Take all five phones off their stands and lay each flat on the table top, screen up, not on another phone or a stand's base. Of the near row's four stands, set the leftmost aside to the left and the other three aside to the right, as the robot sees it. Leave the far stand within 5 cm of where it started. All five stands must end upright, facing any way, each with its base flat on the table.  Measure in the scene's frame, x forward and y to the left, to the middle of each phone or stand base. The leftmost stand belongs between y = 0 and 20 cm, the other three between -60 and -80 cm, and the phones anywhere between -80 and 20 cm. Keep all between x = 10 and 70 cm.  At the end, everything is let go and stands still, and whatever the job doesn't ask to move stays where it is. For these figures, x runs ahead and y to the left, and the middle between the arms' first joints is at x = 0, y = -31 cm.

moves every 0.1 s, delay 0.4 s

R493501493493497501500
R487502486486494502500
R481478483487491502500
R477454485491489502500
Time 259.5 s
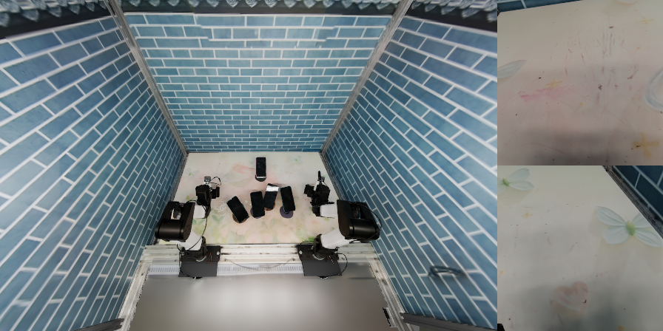C551 R613709374532545583595491469093 L436709375488544589599516506094

R469441485493486502500
R464442481491484502500
R460461473485483502500
R459475468481482502500
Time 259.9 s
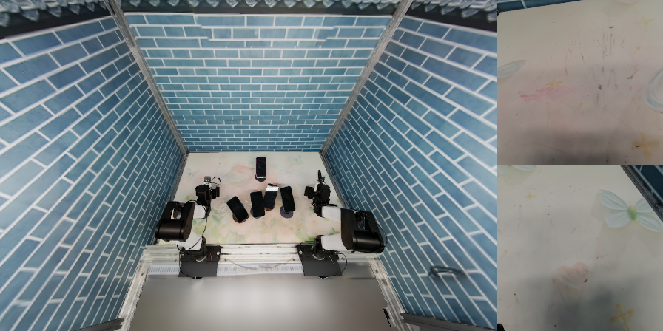C551 R611705370528553580596490473093 L436709375488544589599516506094

R461488465480483502500
R463492463480484501500
R463493463482486501500
R464490464484487501500
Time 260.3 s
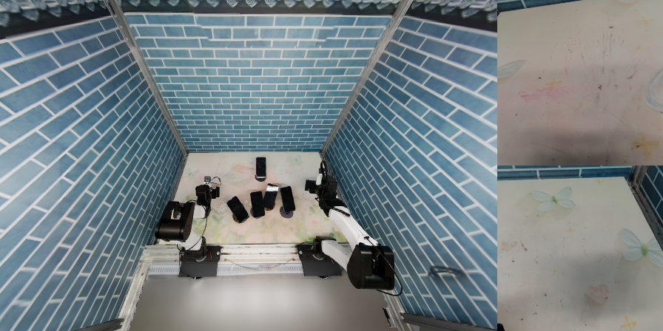C551 R599682367514555583599491489093 L436710375488544589599516506094

R466491465486488501500
R469492466488491500500
R468497467489492500500
R468500470489494500500
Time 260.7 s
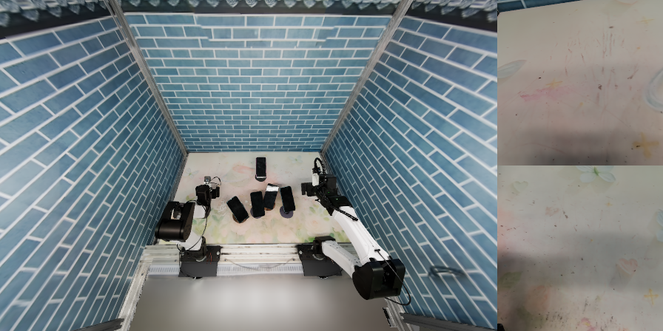C551 R589679359502567574599491505093 L436710375488544589599516506094

R482500479492498500500
R488504484494501500500
R491509488495502499500
R488511489496502499500
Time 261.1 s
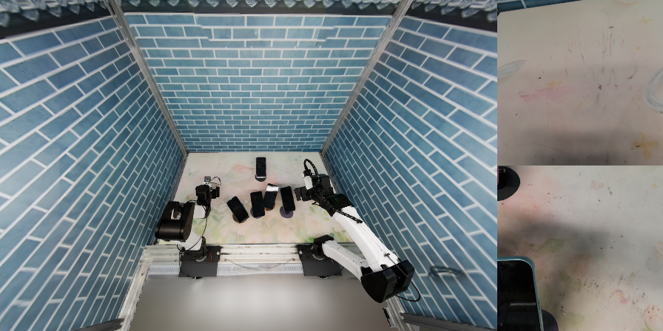C551 R576678350491575565597493521093 L436710375488544589599516506094

R490513490496502499500
R495513491496502498500
R496511493498503499500
R496508496499503499500
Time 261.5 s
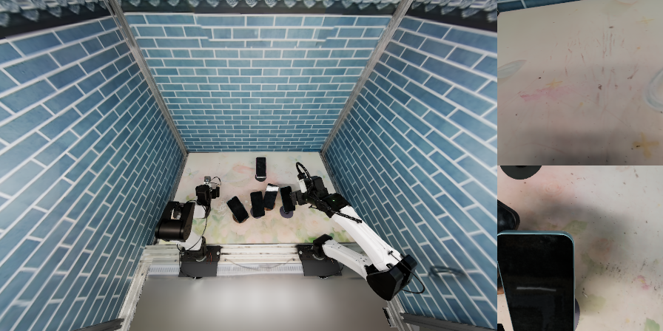C551 R570679345488579560596495526093 L436710375488544589599516506094

R495506497
R495504499501503501500
R494503500502503501500
R494503501502503501500
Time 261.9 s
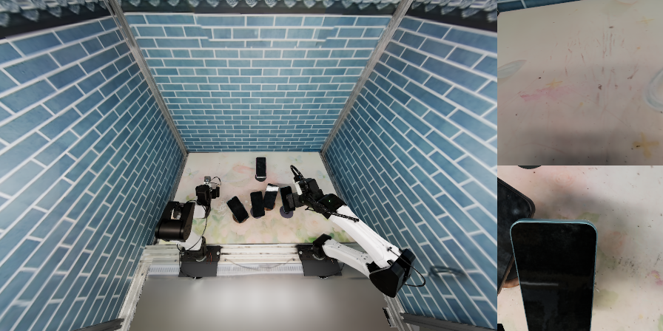C551 R566682343488581557596495527093 L436710375488544589599516506094

R496501502502503501500
R499500502502503501500
R501500502
R502500501
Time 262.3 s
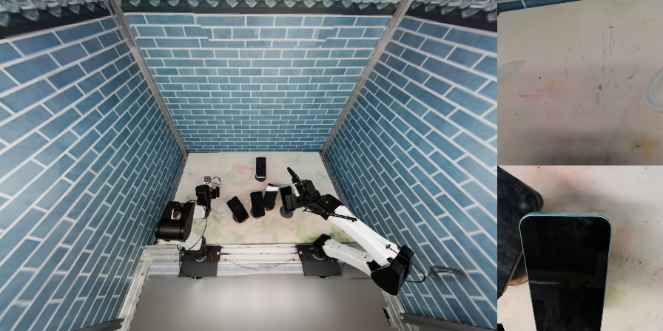C551 R564684342488581557596496526093 L436710375488544589599516506094

hold
hold
hold
hold
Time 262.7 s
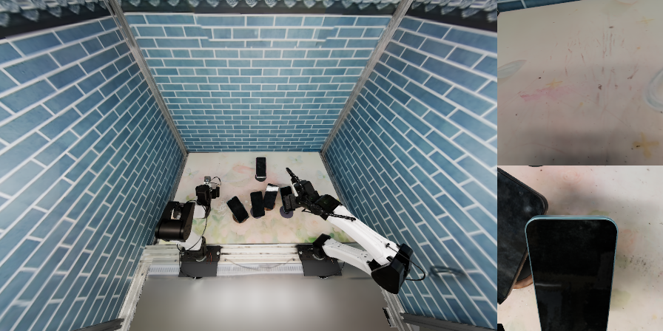C551 R563684342488581557597497525093 L436710375488544589599516506094

hold
hold
hold
hold
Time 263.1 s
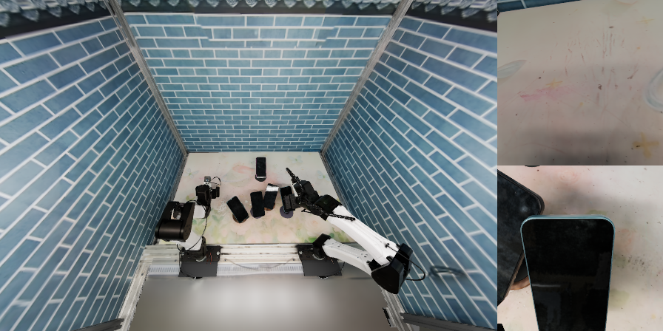C551 R563684342489581558597496524093 L436710375488544589599516506094

hold
R494502512502500502500
R488503524505501504500
R485511530504502504500
R485518532502501503500
R489519525500500503500
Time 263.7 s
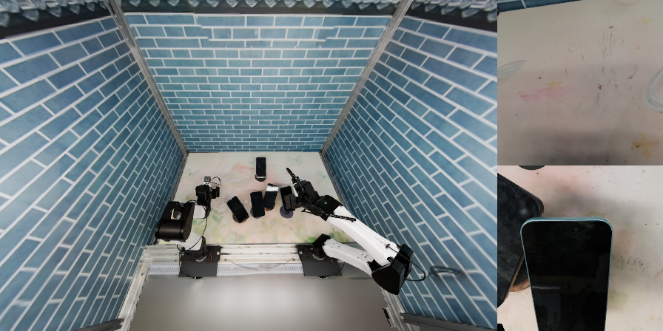C551 R563684342489580559597496524093 L436710375488544589599516506094

R491517519
R494515512499498501500
R496517508498498498500
R498512505498498498494
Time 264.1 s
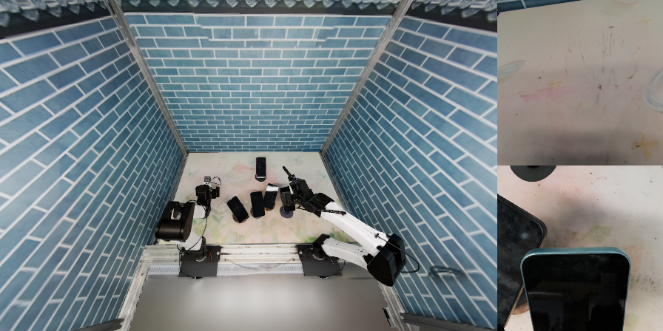C551 R560689349489579560597497522093 L436710375488544589599516506094

R499508503499499499494
R500503502
R500502502
R500502502
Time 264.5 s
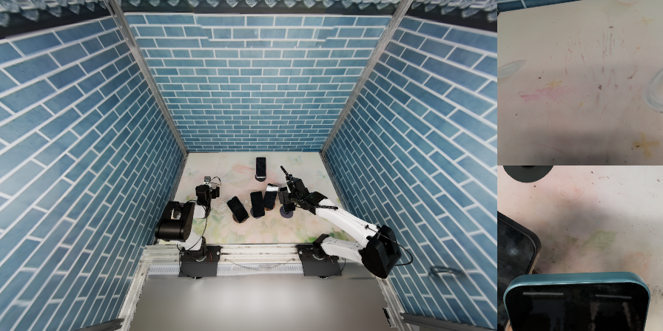C551 R558694353489580560598497522092 L436710375488544589599516506094

R500502501
R500502501499499499493
R501502501499499499493
hold
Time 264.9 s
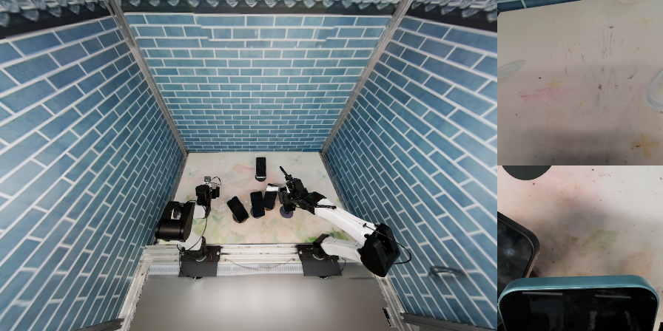C551 R558695353489580560598497522088 L436710375488544589599516506094

hold
hold
hold
R499500500499500501460
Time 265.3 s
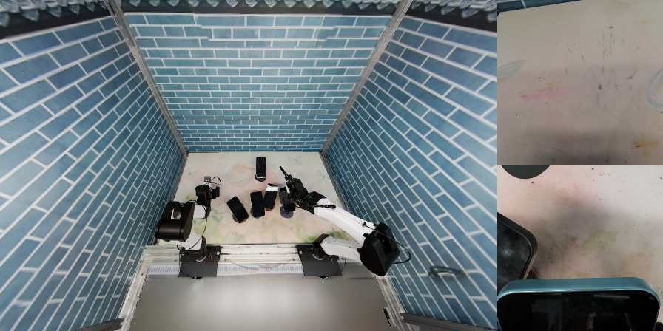C551 R558695353490580559597496522081 L436710375488544589599516506094

R499499500500500501460
R499499500500500500460
R499499500500500500460
R499499500500500500460
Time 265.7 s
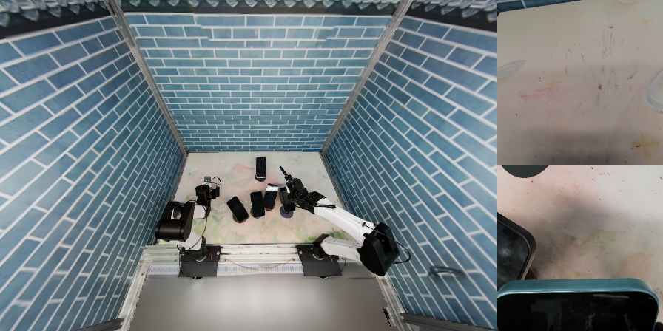C551 R558695353489580559597497523071 L436710375488544589599516506094

R499484504504501503490
R498469507508501506490
R499458509509501506490
R500448511510502507490
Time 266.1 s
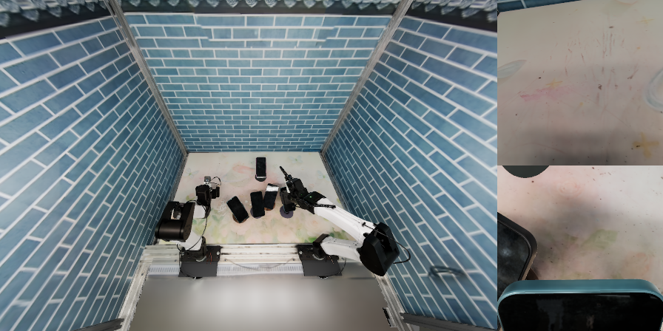C551 R558695353489580559597497523071 L436710375488544589599516506094

R502455511506502505490
R505470507501502502490
R508484503496501499490
R507492501495501498490
R504494500497500499490
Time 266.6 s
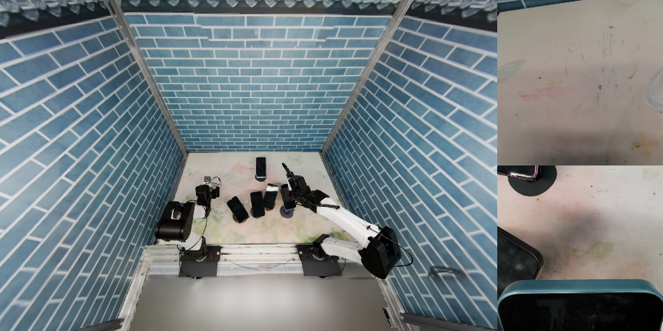C551 R558688355487577563598499521071 L436710375488544589599516506094

R501493500
R499490501
R499489503503499501490
R499488503503500501490
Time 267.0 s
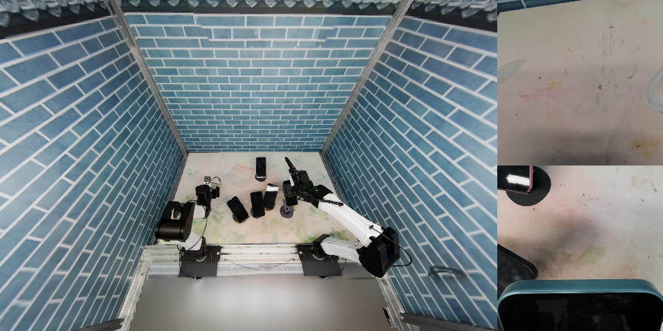C551 R561684357489579560598500519071 L436710375488544589599516506094

R499489504503500501490
R499492503
R500495501
R500498500
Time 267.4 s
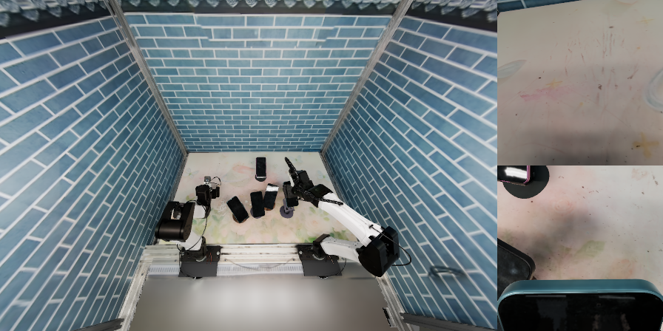C551 R561684356489581558598499520071 L436710375488544589599516506094

R500498500
hold
hold
hold
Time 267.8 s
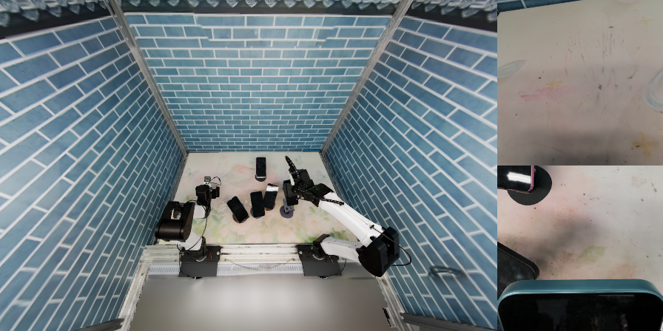C551 R561682357488579560598500520071 L436710375488544589599516506094

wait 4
R507495505498501500490
R513490510495502500490
R520487517491502499490
R523492520487501499490
R525505519482500498490
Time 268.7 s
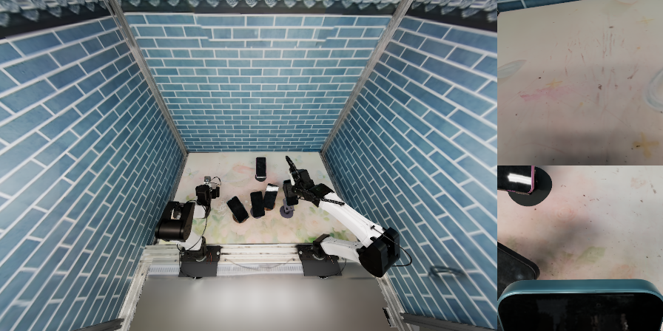C551 R561682357488579560598500520071 L436710375488544589599516506094

R526514516480499498490
R524523513478499499490
R522528511478499499490
R519535509478499500490
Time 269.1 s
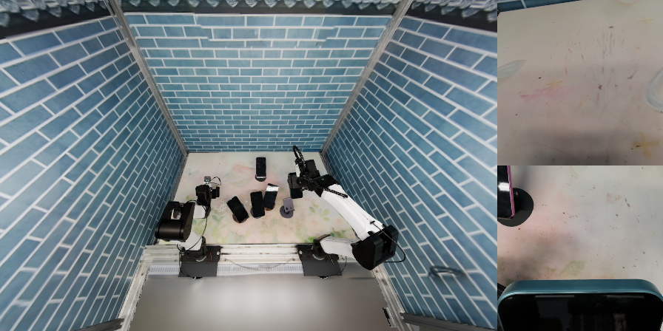C551 R569674365493581558599500512071 L436710375488544589599516506094

R517539508478499500490
R515543505478500501490
R513545504478501501490
R510547500479501501490
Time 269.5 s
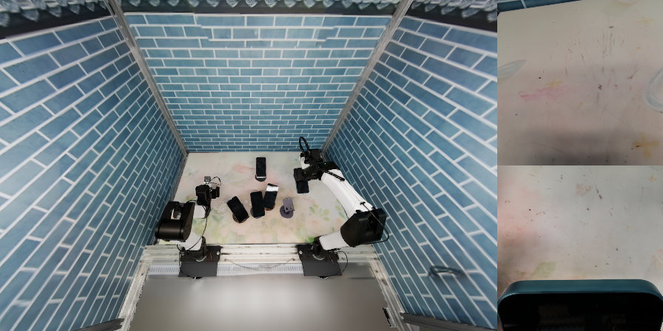C551 R580678374498590543600499506071 L436710375488544589599516506094

R509548498479502500490
R507549497481502500490
R507550497483503500490
R506551499486503499490
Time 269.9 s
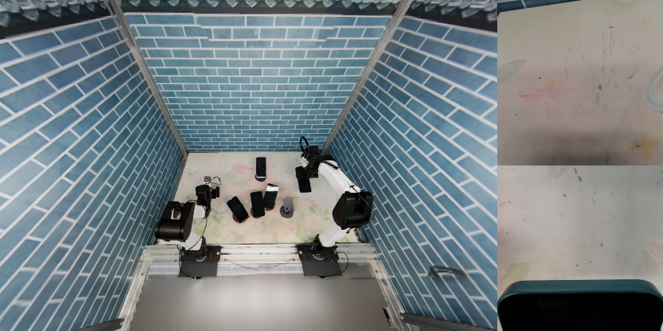C551 R586688379501595530600498504071 L436710375488544589599516506094

R505549502489503499490
R503539501492502500490
R502536496493502501490
R502533491493502501490
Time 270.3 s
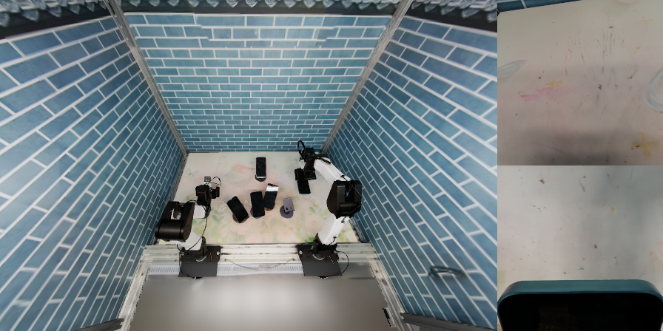C551 R589701381503599516600497501071 L436710375488544589599516506094

R501535487492501501490
R500539482490501501490
R500538480490501501490
R500531481490501501490
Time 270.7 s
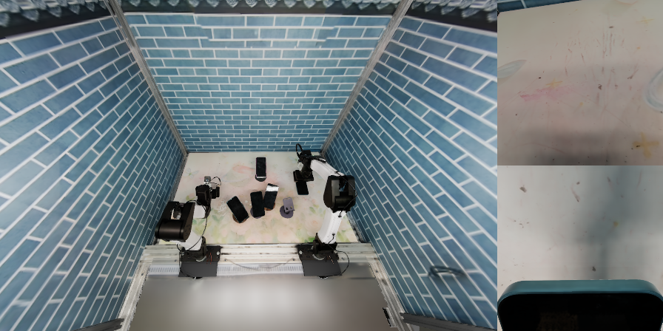C551 R590709385503599514600496500071 L436710375488544589599516506094

R499527480490501501490
R498526479489501502490
R498527476488501502490
R497529474486501503490
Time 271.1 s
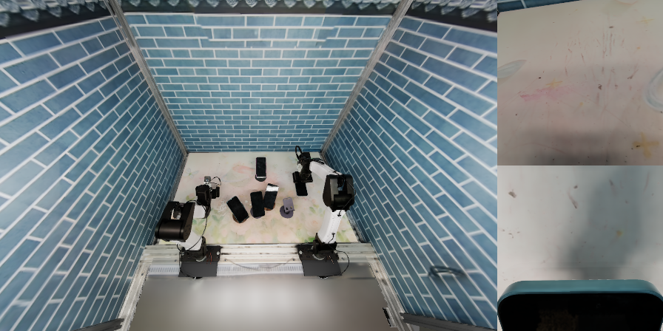C551 R590714386504599514600496500071 L436710375488544589599516506094

R496529472486501503490
R497527474487501503490
R497524475488501503490
R497521476488501503490
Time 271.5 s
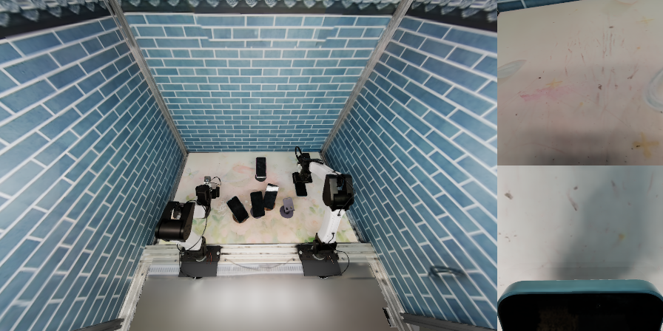C551 R590716386504599514600496500071 L436710375488544589599516506094

R497521477488501503490
R497521476488501503490
R497519477489500502490
R498512482492500502490
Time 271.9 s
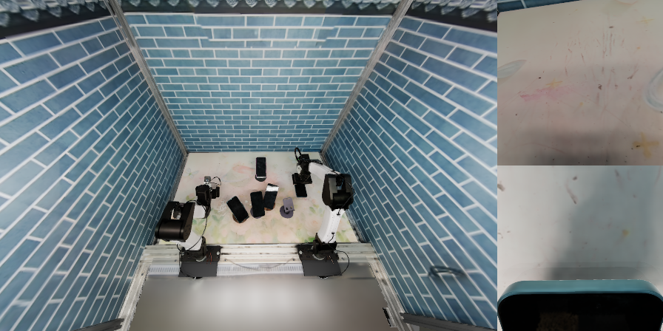C551 R590718385504599513600496500071 L436710375488544589599516506094

R498503491496500501490
R499499498
hold
hold
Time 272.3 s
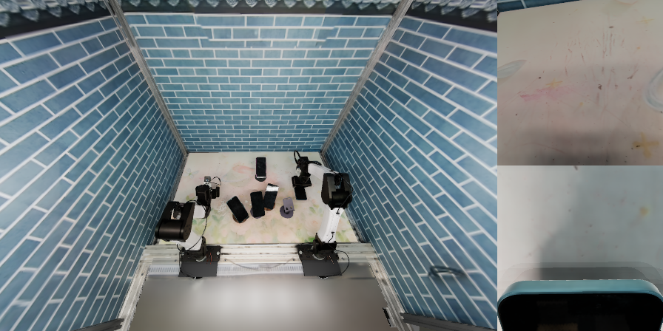C551 R590723380502600505600498500071 L436710375488544589599516506094

R500499502
R500499502
R500498502
R500499502
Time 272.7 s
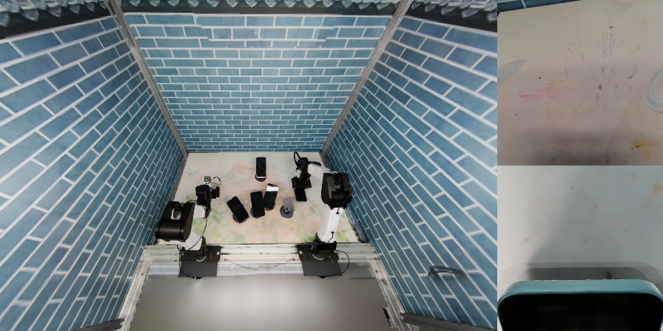C551 R589723379501600502600499500071 L436710375488544589599516506094

R500499502
R500499502
R500499502
R500499502501500500522
R500499502501500500522
R500499502501500500521
R500499502
hold
R500499502
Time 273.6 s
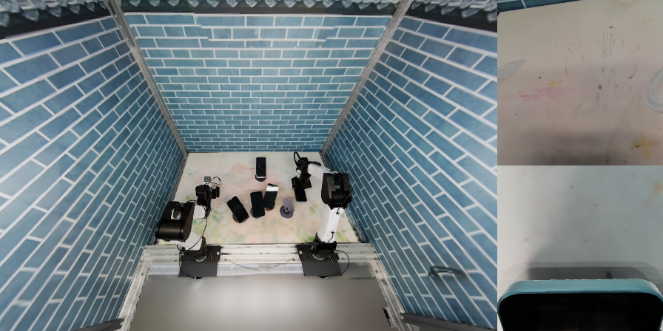C551 R589723378501600502600499500082 L436710375488544589599516506094

R500484499
R500469496499500500500
R497457493500498500500
R495450490503497500500
R490445479506495501500
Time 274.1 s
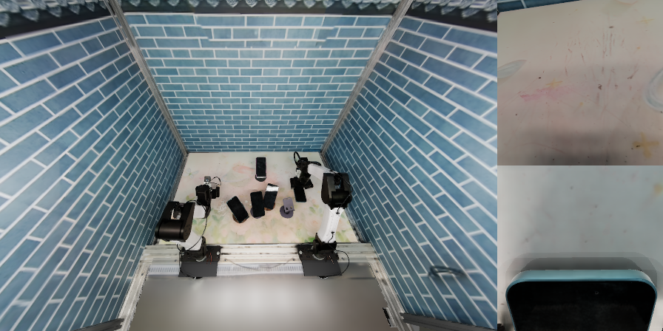C551 R589723379501600502600499500092 L436710375488544589599516506094

R486444472508494501500
R482445463510492501500
R480449455511490501500
R481459454511491501500
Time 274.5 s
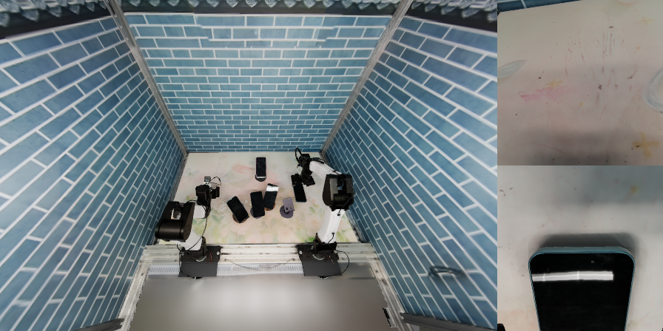C551 R589713379501600504600499500092 L436710375488544589599516506094

R483467458511491500500
R483477463510492500500
R484484465510493500500
R485490464509494500500
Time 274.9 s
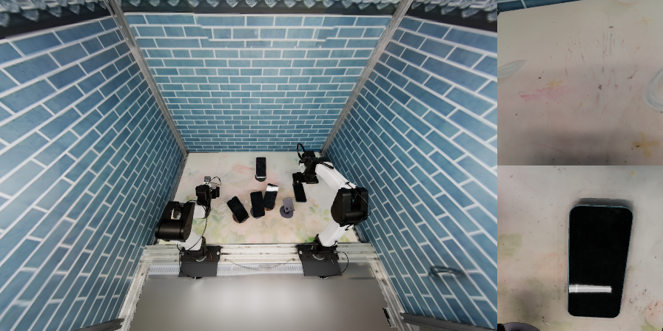C551 R584694370499598518600500506092 L436710375488544589599516506094

R485491464510495500500
R484494466510496500500
R484497466510497500500
R485502467510498500500
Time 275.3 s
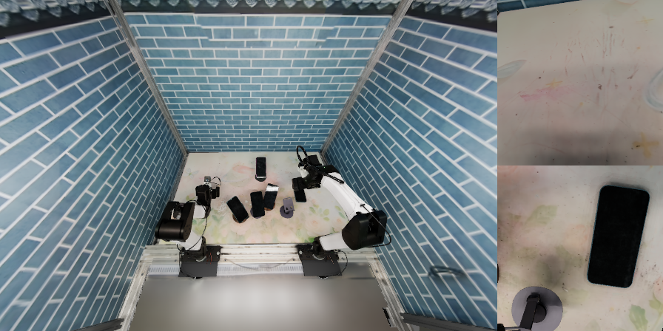C551 R578684357495595529599500515092 L436710375488544589599516506094

R486505469509499500500
R492505481507501500500
R494506487506503500500
R495509489505504499500
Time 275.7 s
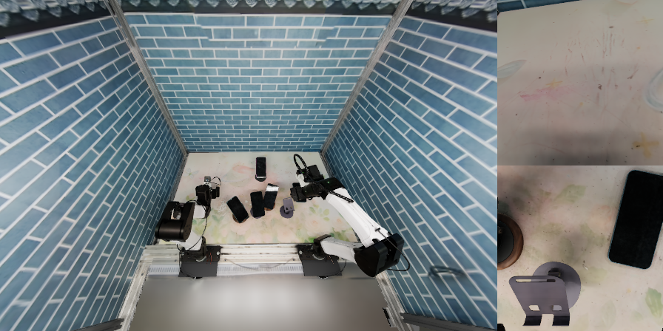C551 R571682344491592537597500523092 L436710375488544589599516506094

R493510487504502499500
R495508490504503500500
R499505496504504500500
R500508498503504499500
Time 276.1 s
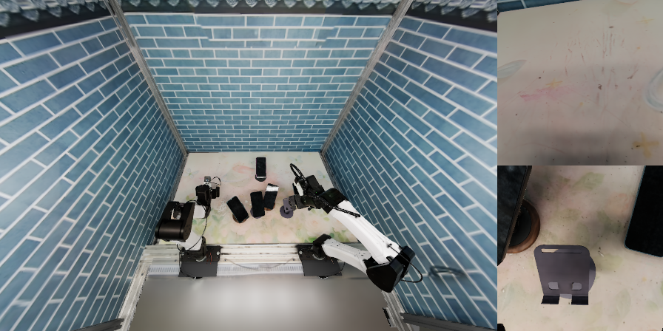C551 R567682336490590542597499526092 L436710375488544589599516506094

R500509499503504498500
R499511499502503498500
R499510500502503499500
R499510500503503499500
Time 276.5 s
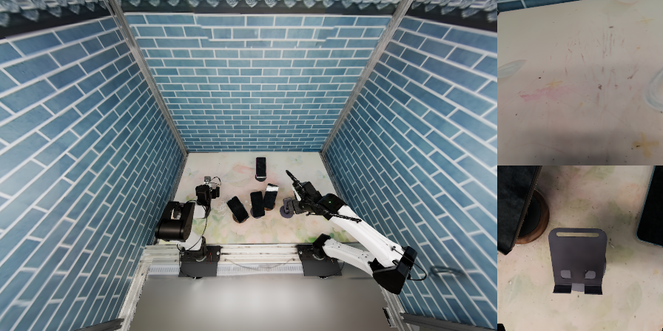C551 R565684331489590543596499526092 L436710375488544589599516506094

R498510500503503499500
R499507501503503499500
R500504504503503500500
R501503505504502500500
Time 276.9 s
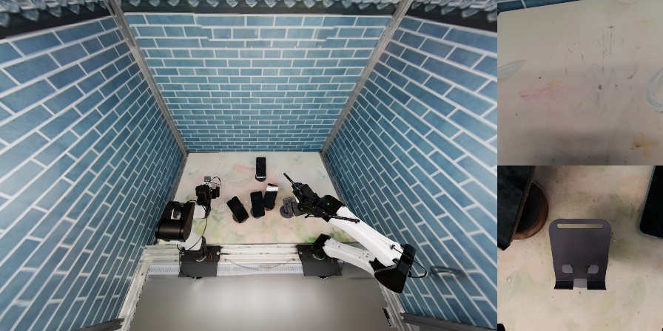C551 R564686329491590542597498525092 L436710375488544589599516506094

R501503505504502500500
R501503505503501499500
R501502504503501499500
R501501504
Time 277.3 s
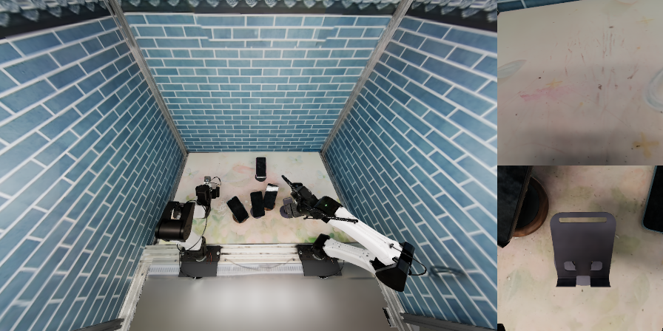C551 R564688328492590542597498524092 L436710375488544589599516506094

R500501502
hold
hold
hold
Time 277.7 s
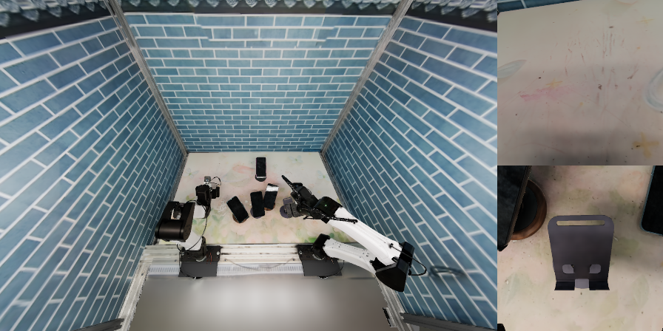C551 R564688329493590543597497523092 L436710375488544589599516506094

hold
hold
R496507508500500501500
R492514517500499503500
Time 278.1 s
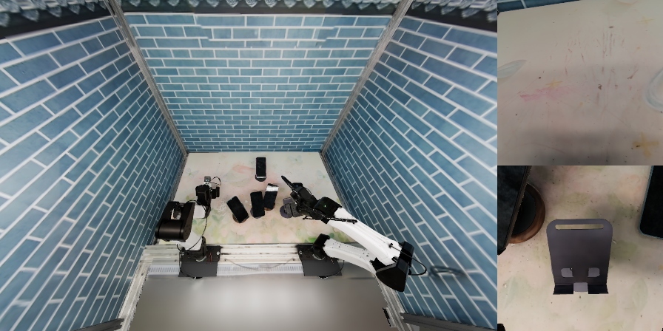C551 R564688330493589545597496523092 L436710375488544589599516506094

R488522527501499503500
R484525534503497505500
R485526530502497504500
R488525526502497504500
R491520519501497503500
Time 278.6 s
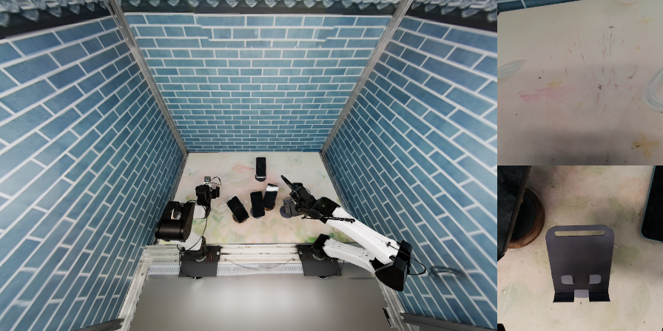C551 R563691332493589545598496521092 L436710375488544589599516506094

R493517514500497502500
R496513509500498501500
R498513506500498499500
R499510503499498499495
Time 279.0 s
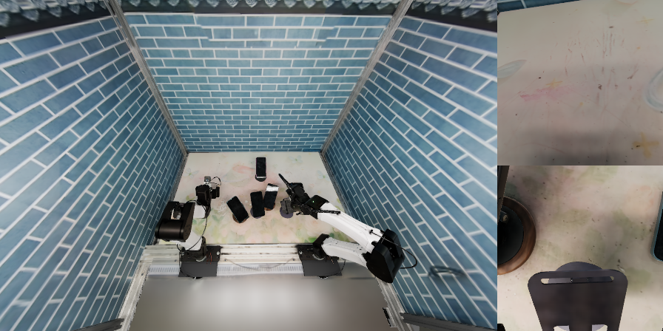C551 R562701340494589545598497521092 L436710375488544589599516506094

R500506502499498499495
R500502502
R500502502
R500502501
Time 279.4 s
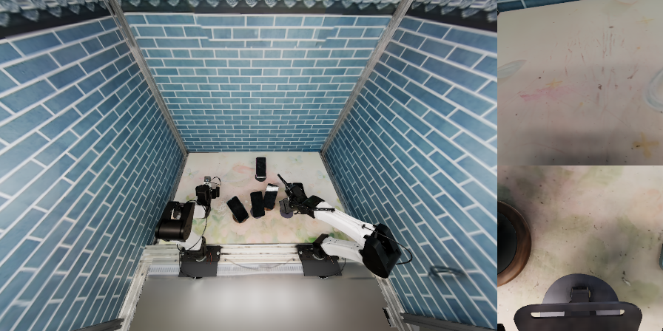C551 R561705342493589545598496521092 L436710375488544589599516506094

R500502501
R500502500499499500493
R500501500499499500493
hold
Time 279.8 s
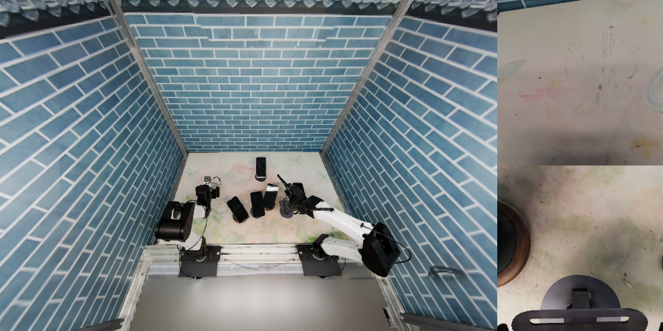C551 R561706342493589545598496522088 L436710375488544589599516506094

hold
hold
hold
R499500500500500501460
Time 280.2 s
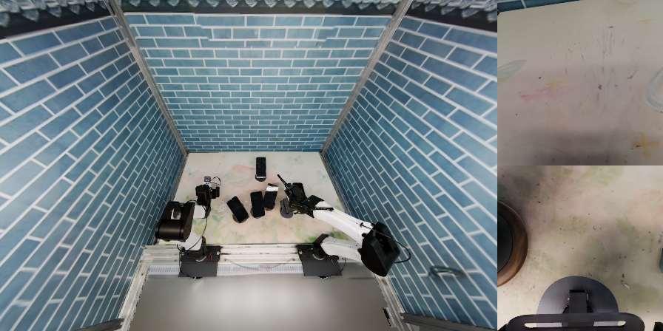C551 R562706342494589545597495522082 L436710375488544589599516506094

R500500500500500500460
R500500500500501500460
R500500500500501500460
R500500500500501500460
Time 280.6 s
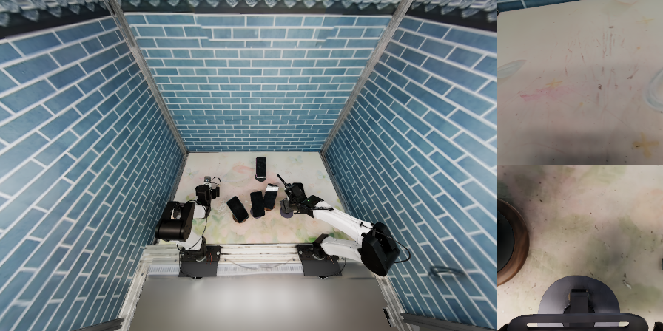C551 R561706342493589544597496523072 L436710375488544589599516506094

R500500500500501500460
R498487503502501501490
R496475507505501503490
R499477505504501502490
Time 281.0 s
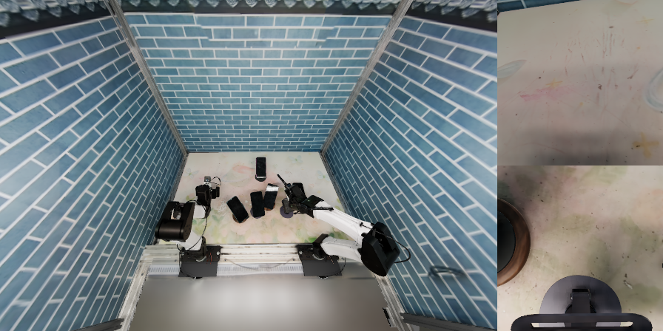C551 R561706342493589544597496523058 L436710375488544589599516506094

R501479505503501502490
R504485502502501501490
R505489500501500500490
R504489500
R501488502
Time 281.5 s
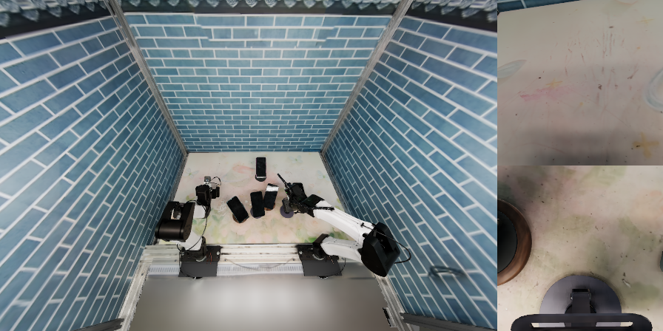C551 R561705342493589544597496523058 L436710375488544589599516506094

R499488503502499502490
R498489503
R498489503
R497489504503499501490
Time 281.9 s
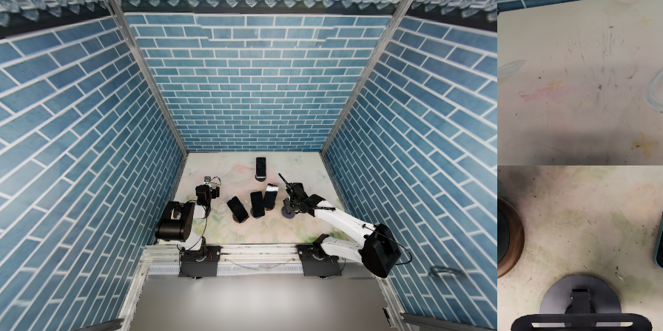C551 R563704341495590543597495522058 L436710375488544589599516506094

R497489505503499501490
R498490504503500501490
R499494503
R500498501
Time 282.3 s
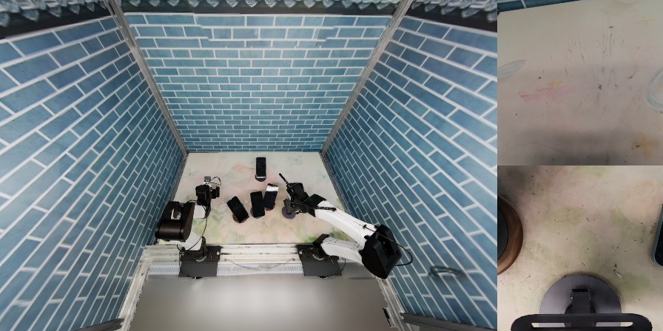C551 R564704341495591542597496522058 L436710375488544589599516506094

hold
hold
R509497500
R516494499
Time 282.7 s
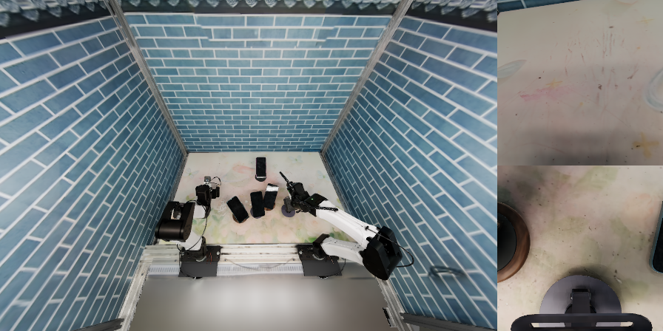C551 R563702342493589544597496522058 L436710375488544589599516506094

R528495495499500500490
R534499491498498500490
R537504488496497499490
R536511485494495499490
R533516483493492499490
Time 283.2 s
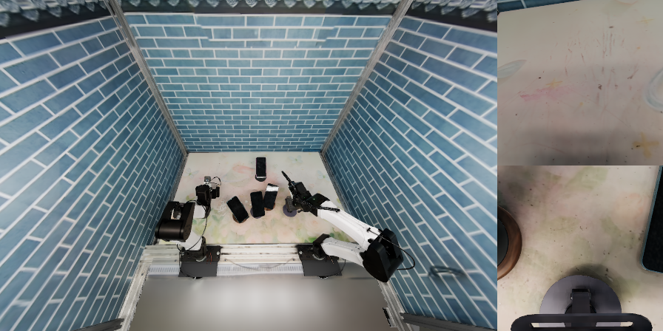C551 R566700342494589545598496521058 L436710375488544589599516506094

R529516483494489500490
R525515485495486501490
R522514487497484502490
R522516491498484502490
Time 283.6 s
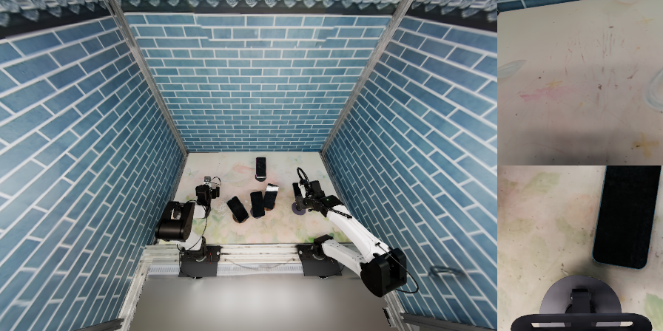C551 R580697342497588547599495516058 L436710375488544589599516506094

R520518493498485503490
R509517495498487503490
R505517497499490504490
R503516499500493504490
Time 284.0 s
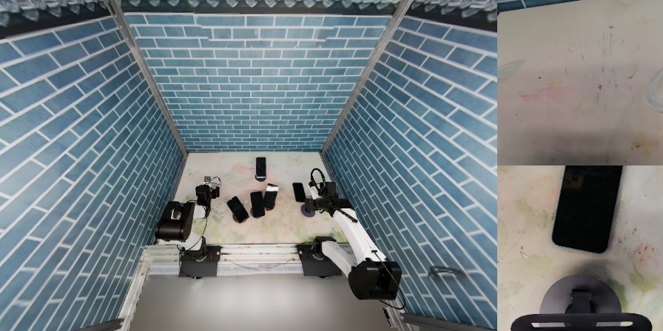C551 R593698340496589546598494519058 L436710375488544589599516506094

R506516501501496504490
R506515502501497503490
R502514502501497504490
R500512502501497504490
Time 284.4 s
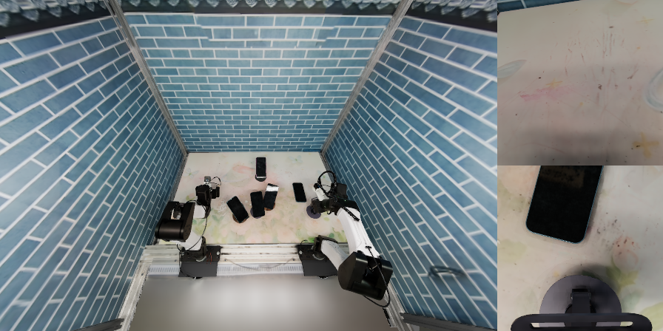C551 R601700339494589545597493525058 L436710375488544589599516506094

R498514499500499505490
R496516497499500505490
R495518495498501506490
R494517495498502506490
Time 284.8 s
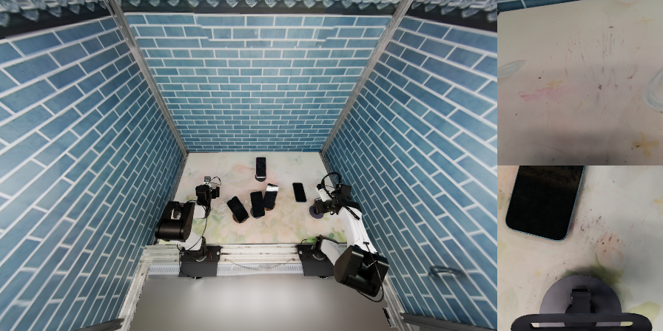C551 R605702340496589546597492524058 L436710375488544589599516506094

R494514496499501505490
R493512497499500505490
R493510498499500505490
R493510498499500505490
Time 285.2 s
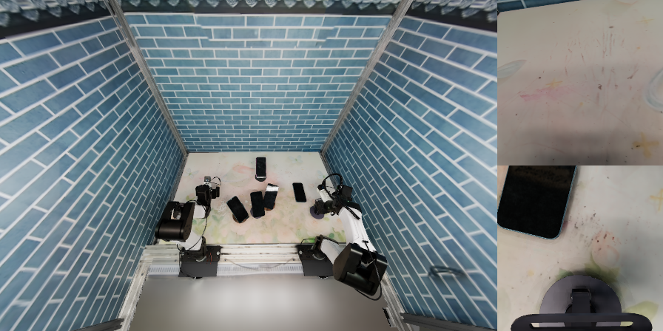C551 R607703339496589546597492523058 L436710375488544589599516506094

R493510498499500505490
R493510498499500505490
R493509498499500505490
R495505499499500504490
R497502500
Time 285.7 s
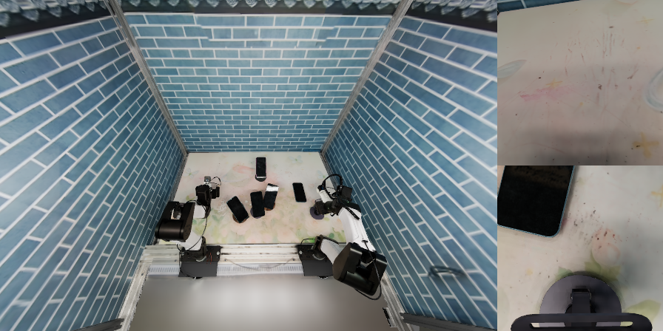C551 R607704339496589546597493522058 L436710375488544589599516506094

hold
hold
hold
hold
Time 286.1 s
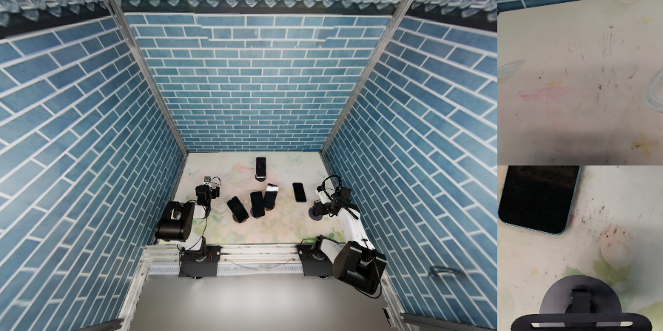C551 R605706338493589545597496522058 L436710375488544589599516506094

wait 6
R499501499500500500536
R499501499500500500536
R499501498500500500530
R501501498
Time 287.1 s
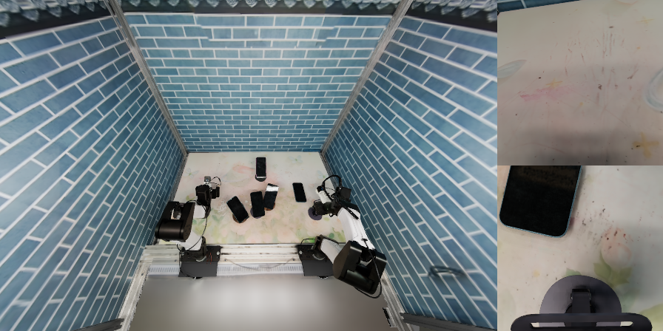C551 R605706339493589545597497522058 L436710375488544589599516506094

hold
hold
hold
R499489490498499500500
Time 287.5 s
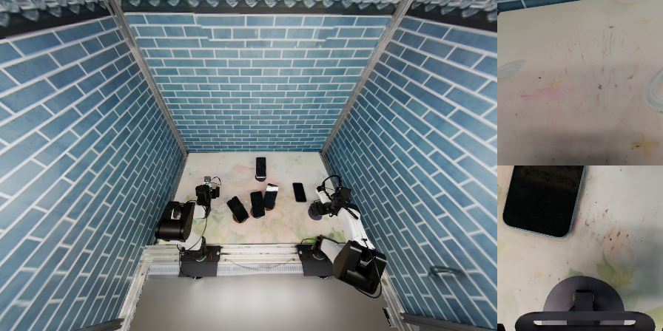C551 R605707339492589545597498523092 L436710375488544589599516506094

R496479480496498501500
R496468477496500502500
R496461479497502502500
R489458486500503500500
R481459490501503498500
R471464494503501498500
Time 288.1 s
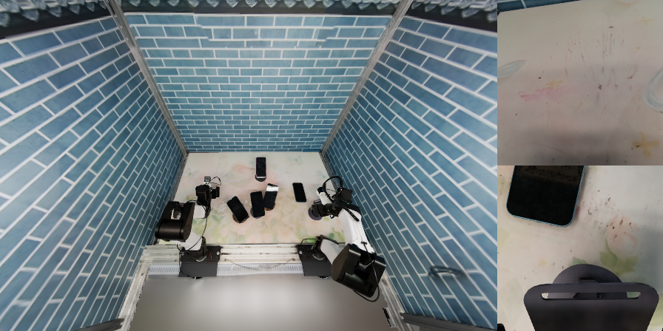C551 R605704335492590544598499521092 L436710375488544589599516506094

R468469497504500498500
R467477497504502500500
R467480498504504501500
R481484500504506500500
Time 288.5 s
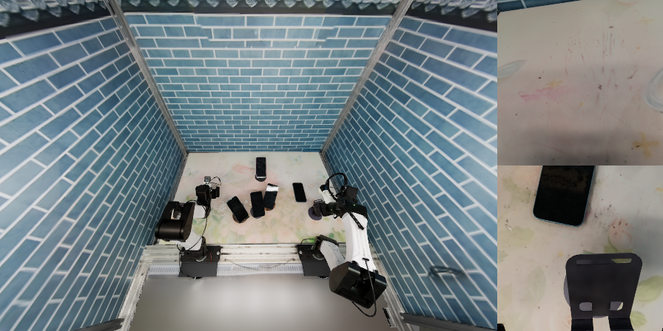C551 R600691332492588547598497522092 L436710375488544589599516506094

R482484504505509501500
R479482508506510502500
R481482508507507501500
R479482511507509502500
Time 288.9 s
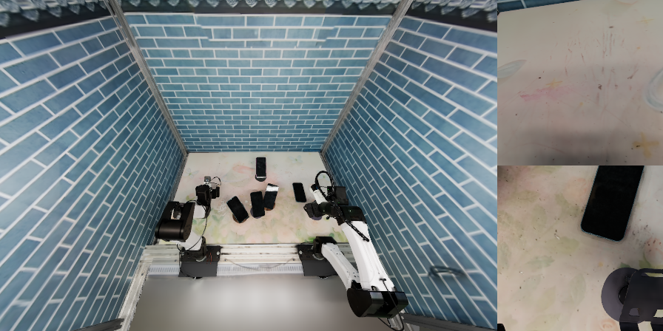C551 R586686331487586550595497530092 L436710375488544589599516506094

R475484513507510502500
R479485513507508501500
R476484514508509502500
R474481515510511503500
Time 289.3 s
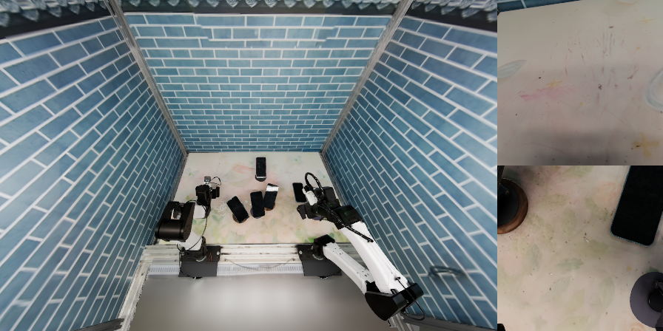C551 R577685329485586550595499530092 L436710375488544589599516506094

R461479514511508504500
R458480515511508505500
R458481516512510506500
R457481516512510507500
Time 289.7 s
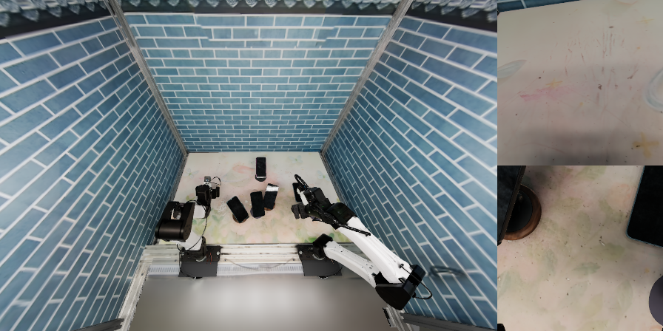C551 R569685328486586549596500529092 L436710375488544589599516506094

R456481516512509507500
R455480517512509508500
R453481517512508508500
R452483515511507507500
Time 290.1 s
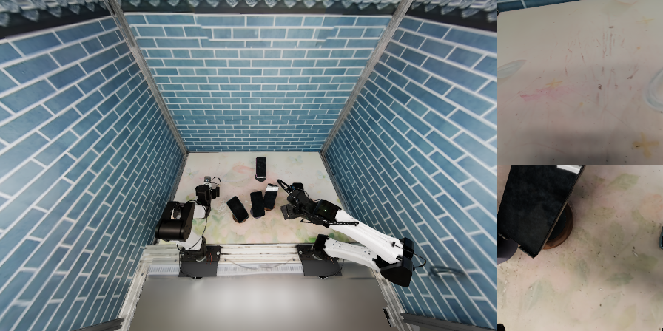C551 R553686328486585551596499529092 L436710375488544589599516506094

R452484515511506507500
R453485515511506507500
R466485514510506506500
R469486514509505506500
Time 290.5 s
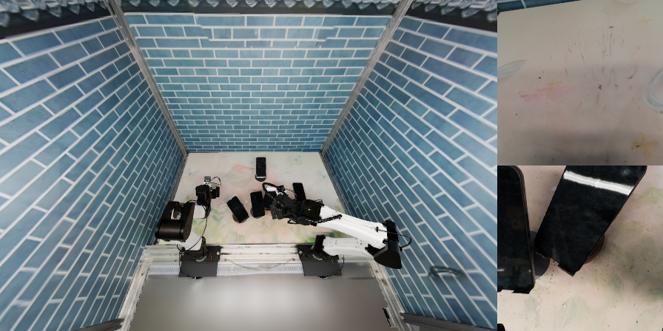C551 R541686329485583554596500527092 L436710375488544589599516506094

R472486514509505505500
R471487513508504504500
R474488511508503503500
R481490511507503503500
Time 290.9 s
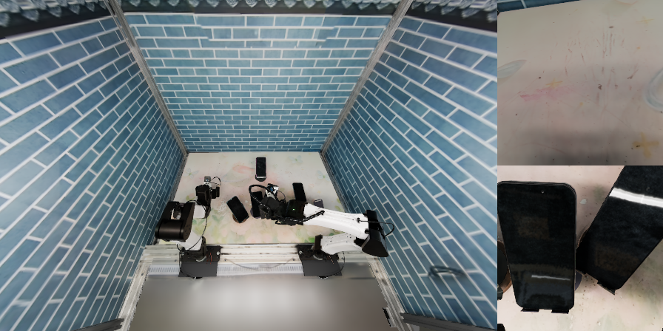C551 R529687330484581556597501526092 L436710375488544589599516506094

R485492511506503503500
R488494511506503502500
R488494511505503502500
R488494511505503502500
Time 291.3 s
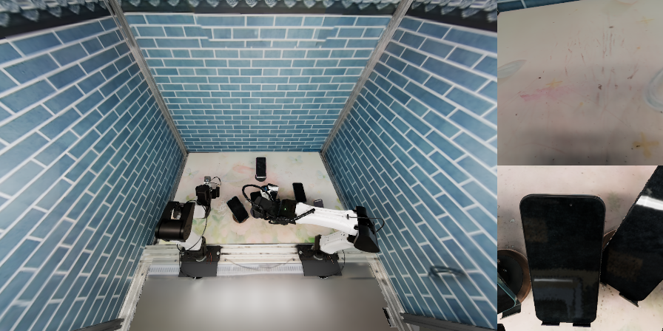C551 R522687332484580558597502525092 L436710375488544589599516506094

R488494511505503502500
R488494511505503502500
R490492511505503502500
R492490510505503502500
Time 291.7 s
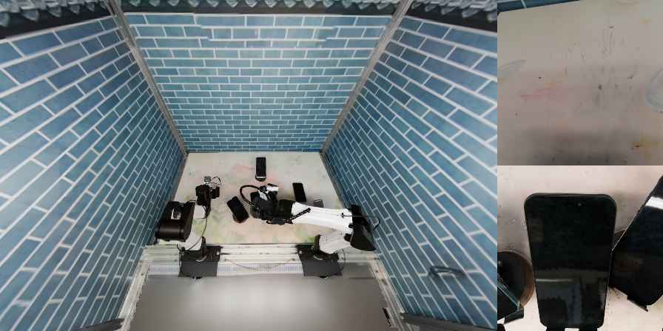C551 R520690332484580557597502524092 L436710375488544589599516506094

R493488509505502503500
R493488509505502503500
R493489508505502502500
R494489508505502502500
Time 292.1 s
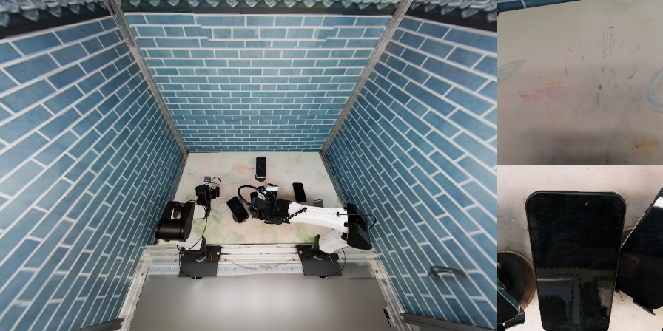C551 R519691333485581557597501524092 L436710375488544589599516506094

R495490508505502502500
R498494506504502501500
R499497504
R500498502
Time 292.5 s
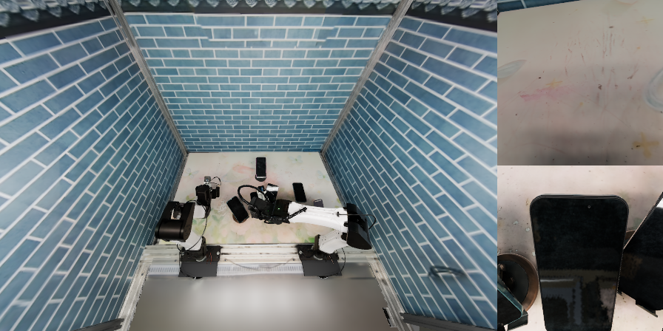C551 R518691333484580558597502523092 L436710375488544589599516506094

hold
hold
hold
hold
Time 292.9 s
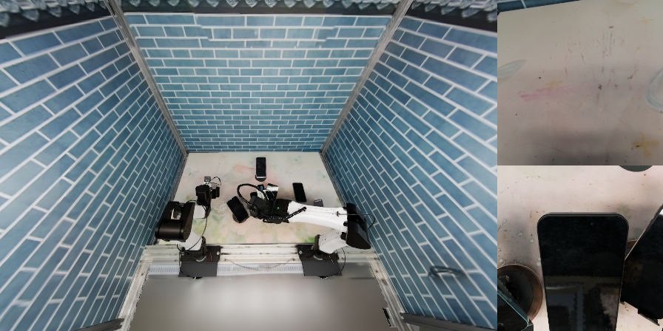C551 R517689335484578561598503522092 L436710375488544589599516506094

R495504509498499502500
R489509519497498503500
R487515527497499503500
R486520529497498502500
R489523520497497501500
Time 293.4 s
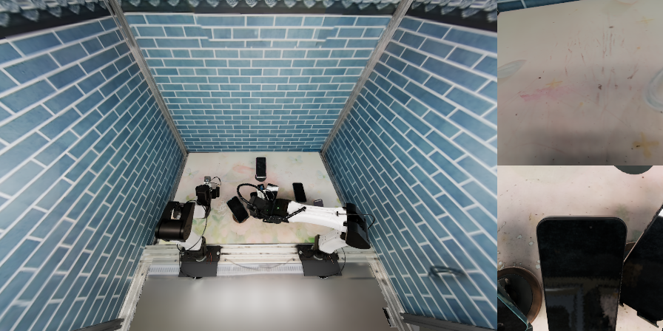C551 R517688335485578561598503521092 L436710375488544589599516506094

R493522513497496501500
R493517507498496500500
R494516505499497499500
R496515500499497498495
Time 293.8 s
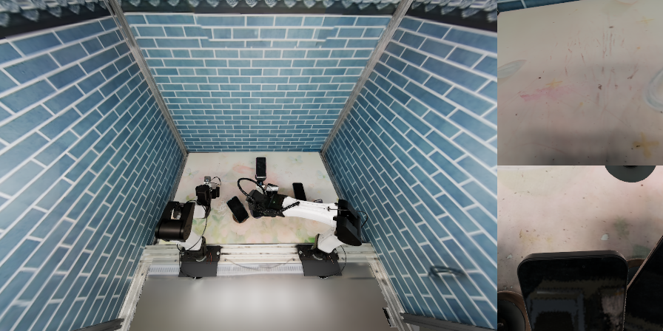C551 R516693344487578561598503517092 L436710375488544589599516506094

R498512498498497498495
R500507497499497499500
R501507497498497499500
R501507497498497498500
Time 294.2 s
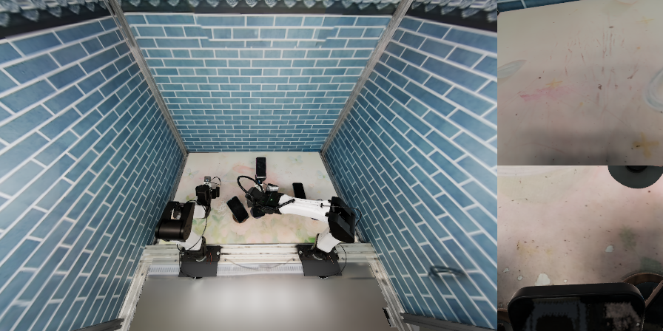C551 R514697348486578561598504517091 L436710375488544589599516506094

R502508496498497498500
R502507496498498498493
R502507496498498499493
R501505497
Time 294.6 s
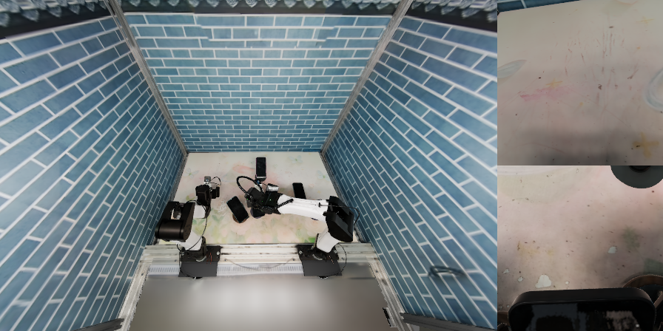C551 R514697349486578562598504518088 L436710375488544589599516506094

R500503498
hold
hold
R500499501500500500460
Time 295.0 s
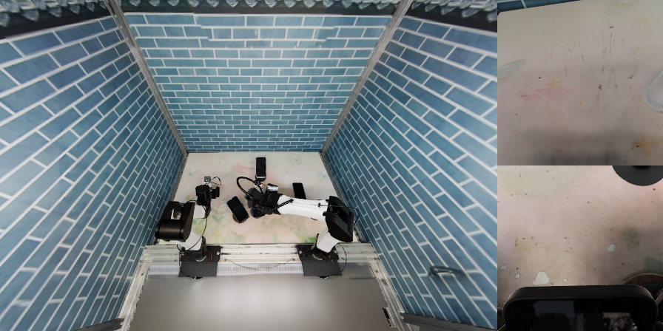C551 R514699348486578561598502520082 L436710375488544589599516506094

R500499501500500500460
R500499501500501500460
R500499501500501500460
R500499501500501500460
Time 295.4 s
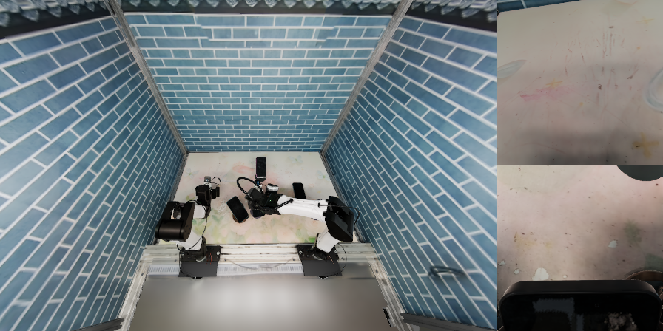C551 R514699348486579560598502520076 L436710375488544589599516506094

R501489503502501503490
R501478506504502506490
R501469508505502508490
R501460511506503510490
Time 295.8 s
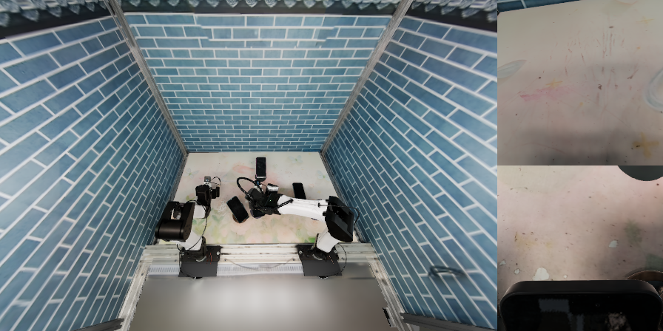C551 R514699348485579560598503520071 L436710375488544589599516506094

R502464507504502508490
R502472503502501506490
R503479500501501503490
R504483498500500502490
R504482498500500502490
R501481499501500504490
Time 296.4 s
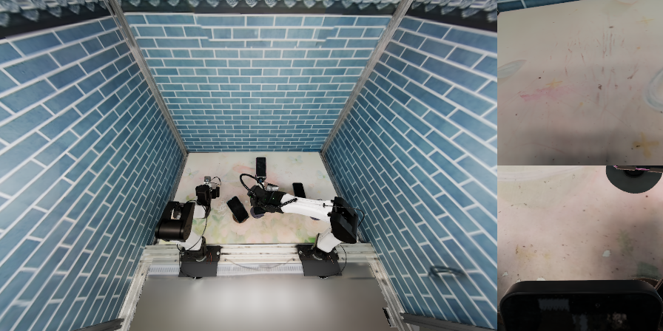C551 R516695350484577561598506518071 L436710375488544589599516506094

R499479501502500504490
R497479501503500505490
R496480502503500505490
R495479502503500505490
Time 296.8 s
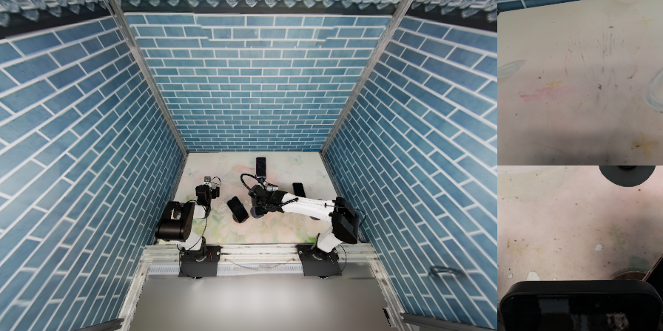C551 R519696349487580559598504517071 L436710375488544589599516506094

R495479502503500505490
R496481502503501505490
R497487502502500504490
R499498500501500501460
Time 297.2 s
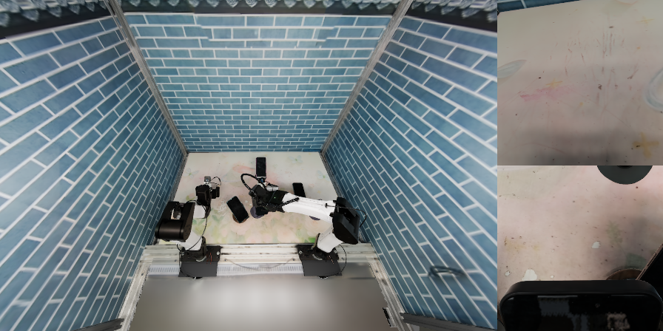C551 R519695349487580559598503517071 L436710375488544589599516506094

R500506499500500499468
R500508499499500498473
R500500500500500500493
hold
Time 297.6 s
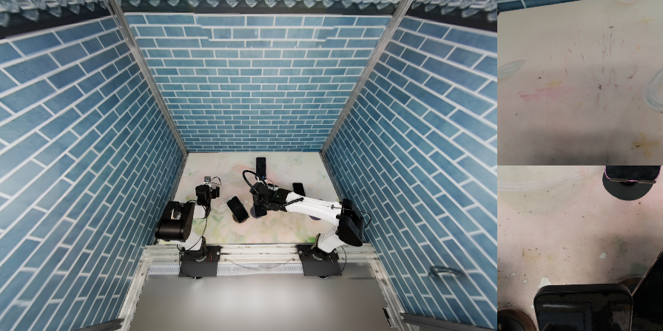C551 R518689350482577561598509517029 L436710375488544589599516506094

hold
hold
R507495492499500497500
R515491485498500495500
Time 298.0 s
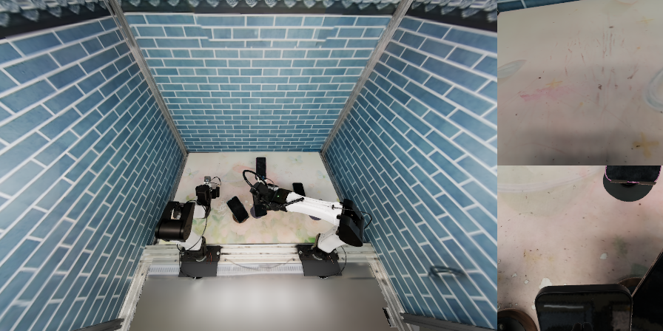C551 R518688350482577561598509518000 L436710375488544589599516506094

R520481478499502494540
R521472474502503495540
R515480473502502496540
R511495476502501495540
R508507480500501494540
R507512483500501494527
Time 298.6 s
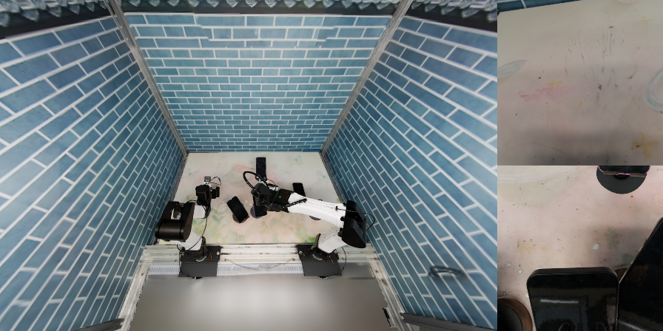C551 R520686346484578560598506518026 L436710375488544589599516506094

R508513486500501494511
R508515491500501495500
R506515495499501496500
R504515497499501497500
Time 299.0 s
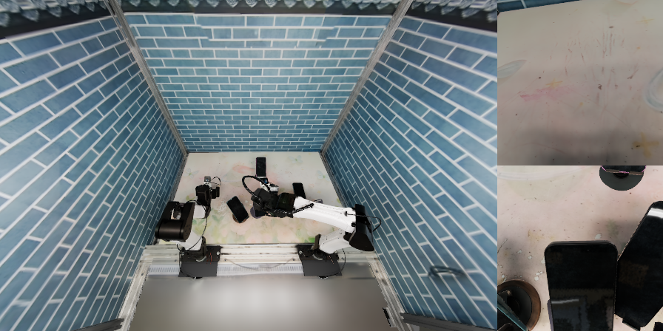C551 R520681339484577562598506519085 L436710375488544589599516506094

R501514498499500498500
R499516498
R500515498498499497500
R501514497498499497500
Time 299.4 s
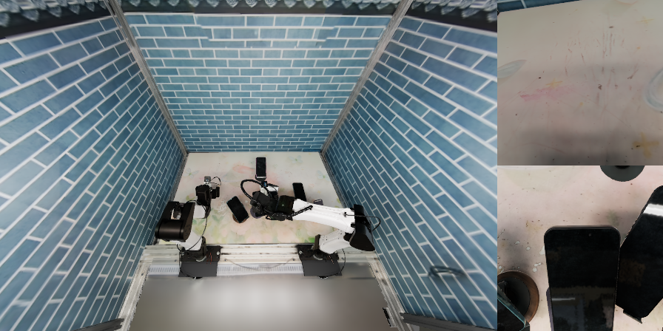C551 R521683336485578561598504520092 L436710375488544589599516506094

R502514497498499497500
R502514497498499496500
R503513497498499496500
R503513496498500496500
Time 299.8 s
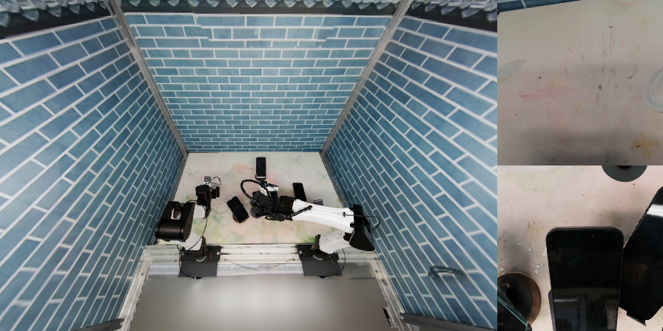C551 R520684337484577561598505520092 L436710375488544589599516506094

R503512497498500497500
R501508497
R500504498
hold
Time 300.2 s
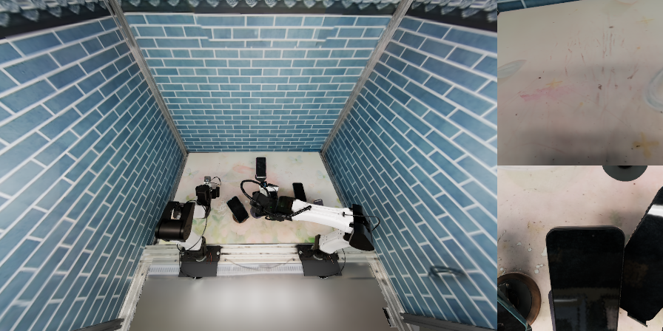C551 R520685336484577561598505520092 L436710375488544589599516506094

hold
hold
hold
hold
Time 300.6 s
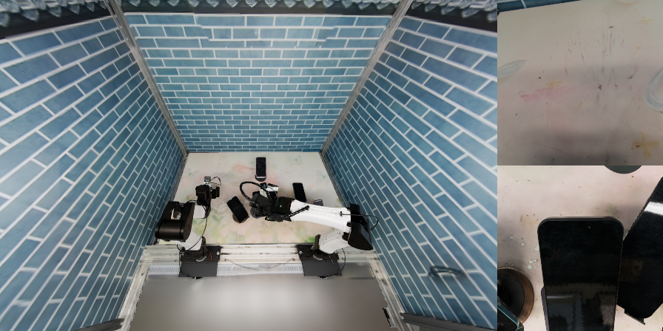C551 R520687336486579560598503520092 L436710375488544589599516506094

hold
R495499508497499501500
R490498516495499502500
R485502526495499502500
R483504533497500503500
R488512528499499501500
R494519522500499500500
R495514517
R497513514
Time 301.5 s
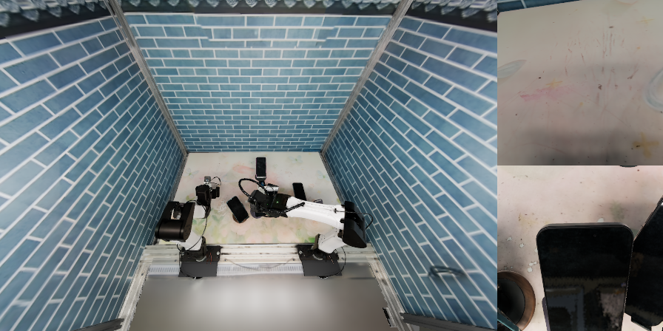C551 R519690340487582556598503518092 L436710375488544589599516506094

R499511511501499499500
R500511509502499498500
R501507507502499498495
R502503506502500498495
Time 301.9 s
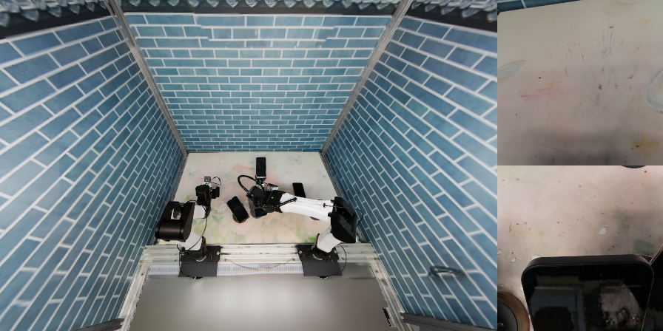C551 R517697346488583554598503518092 L436710375488544589599516506094

R502499506
R502498506
R502498507
R502497507
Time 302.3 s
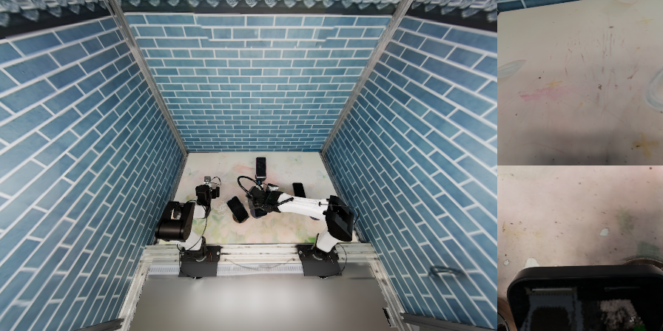C551 R517700347489583554598502518089 L436710375488544589599516506094

R502497506502500500493
R501497505502500500493
R500497503
R500498502
hold
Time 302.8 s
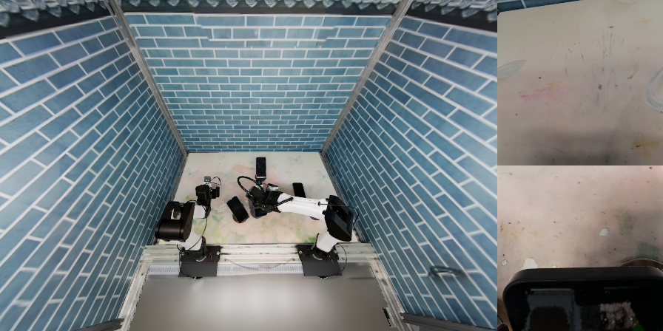C551 R517701347489583554598501518086 L436710375488544589599516506094

hold
R500499500500500500460
R500499500500500500460
R500500500500500500460
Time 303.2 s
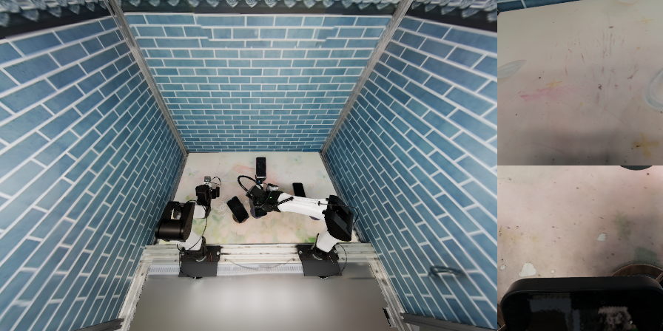C551 R517700348489583555598500519081 L436710375488544589599516506094

R500500500500500500460
R500500500500500500460
R500487503502501503490
R500474507504502507490
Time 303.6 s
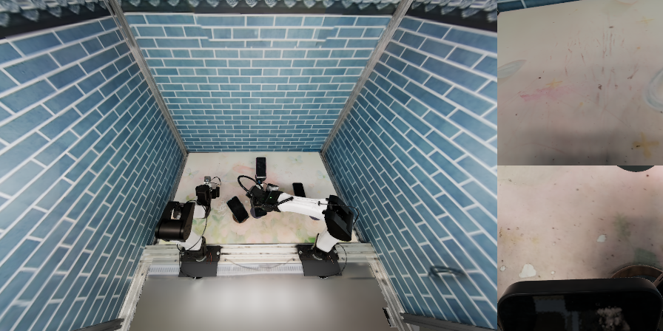C551 R517700348489582556598500519071 L436710375488544589599516506094

R502463508505502509490
R503451509506503510490
R504456505505501508490
R504467501503500506490
R506480498501500503490
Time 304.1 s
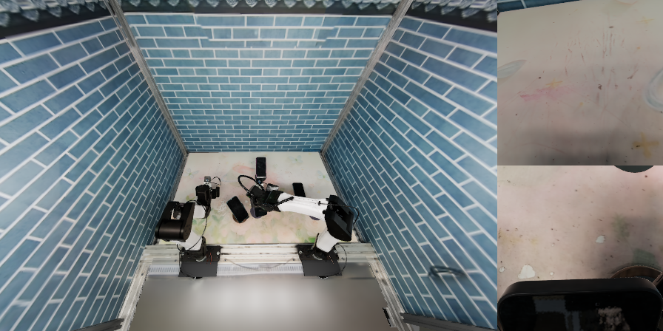C551 R518700349489582556598501518072 L436710375488544589599516506094

R507486497
R508488496500500501490
R508488495500499501490
R506488496
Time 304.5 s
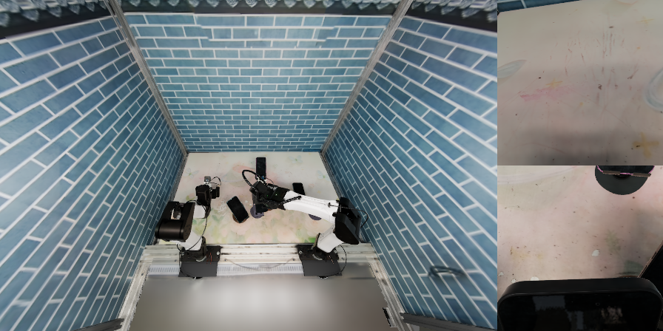C551 R520691351486580559599505516072 L436710375488544589599516506094

R504490497
R502492497
R501492497
R501492497
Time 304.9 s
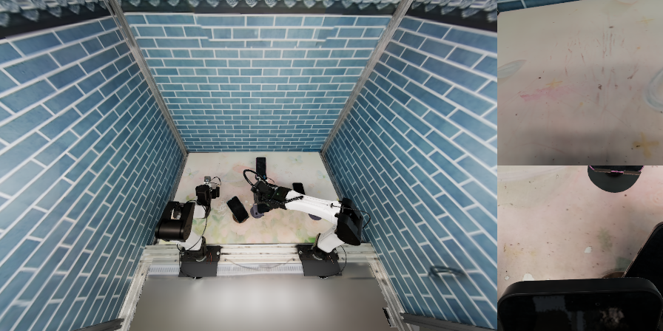C551 R522690350488580558599504516072 L436710375488544589599516506094

R501492497
R500493497
R500496498
hold
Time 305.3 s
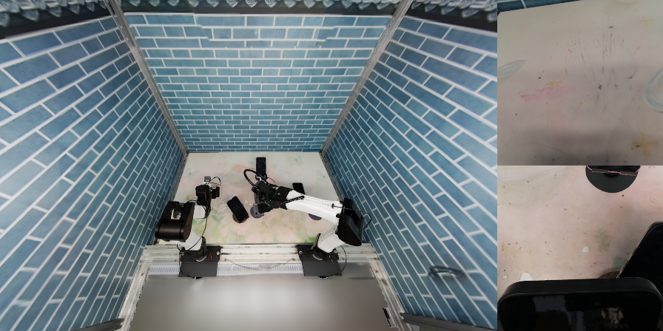C551 R522690350488580558599503516072 L436710375488544589599516506094

R499502498
R499502499
hold
hold
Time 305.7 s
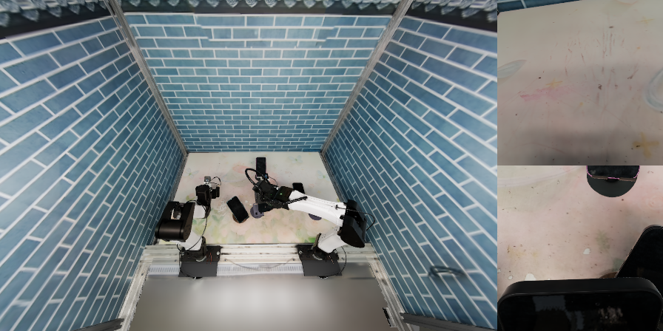C551 R523688350486580559599505516072 L436710375488544589599516506094

hold
R510501496499500499490
R521502492499500498490
R533500488
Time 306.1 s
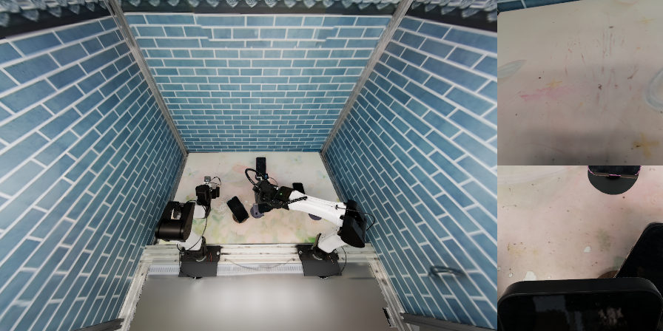C551 R523688349486580558599505516072 L436710375488544589599516506094

R538495488
R539497488498501499490
R538503488496501499490
R537513487491501497490
R537519485487501496490
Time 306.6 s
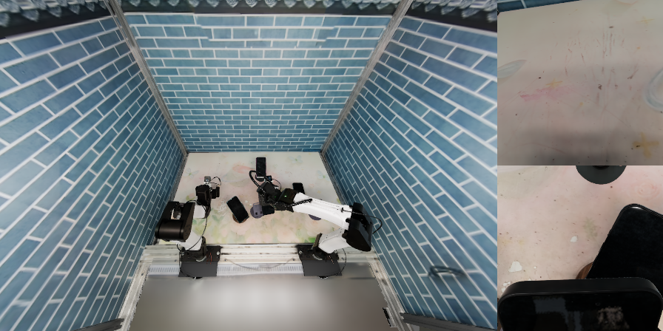C551 R530689346487581557599504516072 L436710375488544589599516506094

R535522484484501496490
R534524483482502496490
R533529481480502496490
R531532480478502495490
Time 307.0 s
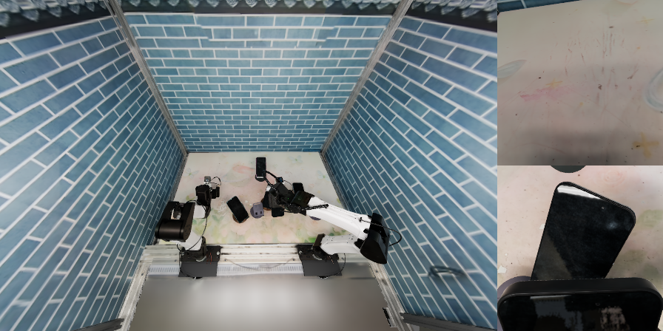C551 R542689343489583555599505513072 L436710375488544589599516506094

R530534479477501495490
R529534478476501495490
R527537478476500496490
R525538477475498497490
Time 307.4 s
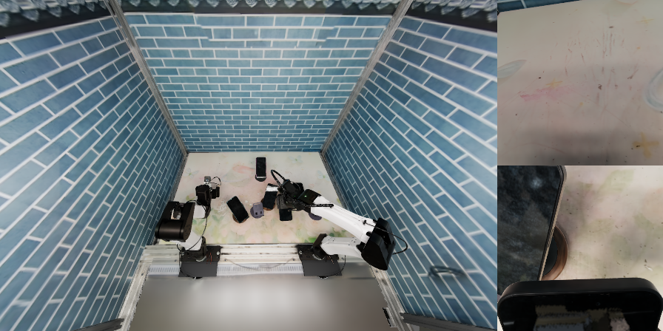C551 R554696340494591541600503507072 L436710375488544589599516506094

R521538482479497498490
R517535488484497500490
R510526492489497500490
R506522495492497501490
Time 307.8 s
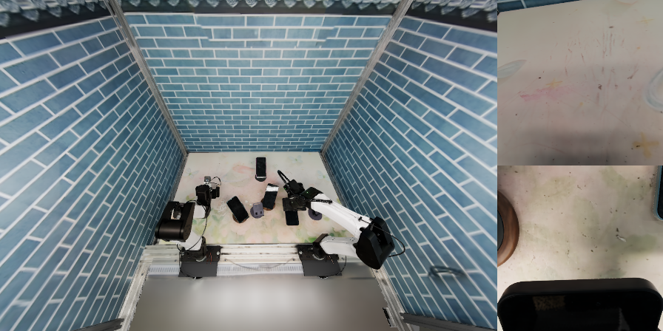C551 R564704336499597523600501502072 L436710375488544589599516506094

R505519496494498501490
R506521494494499500490
R507520493494500500490
R505517494495500500490
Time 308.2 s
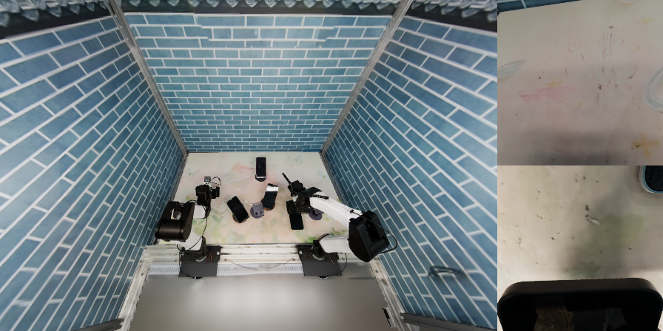C551 R571713334501599510600499501072 L436710375488544589599516506094

R504513494495500500490
R503512492495500500490
R504512490494500499490
R504514488493501499490
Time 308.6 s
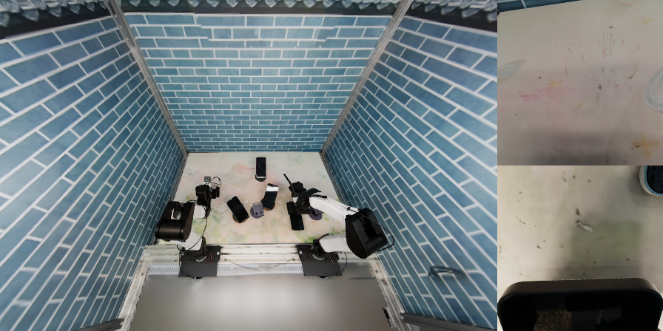C551 R573718334500600509600499501072 L436710375488544589599516506094

R505513487492501499490
R504511489493501499490
R502508490494501499490
R501507491494500499490
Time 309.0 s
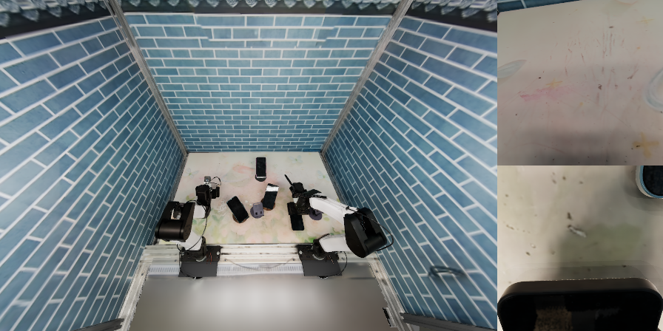C551 R573720334500600509600500501072 L436710375488544589599516506094

R501507490494500499490
R502507490494500499490
R502506490494500499490
R501505491494500499490
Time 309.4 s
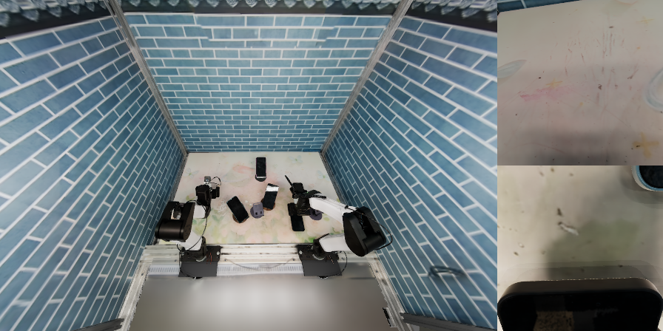C551 R574721333501600508600499500072 L436710375488544589599516506094

R501503492496500500490
R501501494
R500500497
hold
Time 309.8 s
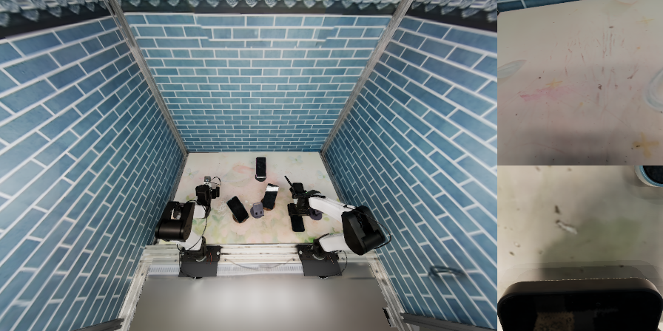C551 R574722333501600506600499500072 L436710375488544589599516506094

hold
hold
hold
hold
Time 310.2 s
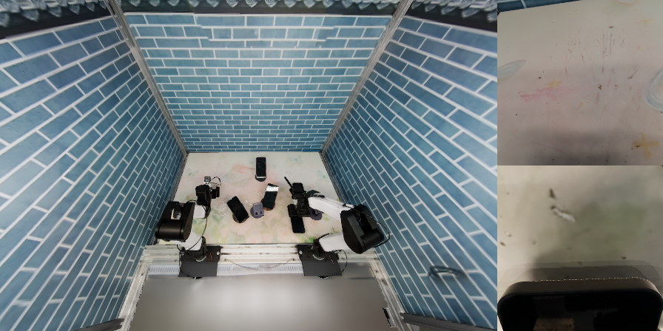C551 R574723331502600503600498500072 L436710375488544589599516506094

R500499501500500500522
R500499501500500500522
R500499501500500500520
hold
R500499502
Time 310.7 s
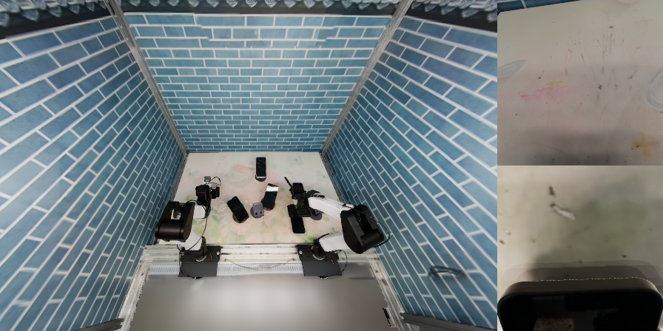C551 R575723331501600502600499500072 L436710375488544589599516506094

R500499502
R501487498499501499500
R502474495498502499500
R500463499502505497500
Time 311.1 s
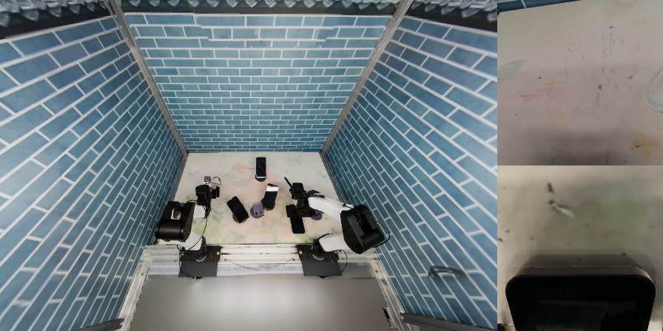C551 R575723330502600502600498500092 L436710375488544589599516506094

R499459503506508495500
R486457507512510495500
R475455512516510496500
R467454515520509498500
R465454517521510500500
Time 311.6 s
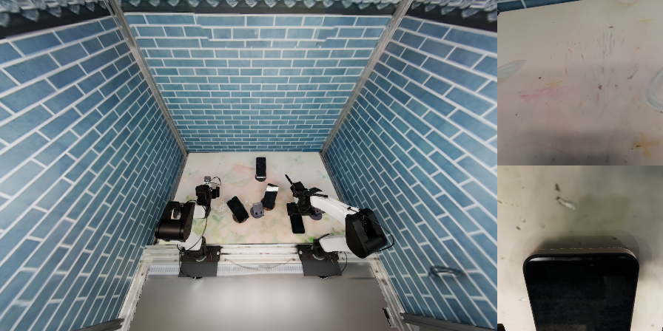C551 R574715331501600503600499498092 L436710375488544589599516506094

R467459517522513498500
R469462518522517497500
R471466521522518497500
R473469523521519497500
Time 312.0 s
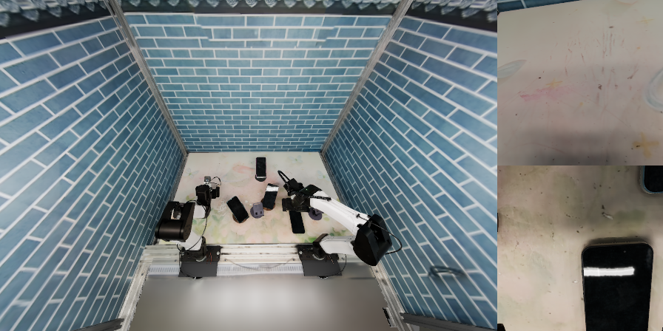C551 R564702334502598518600499495092 L436710375488544589599516506094

R475472525520518497500
R475473525520516498500
R486481520516513498500
R487487520513510498500
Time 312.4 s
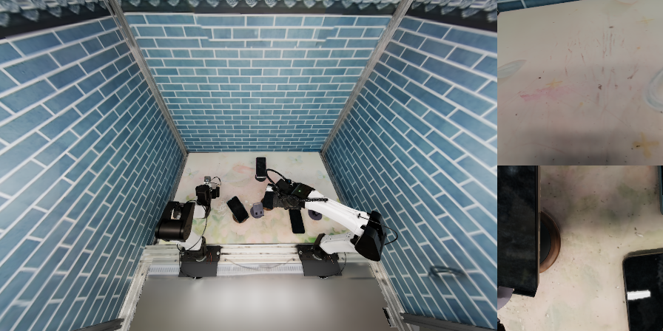C551 R551690337505593536599500487092 L436710375488544589599516506094

R488491520512508498500
R483492521511507499500
R484493518510505499500
R488496517508504500500
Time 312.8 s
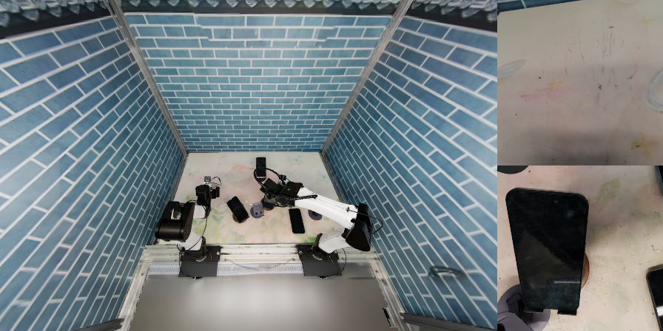C551 R542684342510588547597502476092 L436710375488544589599516506094

R492499515507504500500
R494502513506503500500
R494503513505503500500
R495504514505503500500
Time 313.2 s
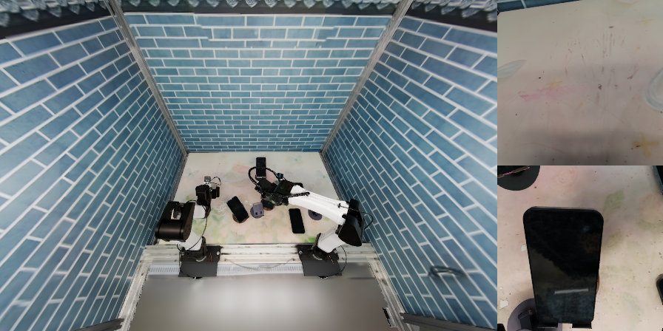C551 R538684345514586550596501472092 L436710375488544589599516506094

R495505514504503500500
R495504513504503500500
R497502512504503500500
R497500510505502500500
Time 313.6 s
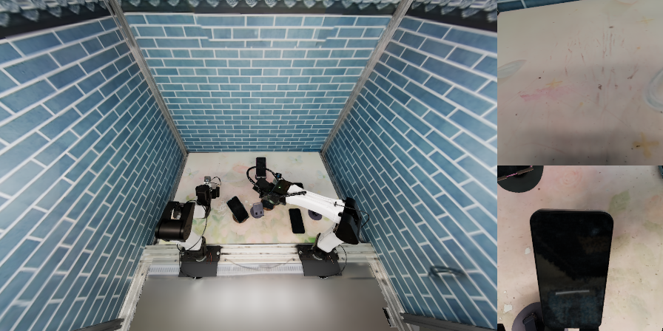C551 R537686347514585550596501471092 L436710375488544589599516506094

R497498509505502501500
R497498508505502501500
R498498508504502500500
R499498508504502500500
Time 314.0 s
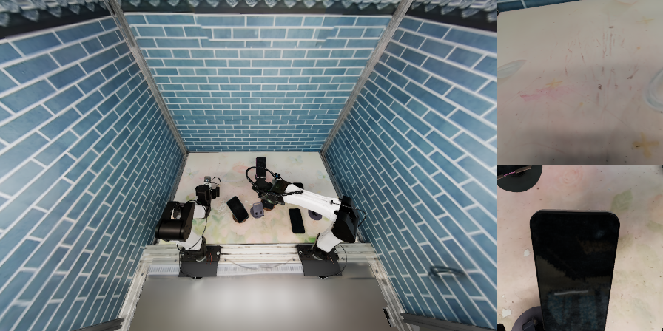C551 R536688348515586550595501470092 L436710375488544589599516506094

R499498507504502499500
R499498506503502500500
R500498504
R500497503
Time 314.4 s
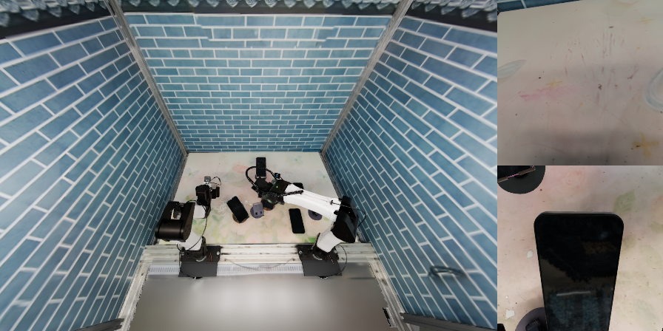C551 R535688348514585550595502470092 L436710375488544589599516506094

R500497502
R500498501
hold
hold
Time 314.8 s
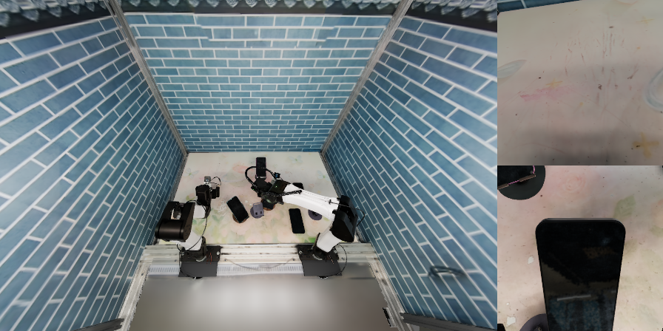C551 R535688350515584552595502469092 L436710375488544589599516506094

hold
R500510506499498500500
R499520514499496501500
R503528522498497501500
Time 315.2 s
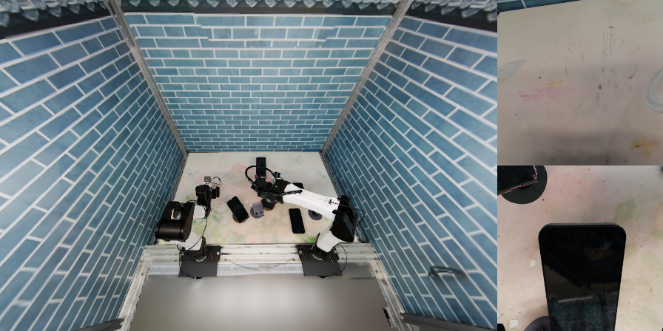C551 R535687350515584553595503468092 L436710375488544589599516506094

R506535523497497500500
R504533517496497500500
R501529510496497500500
R499521507497497500500
R500516507498498500500
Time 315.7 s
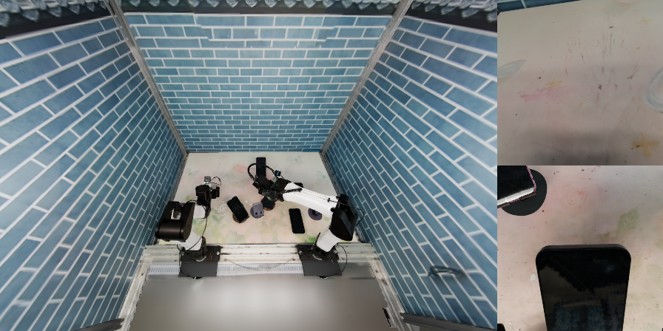C551 R537690356515583554594504467092 L436710375488544589599516506094

R500513503498497500495
R500511500498497500495
R499511496497497499500
R499511494497497499500
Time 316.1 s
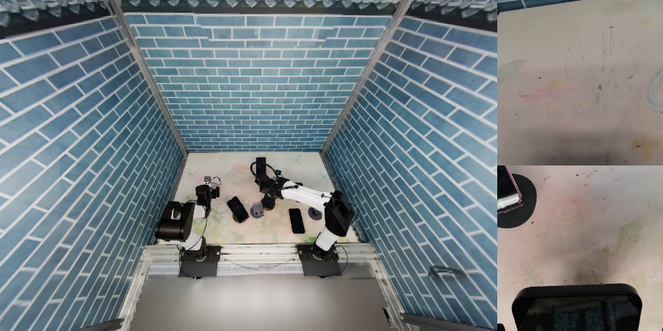C551 R539696362517583553594503465092 L436710375488544589599516506094

R499511494497497499500
R500510494497497499500
R500508495497498499493
R499505497497498500493
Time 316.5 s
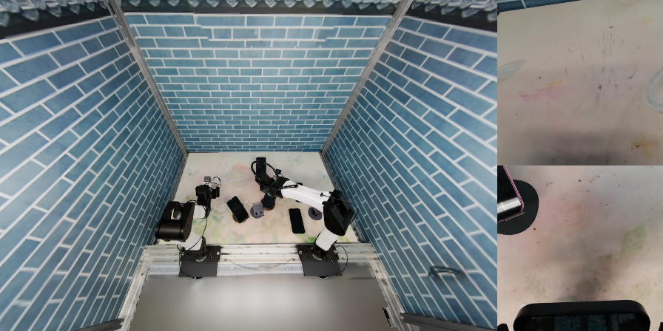C551 R539697363516582554594504465088 L436710375488544589599516506094

R498503498
R499502498
R499501499
hold
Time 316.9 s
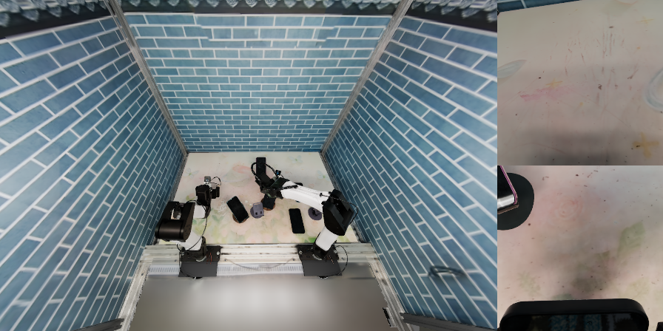C551 R540699363517583553594502467083 L436710375488544589599516506094

R501501500500501500460
R501500500500501500460
R501500500500501500460
R501500500500501500460
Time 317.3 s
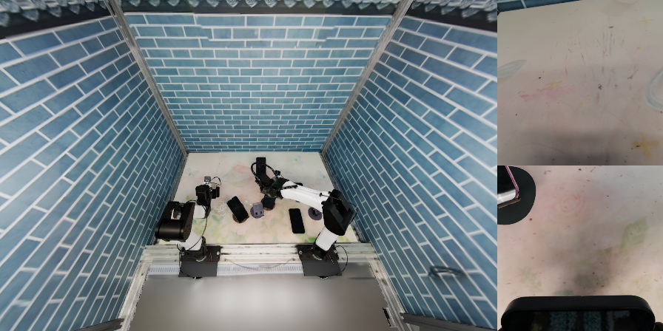C551 R539699362516584552595502468082 L436710375488544589599516506094

R501500499500500500460
R503491501502501502490
R505483503504502504490
R507476504505503505490
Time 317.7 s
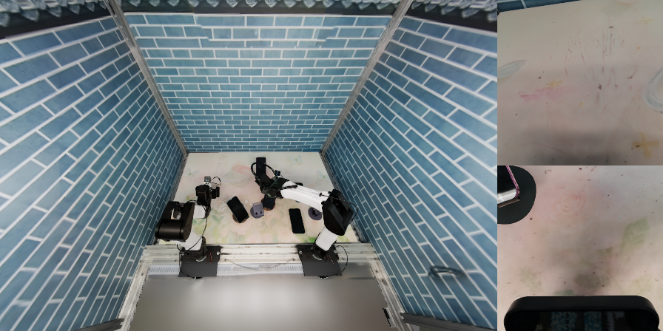C551 R539699362516584552595503468071 L436710375488544589599516506094

R510469506507503507490
R514459504505500507490
R516453500503496506490
R514462497500495504490
R510473496499495502490
R505481497499495501490
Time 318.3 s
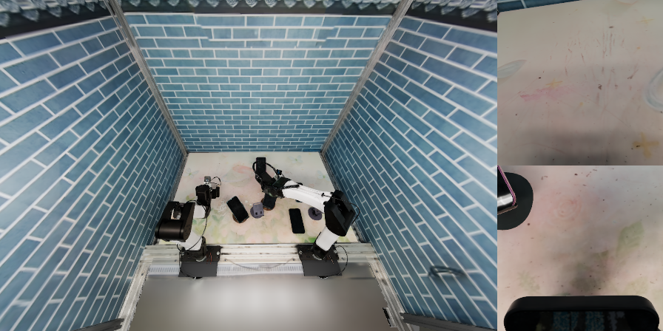C551 R541697363515584553594505466071 L436710375488544589599516506094

R504484498499495501490
R505483499500496501490
R503481501501497502490
R500480502503498503490
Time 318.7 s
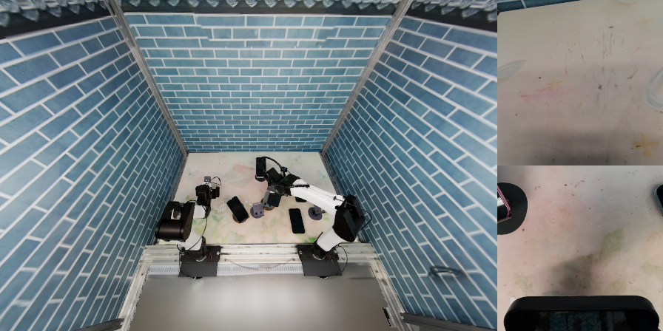C551 R547691361513585551595505468071 L436710375488544589599516506094

R498479503504498504490
R497478504505499505490
R497478505505499505490
R497477505506499505490
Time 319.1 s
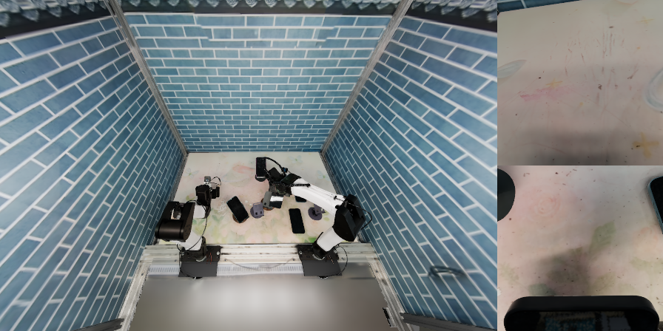C551 R549693360514588546596500470071 L436710375488544589599516506094

R497479505505499504490
R497486504504500503490
R499495503
R500501501
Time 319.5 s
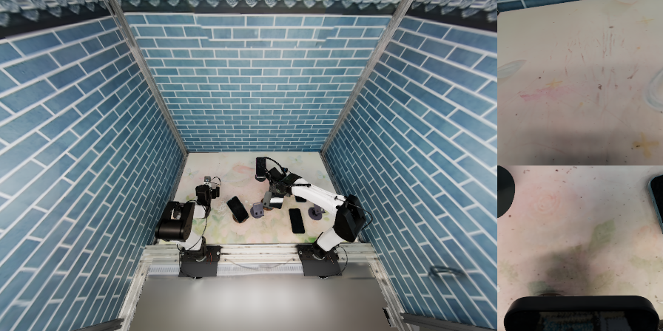C551 R549692360513588546596501471071 L436710375488544589599516506094

R500502500
R500502500
R500502500
R500502500
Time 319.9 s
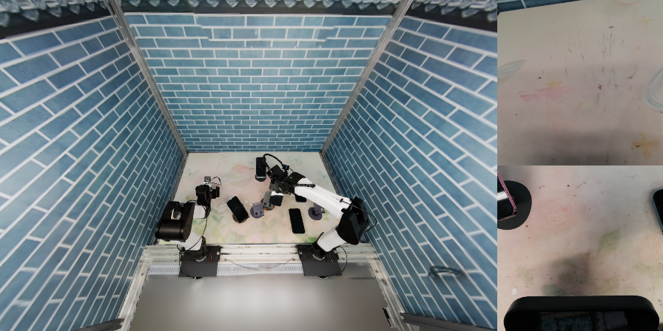C551 R548687361510586550596506472071 L436710375488544589599516506094

R500502500
R500502500
R500502500
R500502500
R500502500
R508497500497497499490
R516493499494494499490
R527494503489489498490
R533494507486485498490
R528502513484481499490
R521512516483478499490
R508527516481475499490
R501538516479474499490
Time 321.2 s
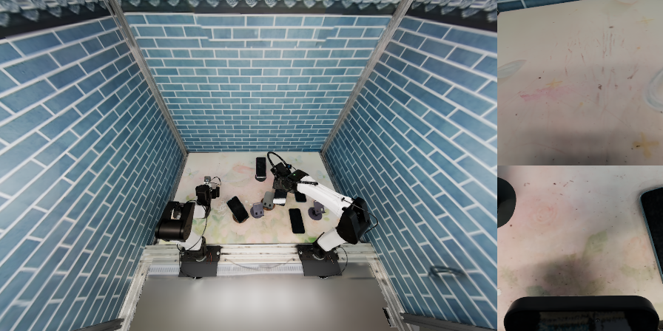C551 R555687363510589544597502474071 L436710375488544589599516506094

R495540515480475499490
R492537515481476500490
R490536512482477501490
R489537509482477501490
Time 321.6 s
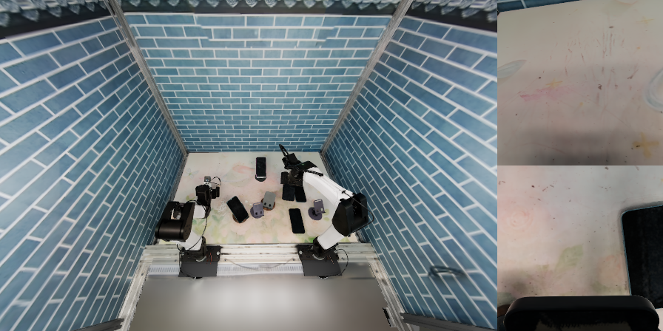C551 R564690370506595532599498488071 L436710375488544589599516506094

R486538508484480501490
R484537507485483502490
R487527502489488502490
R487521501493492502490
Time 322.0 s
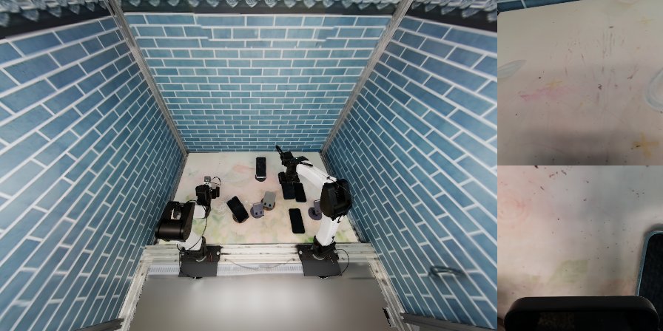C551 R563703378504599516599495509071 L436710375488544589599516506094

R487517500496495502490
R485516504498496503490
R484518505498497503490
R484517503498497503490
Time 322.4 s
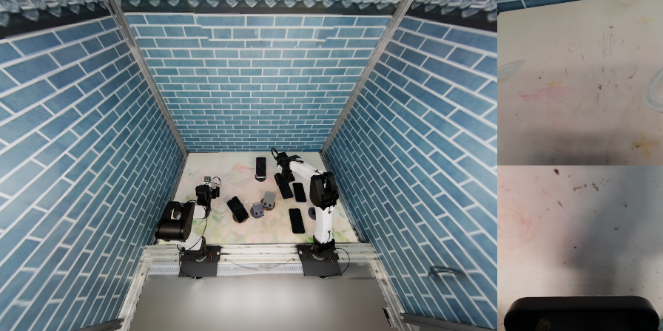C551 R560714383503600507597496523071 L436710375488544589599516506094

R486512500497497503490
R491509496496498502490
R495509493495499502490
R497510491495499501490
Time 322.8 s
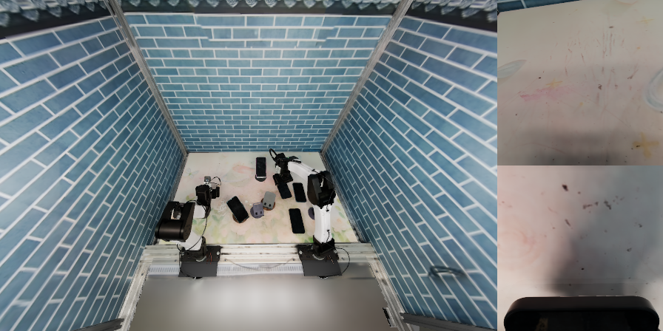C551 R558718385502600508597496525071 L436710375488544589599516506094

R499512489494499501490
R501515487493500501490
R501515486492500500490
R501515485492499500490
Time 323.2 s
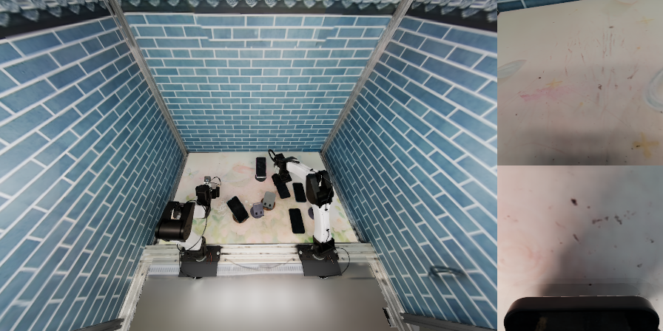C551 R557719386501600508597497525071 L436710375488544589599516506094

R500514485492499500490
R500512486493499501490
R500512486493499501490
R500512486493499501490
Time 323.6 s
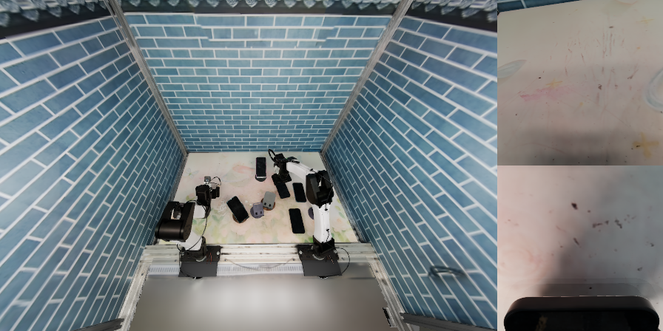C551 R557720387501600509597497525071 L436710375488544589599516506094

R500510487493499500490
R500507490495499500490
R500504493496500500490
R500500496
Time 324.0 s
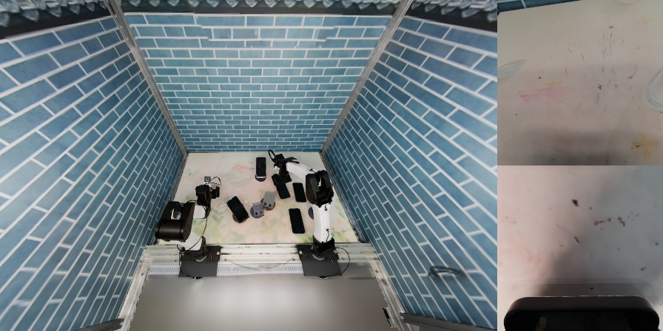C551 R557721386501600507597497525071 L436710375488544589599516506094

R500499498
hold
hold
hold
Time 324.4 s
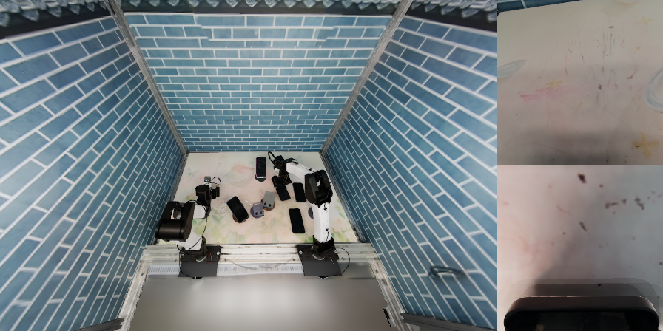C551 R557723383501600503597499526071 L436710375488544589599516506094

R500499502
R500499502
R500499502
R500499502
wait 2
R499499502501500500522
R499499501501500500522
R500499501501500500520
hold
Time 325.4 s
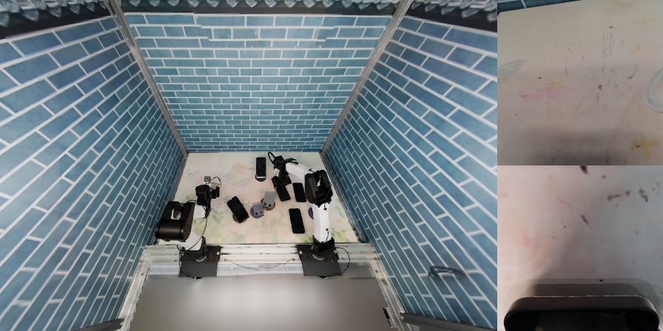C551 R557723383501600501597499526071 L436710375488544589599516506094

hold
hold
R501484499
R502469496499501499500
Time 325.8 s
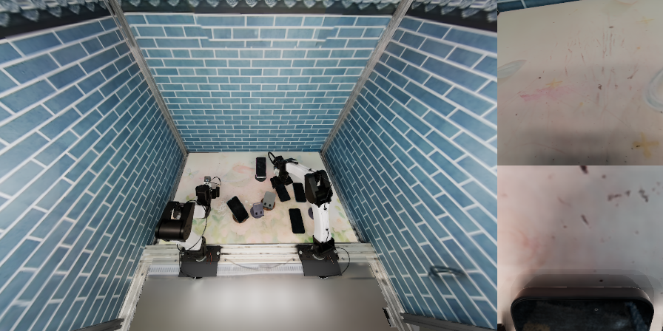C551 R557723383501600501597499526092 L436710375488544589599516506094

R502458494500505499500
R501450493502509499500
R500446483505513498500
R497442477507515498500
R489441469509516499500
R484445462509517500500
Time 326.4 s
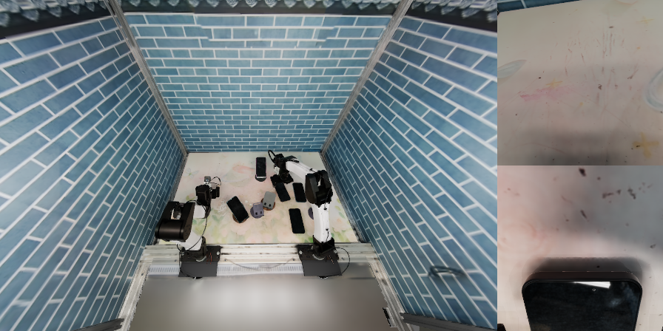C551 R557718383501600501597499524092 L436710375488544589599516506094

R485458458507519500500
R487467460507521499500
R490475463506521499500
R491479465506521499500
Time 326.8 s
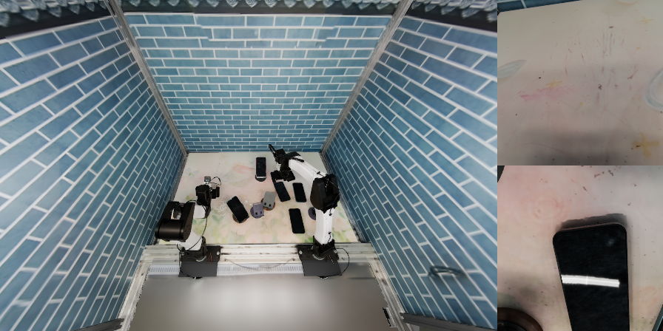C551 R554700378501600509599498512092 L436710375488544589599516506094

R490482465507521499500
R490484465507520499500
R489487465507519500500
R489490466507519500500
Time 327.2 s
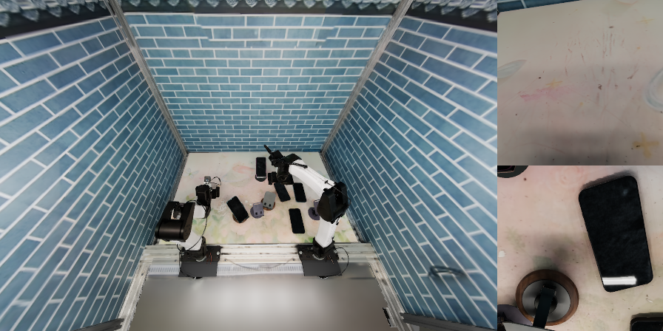C551 R546689364502599516600499494092 L436710375488544589599516506094

R496494477506515499500
R496498481505513499500
R497500484505511500500
R496501483505509500500
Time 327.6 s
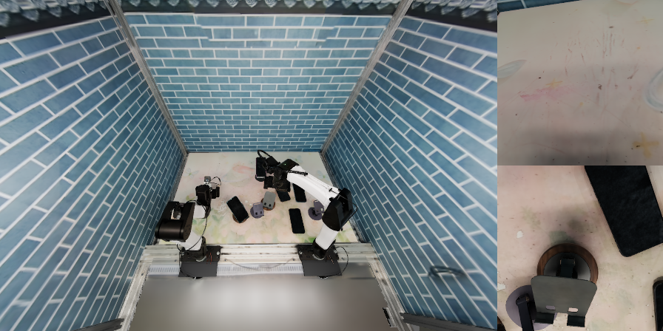C551 R540685354503598520598500481092 L436710375488544589599516506094

R497499487505506500500
R498500492505505500500
R499503496504504500500
R499505496504503500500
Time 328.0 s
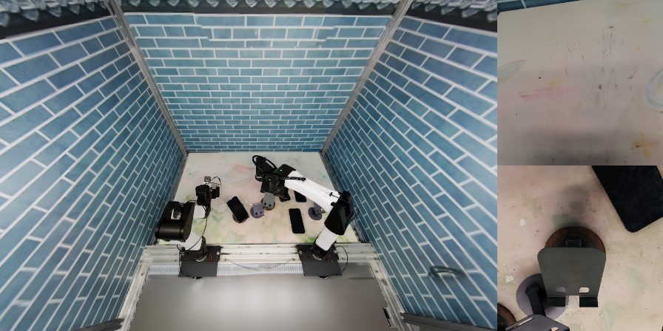C551 R537686347506598521596501472092 L436710375488544589599516506094

R498504496503502500500
R498504497503501500500
R498504497503501500500
R498505496
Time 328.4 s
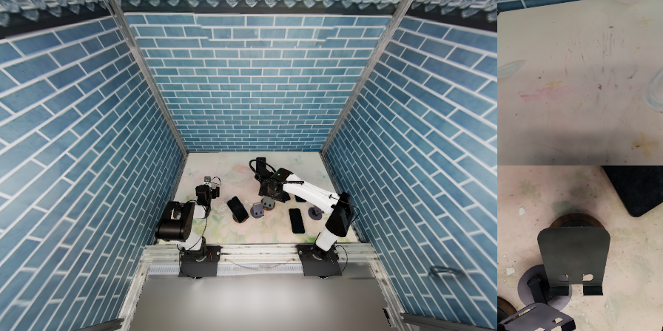C551 R534687344506598521595501469092 L436710375488544589599516506094

R499504497
R500502498
R502501500
R503501500
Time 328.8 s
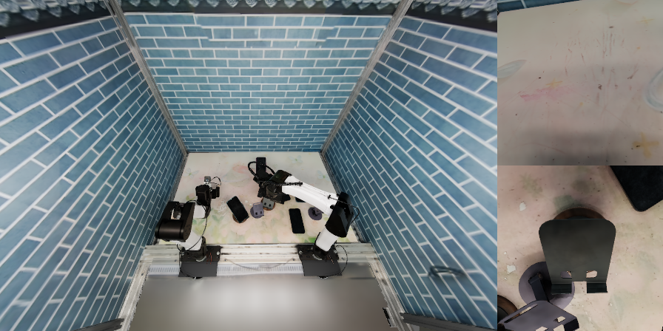C551 R533688343506598521595502468092 L436710375488544589599516506094

R503501500
R503501500
R502500500
R502497501
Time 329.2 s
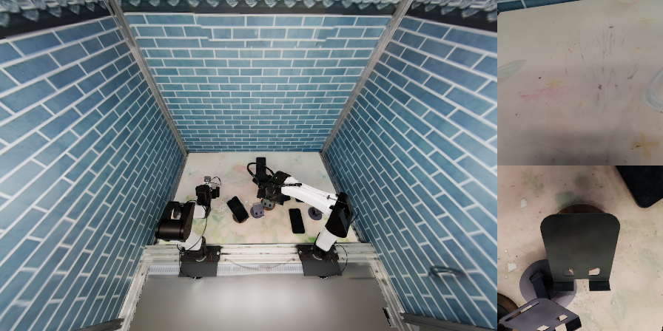C551 R532689342505598522595502468092 L436710375488544589599516506094

R501497501
R501497501
hold
hold
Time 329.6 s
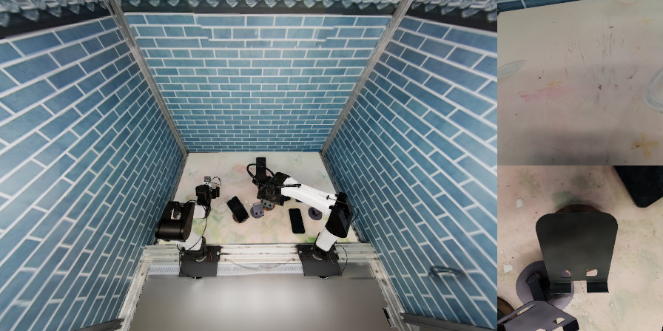C551 R533690342506597522595501468092 L436710375488544589599516506094

hold
R499511508499500501500
R499521516
R497532522499499503500
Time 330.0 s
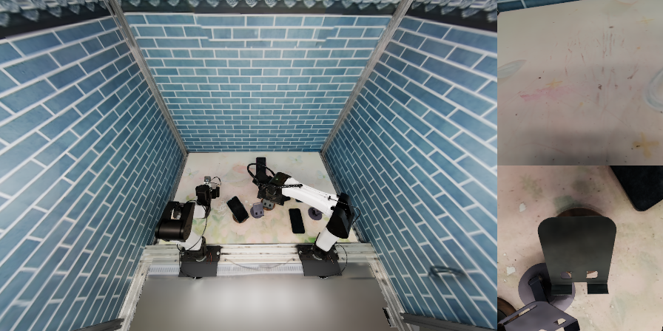C551 R533689342506597524594502467092 L436710375488544589599516506094

R495540527499497504500
R495542522497497503500
R495540516497497502500
R495533510497498502500
R496528507497498502500
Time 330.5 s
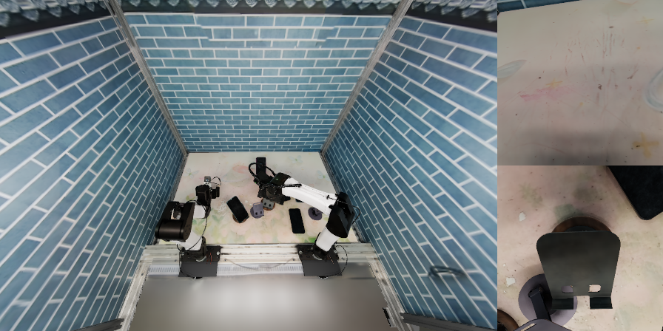C551 R534694346505597525594504466092 L436710375488544589599516506094

R498523505498498501500
R500520502498498499500
R500516501498498499495
R499512501498498499495
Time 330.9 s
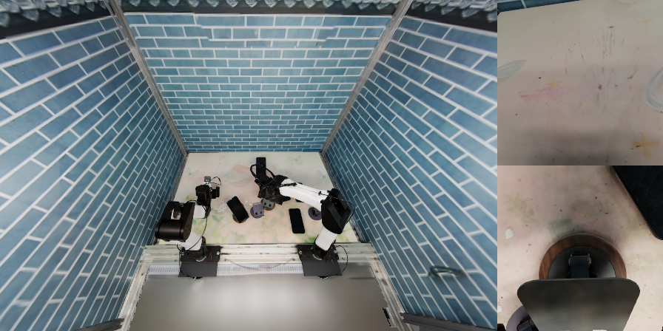C551 R534704350505597525594504467092 L436710375488544589599516506094

R499510502498498499500
R500510501497498499500
R501510501497499498500
R501510501497499498500
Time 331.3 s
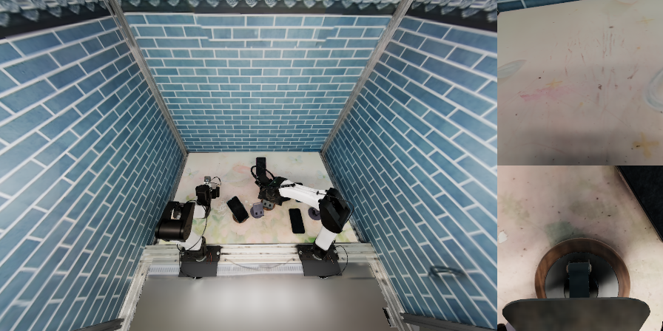C551 R535707350504597525594504467089 L436710375488544589599516506094

R500508500497499499493
R500504501499499500493
hold
hold
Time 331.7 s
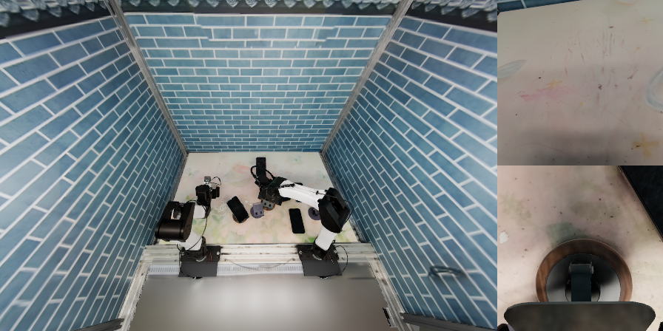C551 R534708350505597525595504468088 L436710375488544589599516506094

hold
hold
R500500499499500500460
R500500499499500500460
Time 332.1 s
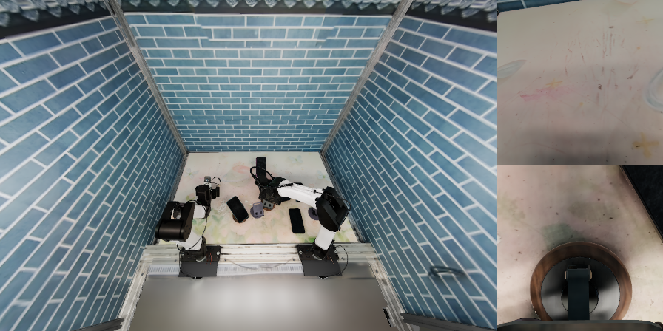C551 R535709351506597524595502469081 L436710375488544589599516506094

R500500499500500500460
R500500499500501500460
R500500499500501500460
R498486503501500502490
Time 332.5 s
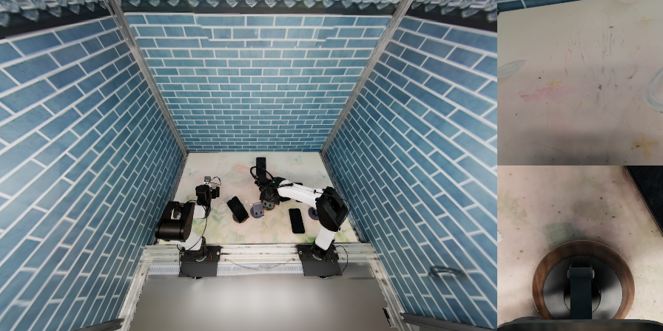C551 R534709351505597523595503469068 L436710375488544589599516506094

R496472506503500503490
R499473506502500503490
R501475507503500502490
R505482505502499501490
R507484504
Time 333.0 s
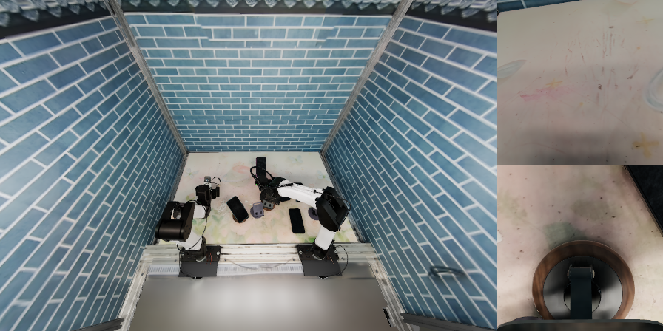C551 R535709350505597523595502469068 L436710375488544589599516506094

R506484504502498501490
R505484504503499501490
R502484503503499502490
R500484503504499502490
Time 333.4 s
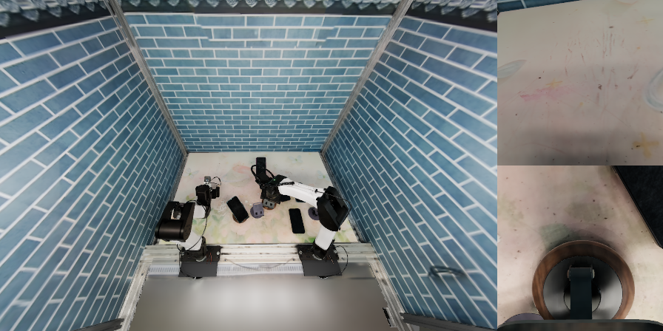C551 R536707351506598521595501469068 L436710375488544589599516506094

R499484503504499503490
R499484503504499503490
R499484503504499503490
R499485503504500503490
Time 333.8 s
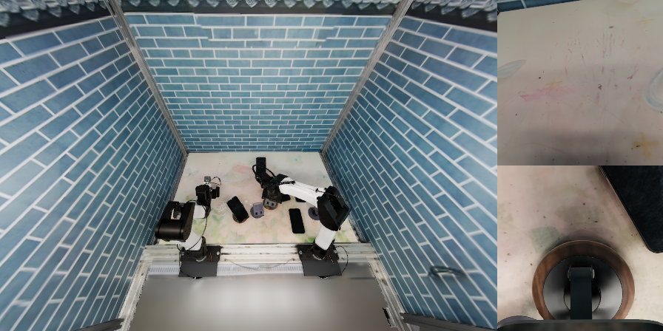C551 R538707351507598520595499469068 L436710375488544589599516506094

R499487503503500502490
R499492503
R499497502
R499498503
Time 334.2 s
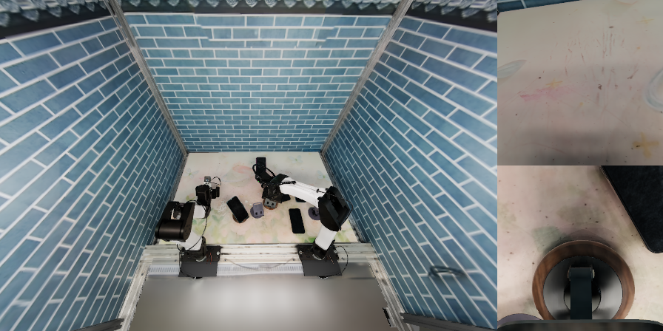C551 R538705351506598521595501470068 L436710375488544589599516506094

R498497503
R498498503
R499499503
hold
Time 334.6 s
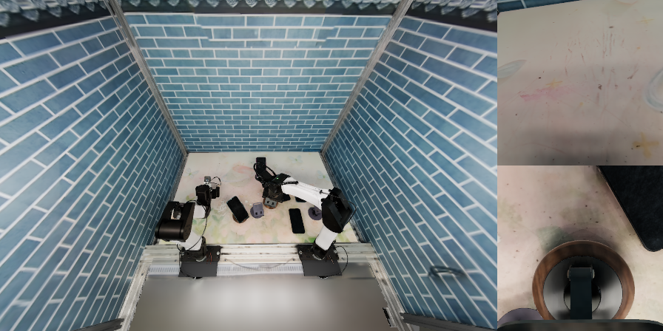C551 R538704351505597522595502470068 L436710375488544589599516506094

hold
hold
R508498507501499500490
R515494513501498500490
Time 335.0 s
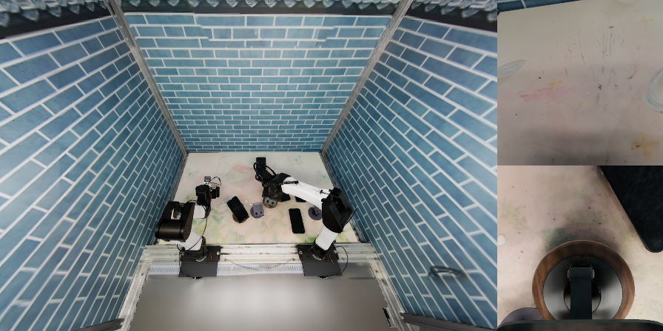C551 R538703352504597522595503470068 L436710375488544589599516506094

R525492521501497500490
R529489525501495500490
R528490528500492501490
R526492529500490502490
R524495529500489502490
R523499529499488502490
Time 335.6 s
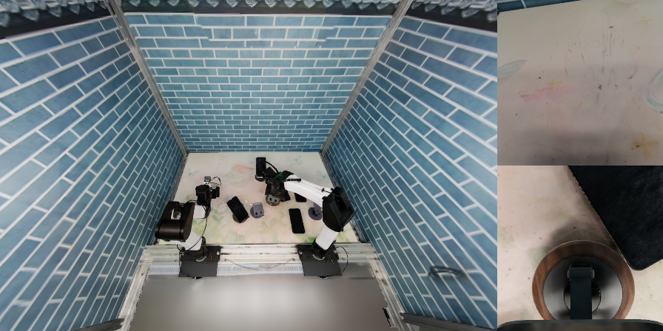C551 R546703358507597522595500469068 L436710375488544589599516506094

R511501520499490502490
R511504521499490502490
R514507523498490502490
R519507528498489503490
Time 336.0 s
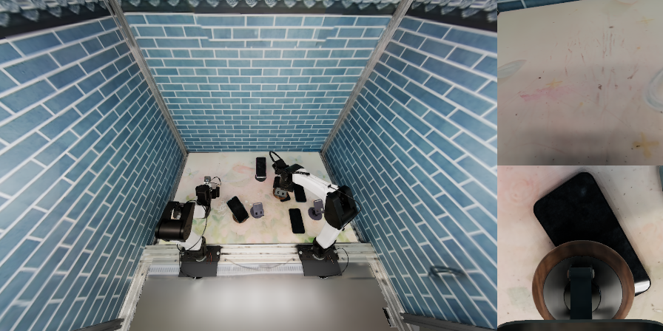C551 R557699368505597524597501474068 L436710375488544589599516506094

R525507532498490503490
R524507530498489502490
R521508528497488502490
R520509527497487503490
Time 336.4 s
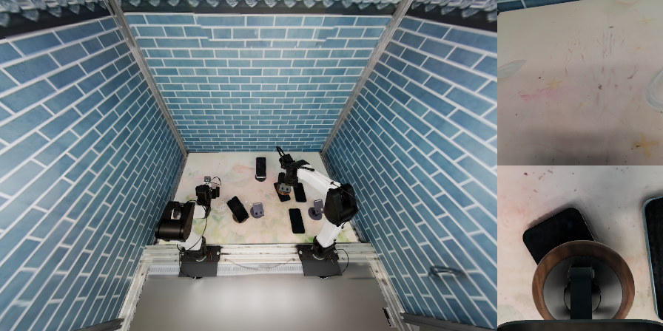C551 R563699374504597524598501480068 L436710375488544589599516506094

R521510527497488503490
R522511528497488503490
R521512528497489503490
R519513527497488503490
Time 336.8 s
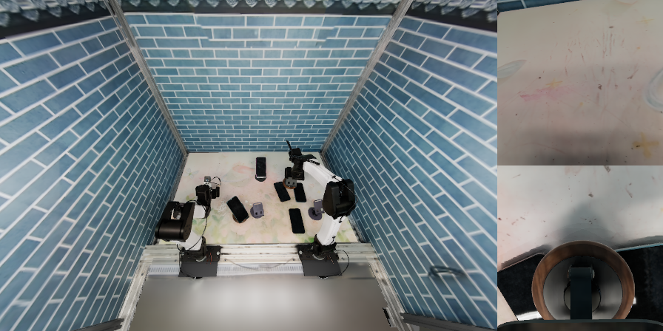C551 R574699385503597524599501485068 L436710375488544589599516506094

R519514524496487504490
R519515523495487504490
R518515522495489504490
R509514513495491504490
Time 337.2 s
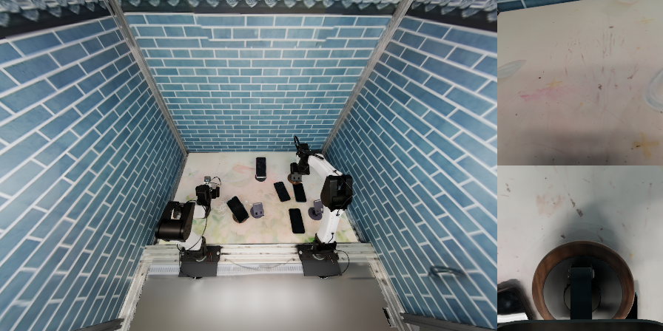C551 R585700395501597523600500493068 L436710375488544589599516506094

R504514510496494505490
R501514508497496505490
R500513512499497505490
R499514512500498505490
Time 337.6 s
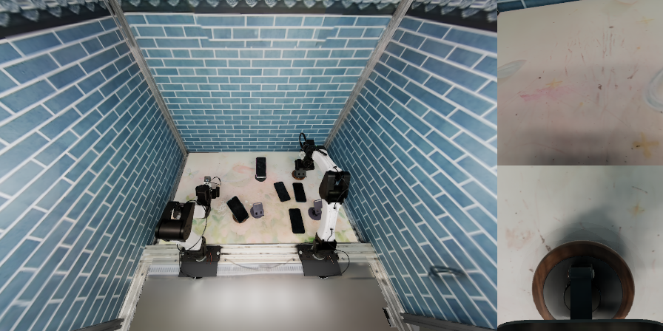C551 R595702405500598522600500500068 L436710375488544589599516506094

R500513510499498505490
R499512509499499505490
R496510507499499505490
R495512504499499505490
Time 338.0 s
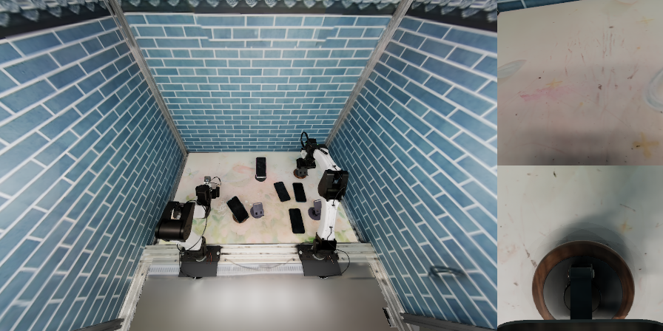C551 R598704408499598522600500503068 L436710375488544589599516506094

R495515502499499505490
R496516503500500504490
R496518504500500504490
R495518503500500504490
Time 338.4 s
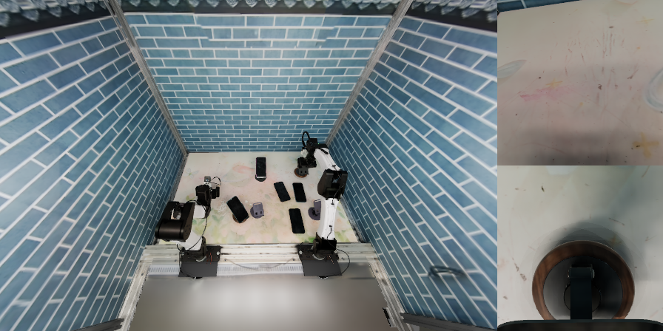C551 R600705411499597522600500503068 L436710375488544589599516506094

R494517501499499504490
R494516500498499504490
R494514500498499504490
R494514500498499504490
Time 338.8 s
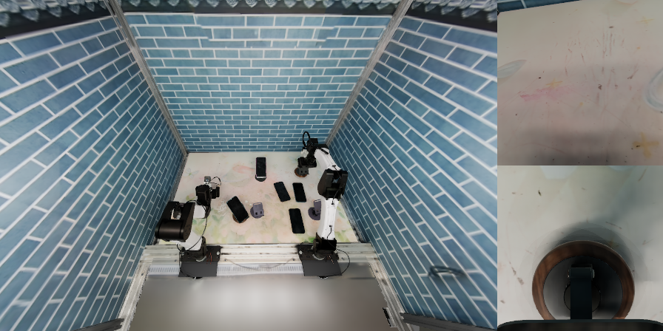C551 R601706412499597524600500502068 L436710375488544589599516506094

R493514500498499504490
R494513500499499504490
R495510500499500503490
R497505500
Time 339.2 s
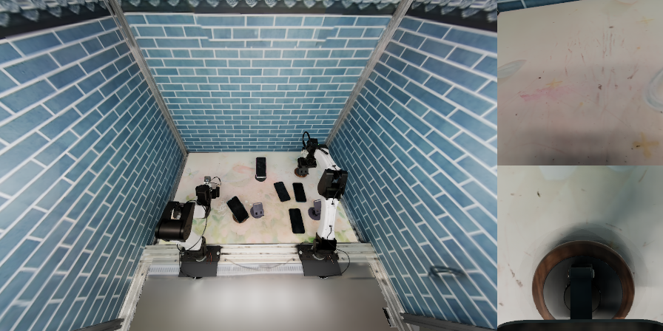C551 R601706412499597524600500502068 L436710375488544589599516506094

R498502500
R499502499
R499502499
R499502499
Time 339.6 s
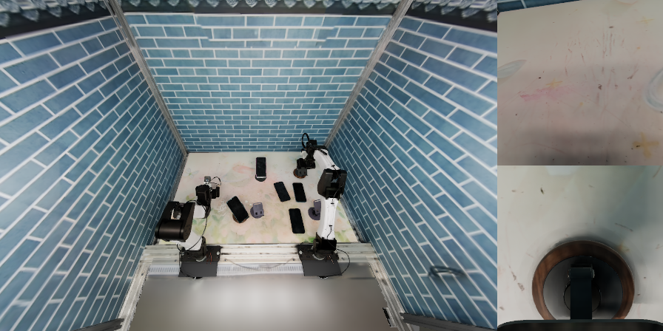C551 R600709412496597523600503503068 L436710375488544589599516506094

R499502499
R499502499
R499502499
hold
R500502499
hold
R500501499499500500526
R500501499499500500526
R500501499500500500523
hold
R501498499
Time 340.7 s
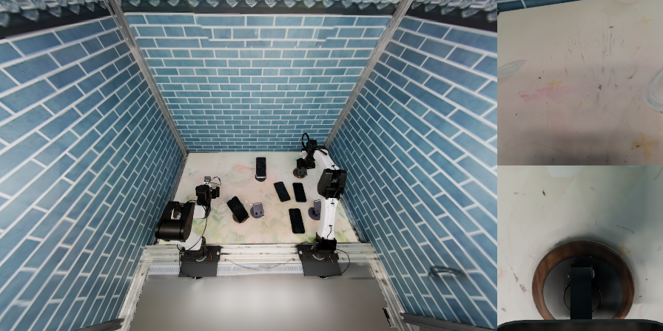C551 R599709412496597523600504503068 L436710375488544589599516506094

R501496500
R501480495500500500500
R501465489
R496453490502500500500
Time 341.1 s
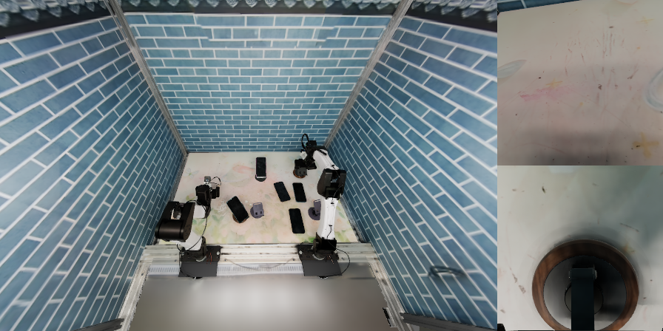C551 R599711412495597522600504503092 L436710375488544589599516506094

R492444494505500499500
R481440496510501498500
R472441497513501497500
R463448493513499497500
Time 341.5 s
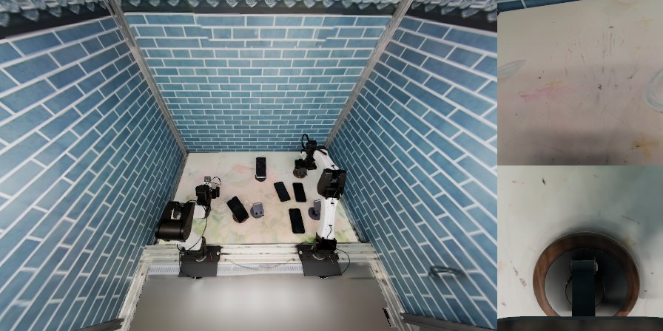C551 R599710410495598520600505503092 L436710375488544589599516506094

R461456491512499497500
R463465492512500498500
R466470494513502498500
R465471497515503498500
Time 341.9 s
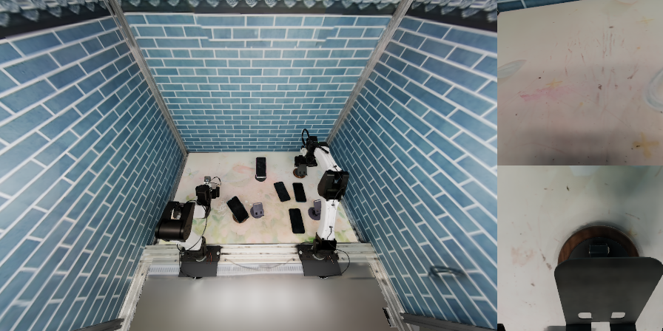C551 R593698409495597525600504503092 L436710375488544589599516506094

R463469499517503499500
R462469502518503499500
R462469503518503500500
R463471504519504500500
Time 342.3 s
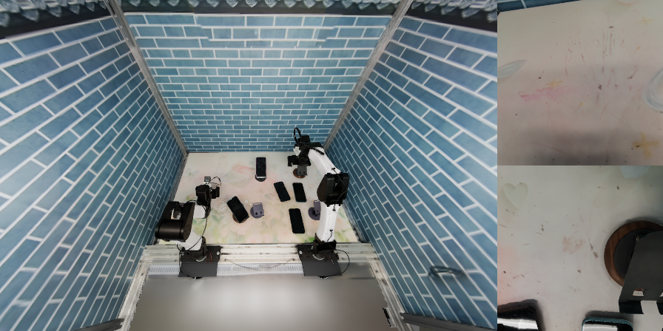C551 R578691404495595532600503506092 L436710375488544589599516506094

R463474504519504500500
R462475504519504500500
R462474505519505501500
R462477506518505501500
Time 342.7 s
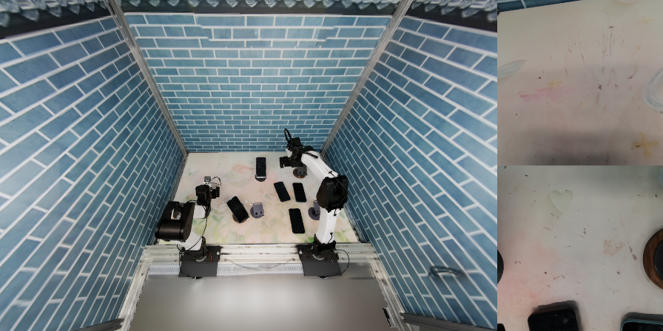C551 R565689402495591541600503507092 L436710375488544589599516506094

R462480507517505501500
R462481508517505501500
R462483509516505501500
R475487510513505500500
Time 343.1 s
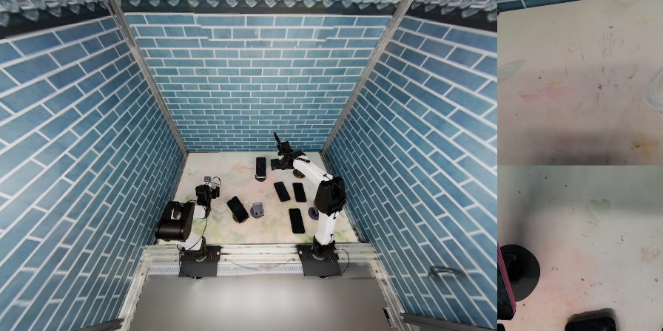C551 R551689400495587549600501508092 L436710375488544589599516506094

R479490512511505500500
R482491514510506500500
R481490514510505501500
R478484513510504502500
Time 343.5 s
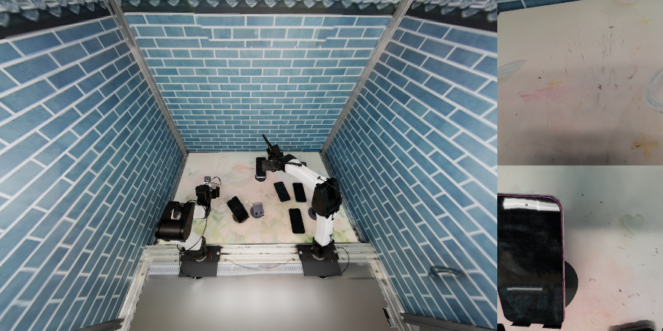C551 R537686400494581558600502509092 L436710375488544589599516506094

R483485513509503502500
R488487514508504502500
R493492513506504501500
R493494512505503500500
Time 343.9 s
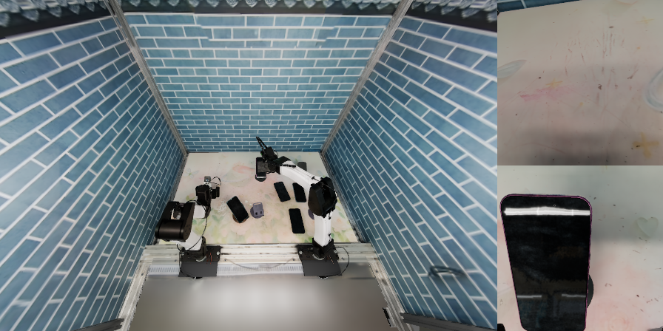C551 R531689400495579561600501507092 L436710375488544589599516506094

R492494511505502500500
R492493510505502501500
R492493509505502501500
R493490509505502501500
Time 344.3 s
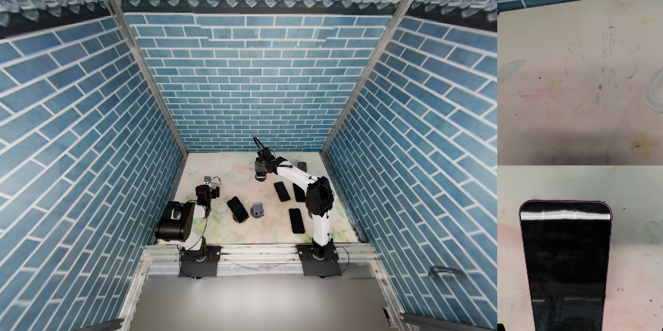C551 R528690401495579562600502506092 L436710375488544589599516506094

R494488509505502501500
R495486509506502501500
R496487508505502500500
R497488507505502500500
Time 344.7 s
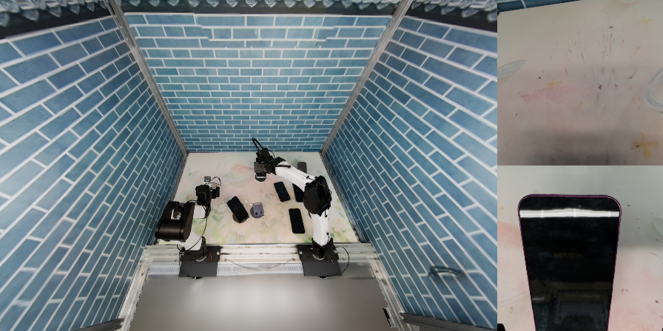C551 R527692401495579561600501506092 L436710375488544589599516506094

R497488507505502500500
R498490505504501500500
R499493505503501500500
R500496504
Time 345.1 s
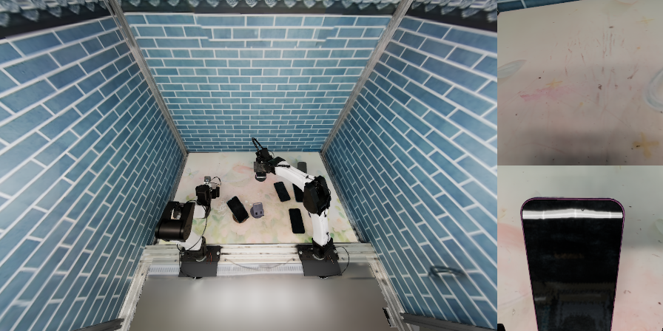C551 R527691402495579561600502505092 L436710375488544589599516506094

R500498503
hold
hold
hold
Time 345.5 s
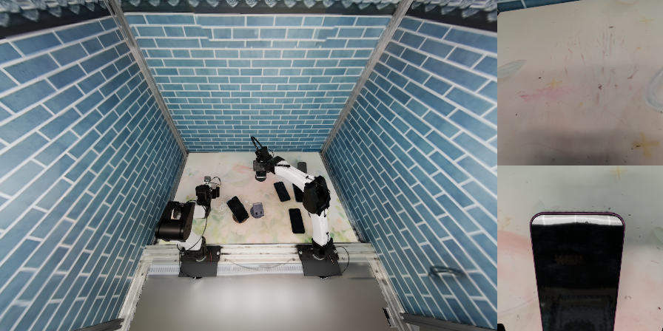C551 R526689403496577564600502504092 L436710375488544589599516506094

hold
R499500513505501501500
R498500526509503501500
R500507533509503501500
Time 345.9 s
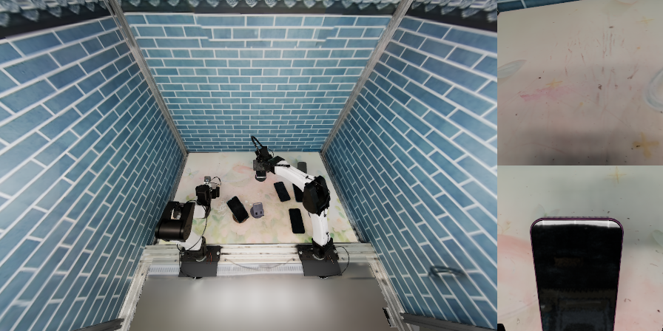C551 R526689404496577564600502504092 L436710375488544589599516506094

R502512535507503500500
R504513527504502500500
R504510521502501500500
R501509513501499499500
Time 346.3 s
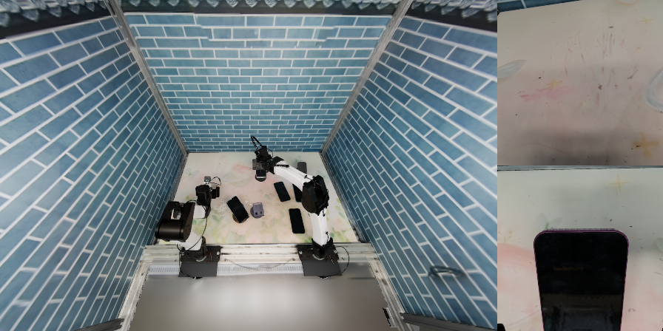C551 R525690407496574567600503503092 L436710375488544589599516506094

R497509508500498498500
R497506505500498498495
R499503503500499498495
R502499503
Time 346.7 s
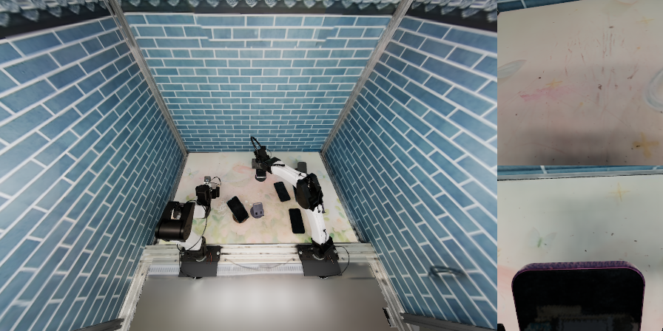C551 R525696414498572569600503500092 L436710375488544589599516506094

R502497502
R502498502
R503499501
R502499501500499499493
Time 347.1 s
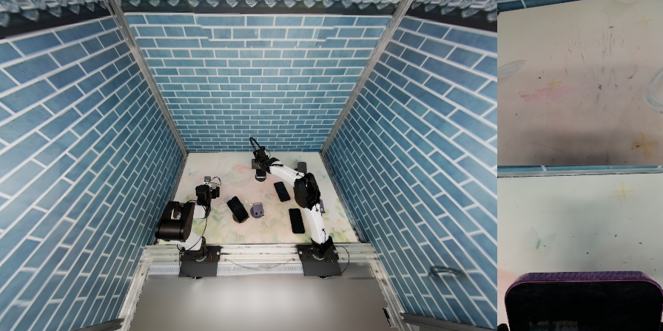C551 R524699416498572569600502501088 L436710375488544589599516506094

R502499501500500500493
hold
hold
hold
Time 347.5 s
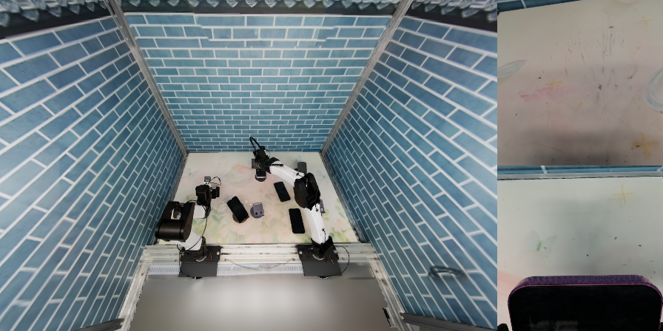C551 R524698416498572569600501501086 L436710375488544589599516506094

hold
R500500499500500500460
R500500500500500500460
R500500499499500500460
R500500499499500500460
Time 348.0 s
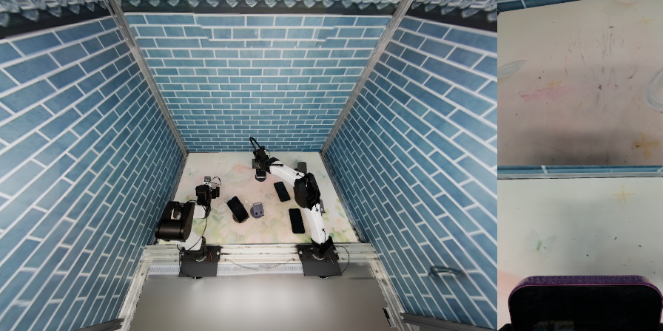C551 R524698416498572569600501502082 L436710375488544589599516506094

R500499499500500500460
R500490501502500501490
R501480503504500503490
R502472505505500504490
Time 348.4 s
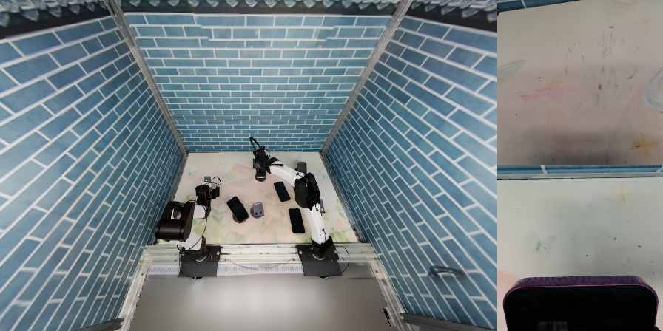C551 R524698416498572569600501502071 L436710375488544589599516506094

R502465507506500504490
R501464505504497503490
R498465502502494501490
R498471499502494501490
R498477498502495501490
R499482497502497502490
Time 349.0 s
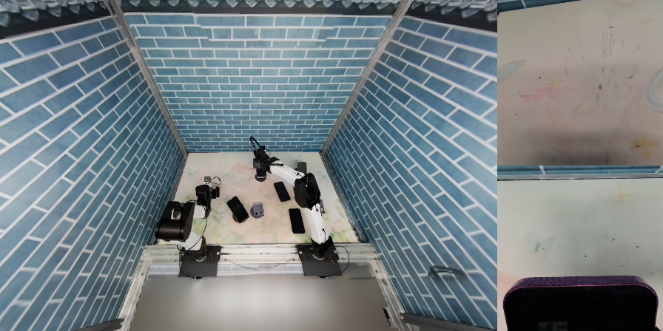C551 R525697417499572570600501501071 L436710375488544589599516506094

R499481498502498502490
R499480499503499502490
R500480499503499502490
R499480500503499503490
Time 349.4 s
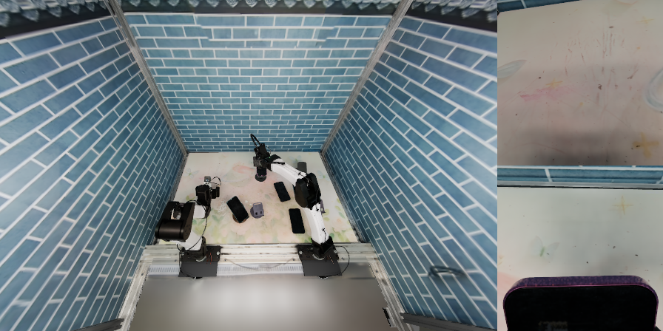C551 R524694417497572569600500505071 L436710375488544589599516506094

R499480500503499503490
R500483501503500503490
R500489501
R500497501
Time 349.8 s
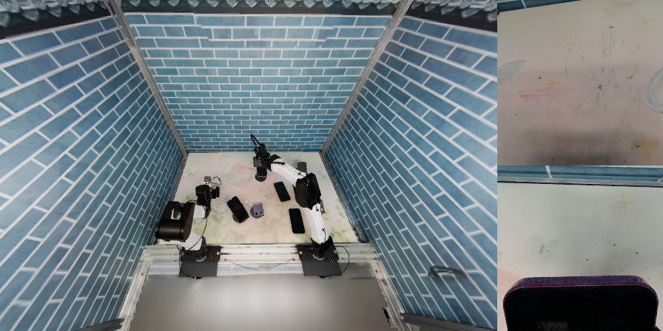C551 R524694417496573569600499506071 L436710375488544589599516506094

R499502501
R499503501
R499503501
R499503501
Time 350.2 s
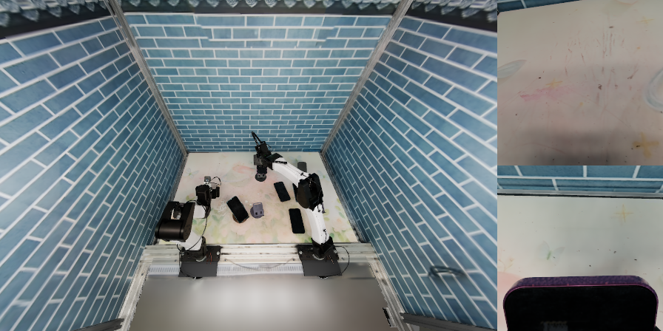C551 R524688417494571571600502507071 L436710375488544589599516506094

R499503501
R499503501
R500503501
R499503501
R499503501
R493504490497494497490
R487506479495489495490
R484506469493482492490
R483507460491477490490
R484506455490474489490
R486504456490473489490
R488506459490473489490
R489510460489472488490
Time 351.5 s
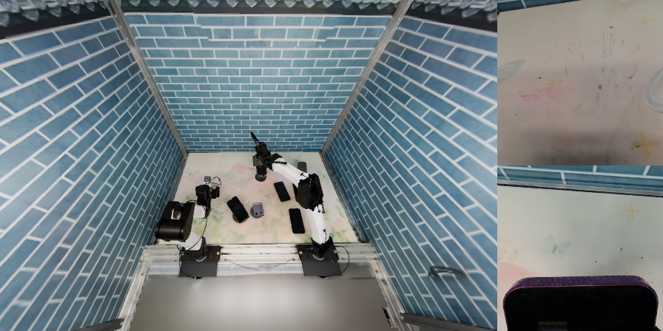C551 R522689414490573568599499515071 L436710375488544589599516506094

R489514460489472488490
R488513460489471488490
R488513461490471489490
R487514463489471489490
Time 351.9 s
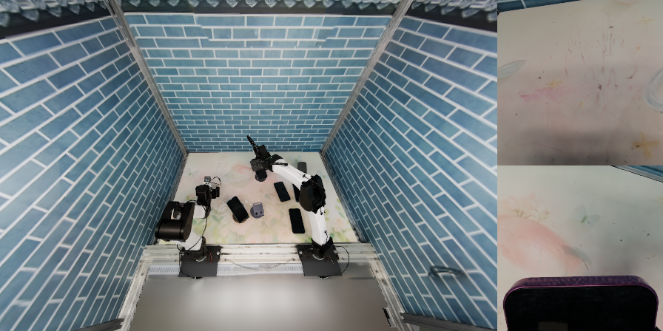C551 R517689405481578560593494537071 L436710375488544589599516506094

R487514464490471489490
R488515464489471489490
R489523462488471488490
R490532460486471487490
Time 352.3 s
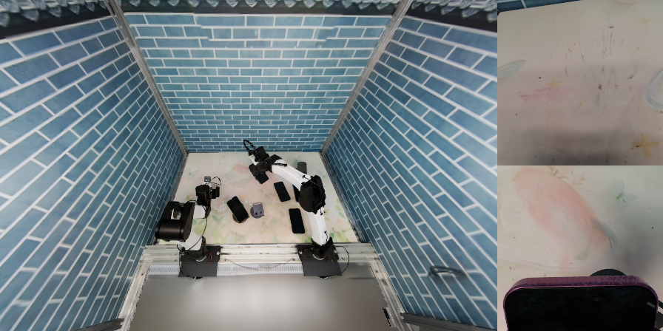C551 R514693398476584548580489559071 L436710375488544589599516506094

R492537460485471486490
R493539460485472486490
R496536460485472486490
R498533460485472486490
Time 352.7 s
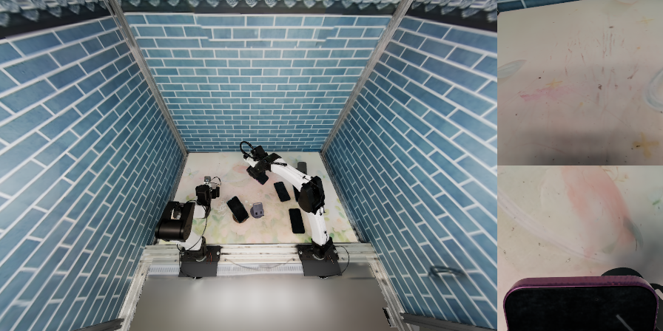C551 R510691392471587539563486577071 L436710375488544589599516506094

R497535459485471486490
R497540457484471486490
R494549455484470486490
R493553455485471486490
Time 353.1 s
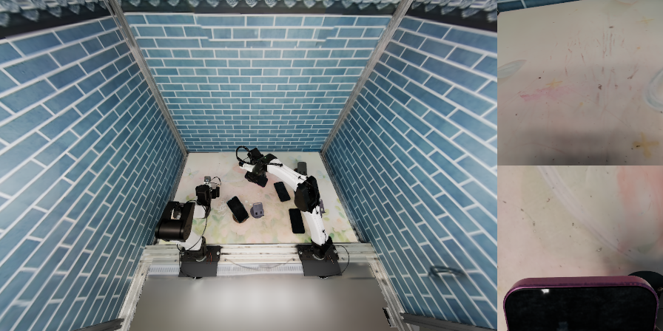C551 R507696385472592526541487590071 L436710375488544589599516506094

R496547461486476488490
R498543468489484492490
R501537475491490495490
R502536479492494496490
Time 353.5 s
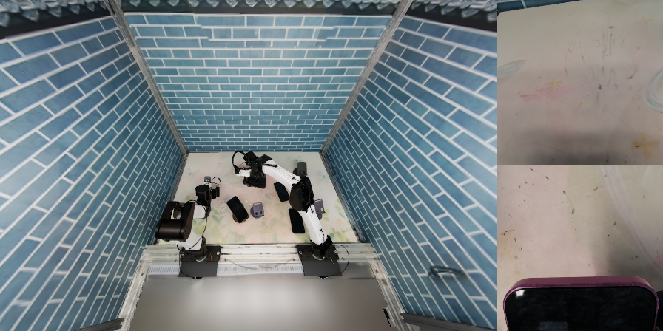C551 R503703379476596515517489598071 L436710375488544589599516506094

R503535478492496496490
R502531479492496496490
R502528478492497496490
R506525478491497495490
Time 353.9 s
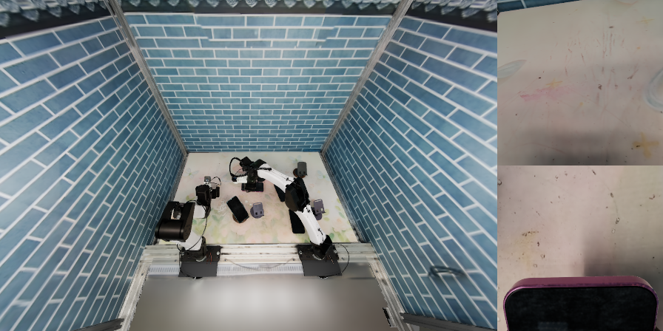C551 R500712375479597509503492600071 L436710375488544589599516506094

R511526478490498494490
R515526477489498493490
R517526476488499493490
R518524477488499493490
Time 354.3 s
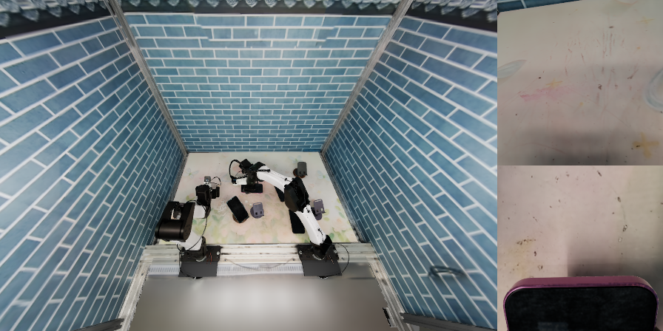C551 R499715375477597510502490600071 L436710375488544589599516506094

R516522478489499493490
R513519479489498494490
R513518479490498494490
R513518479490498494490
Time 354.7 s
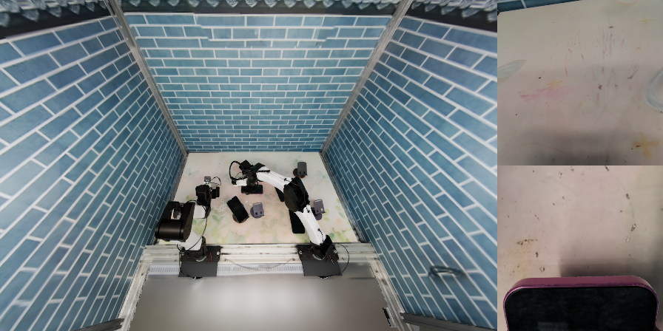C551 R499718374478597509502491600071 L436710375488544589599516506094

R513518479490499494490
R513518479490499494490
R512517481490499495490
R510513484492499496490
R506509490495499497490
R504507494497499498490
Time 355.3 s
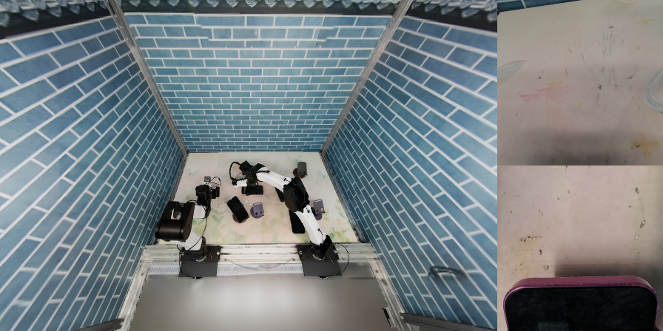C551 R500719373480598507501493600071 L436710375488544589599516506094

R502505498
R501503499
hold
hold
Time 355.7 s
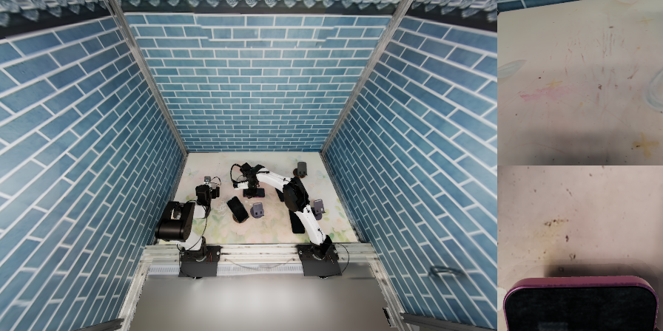C551 R502721369483598501501500600071 L436710375488544589599516506094

hold
hold
hold
hold
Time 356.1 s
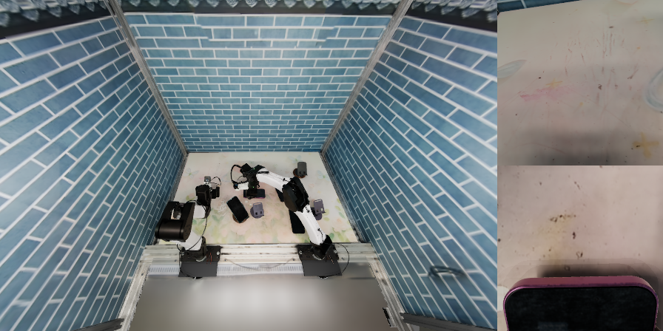C551 R503722368483599499500501600071 L436710375488544589599516506094

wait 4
L499497494493500499500
L499493488487501497500
L497483485482501496500
L496478483479500494500
L496486478473500493500
L497497471468501493500
L498505464464501492500
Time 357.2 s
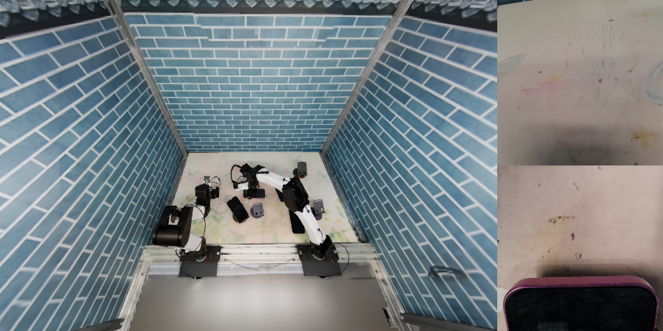C551 R503723368483599500500500600071 L436707374488548587599516505094

L499506460463501491500
L500500459464501491500
L500495460466501490500
L499492462468501491500
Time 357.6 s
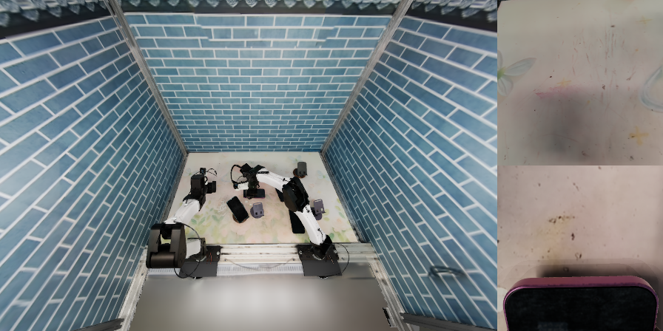C551 R503723368483599500500500600071 L434695372490562578599512503094

L497490462469501491500
L498492461475502494500
L500493460481503496500
L503501465486503498500
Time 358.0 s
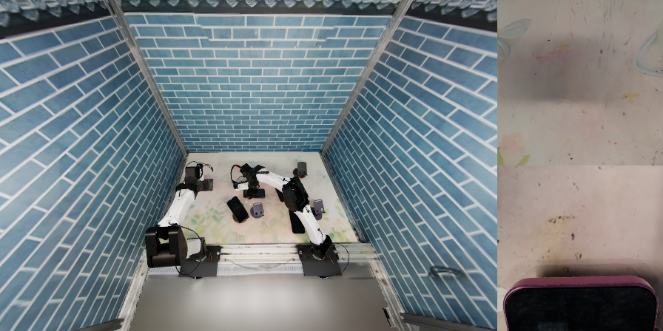C551 R503723368483599500500500600071 L432689367495580560600505501094

L503501474490502498500
L502498484495502499500
L502497489497501499500
L502496491
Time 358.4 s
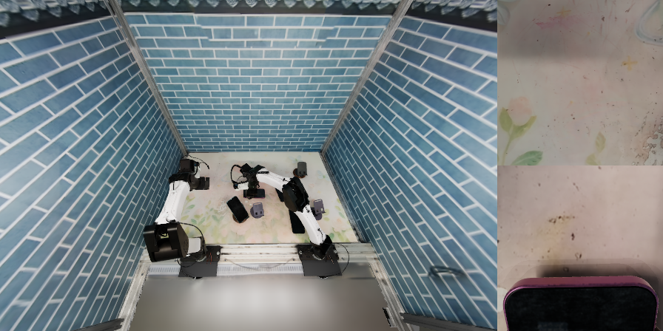C551 R503723368483599500500500600071 L431684360499590544600500501094

L501496492
L501497494
L501498496
L501499498
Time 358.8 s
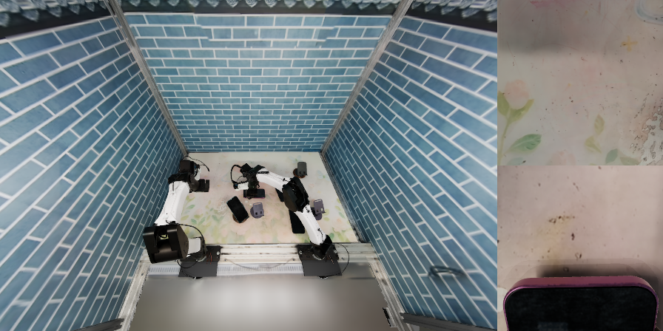C551 R503723368483599500500500600071 L431685356500592540600500500094

hold
hold
hold
hold
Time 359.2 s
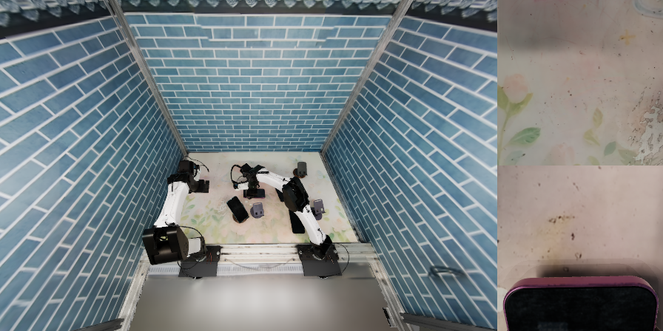C551 R503723368483599500500500600071 L431684355501592538600499500094

R500500500500500499522
R500499501500500500522
R500500501500500500520
hold
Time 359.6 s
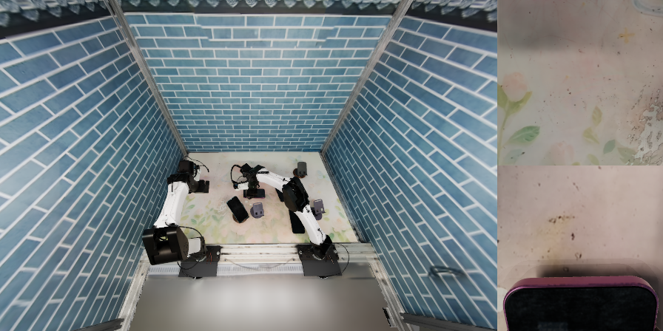C551 R503723368483599500500500600071 L431684354501593538600499500094

hold
hold
R504483500499501499500
R508467500499502499500
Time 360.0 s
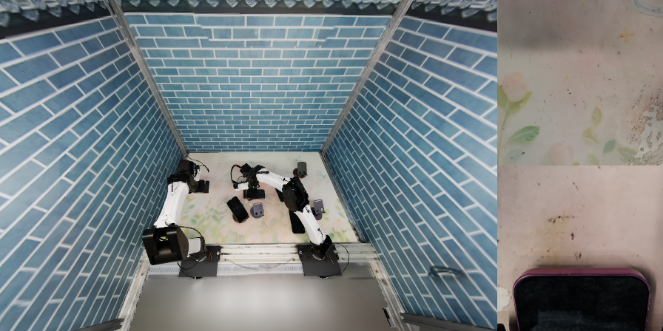C551 R503723368483599500500500600092 L431684354501593538600499500094

R507453504501507502500
R506447505504512505500
R503439499507515508500
R499430494511516510500
R498430488512519512500
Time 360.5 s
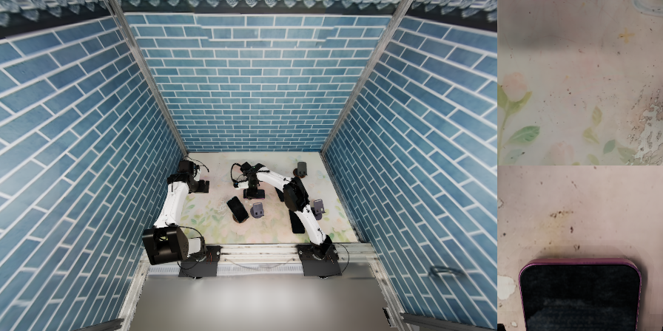C551 R504719369484599499501501600092 L431684354501593538600499500094

R496435485513521512500
R491444481512522513500
R489449479512524515500
R487454476512526516500
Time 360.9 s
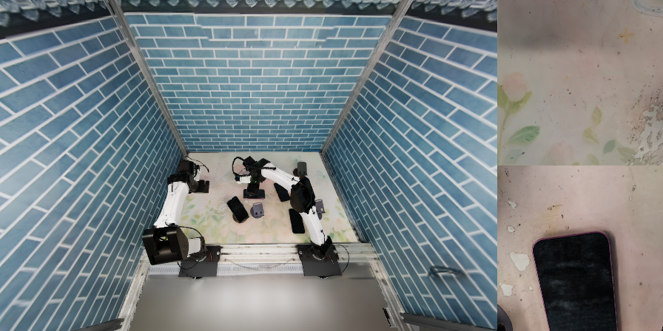C551 R506704369479597507514496599092 L431684354501593538600499500094

R486456475512527517500
R483460473513527518500
R482465472513527518500
R482474471512527518500
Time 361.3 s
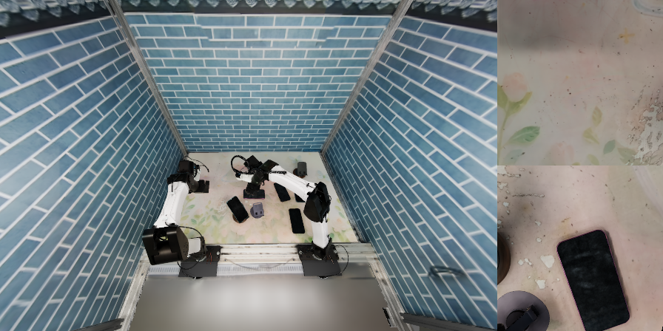C551 R505688361472594521533489594092 L431684354501592538600499500094

R481478472512527518500
R481484472512526518500
R482486473512525518500
R487485486510520516500
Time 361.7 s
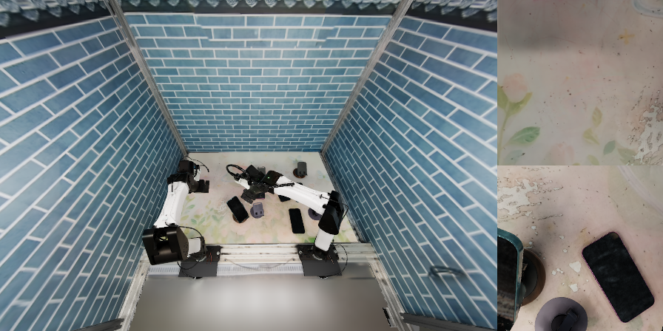C551 R501680348468588535552486584092 L431684355501592538600499500094

R488489492509517514500
R488492495508514513500
R489497493507512511500
R487499490506509509500
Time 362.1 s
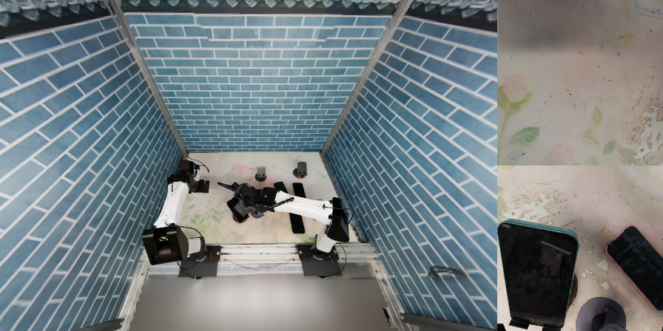C551 R496681334469583547567484573092 L431684355501592538600499500094

R487500494505507508500
R488502498504506507500
R490505500503505505500
R490507499503504504500
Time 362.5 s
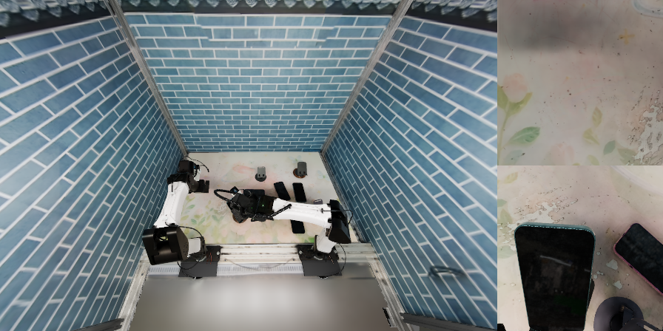C551 R493682330469579553574485565092 L431684355501592538600499500094

R490506499502503504500
R490506498502502504500
R490506498502502504500
R491504499503502504500
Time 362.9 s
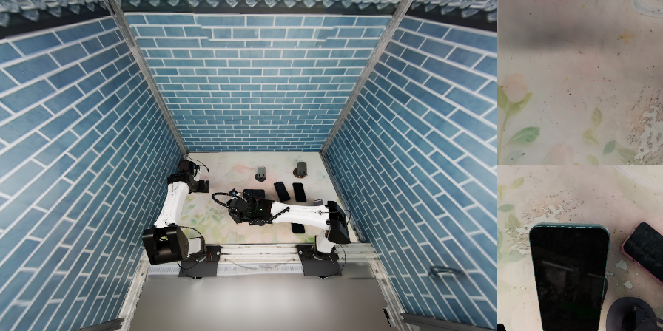C551 R491683328468578555577487563092 L431684355501592538600499500094

R492502499503502504500
R494501500503502504500
R494500501503502504500
R495499501503502504500
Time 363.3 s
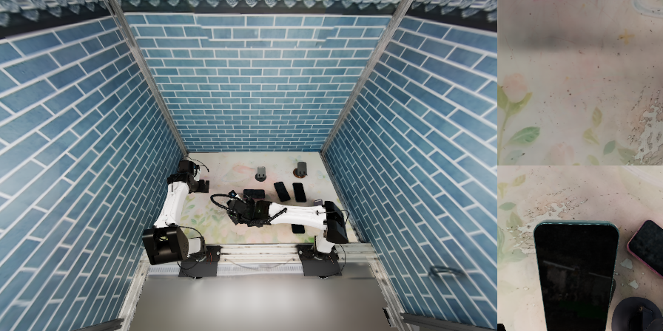C551 R490685327468578554577488563092 L431684355501592538600499500094

R495499501503502504500
R495498501503502503500
R497498502502502502500
R498498502
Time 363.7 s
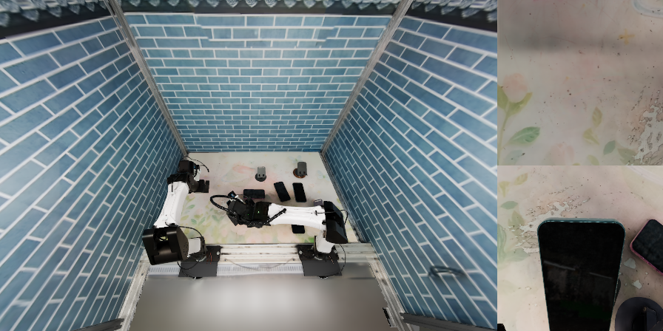C551 R489686327468578554577488563092 L431684355501592538600499500094

R499499502
hold
hold
hold
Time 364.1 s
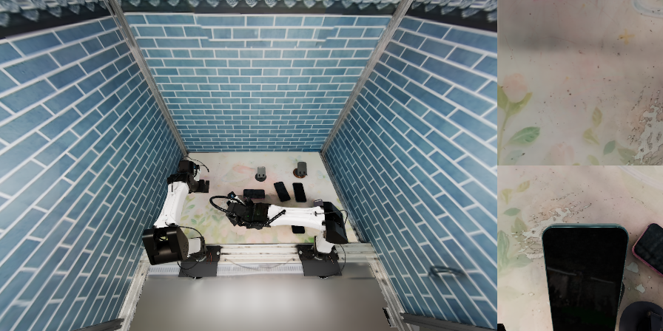C551 R488686327467576556578489561092 L431684355501592538600499500094

hold
hold
R493501511501500503500
R486504522502500505500
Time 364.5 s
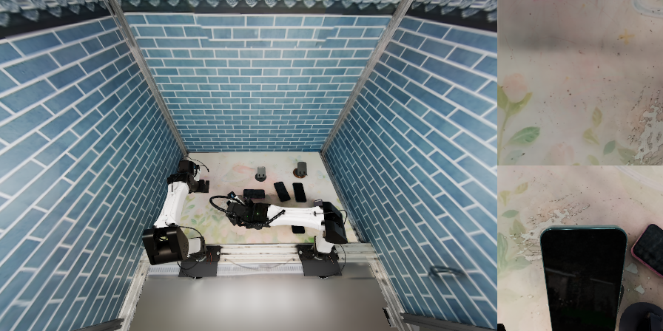C551 R488686327467575557579488561092 L431684355501592538600499500094

R481513528502499505500
R480520530502499504500
R482519522500498503500
R484516514499496503500
R488513508499497501500
R491512505500497500500
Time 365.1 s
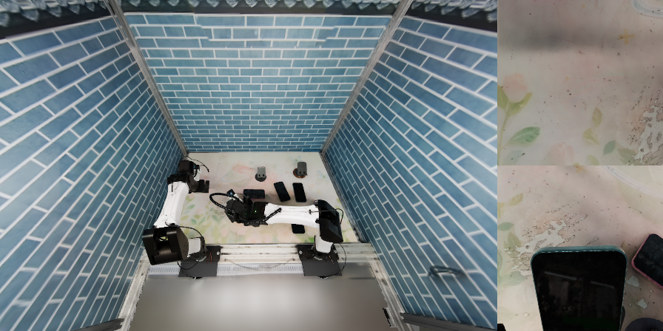C551 R485689333467573559580489559092 L431684355501592538600499500094

R494508503500498500495
R495503503500498500495
R497499502
R497498502
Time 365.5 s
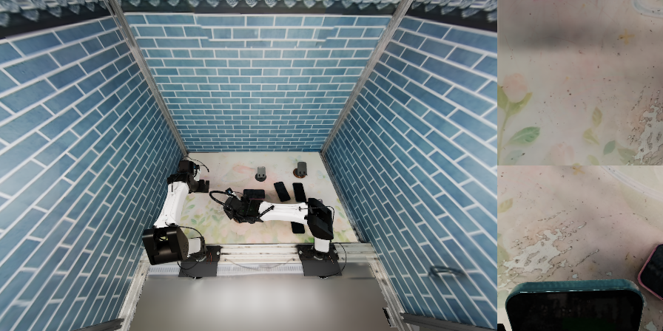C551 R482695338467573560580489559092 L431684355501592538600499500094

R497498502
R497498502
R497498502500498501493
R498498501500499501493
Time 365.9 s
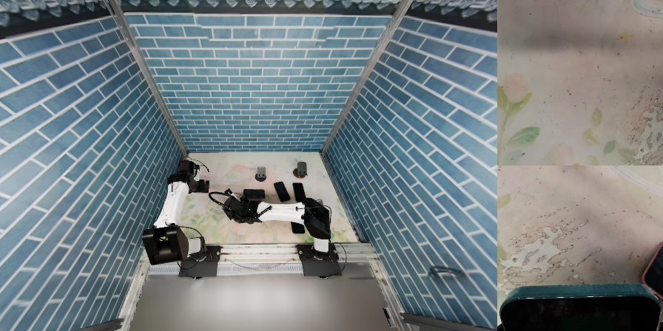C551 R482698338467574559580488559088 L431684355501592538600499500094

R498499500
hold
hold
hold
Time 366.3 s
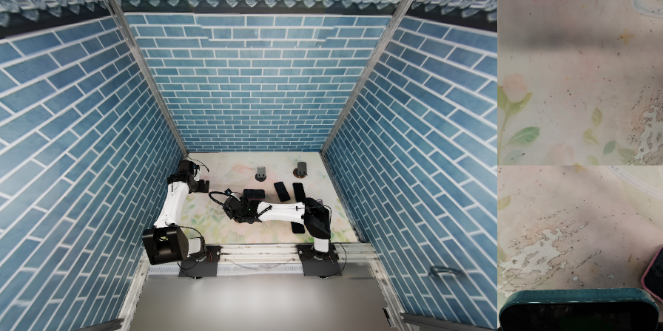C551 R481697339467573560579487559083 L431684355501592538600499500094

R500500499499500500460
R500500500500500500460
R500499500500500500460
R500499500500500500460
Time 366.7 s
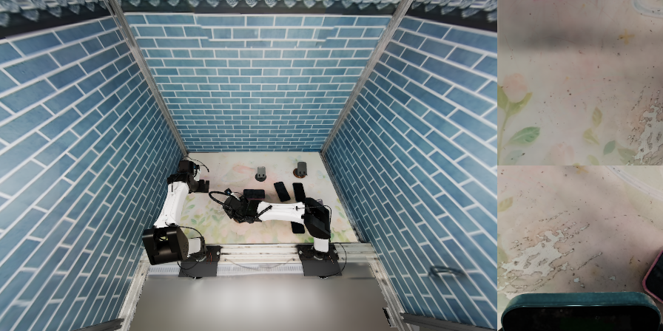C551 R481697339466573559579488560081 L431684355501592538600499500094

R500499500500500500460
R498486502501500504490
R496473504502500507490
R497465505502501508490
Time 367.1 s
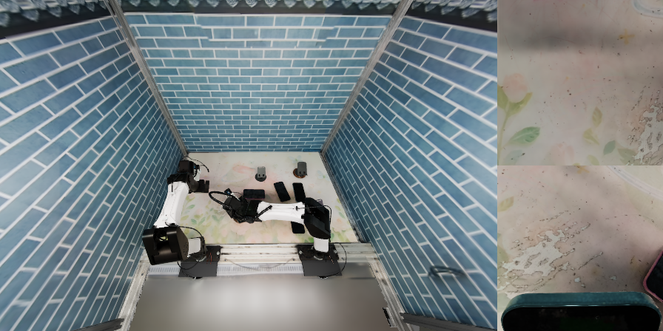C551 R481697339466573559579488560071 L431684355501592538600499500094

R497458506503502510490
R502461504502502507490
R506467501500503505490
R510472499499503503490
R509476498499503502490
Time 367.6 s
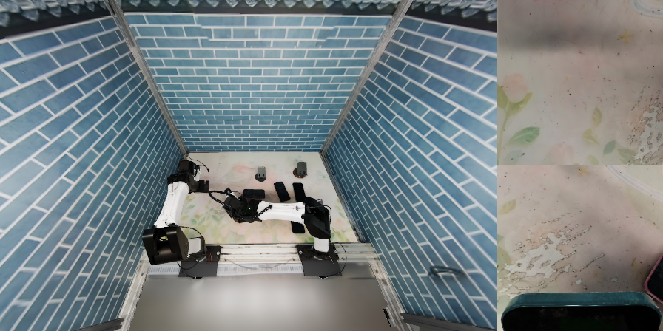C551 R480695340465573559579490560071 L431684355501592538600499500094

R508478499499503503490
R505477500500503504490
R503477501501502505490
R503477501501502506490
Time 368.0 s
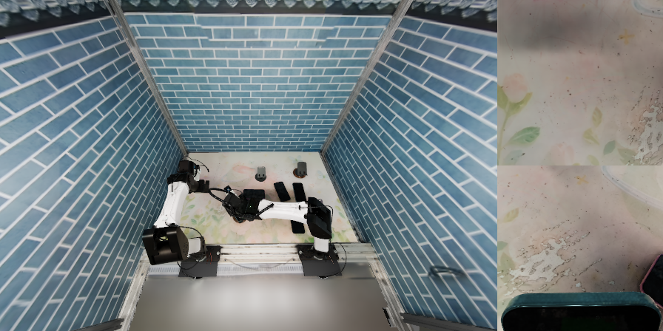C551 R481693339465573559580490560071 L431684355501592538600499500094

R502477501502502506490
R502479502502502505490
R501486502501501504490
R501495502
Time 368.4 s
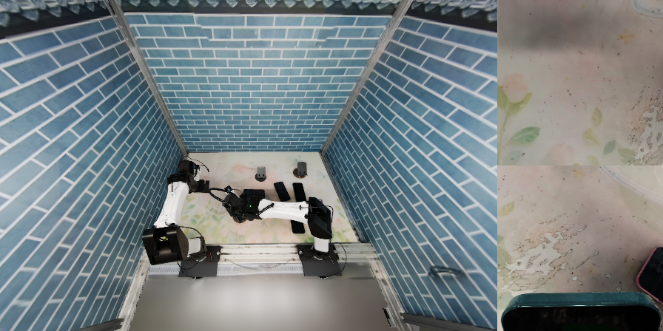C551 R482692339467575558580490559071 L431684355501592538600499500094

hold
R500502501
R500502500
R500502500
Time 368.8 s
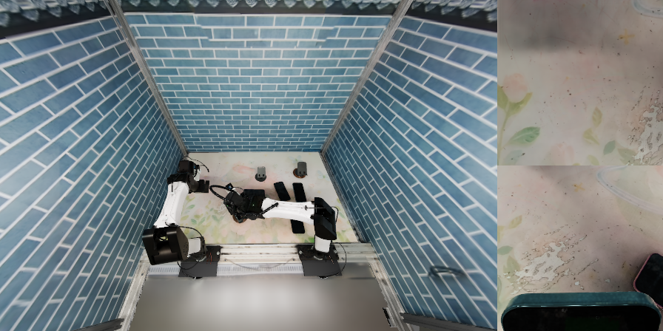C551 R482686339464572559581493558071 L431684355501592538600499500094

R500502500
R500502500
R500502500
R500502500
R500502500
R500502500
R509498499498502499490
R518493498496504498490
R533493496492507496490
R545493494489509495490
R537496494491507496490
R540503492489507495490
R544513490486508493490
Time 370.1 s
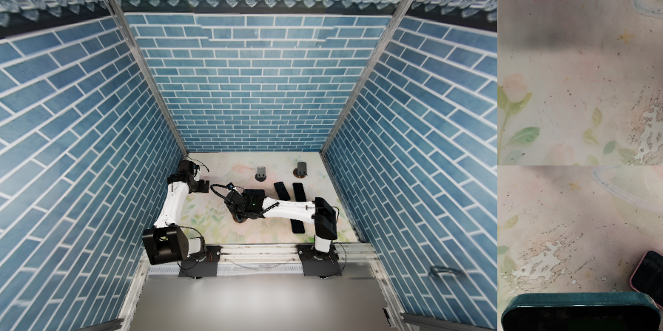C551 R484686339466573559582494556071 L431684355501592538600499500094

R537516489487506492490
R541514490486508493490
R543512489485508494490
R550515489482510493490
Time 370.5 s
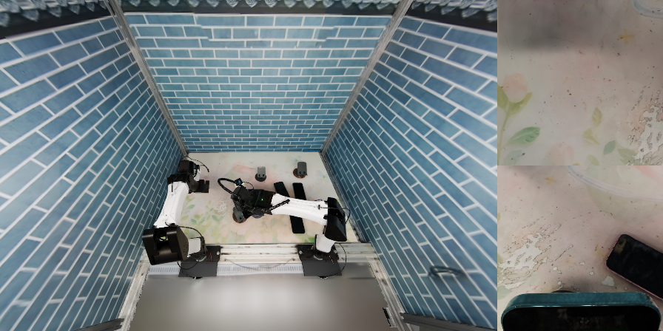C551 R494681340470577556587497549071 L431684355501592538600499500094

R554516489481512493490
R553520488480512492490
R552524485479512492490
R551527484478511492490
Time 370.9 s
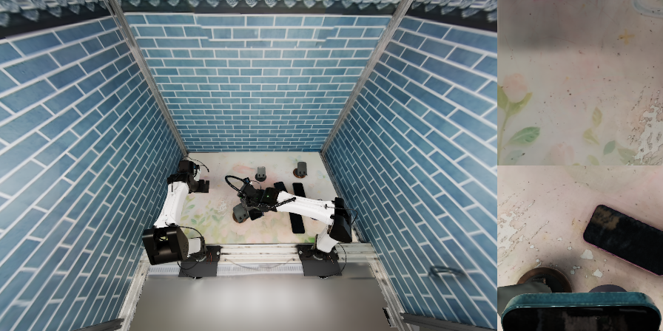C551 R507683339479585549592500540071 L431684355501592538600499500094

R550528483478511492490
R548530482479511493490
R546532481479510493490
R541536483479510494490
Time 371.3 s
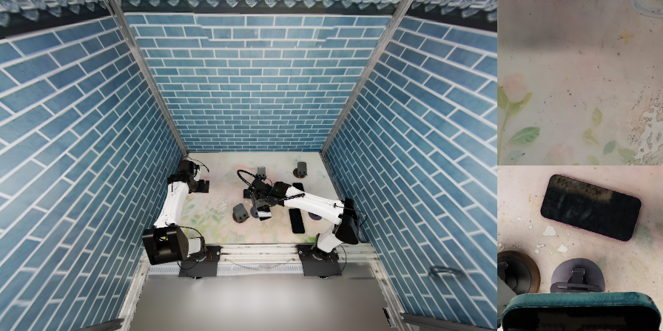C551 R520685340487591540596502528071 L431684355501592538600499500094

R537538485480509495490
R530542485481508496490
R525546485481507497490
R517548489485506499490
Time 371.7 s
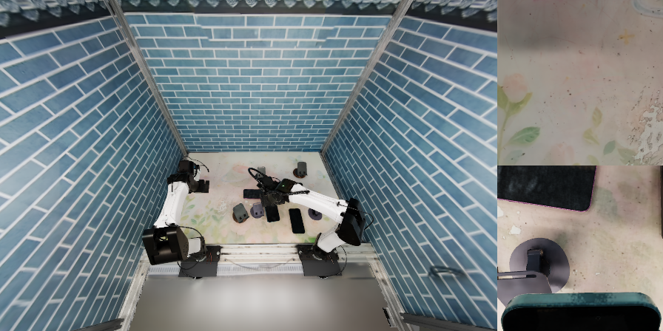C551 R533692339495596526599501515071 L431684355501592538600499500094

R511549493487505499490
R506540492490502499490
R504535491491501499490
R505530490493500499490
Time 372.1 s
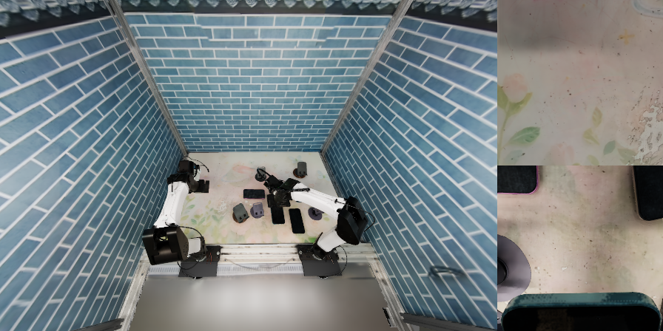C551 R543702339498599515600501504071 L431684355501592538600499500094

R507530488492499498490
R509530486492499497490
R508527486492499496490
R508523486492499496490
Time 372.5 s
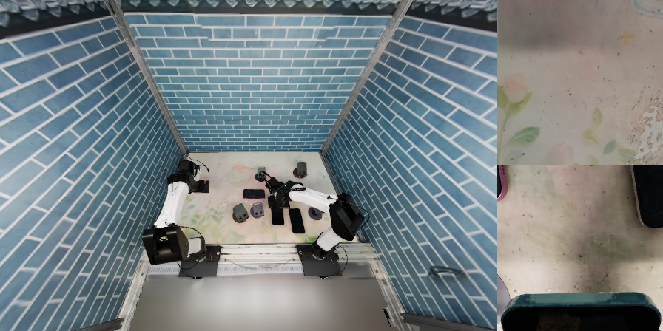C551 R544712340497599512600503500071 L431684355501592538600499500094

R508521484491499496490
R510520481490498495490
R512521478488498494490
R513521477488498493490
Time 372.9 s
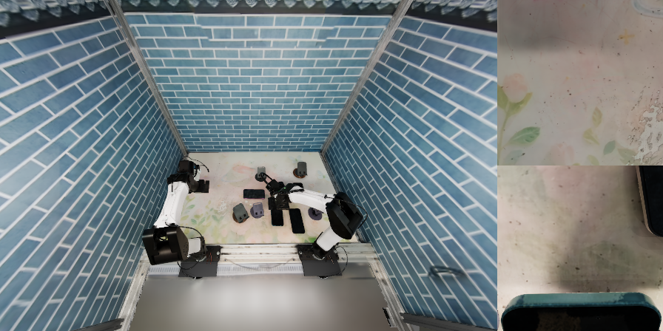C551 R545716341496599513600504499071 L431684355501592538600499500094

R512519478488499494490
R512517479489499494490
R511515480490499495490
R511515481490499495490
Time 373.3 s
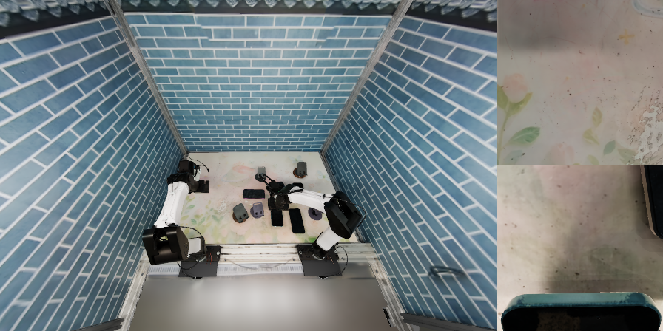C551 R545718341497599512600503499071 L431684355501592538600499500094

R510515480490499495490
R510514481490499495490
R510512483491499495490
R508508486493499496490
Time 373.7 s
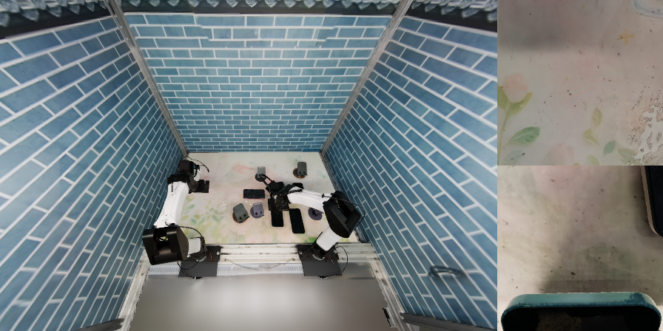C551 R545719340498599511600503499071 L431684355501592538600499500094

R504503492496499498490
R502501496
hold
hold
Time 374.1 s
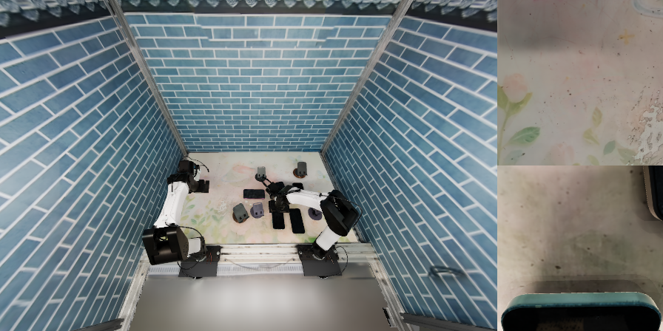C551 R547722337501600505600499499071 L431684355501592538600499500094

hold
hold
R500500500500500500517
R500500500500500500517
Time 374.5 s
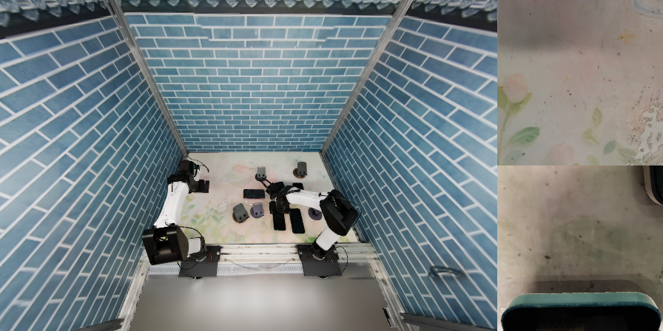C551 R548723335502600503600498499071 L431684355501592538600499500094

R500500500500500500515
hold
hold
hold
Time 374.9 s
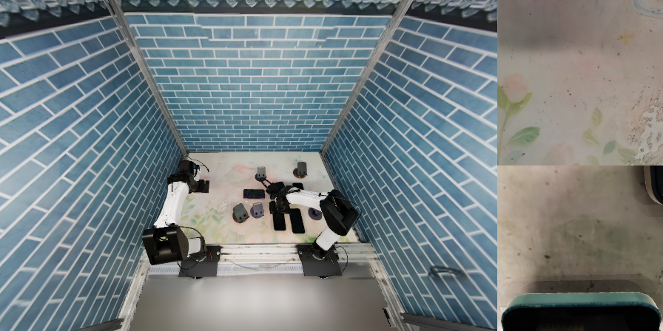C551 R548723335502600503600498500079 L431684355501592538600499500094

R502486498499500499500
R504472496
R506461493502500497500
R506452493507500498500
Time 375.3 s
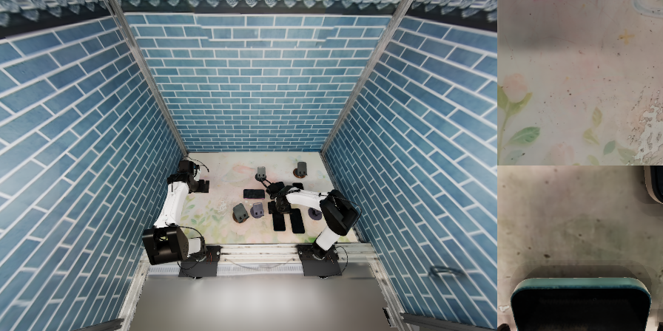C551 R548723335502600503600498500086 L431684355501592538600499500094

R505449482513498500506
R504449471516496501506
R492447467519494504500
R484448468520494505500
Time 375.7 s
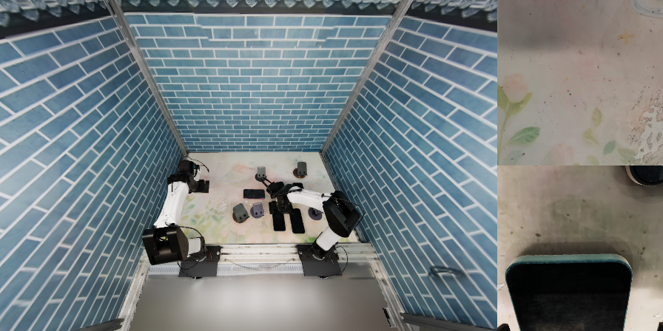C551 R549717333504600501600496500086 L431684355501592538600499500094

R478457475518497504500
R476463482518500504500
R471469491517502503500
R468473495517503503500
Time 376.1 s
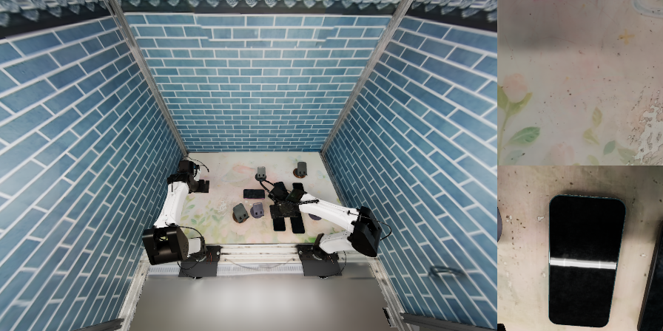C551 R547701323498599516599500510092 L431684355501592538600499500094

R461478504517503504500
R459482510516503506500
R466484513514504507500
R470485520512504508500
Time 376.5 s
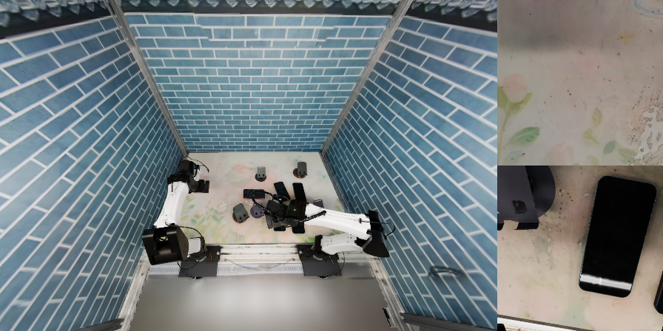C551 R538693314495596528598500519092 L431684355501592538600499500094

R473487524511504508500
R474488525510503507500
R476489524510503506500
R481487520509502506500
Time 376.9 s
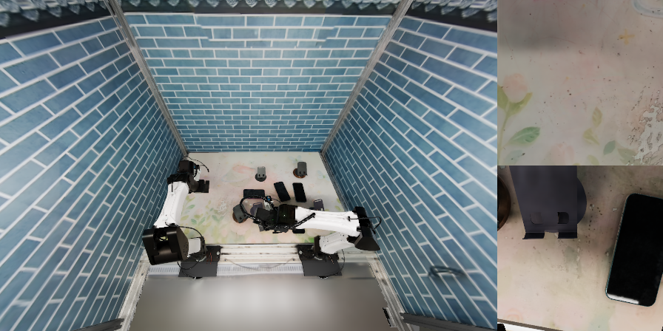C551 R529691313495593537598497521092 L431684355501592538600499500094

R485489518507502505500
R487492516505501505500
R488494516505501504500
R488495515504501504500
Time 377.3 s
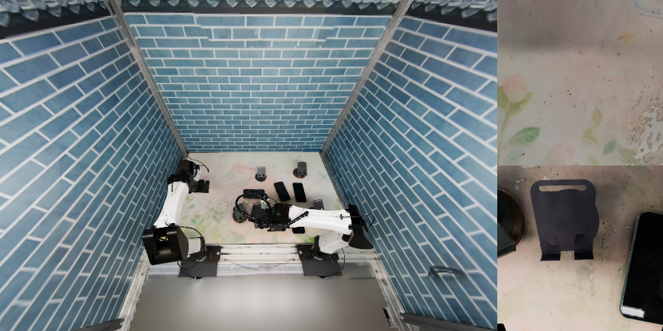C551 R524692317494591541598498519092 L431684355501592538600499500094

R488496513503500504500
R488497513503500504500
R488495510503500504500
R489494508502500504500
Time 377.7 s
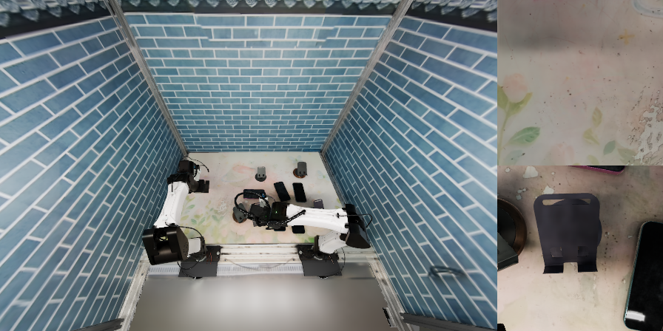C551 R522693320494591542598498519092 L431684355501592538600499500094

R490493506502501504500
R490492506502501505500
R490491506503501505500
R490490506503501505500
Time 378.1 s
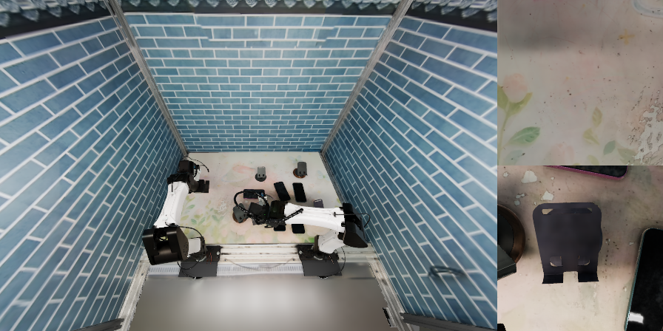C551 R522694322495591542598497519092 L431684355501592538600499500094

R491491505503501505500
R493493504502501504500
R497497503
R499498502
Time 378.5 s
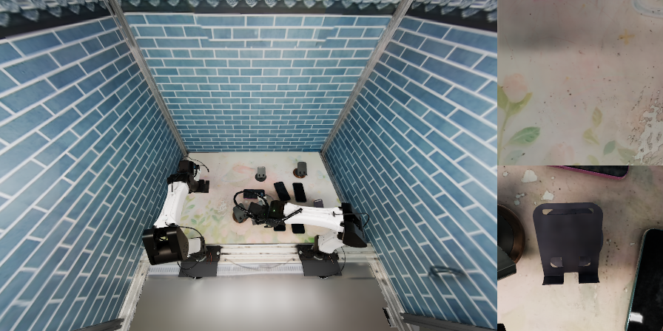C551 R521694322495591542598497519092 L431684355501592538600499500094

R500498502
R501498501
hold
hold
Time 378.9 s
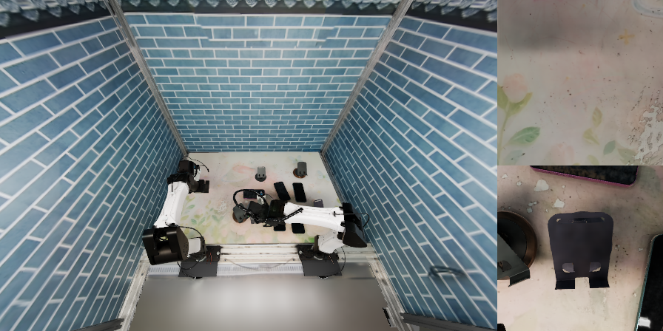C551 R519693323491590543598500519092 L431684355501592538600499500094

hold
R499507508500498500500
R497514516500496500500
R492521526500495501500
R488530529500493501500
R489529518498493501500
R492531512497494500500
R494533508497496500500
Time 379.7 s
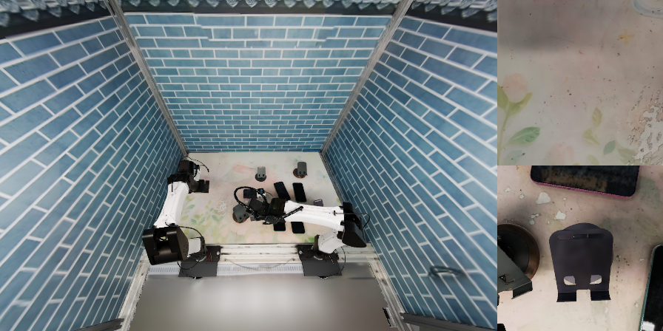C551 R519693327490589545598502518092 L431684355501592538600499500094

R497534506496497499500
R500535503496498498500
R499526503497498499500
R496520503497498500500
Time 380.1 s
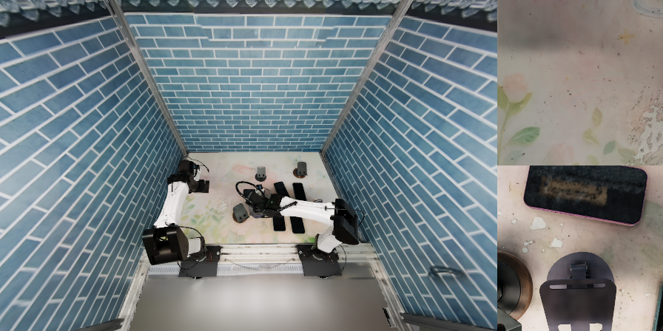C551 R517699336489588547598503519092 L431684355501592538600499500094

R497515501497498500495
R499514498497498499495
R499511495497497499500
R499510494497497499500
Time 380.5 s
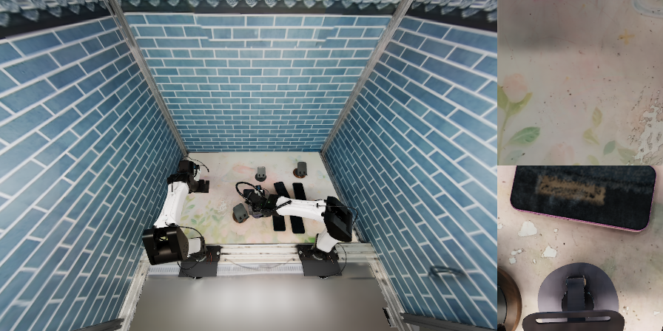C551 R517706339490588546598501518092 L431684355501592538600499500094

R499510494497497499500
R499510494497497499500
R500510494497497499494
R501508495497498499494
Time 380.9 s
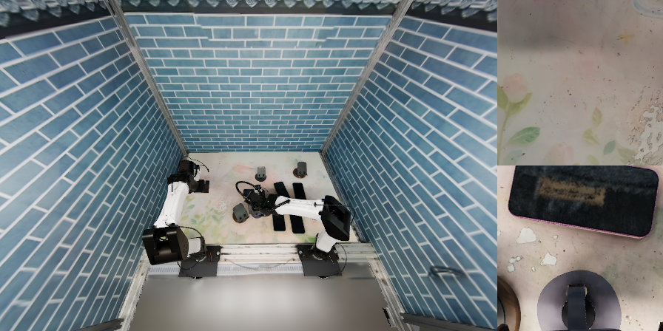C551 R516707341490588547598502518087 L431684355501592538600499500094

R502506496
R501502498
hold
hold
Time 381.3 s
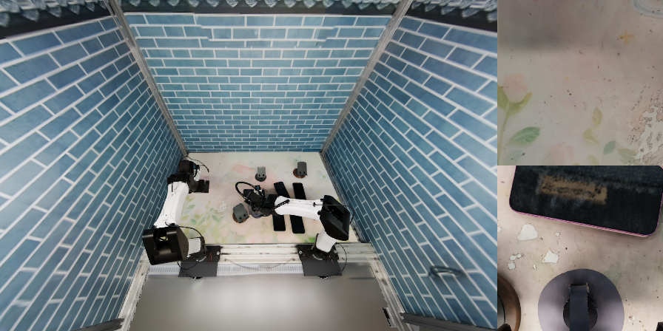C551 R516708340490589545598502520084 L431684355501592538600499500094

R500500500500500500460
R500500500500500500460
R500499500500500500460
R501500500500501500460
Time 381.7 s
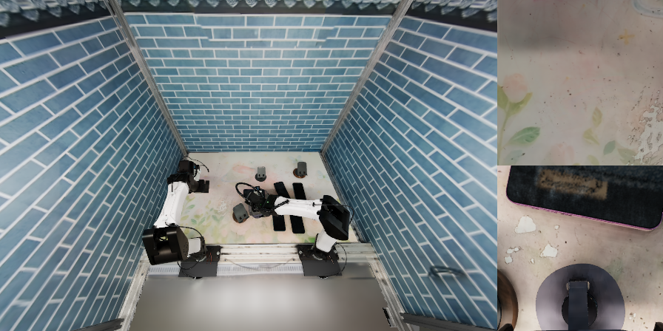C551 R516709339489589544598502521082 L431684355501592538600499500094

R501500500500501500460
R501500500500501500460
R499484503501500502490
R496469506503500504490
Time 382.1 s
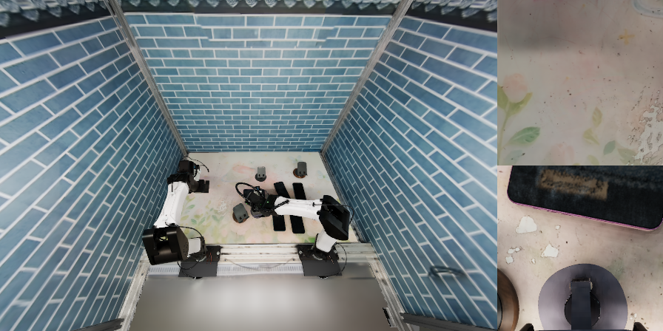C551 R516709339489589543598502521058 L431684355501592538600499500094

R499470506502501503490
R501471507502501503490
R502474508502501503490
R503477507502500503490
R503478507502500503490
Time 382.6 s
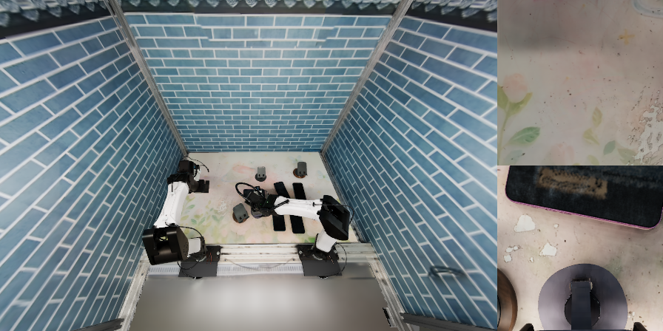C551 R517709339490590543598501521058 L431684355501592538600499500094

R501478507503500504490
R499478506503500504490
R497480505503500505490
R496481505503500505490
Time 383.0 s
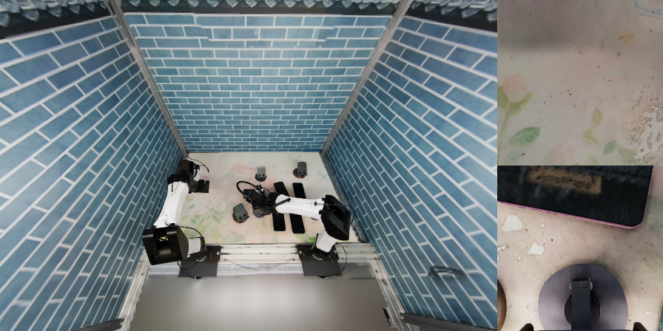C551 R520708340493591541598498520058 L431684355501592538600499500094

R495481505503500505490
R495481505504500505490
R495481505504500505490
R495482505503500504490
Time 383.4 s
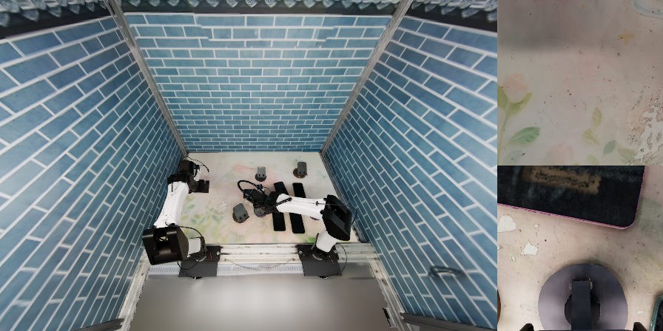C551 R521707340494591541598498519058 L431684355501592538600499500094

R495487504503500503490
R496493504
R499498502
R499499502
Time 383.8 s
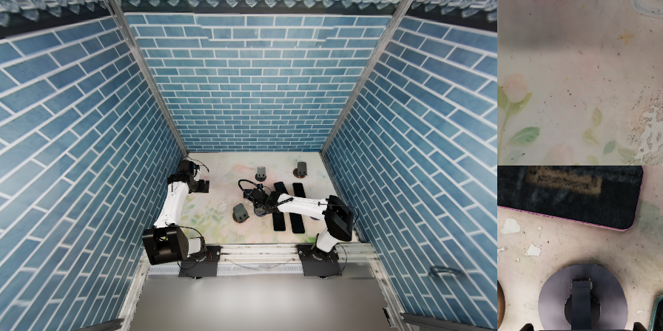C551 R521705340492590542598500520058 L431684355501592538600499500094

hold
R499499501
R499499501
hold
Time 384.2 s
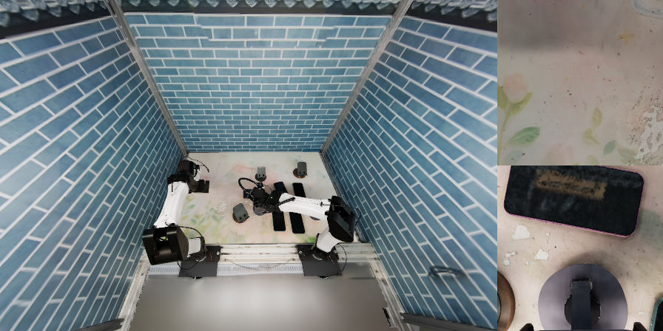C551 R520703341490590543598501520058 L431684355501592538600499500094

R500499502
R500499502
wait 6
R512501502499500499490
R524502504498501498490
R535500508498501498490
R543502508497501497490
R544504508496500497490
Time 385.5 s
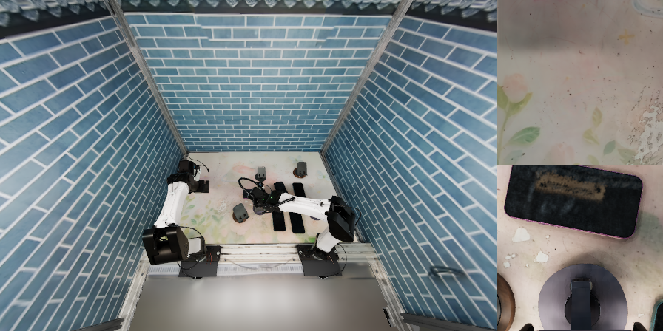C551 R520702341490589544598501520058 L431684355501592538600499500094

R542505507495499498490
R540507506495498499490
R539509506495497499490
R538510506495497500490
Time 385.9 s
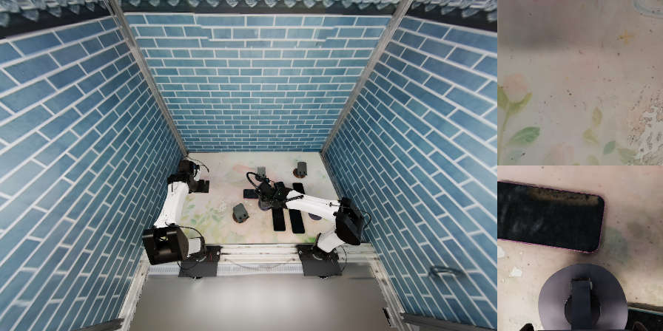C551 R529698347492588547599501515058 L431684355501592538600499500094

R536510506496497500490
R535510506496496501490
R535511506496496501490
R534511507496496501490
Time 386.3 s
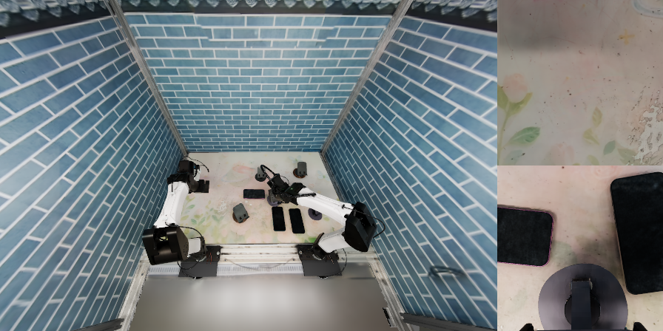C551 R544696353494588547599501511058 L431684355501592538600499500094

R533512507496496501490
R532512506496496502490
R532513506496496502490
R531513508496496503490
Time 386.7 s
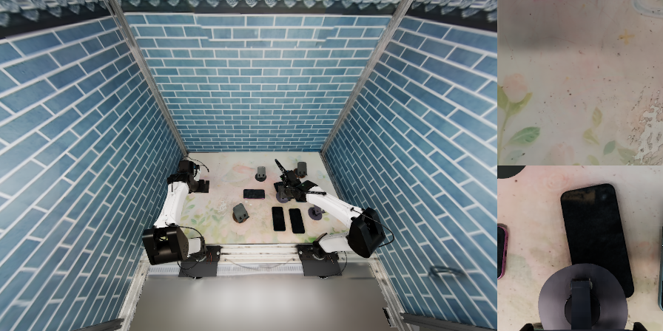C551 R558696358496588547600500507058 L431684355501592538600499500094

R530514510496495503490
R529512512497495503490
R527510515498495503490
R514509512498494504490
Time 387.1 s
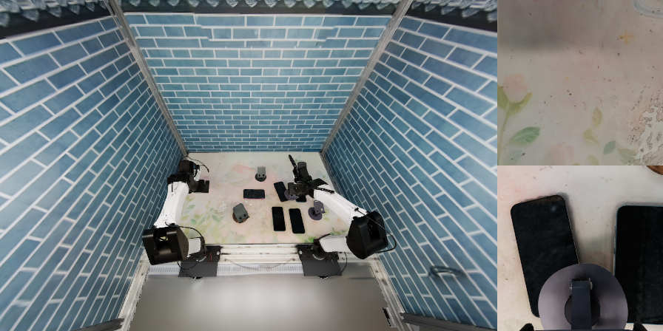C551 R573696362499589547600499504058 L431684355501592538600499500094

R514507514499494504490
R519506516500495505490
R525508518499495505490
R531510519499496505490
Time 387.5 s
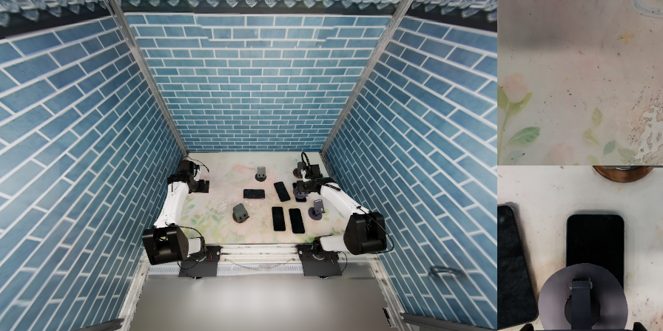C551 R587697366501589545600498501058 L431684355501592538600499500094

R528511519500494505490
R526511520501492505490
R525512521501491505490
R524512522502491505490
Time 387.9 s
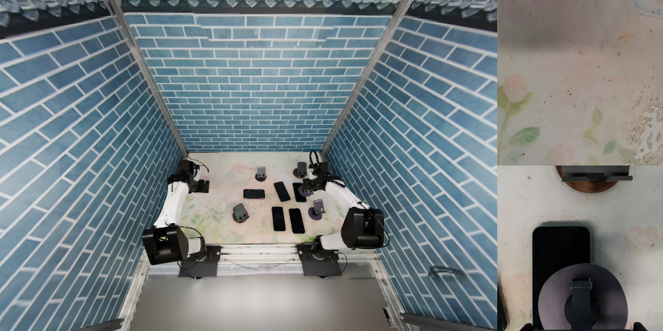C551 R597698370502589545600498499058 L431684355501592538600499500094

R513510517502491505490
R509511514502493505490
R506512513502494505490
R507513514502495505490
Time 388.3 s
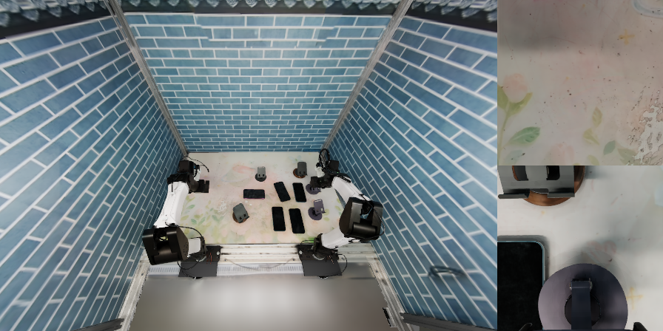C551 R611700375502589545600498500058 L431684355501592538600499500094

R507514513502496506490
R503512511502496506490
R497512507501496506490
R493512504500497506490
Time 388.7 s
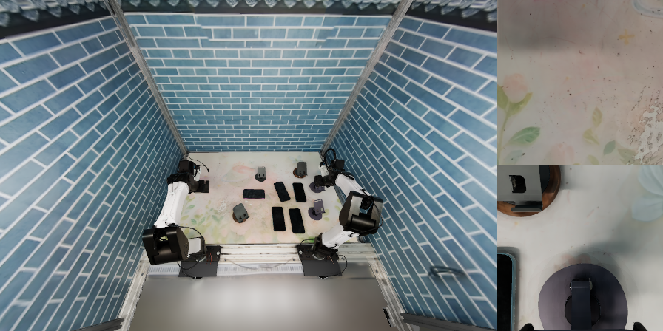C551 R618702378502589546600497502058 L431684355501592538600499500094

R492514502499497507490
R492517500499498507490
R493519499498498508490
R492520498498498508490
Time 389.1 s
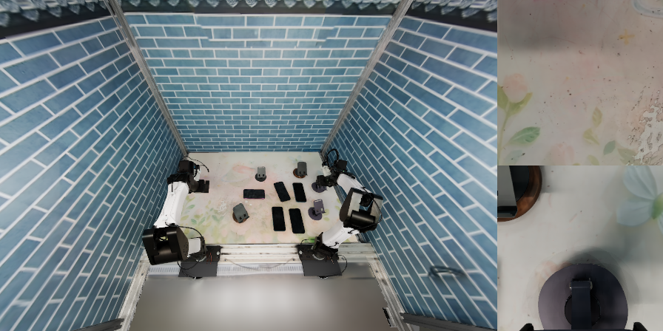C551 R622704380503588547600496502058 L431684355501592538600499500094

R491520497497498508490
R489518497498498508490
R488517497498497508490
R488517497498497507490
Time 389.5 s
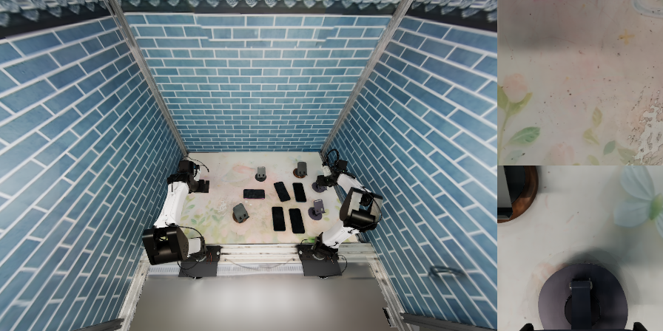C551 R623704380503588547600496501058 L431684355501592538600499500094

R488517497498497508490
R488517497498497508490
R489515496498498507490
R491511496498498505490
R495504499499499503490
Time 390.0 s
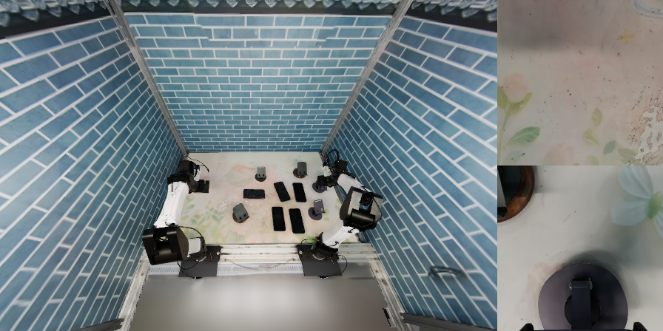C551 R623705380502588547600497501058 L431684355501592538600499500094

R498500501
hold
hold
hold
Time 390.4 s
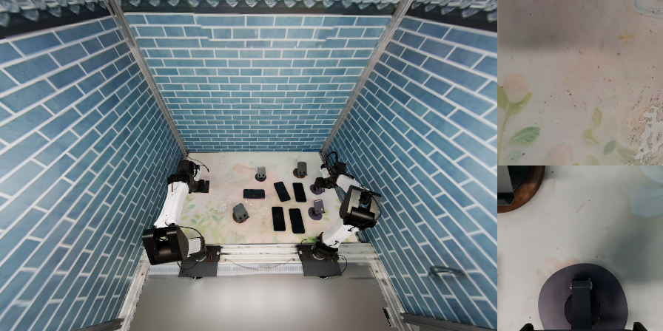C551 R621709379497590544600502503058 L431684355501592538600499500094

R500499500500500500536 L504496493498495501500
R500499500500500500536 L508492486497490503500
R498489492498500500530 L516486481498486503500
R498480484497500501500 L521481479501483502500
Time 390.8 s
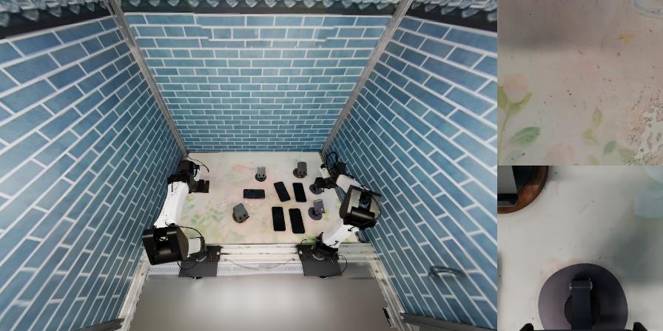C551 R620709379496589545600503503058 L431684355501592538600499500094

R498469479496500501500 L525482479503484502500
R499459477 L528487479503486501500
R500450482500500499500 L529494479502490501500
R500449485501499498500 L529499480501491501500
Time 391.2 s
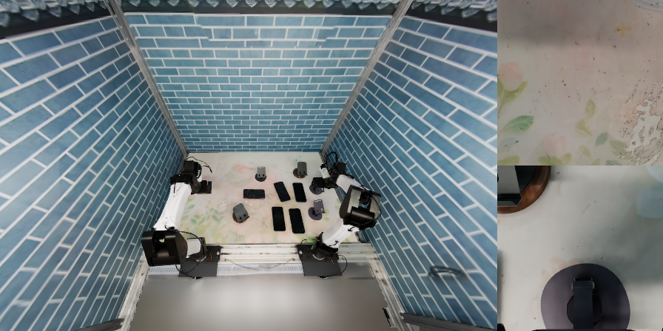C551 R620709379495590544600504503092 L436682351497593537600501505094

R499461488 L518502484500492502500
R500474489499500499500 L518506483499489503500
R501484490 L519508481499486503500
R501490491 L526507478500484503500
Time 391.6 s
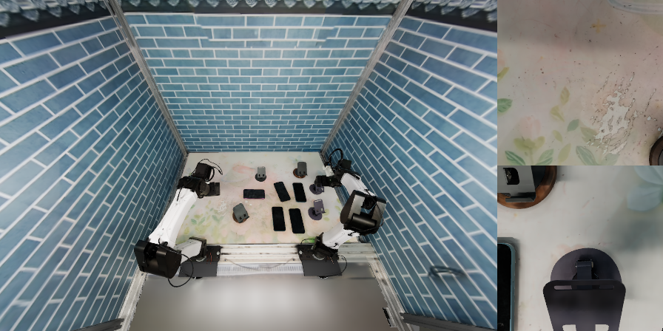C551 R621698375495590544600504502092 L448678346495591541599501511094

R500491494 L527507479501482503500
R499493494 L524508479501480504500
R499494494 L523506481503479503500
R499494495 L522504482504479503500
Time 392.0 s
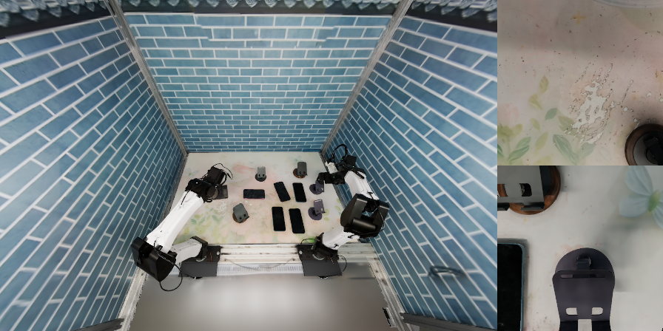C551 R621691375495589545600504502092 L459677341493590542599500514094

R500494495 L522504482505479503500
R500493496 L522506482504480503500
R500493498 L522508481504481503500
R501494499 L522509482504482504500
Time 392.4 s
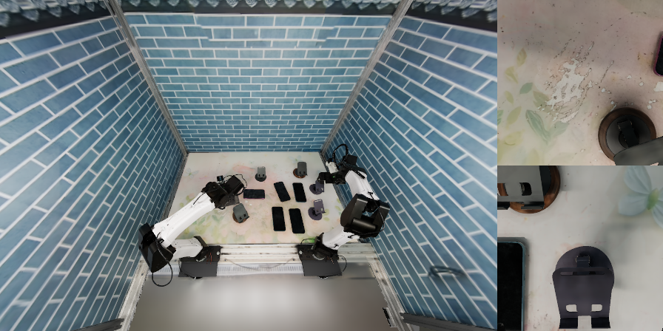C551 R621690374495590544600504502092 L471680334488590541597501524094

R501497500 L519510483504484504500
L510507489504487504500
R501502499 L505506491503489504500
R501502499 L503505492502491505500
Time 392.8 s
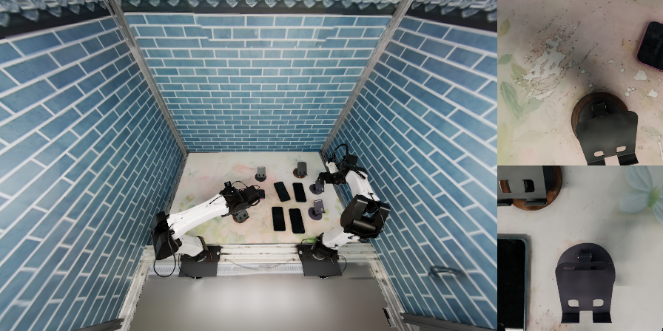C551 R621689373495590544600504503092 L483683328484589542593500536094

R501502500 L505506492502494506500
L503507492501496506500
L499505494501496506500
L498503496501496506500
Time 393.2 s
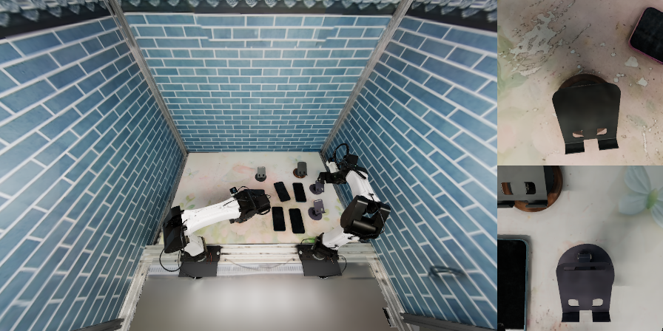C551 R621688373495589544600504503092 L491686324481589542589497546094

L498503497500497505500
L497505496500497506500
L497505496499497505500
L499506495499498505500
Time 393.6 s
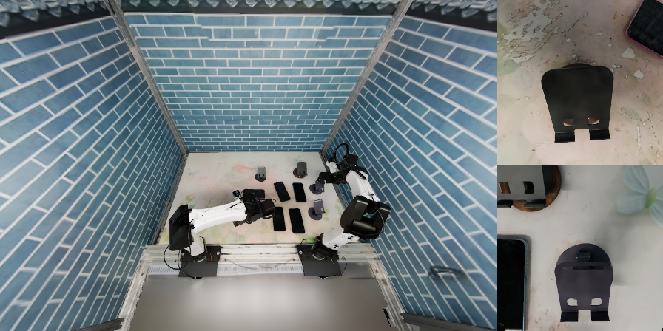C551 R621688373496590544600503502092 L495688322480589542587497549094

L497505496499498505500
L496504496499499505500
L495503497499499505500
L495502497499499505500
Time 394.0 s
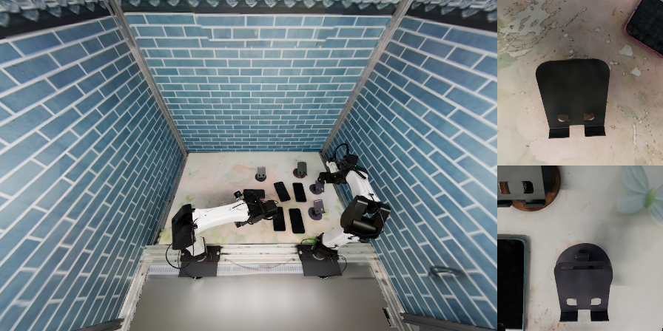C551 R621688373496590544600503502092 L497689321479589542586496551094

L495502498499499505500
L494502498499500505500
L493502498499500505500
L493501498499500504500
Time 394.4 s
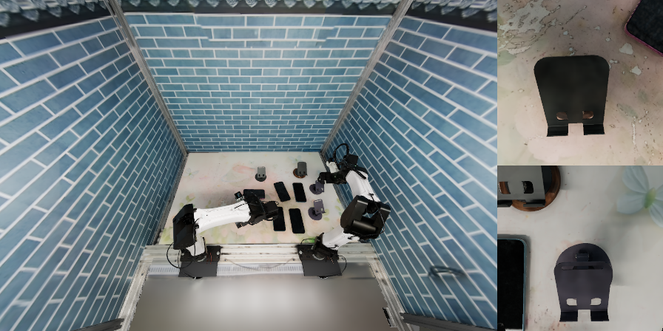C551 R621688373496590544600503502092 L498689321479589542586496551094

L494500498499500503500
L496500499
L498500499
hold
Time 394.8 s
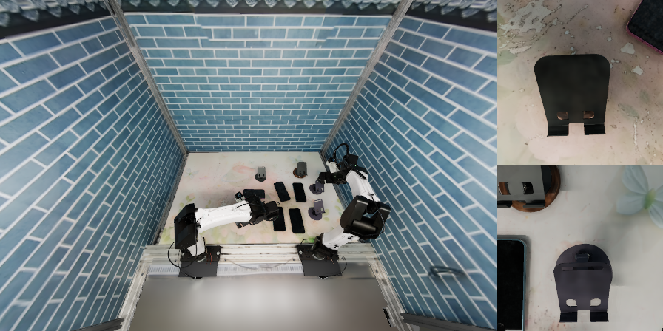C551 R621688373496589544600503502092 L497690320478588541586498552094

hold
hold
L496508508501499499500
L492515515503498498500
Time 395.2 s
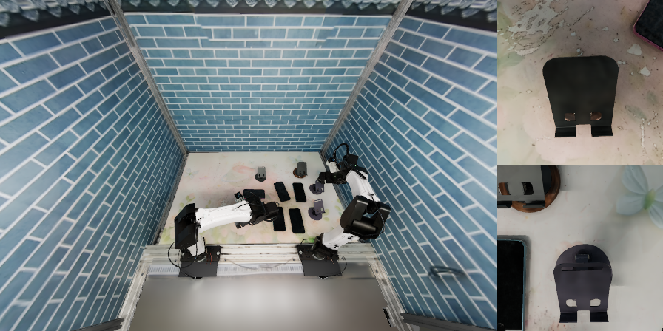C551 R621688373496589545600503502092 L496690320476588540586500552094

L491525523504499496500
L492528531505499494500
L494525530506500493500
L494522527505500494500
L495519520504501496500
L496516517503501498500
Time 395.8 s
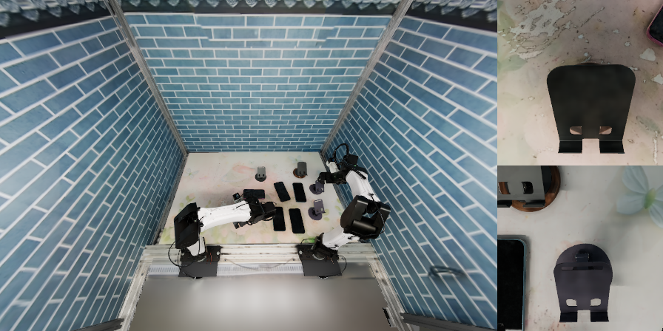C551 R621688373496590544600503502092 L493696322473588539584502554094

L500512512503502498500
L503510510502502498500
L502508508501502499493
L501506507501502499493
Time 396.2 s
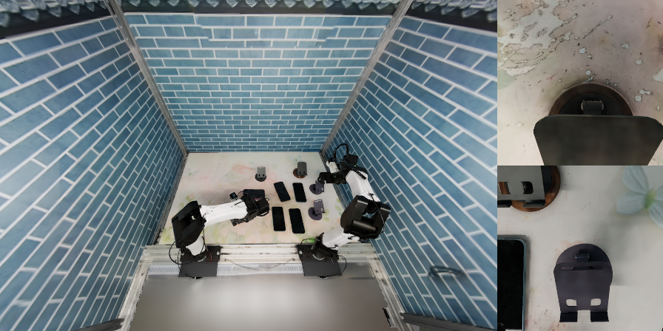C551 R621688373496590544600503502092 L489705328474588539583500556094

L499504506
L498504505
L498503504
L498503504
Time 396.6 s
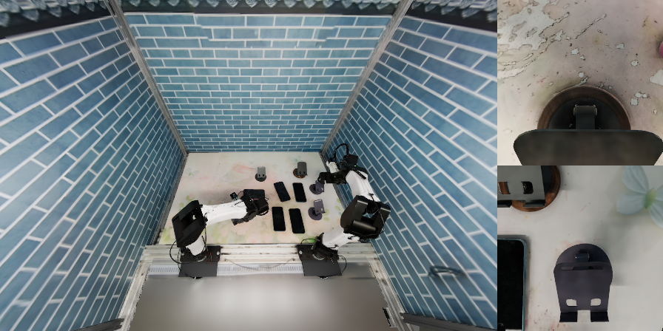C551 R621688373496590544600503502092 L490707329475588540583498555089

L498501504501500500493
L500500503501500500493
L500499502
hold
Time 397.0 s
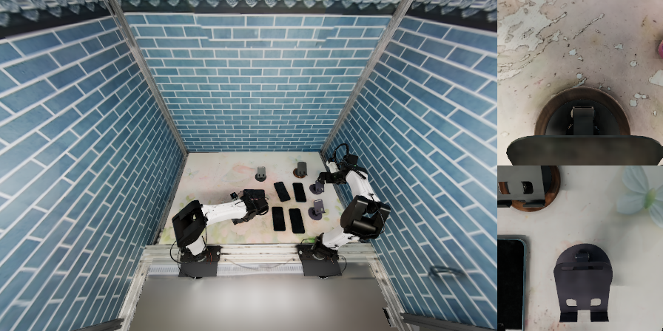C551 R621688373496590544600503502092 L490707330476588540584498555088

hold
hold
L500499500501500500460
L500499500500500500460
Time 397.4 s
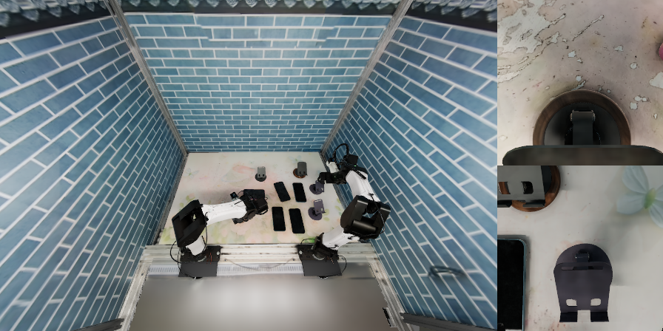C551 R621688373496590544600503502092 L490708330476588540584498555081

L500500500500500500460
L500500500500500500460
L500500500500500500460
L503488502501500498490
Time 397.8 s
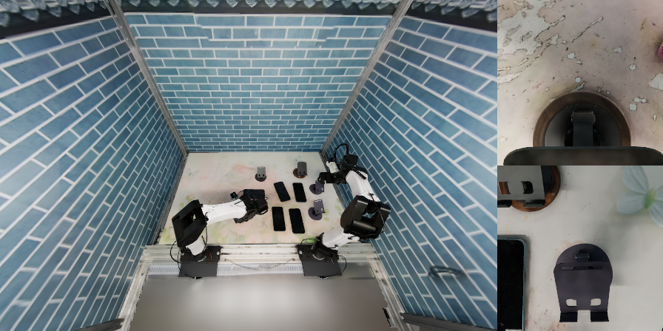C551 R621688373496590544600503502092 L490708331476588541584498554067

L507477504503500495490
L504477503502501496490
L501479503502501497490
L496485501500501499490
L493489500499502501490
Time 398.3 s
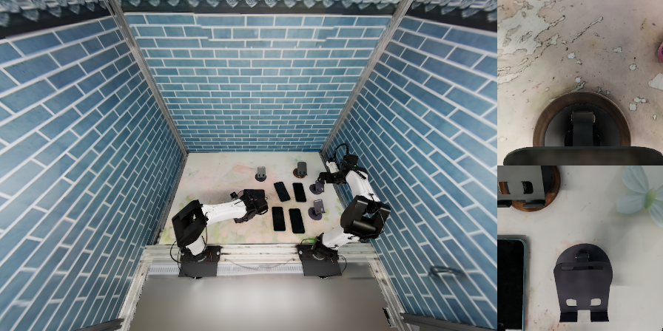C551 R621688373496590544600503502092 L490708331476588541584498554067

L492491500
L494491500500502500490
L496493499
L497495499
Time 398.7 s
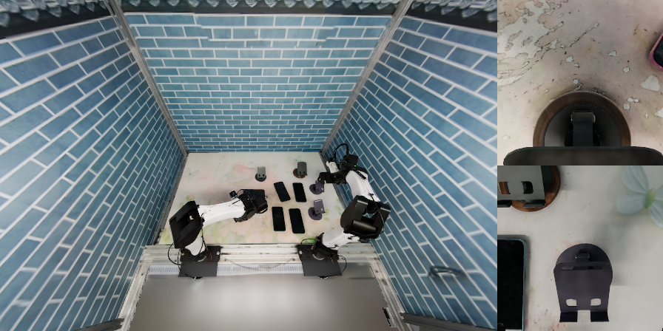C551 R621688373496590544600503502092 L489705331477588542584497554067

L497495499
L497495499
L497495499
L498496499
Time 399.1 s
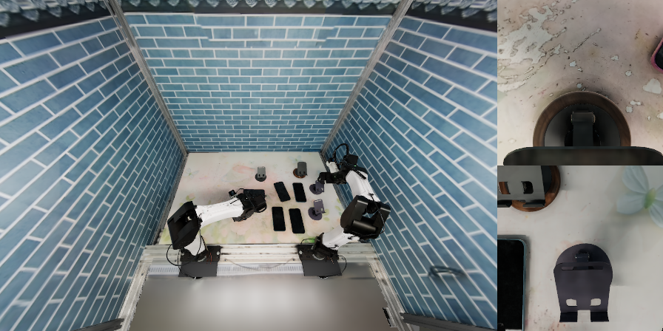C551 R621688373496590544600503502092 L488703331477588542585497553067

L499497499
hold
hold
hold
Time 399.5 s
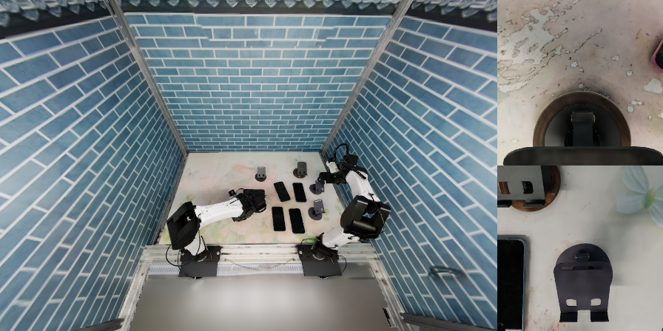C551 R621688373496590544600503502092 L488703331477588542585497552067

hold
hold
L492499502500502500490
L484498504500504499490
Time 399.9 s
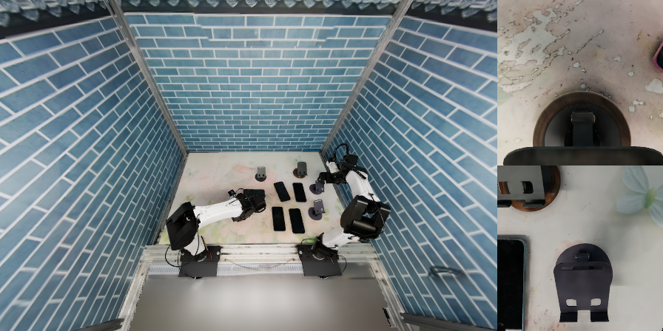C551 R621688373496590544600503502092 L487702331477588542585497552067

L473497505499508498490
L469496505499512497490
L470497506499516497490
L472499507499519497490
L473500509499521498490
L474501511500522498490
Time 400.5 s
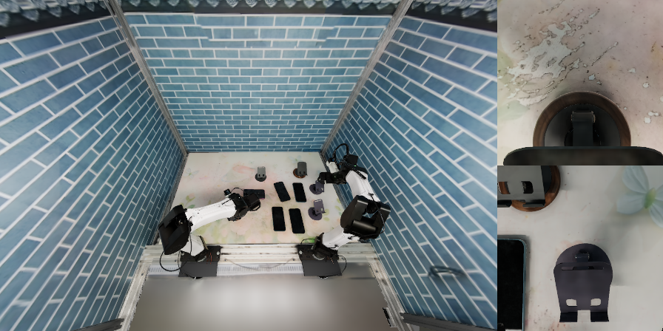C551 R621688373496590544600503502092 L479701332478588542586498550067

L475500513501524498490
L477500514501525497490
L479500516502527497490
L481499518503530497490
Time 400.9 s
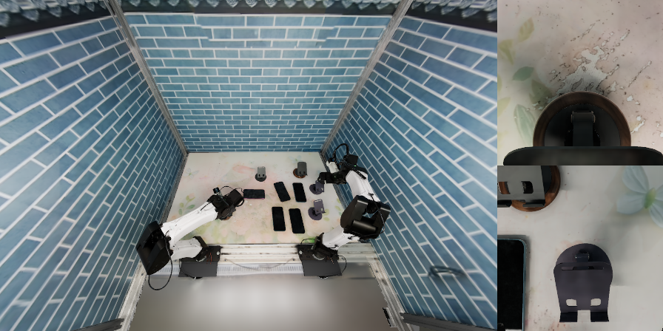C551 R621688373496590544600503502092 L464700332483589543592498540067

L484499520504534497490
L487497522506537497490
L488498526508537496490
L487498529510536496490
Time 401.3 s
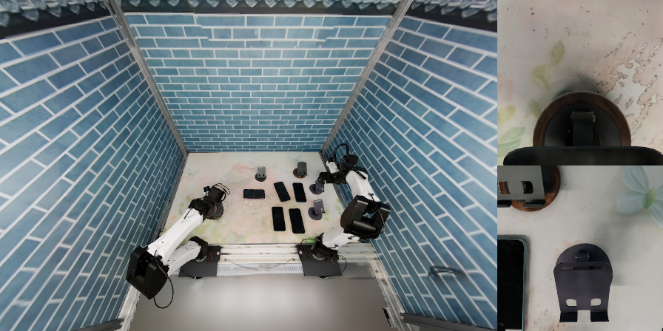C551 R621688373496590544600503502092 L450701333489590542596499527067

L486500530511526496490
L488500530512518497490
L491498528513512497490
L492496528512508498490
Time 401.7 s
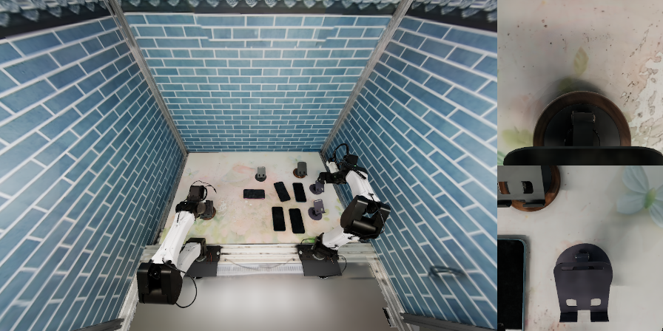C551 R621688373496590544600503502092 L437703334500591540600498504067

L495494526512506498490
L498496522510504498490
L500498519509502497490
L501500516507501497490
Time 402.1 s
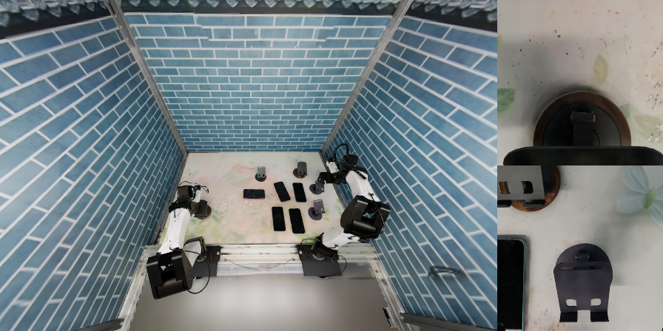C551 R621688373496590544600503502092 L431705336504591541600497495067

L500501515507500497490
L500501515507500498490
L499502514506499498490
L499503512505499498490
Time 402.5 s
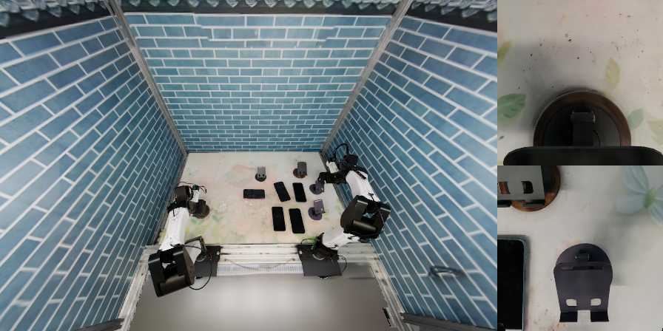C551 R621688373496590544600503502092 L428707337504591542600498495067

L500502511504499497490
L501502511504499497490
L502502510504500497490
L502502510504500497490
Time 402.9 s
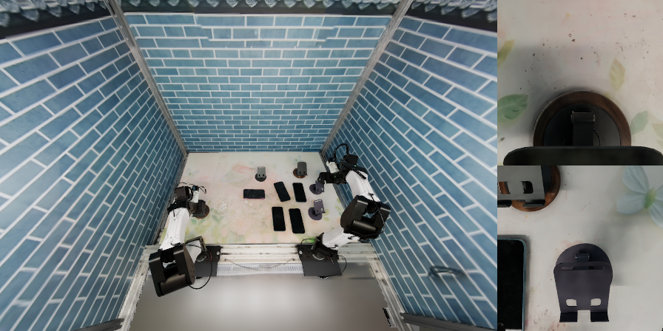C551 R621688373496590544600503502092 L428707337503590543600498496067

L502502510504500497490
L503501509503500497490
L503501506502501498490
L503500503
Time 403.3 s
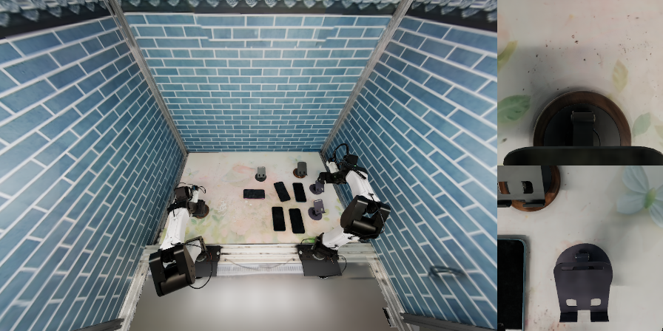C551 R621688373496590544600503502092 L427708338503590544600499497068

L503500501
L503500501
L503500501
L503500501
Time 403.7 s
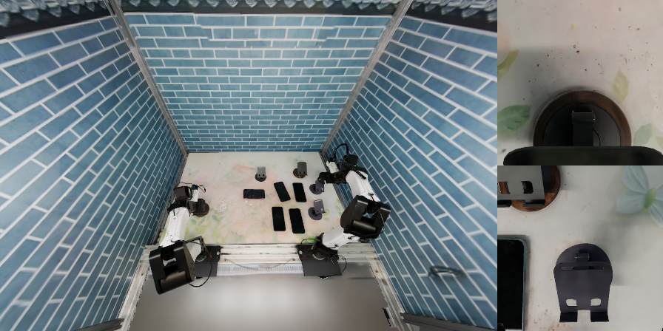C551 R621688373496590544600503502092 L427708340503589546600498497068

L502500501
hold
hold
L502500499500500499526
L502500499500500499526
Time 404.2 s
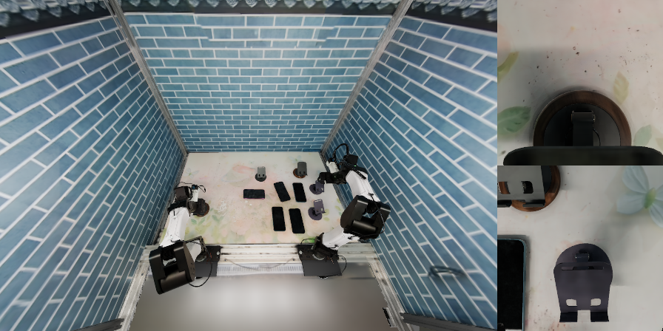C551 R621688373496590544600503502092 L427708340504589546600497497068

L501500499500500499523
L498498500
L497498500
L497498500
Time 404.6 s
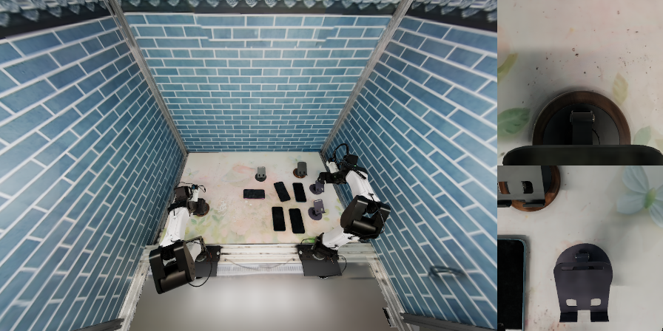C551 R621688373496590544600503502092 L428709340506588546600496496092

L499489491498500501500
L501479482496501500500
L502469478496501500500
L500464478497501500500
L499459483499501501500
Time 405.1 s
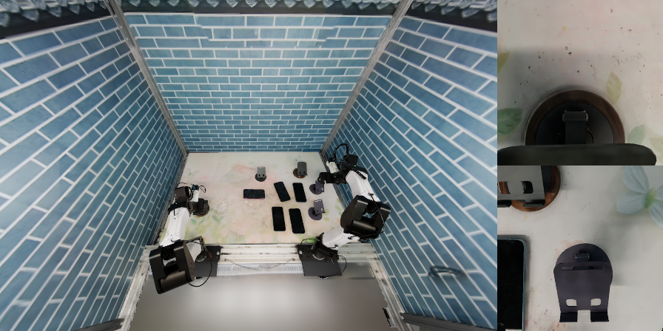C551 R621688373496590544600503502092 L428709340506589546600495496092

L498454488500500501500
L497460495
L496470499501501501500
L497486497
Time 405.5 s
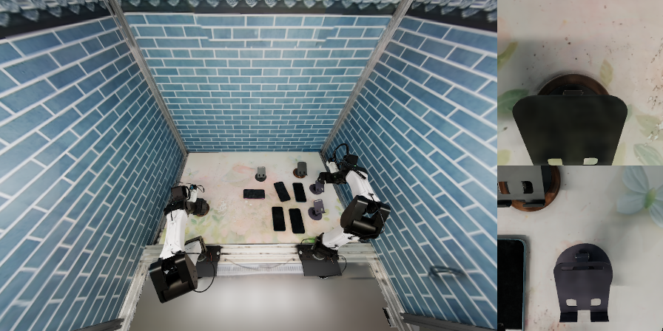C551 R621688373496590544600503502092 L428699334506589545600495497092

L499494497
L499495499
L498494501
L498493501
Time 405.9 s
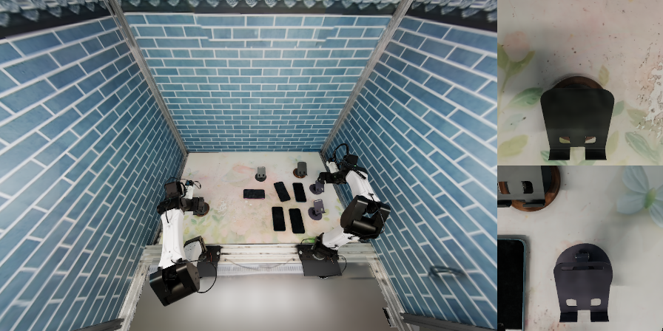C551 R621688373496590544600503502092 L428689334505588547600496498092

L498493502
L498494502
L499497501
hold
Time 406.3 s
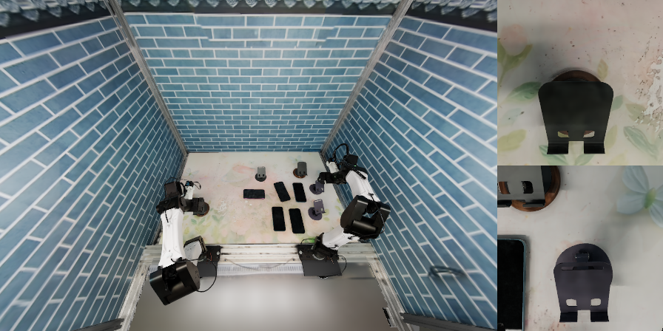C551 R621688373496590544600503502092 L428689333506589545600495498092

hold
hold
hold
hold
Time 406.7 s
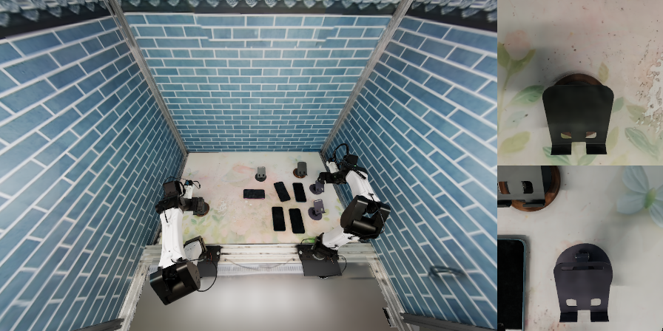C551 R621688373496590544600503502092 L427687334505589546600496496092

hold
hold
hold
hold
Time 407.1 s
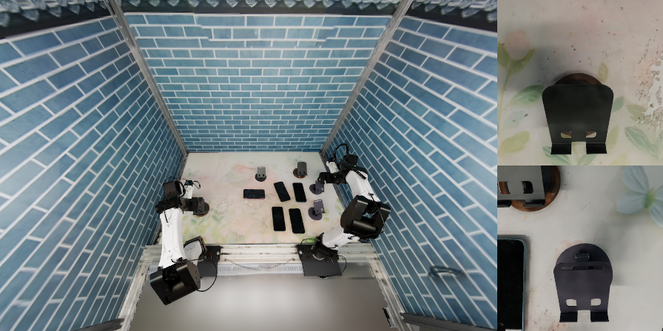C551 R621688373496590544600503502092 L427687334505589546600496496092

hold
hold
hold
hold
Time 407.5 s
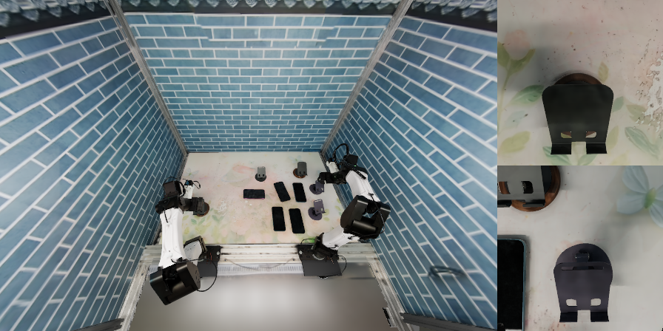C551 R621688373496590544600503502092 L427687334505589546600496496092

done
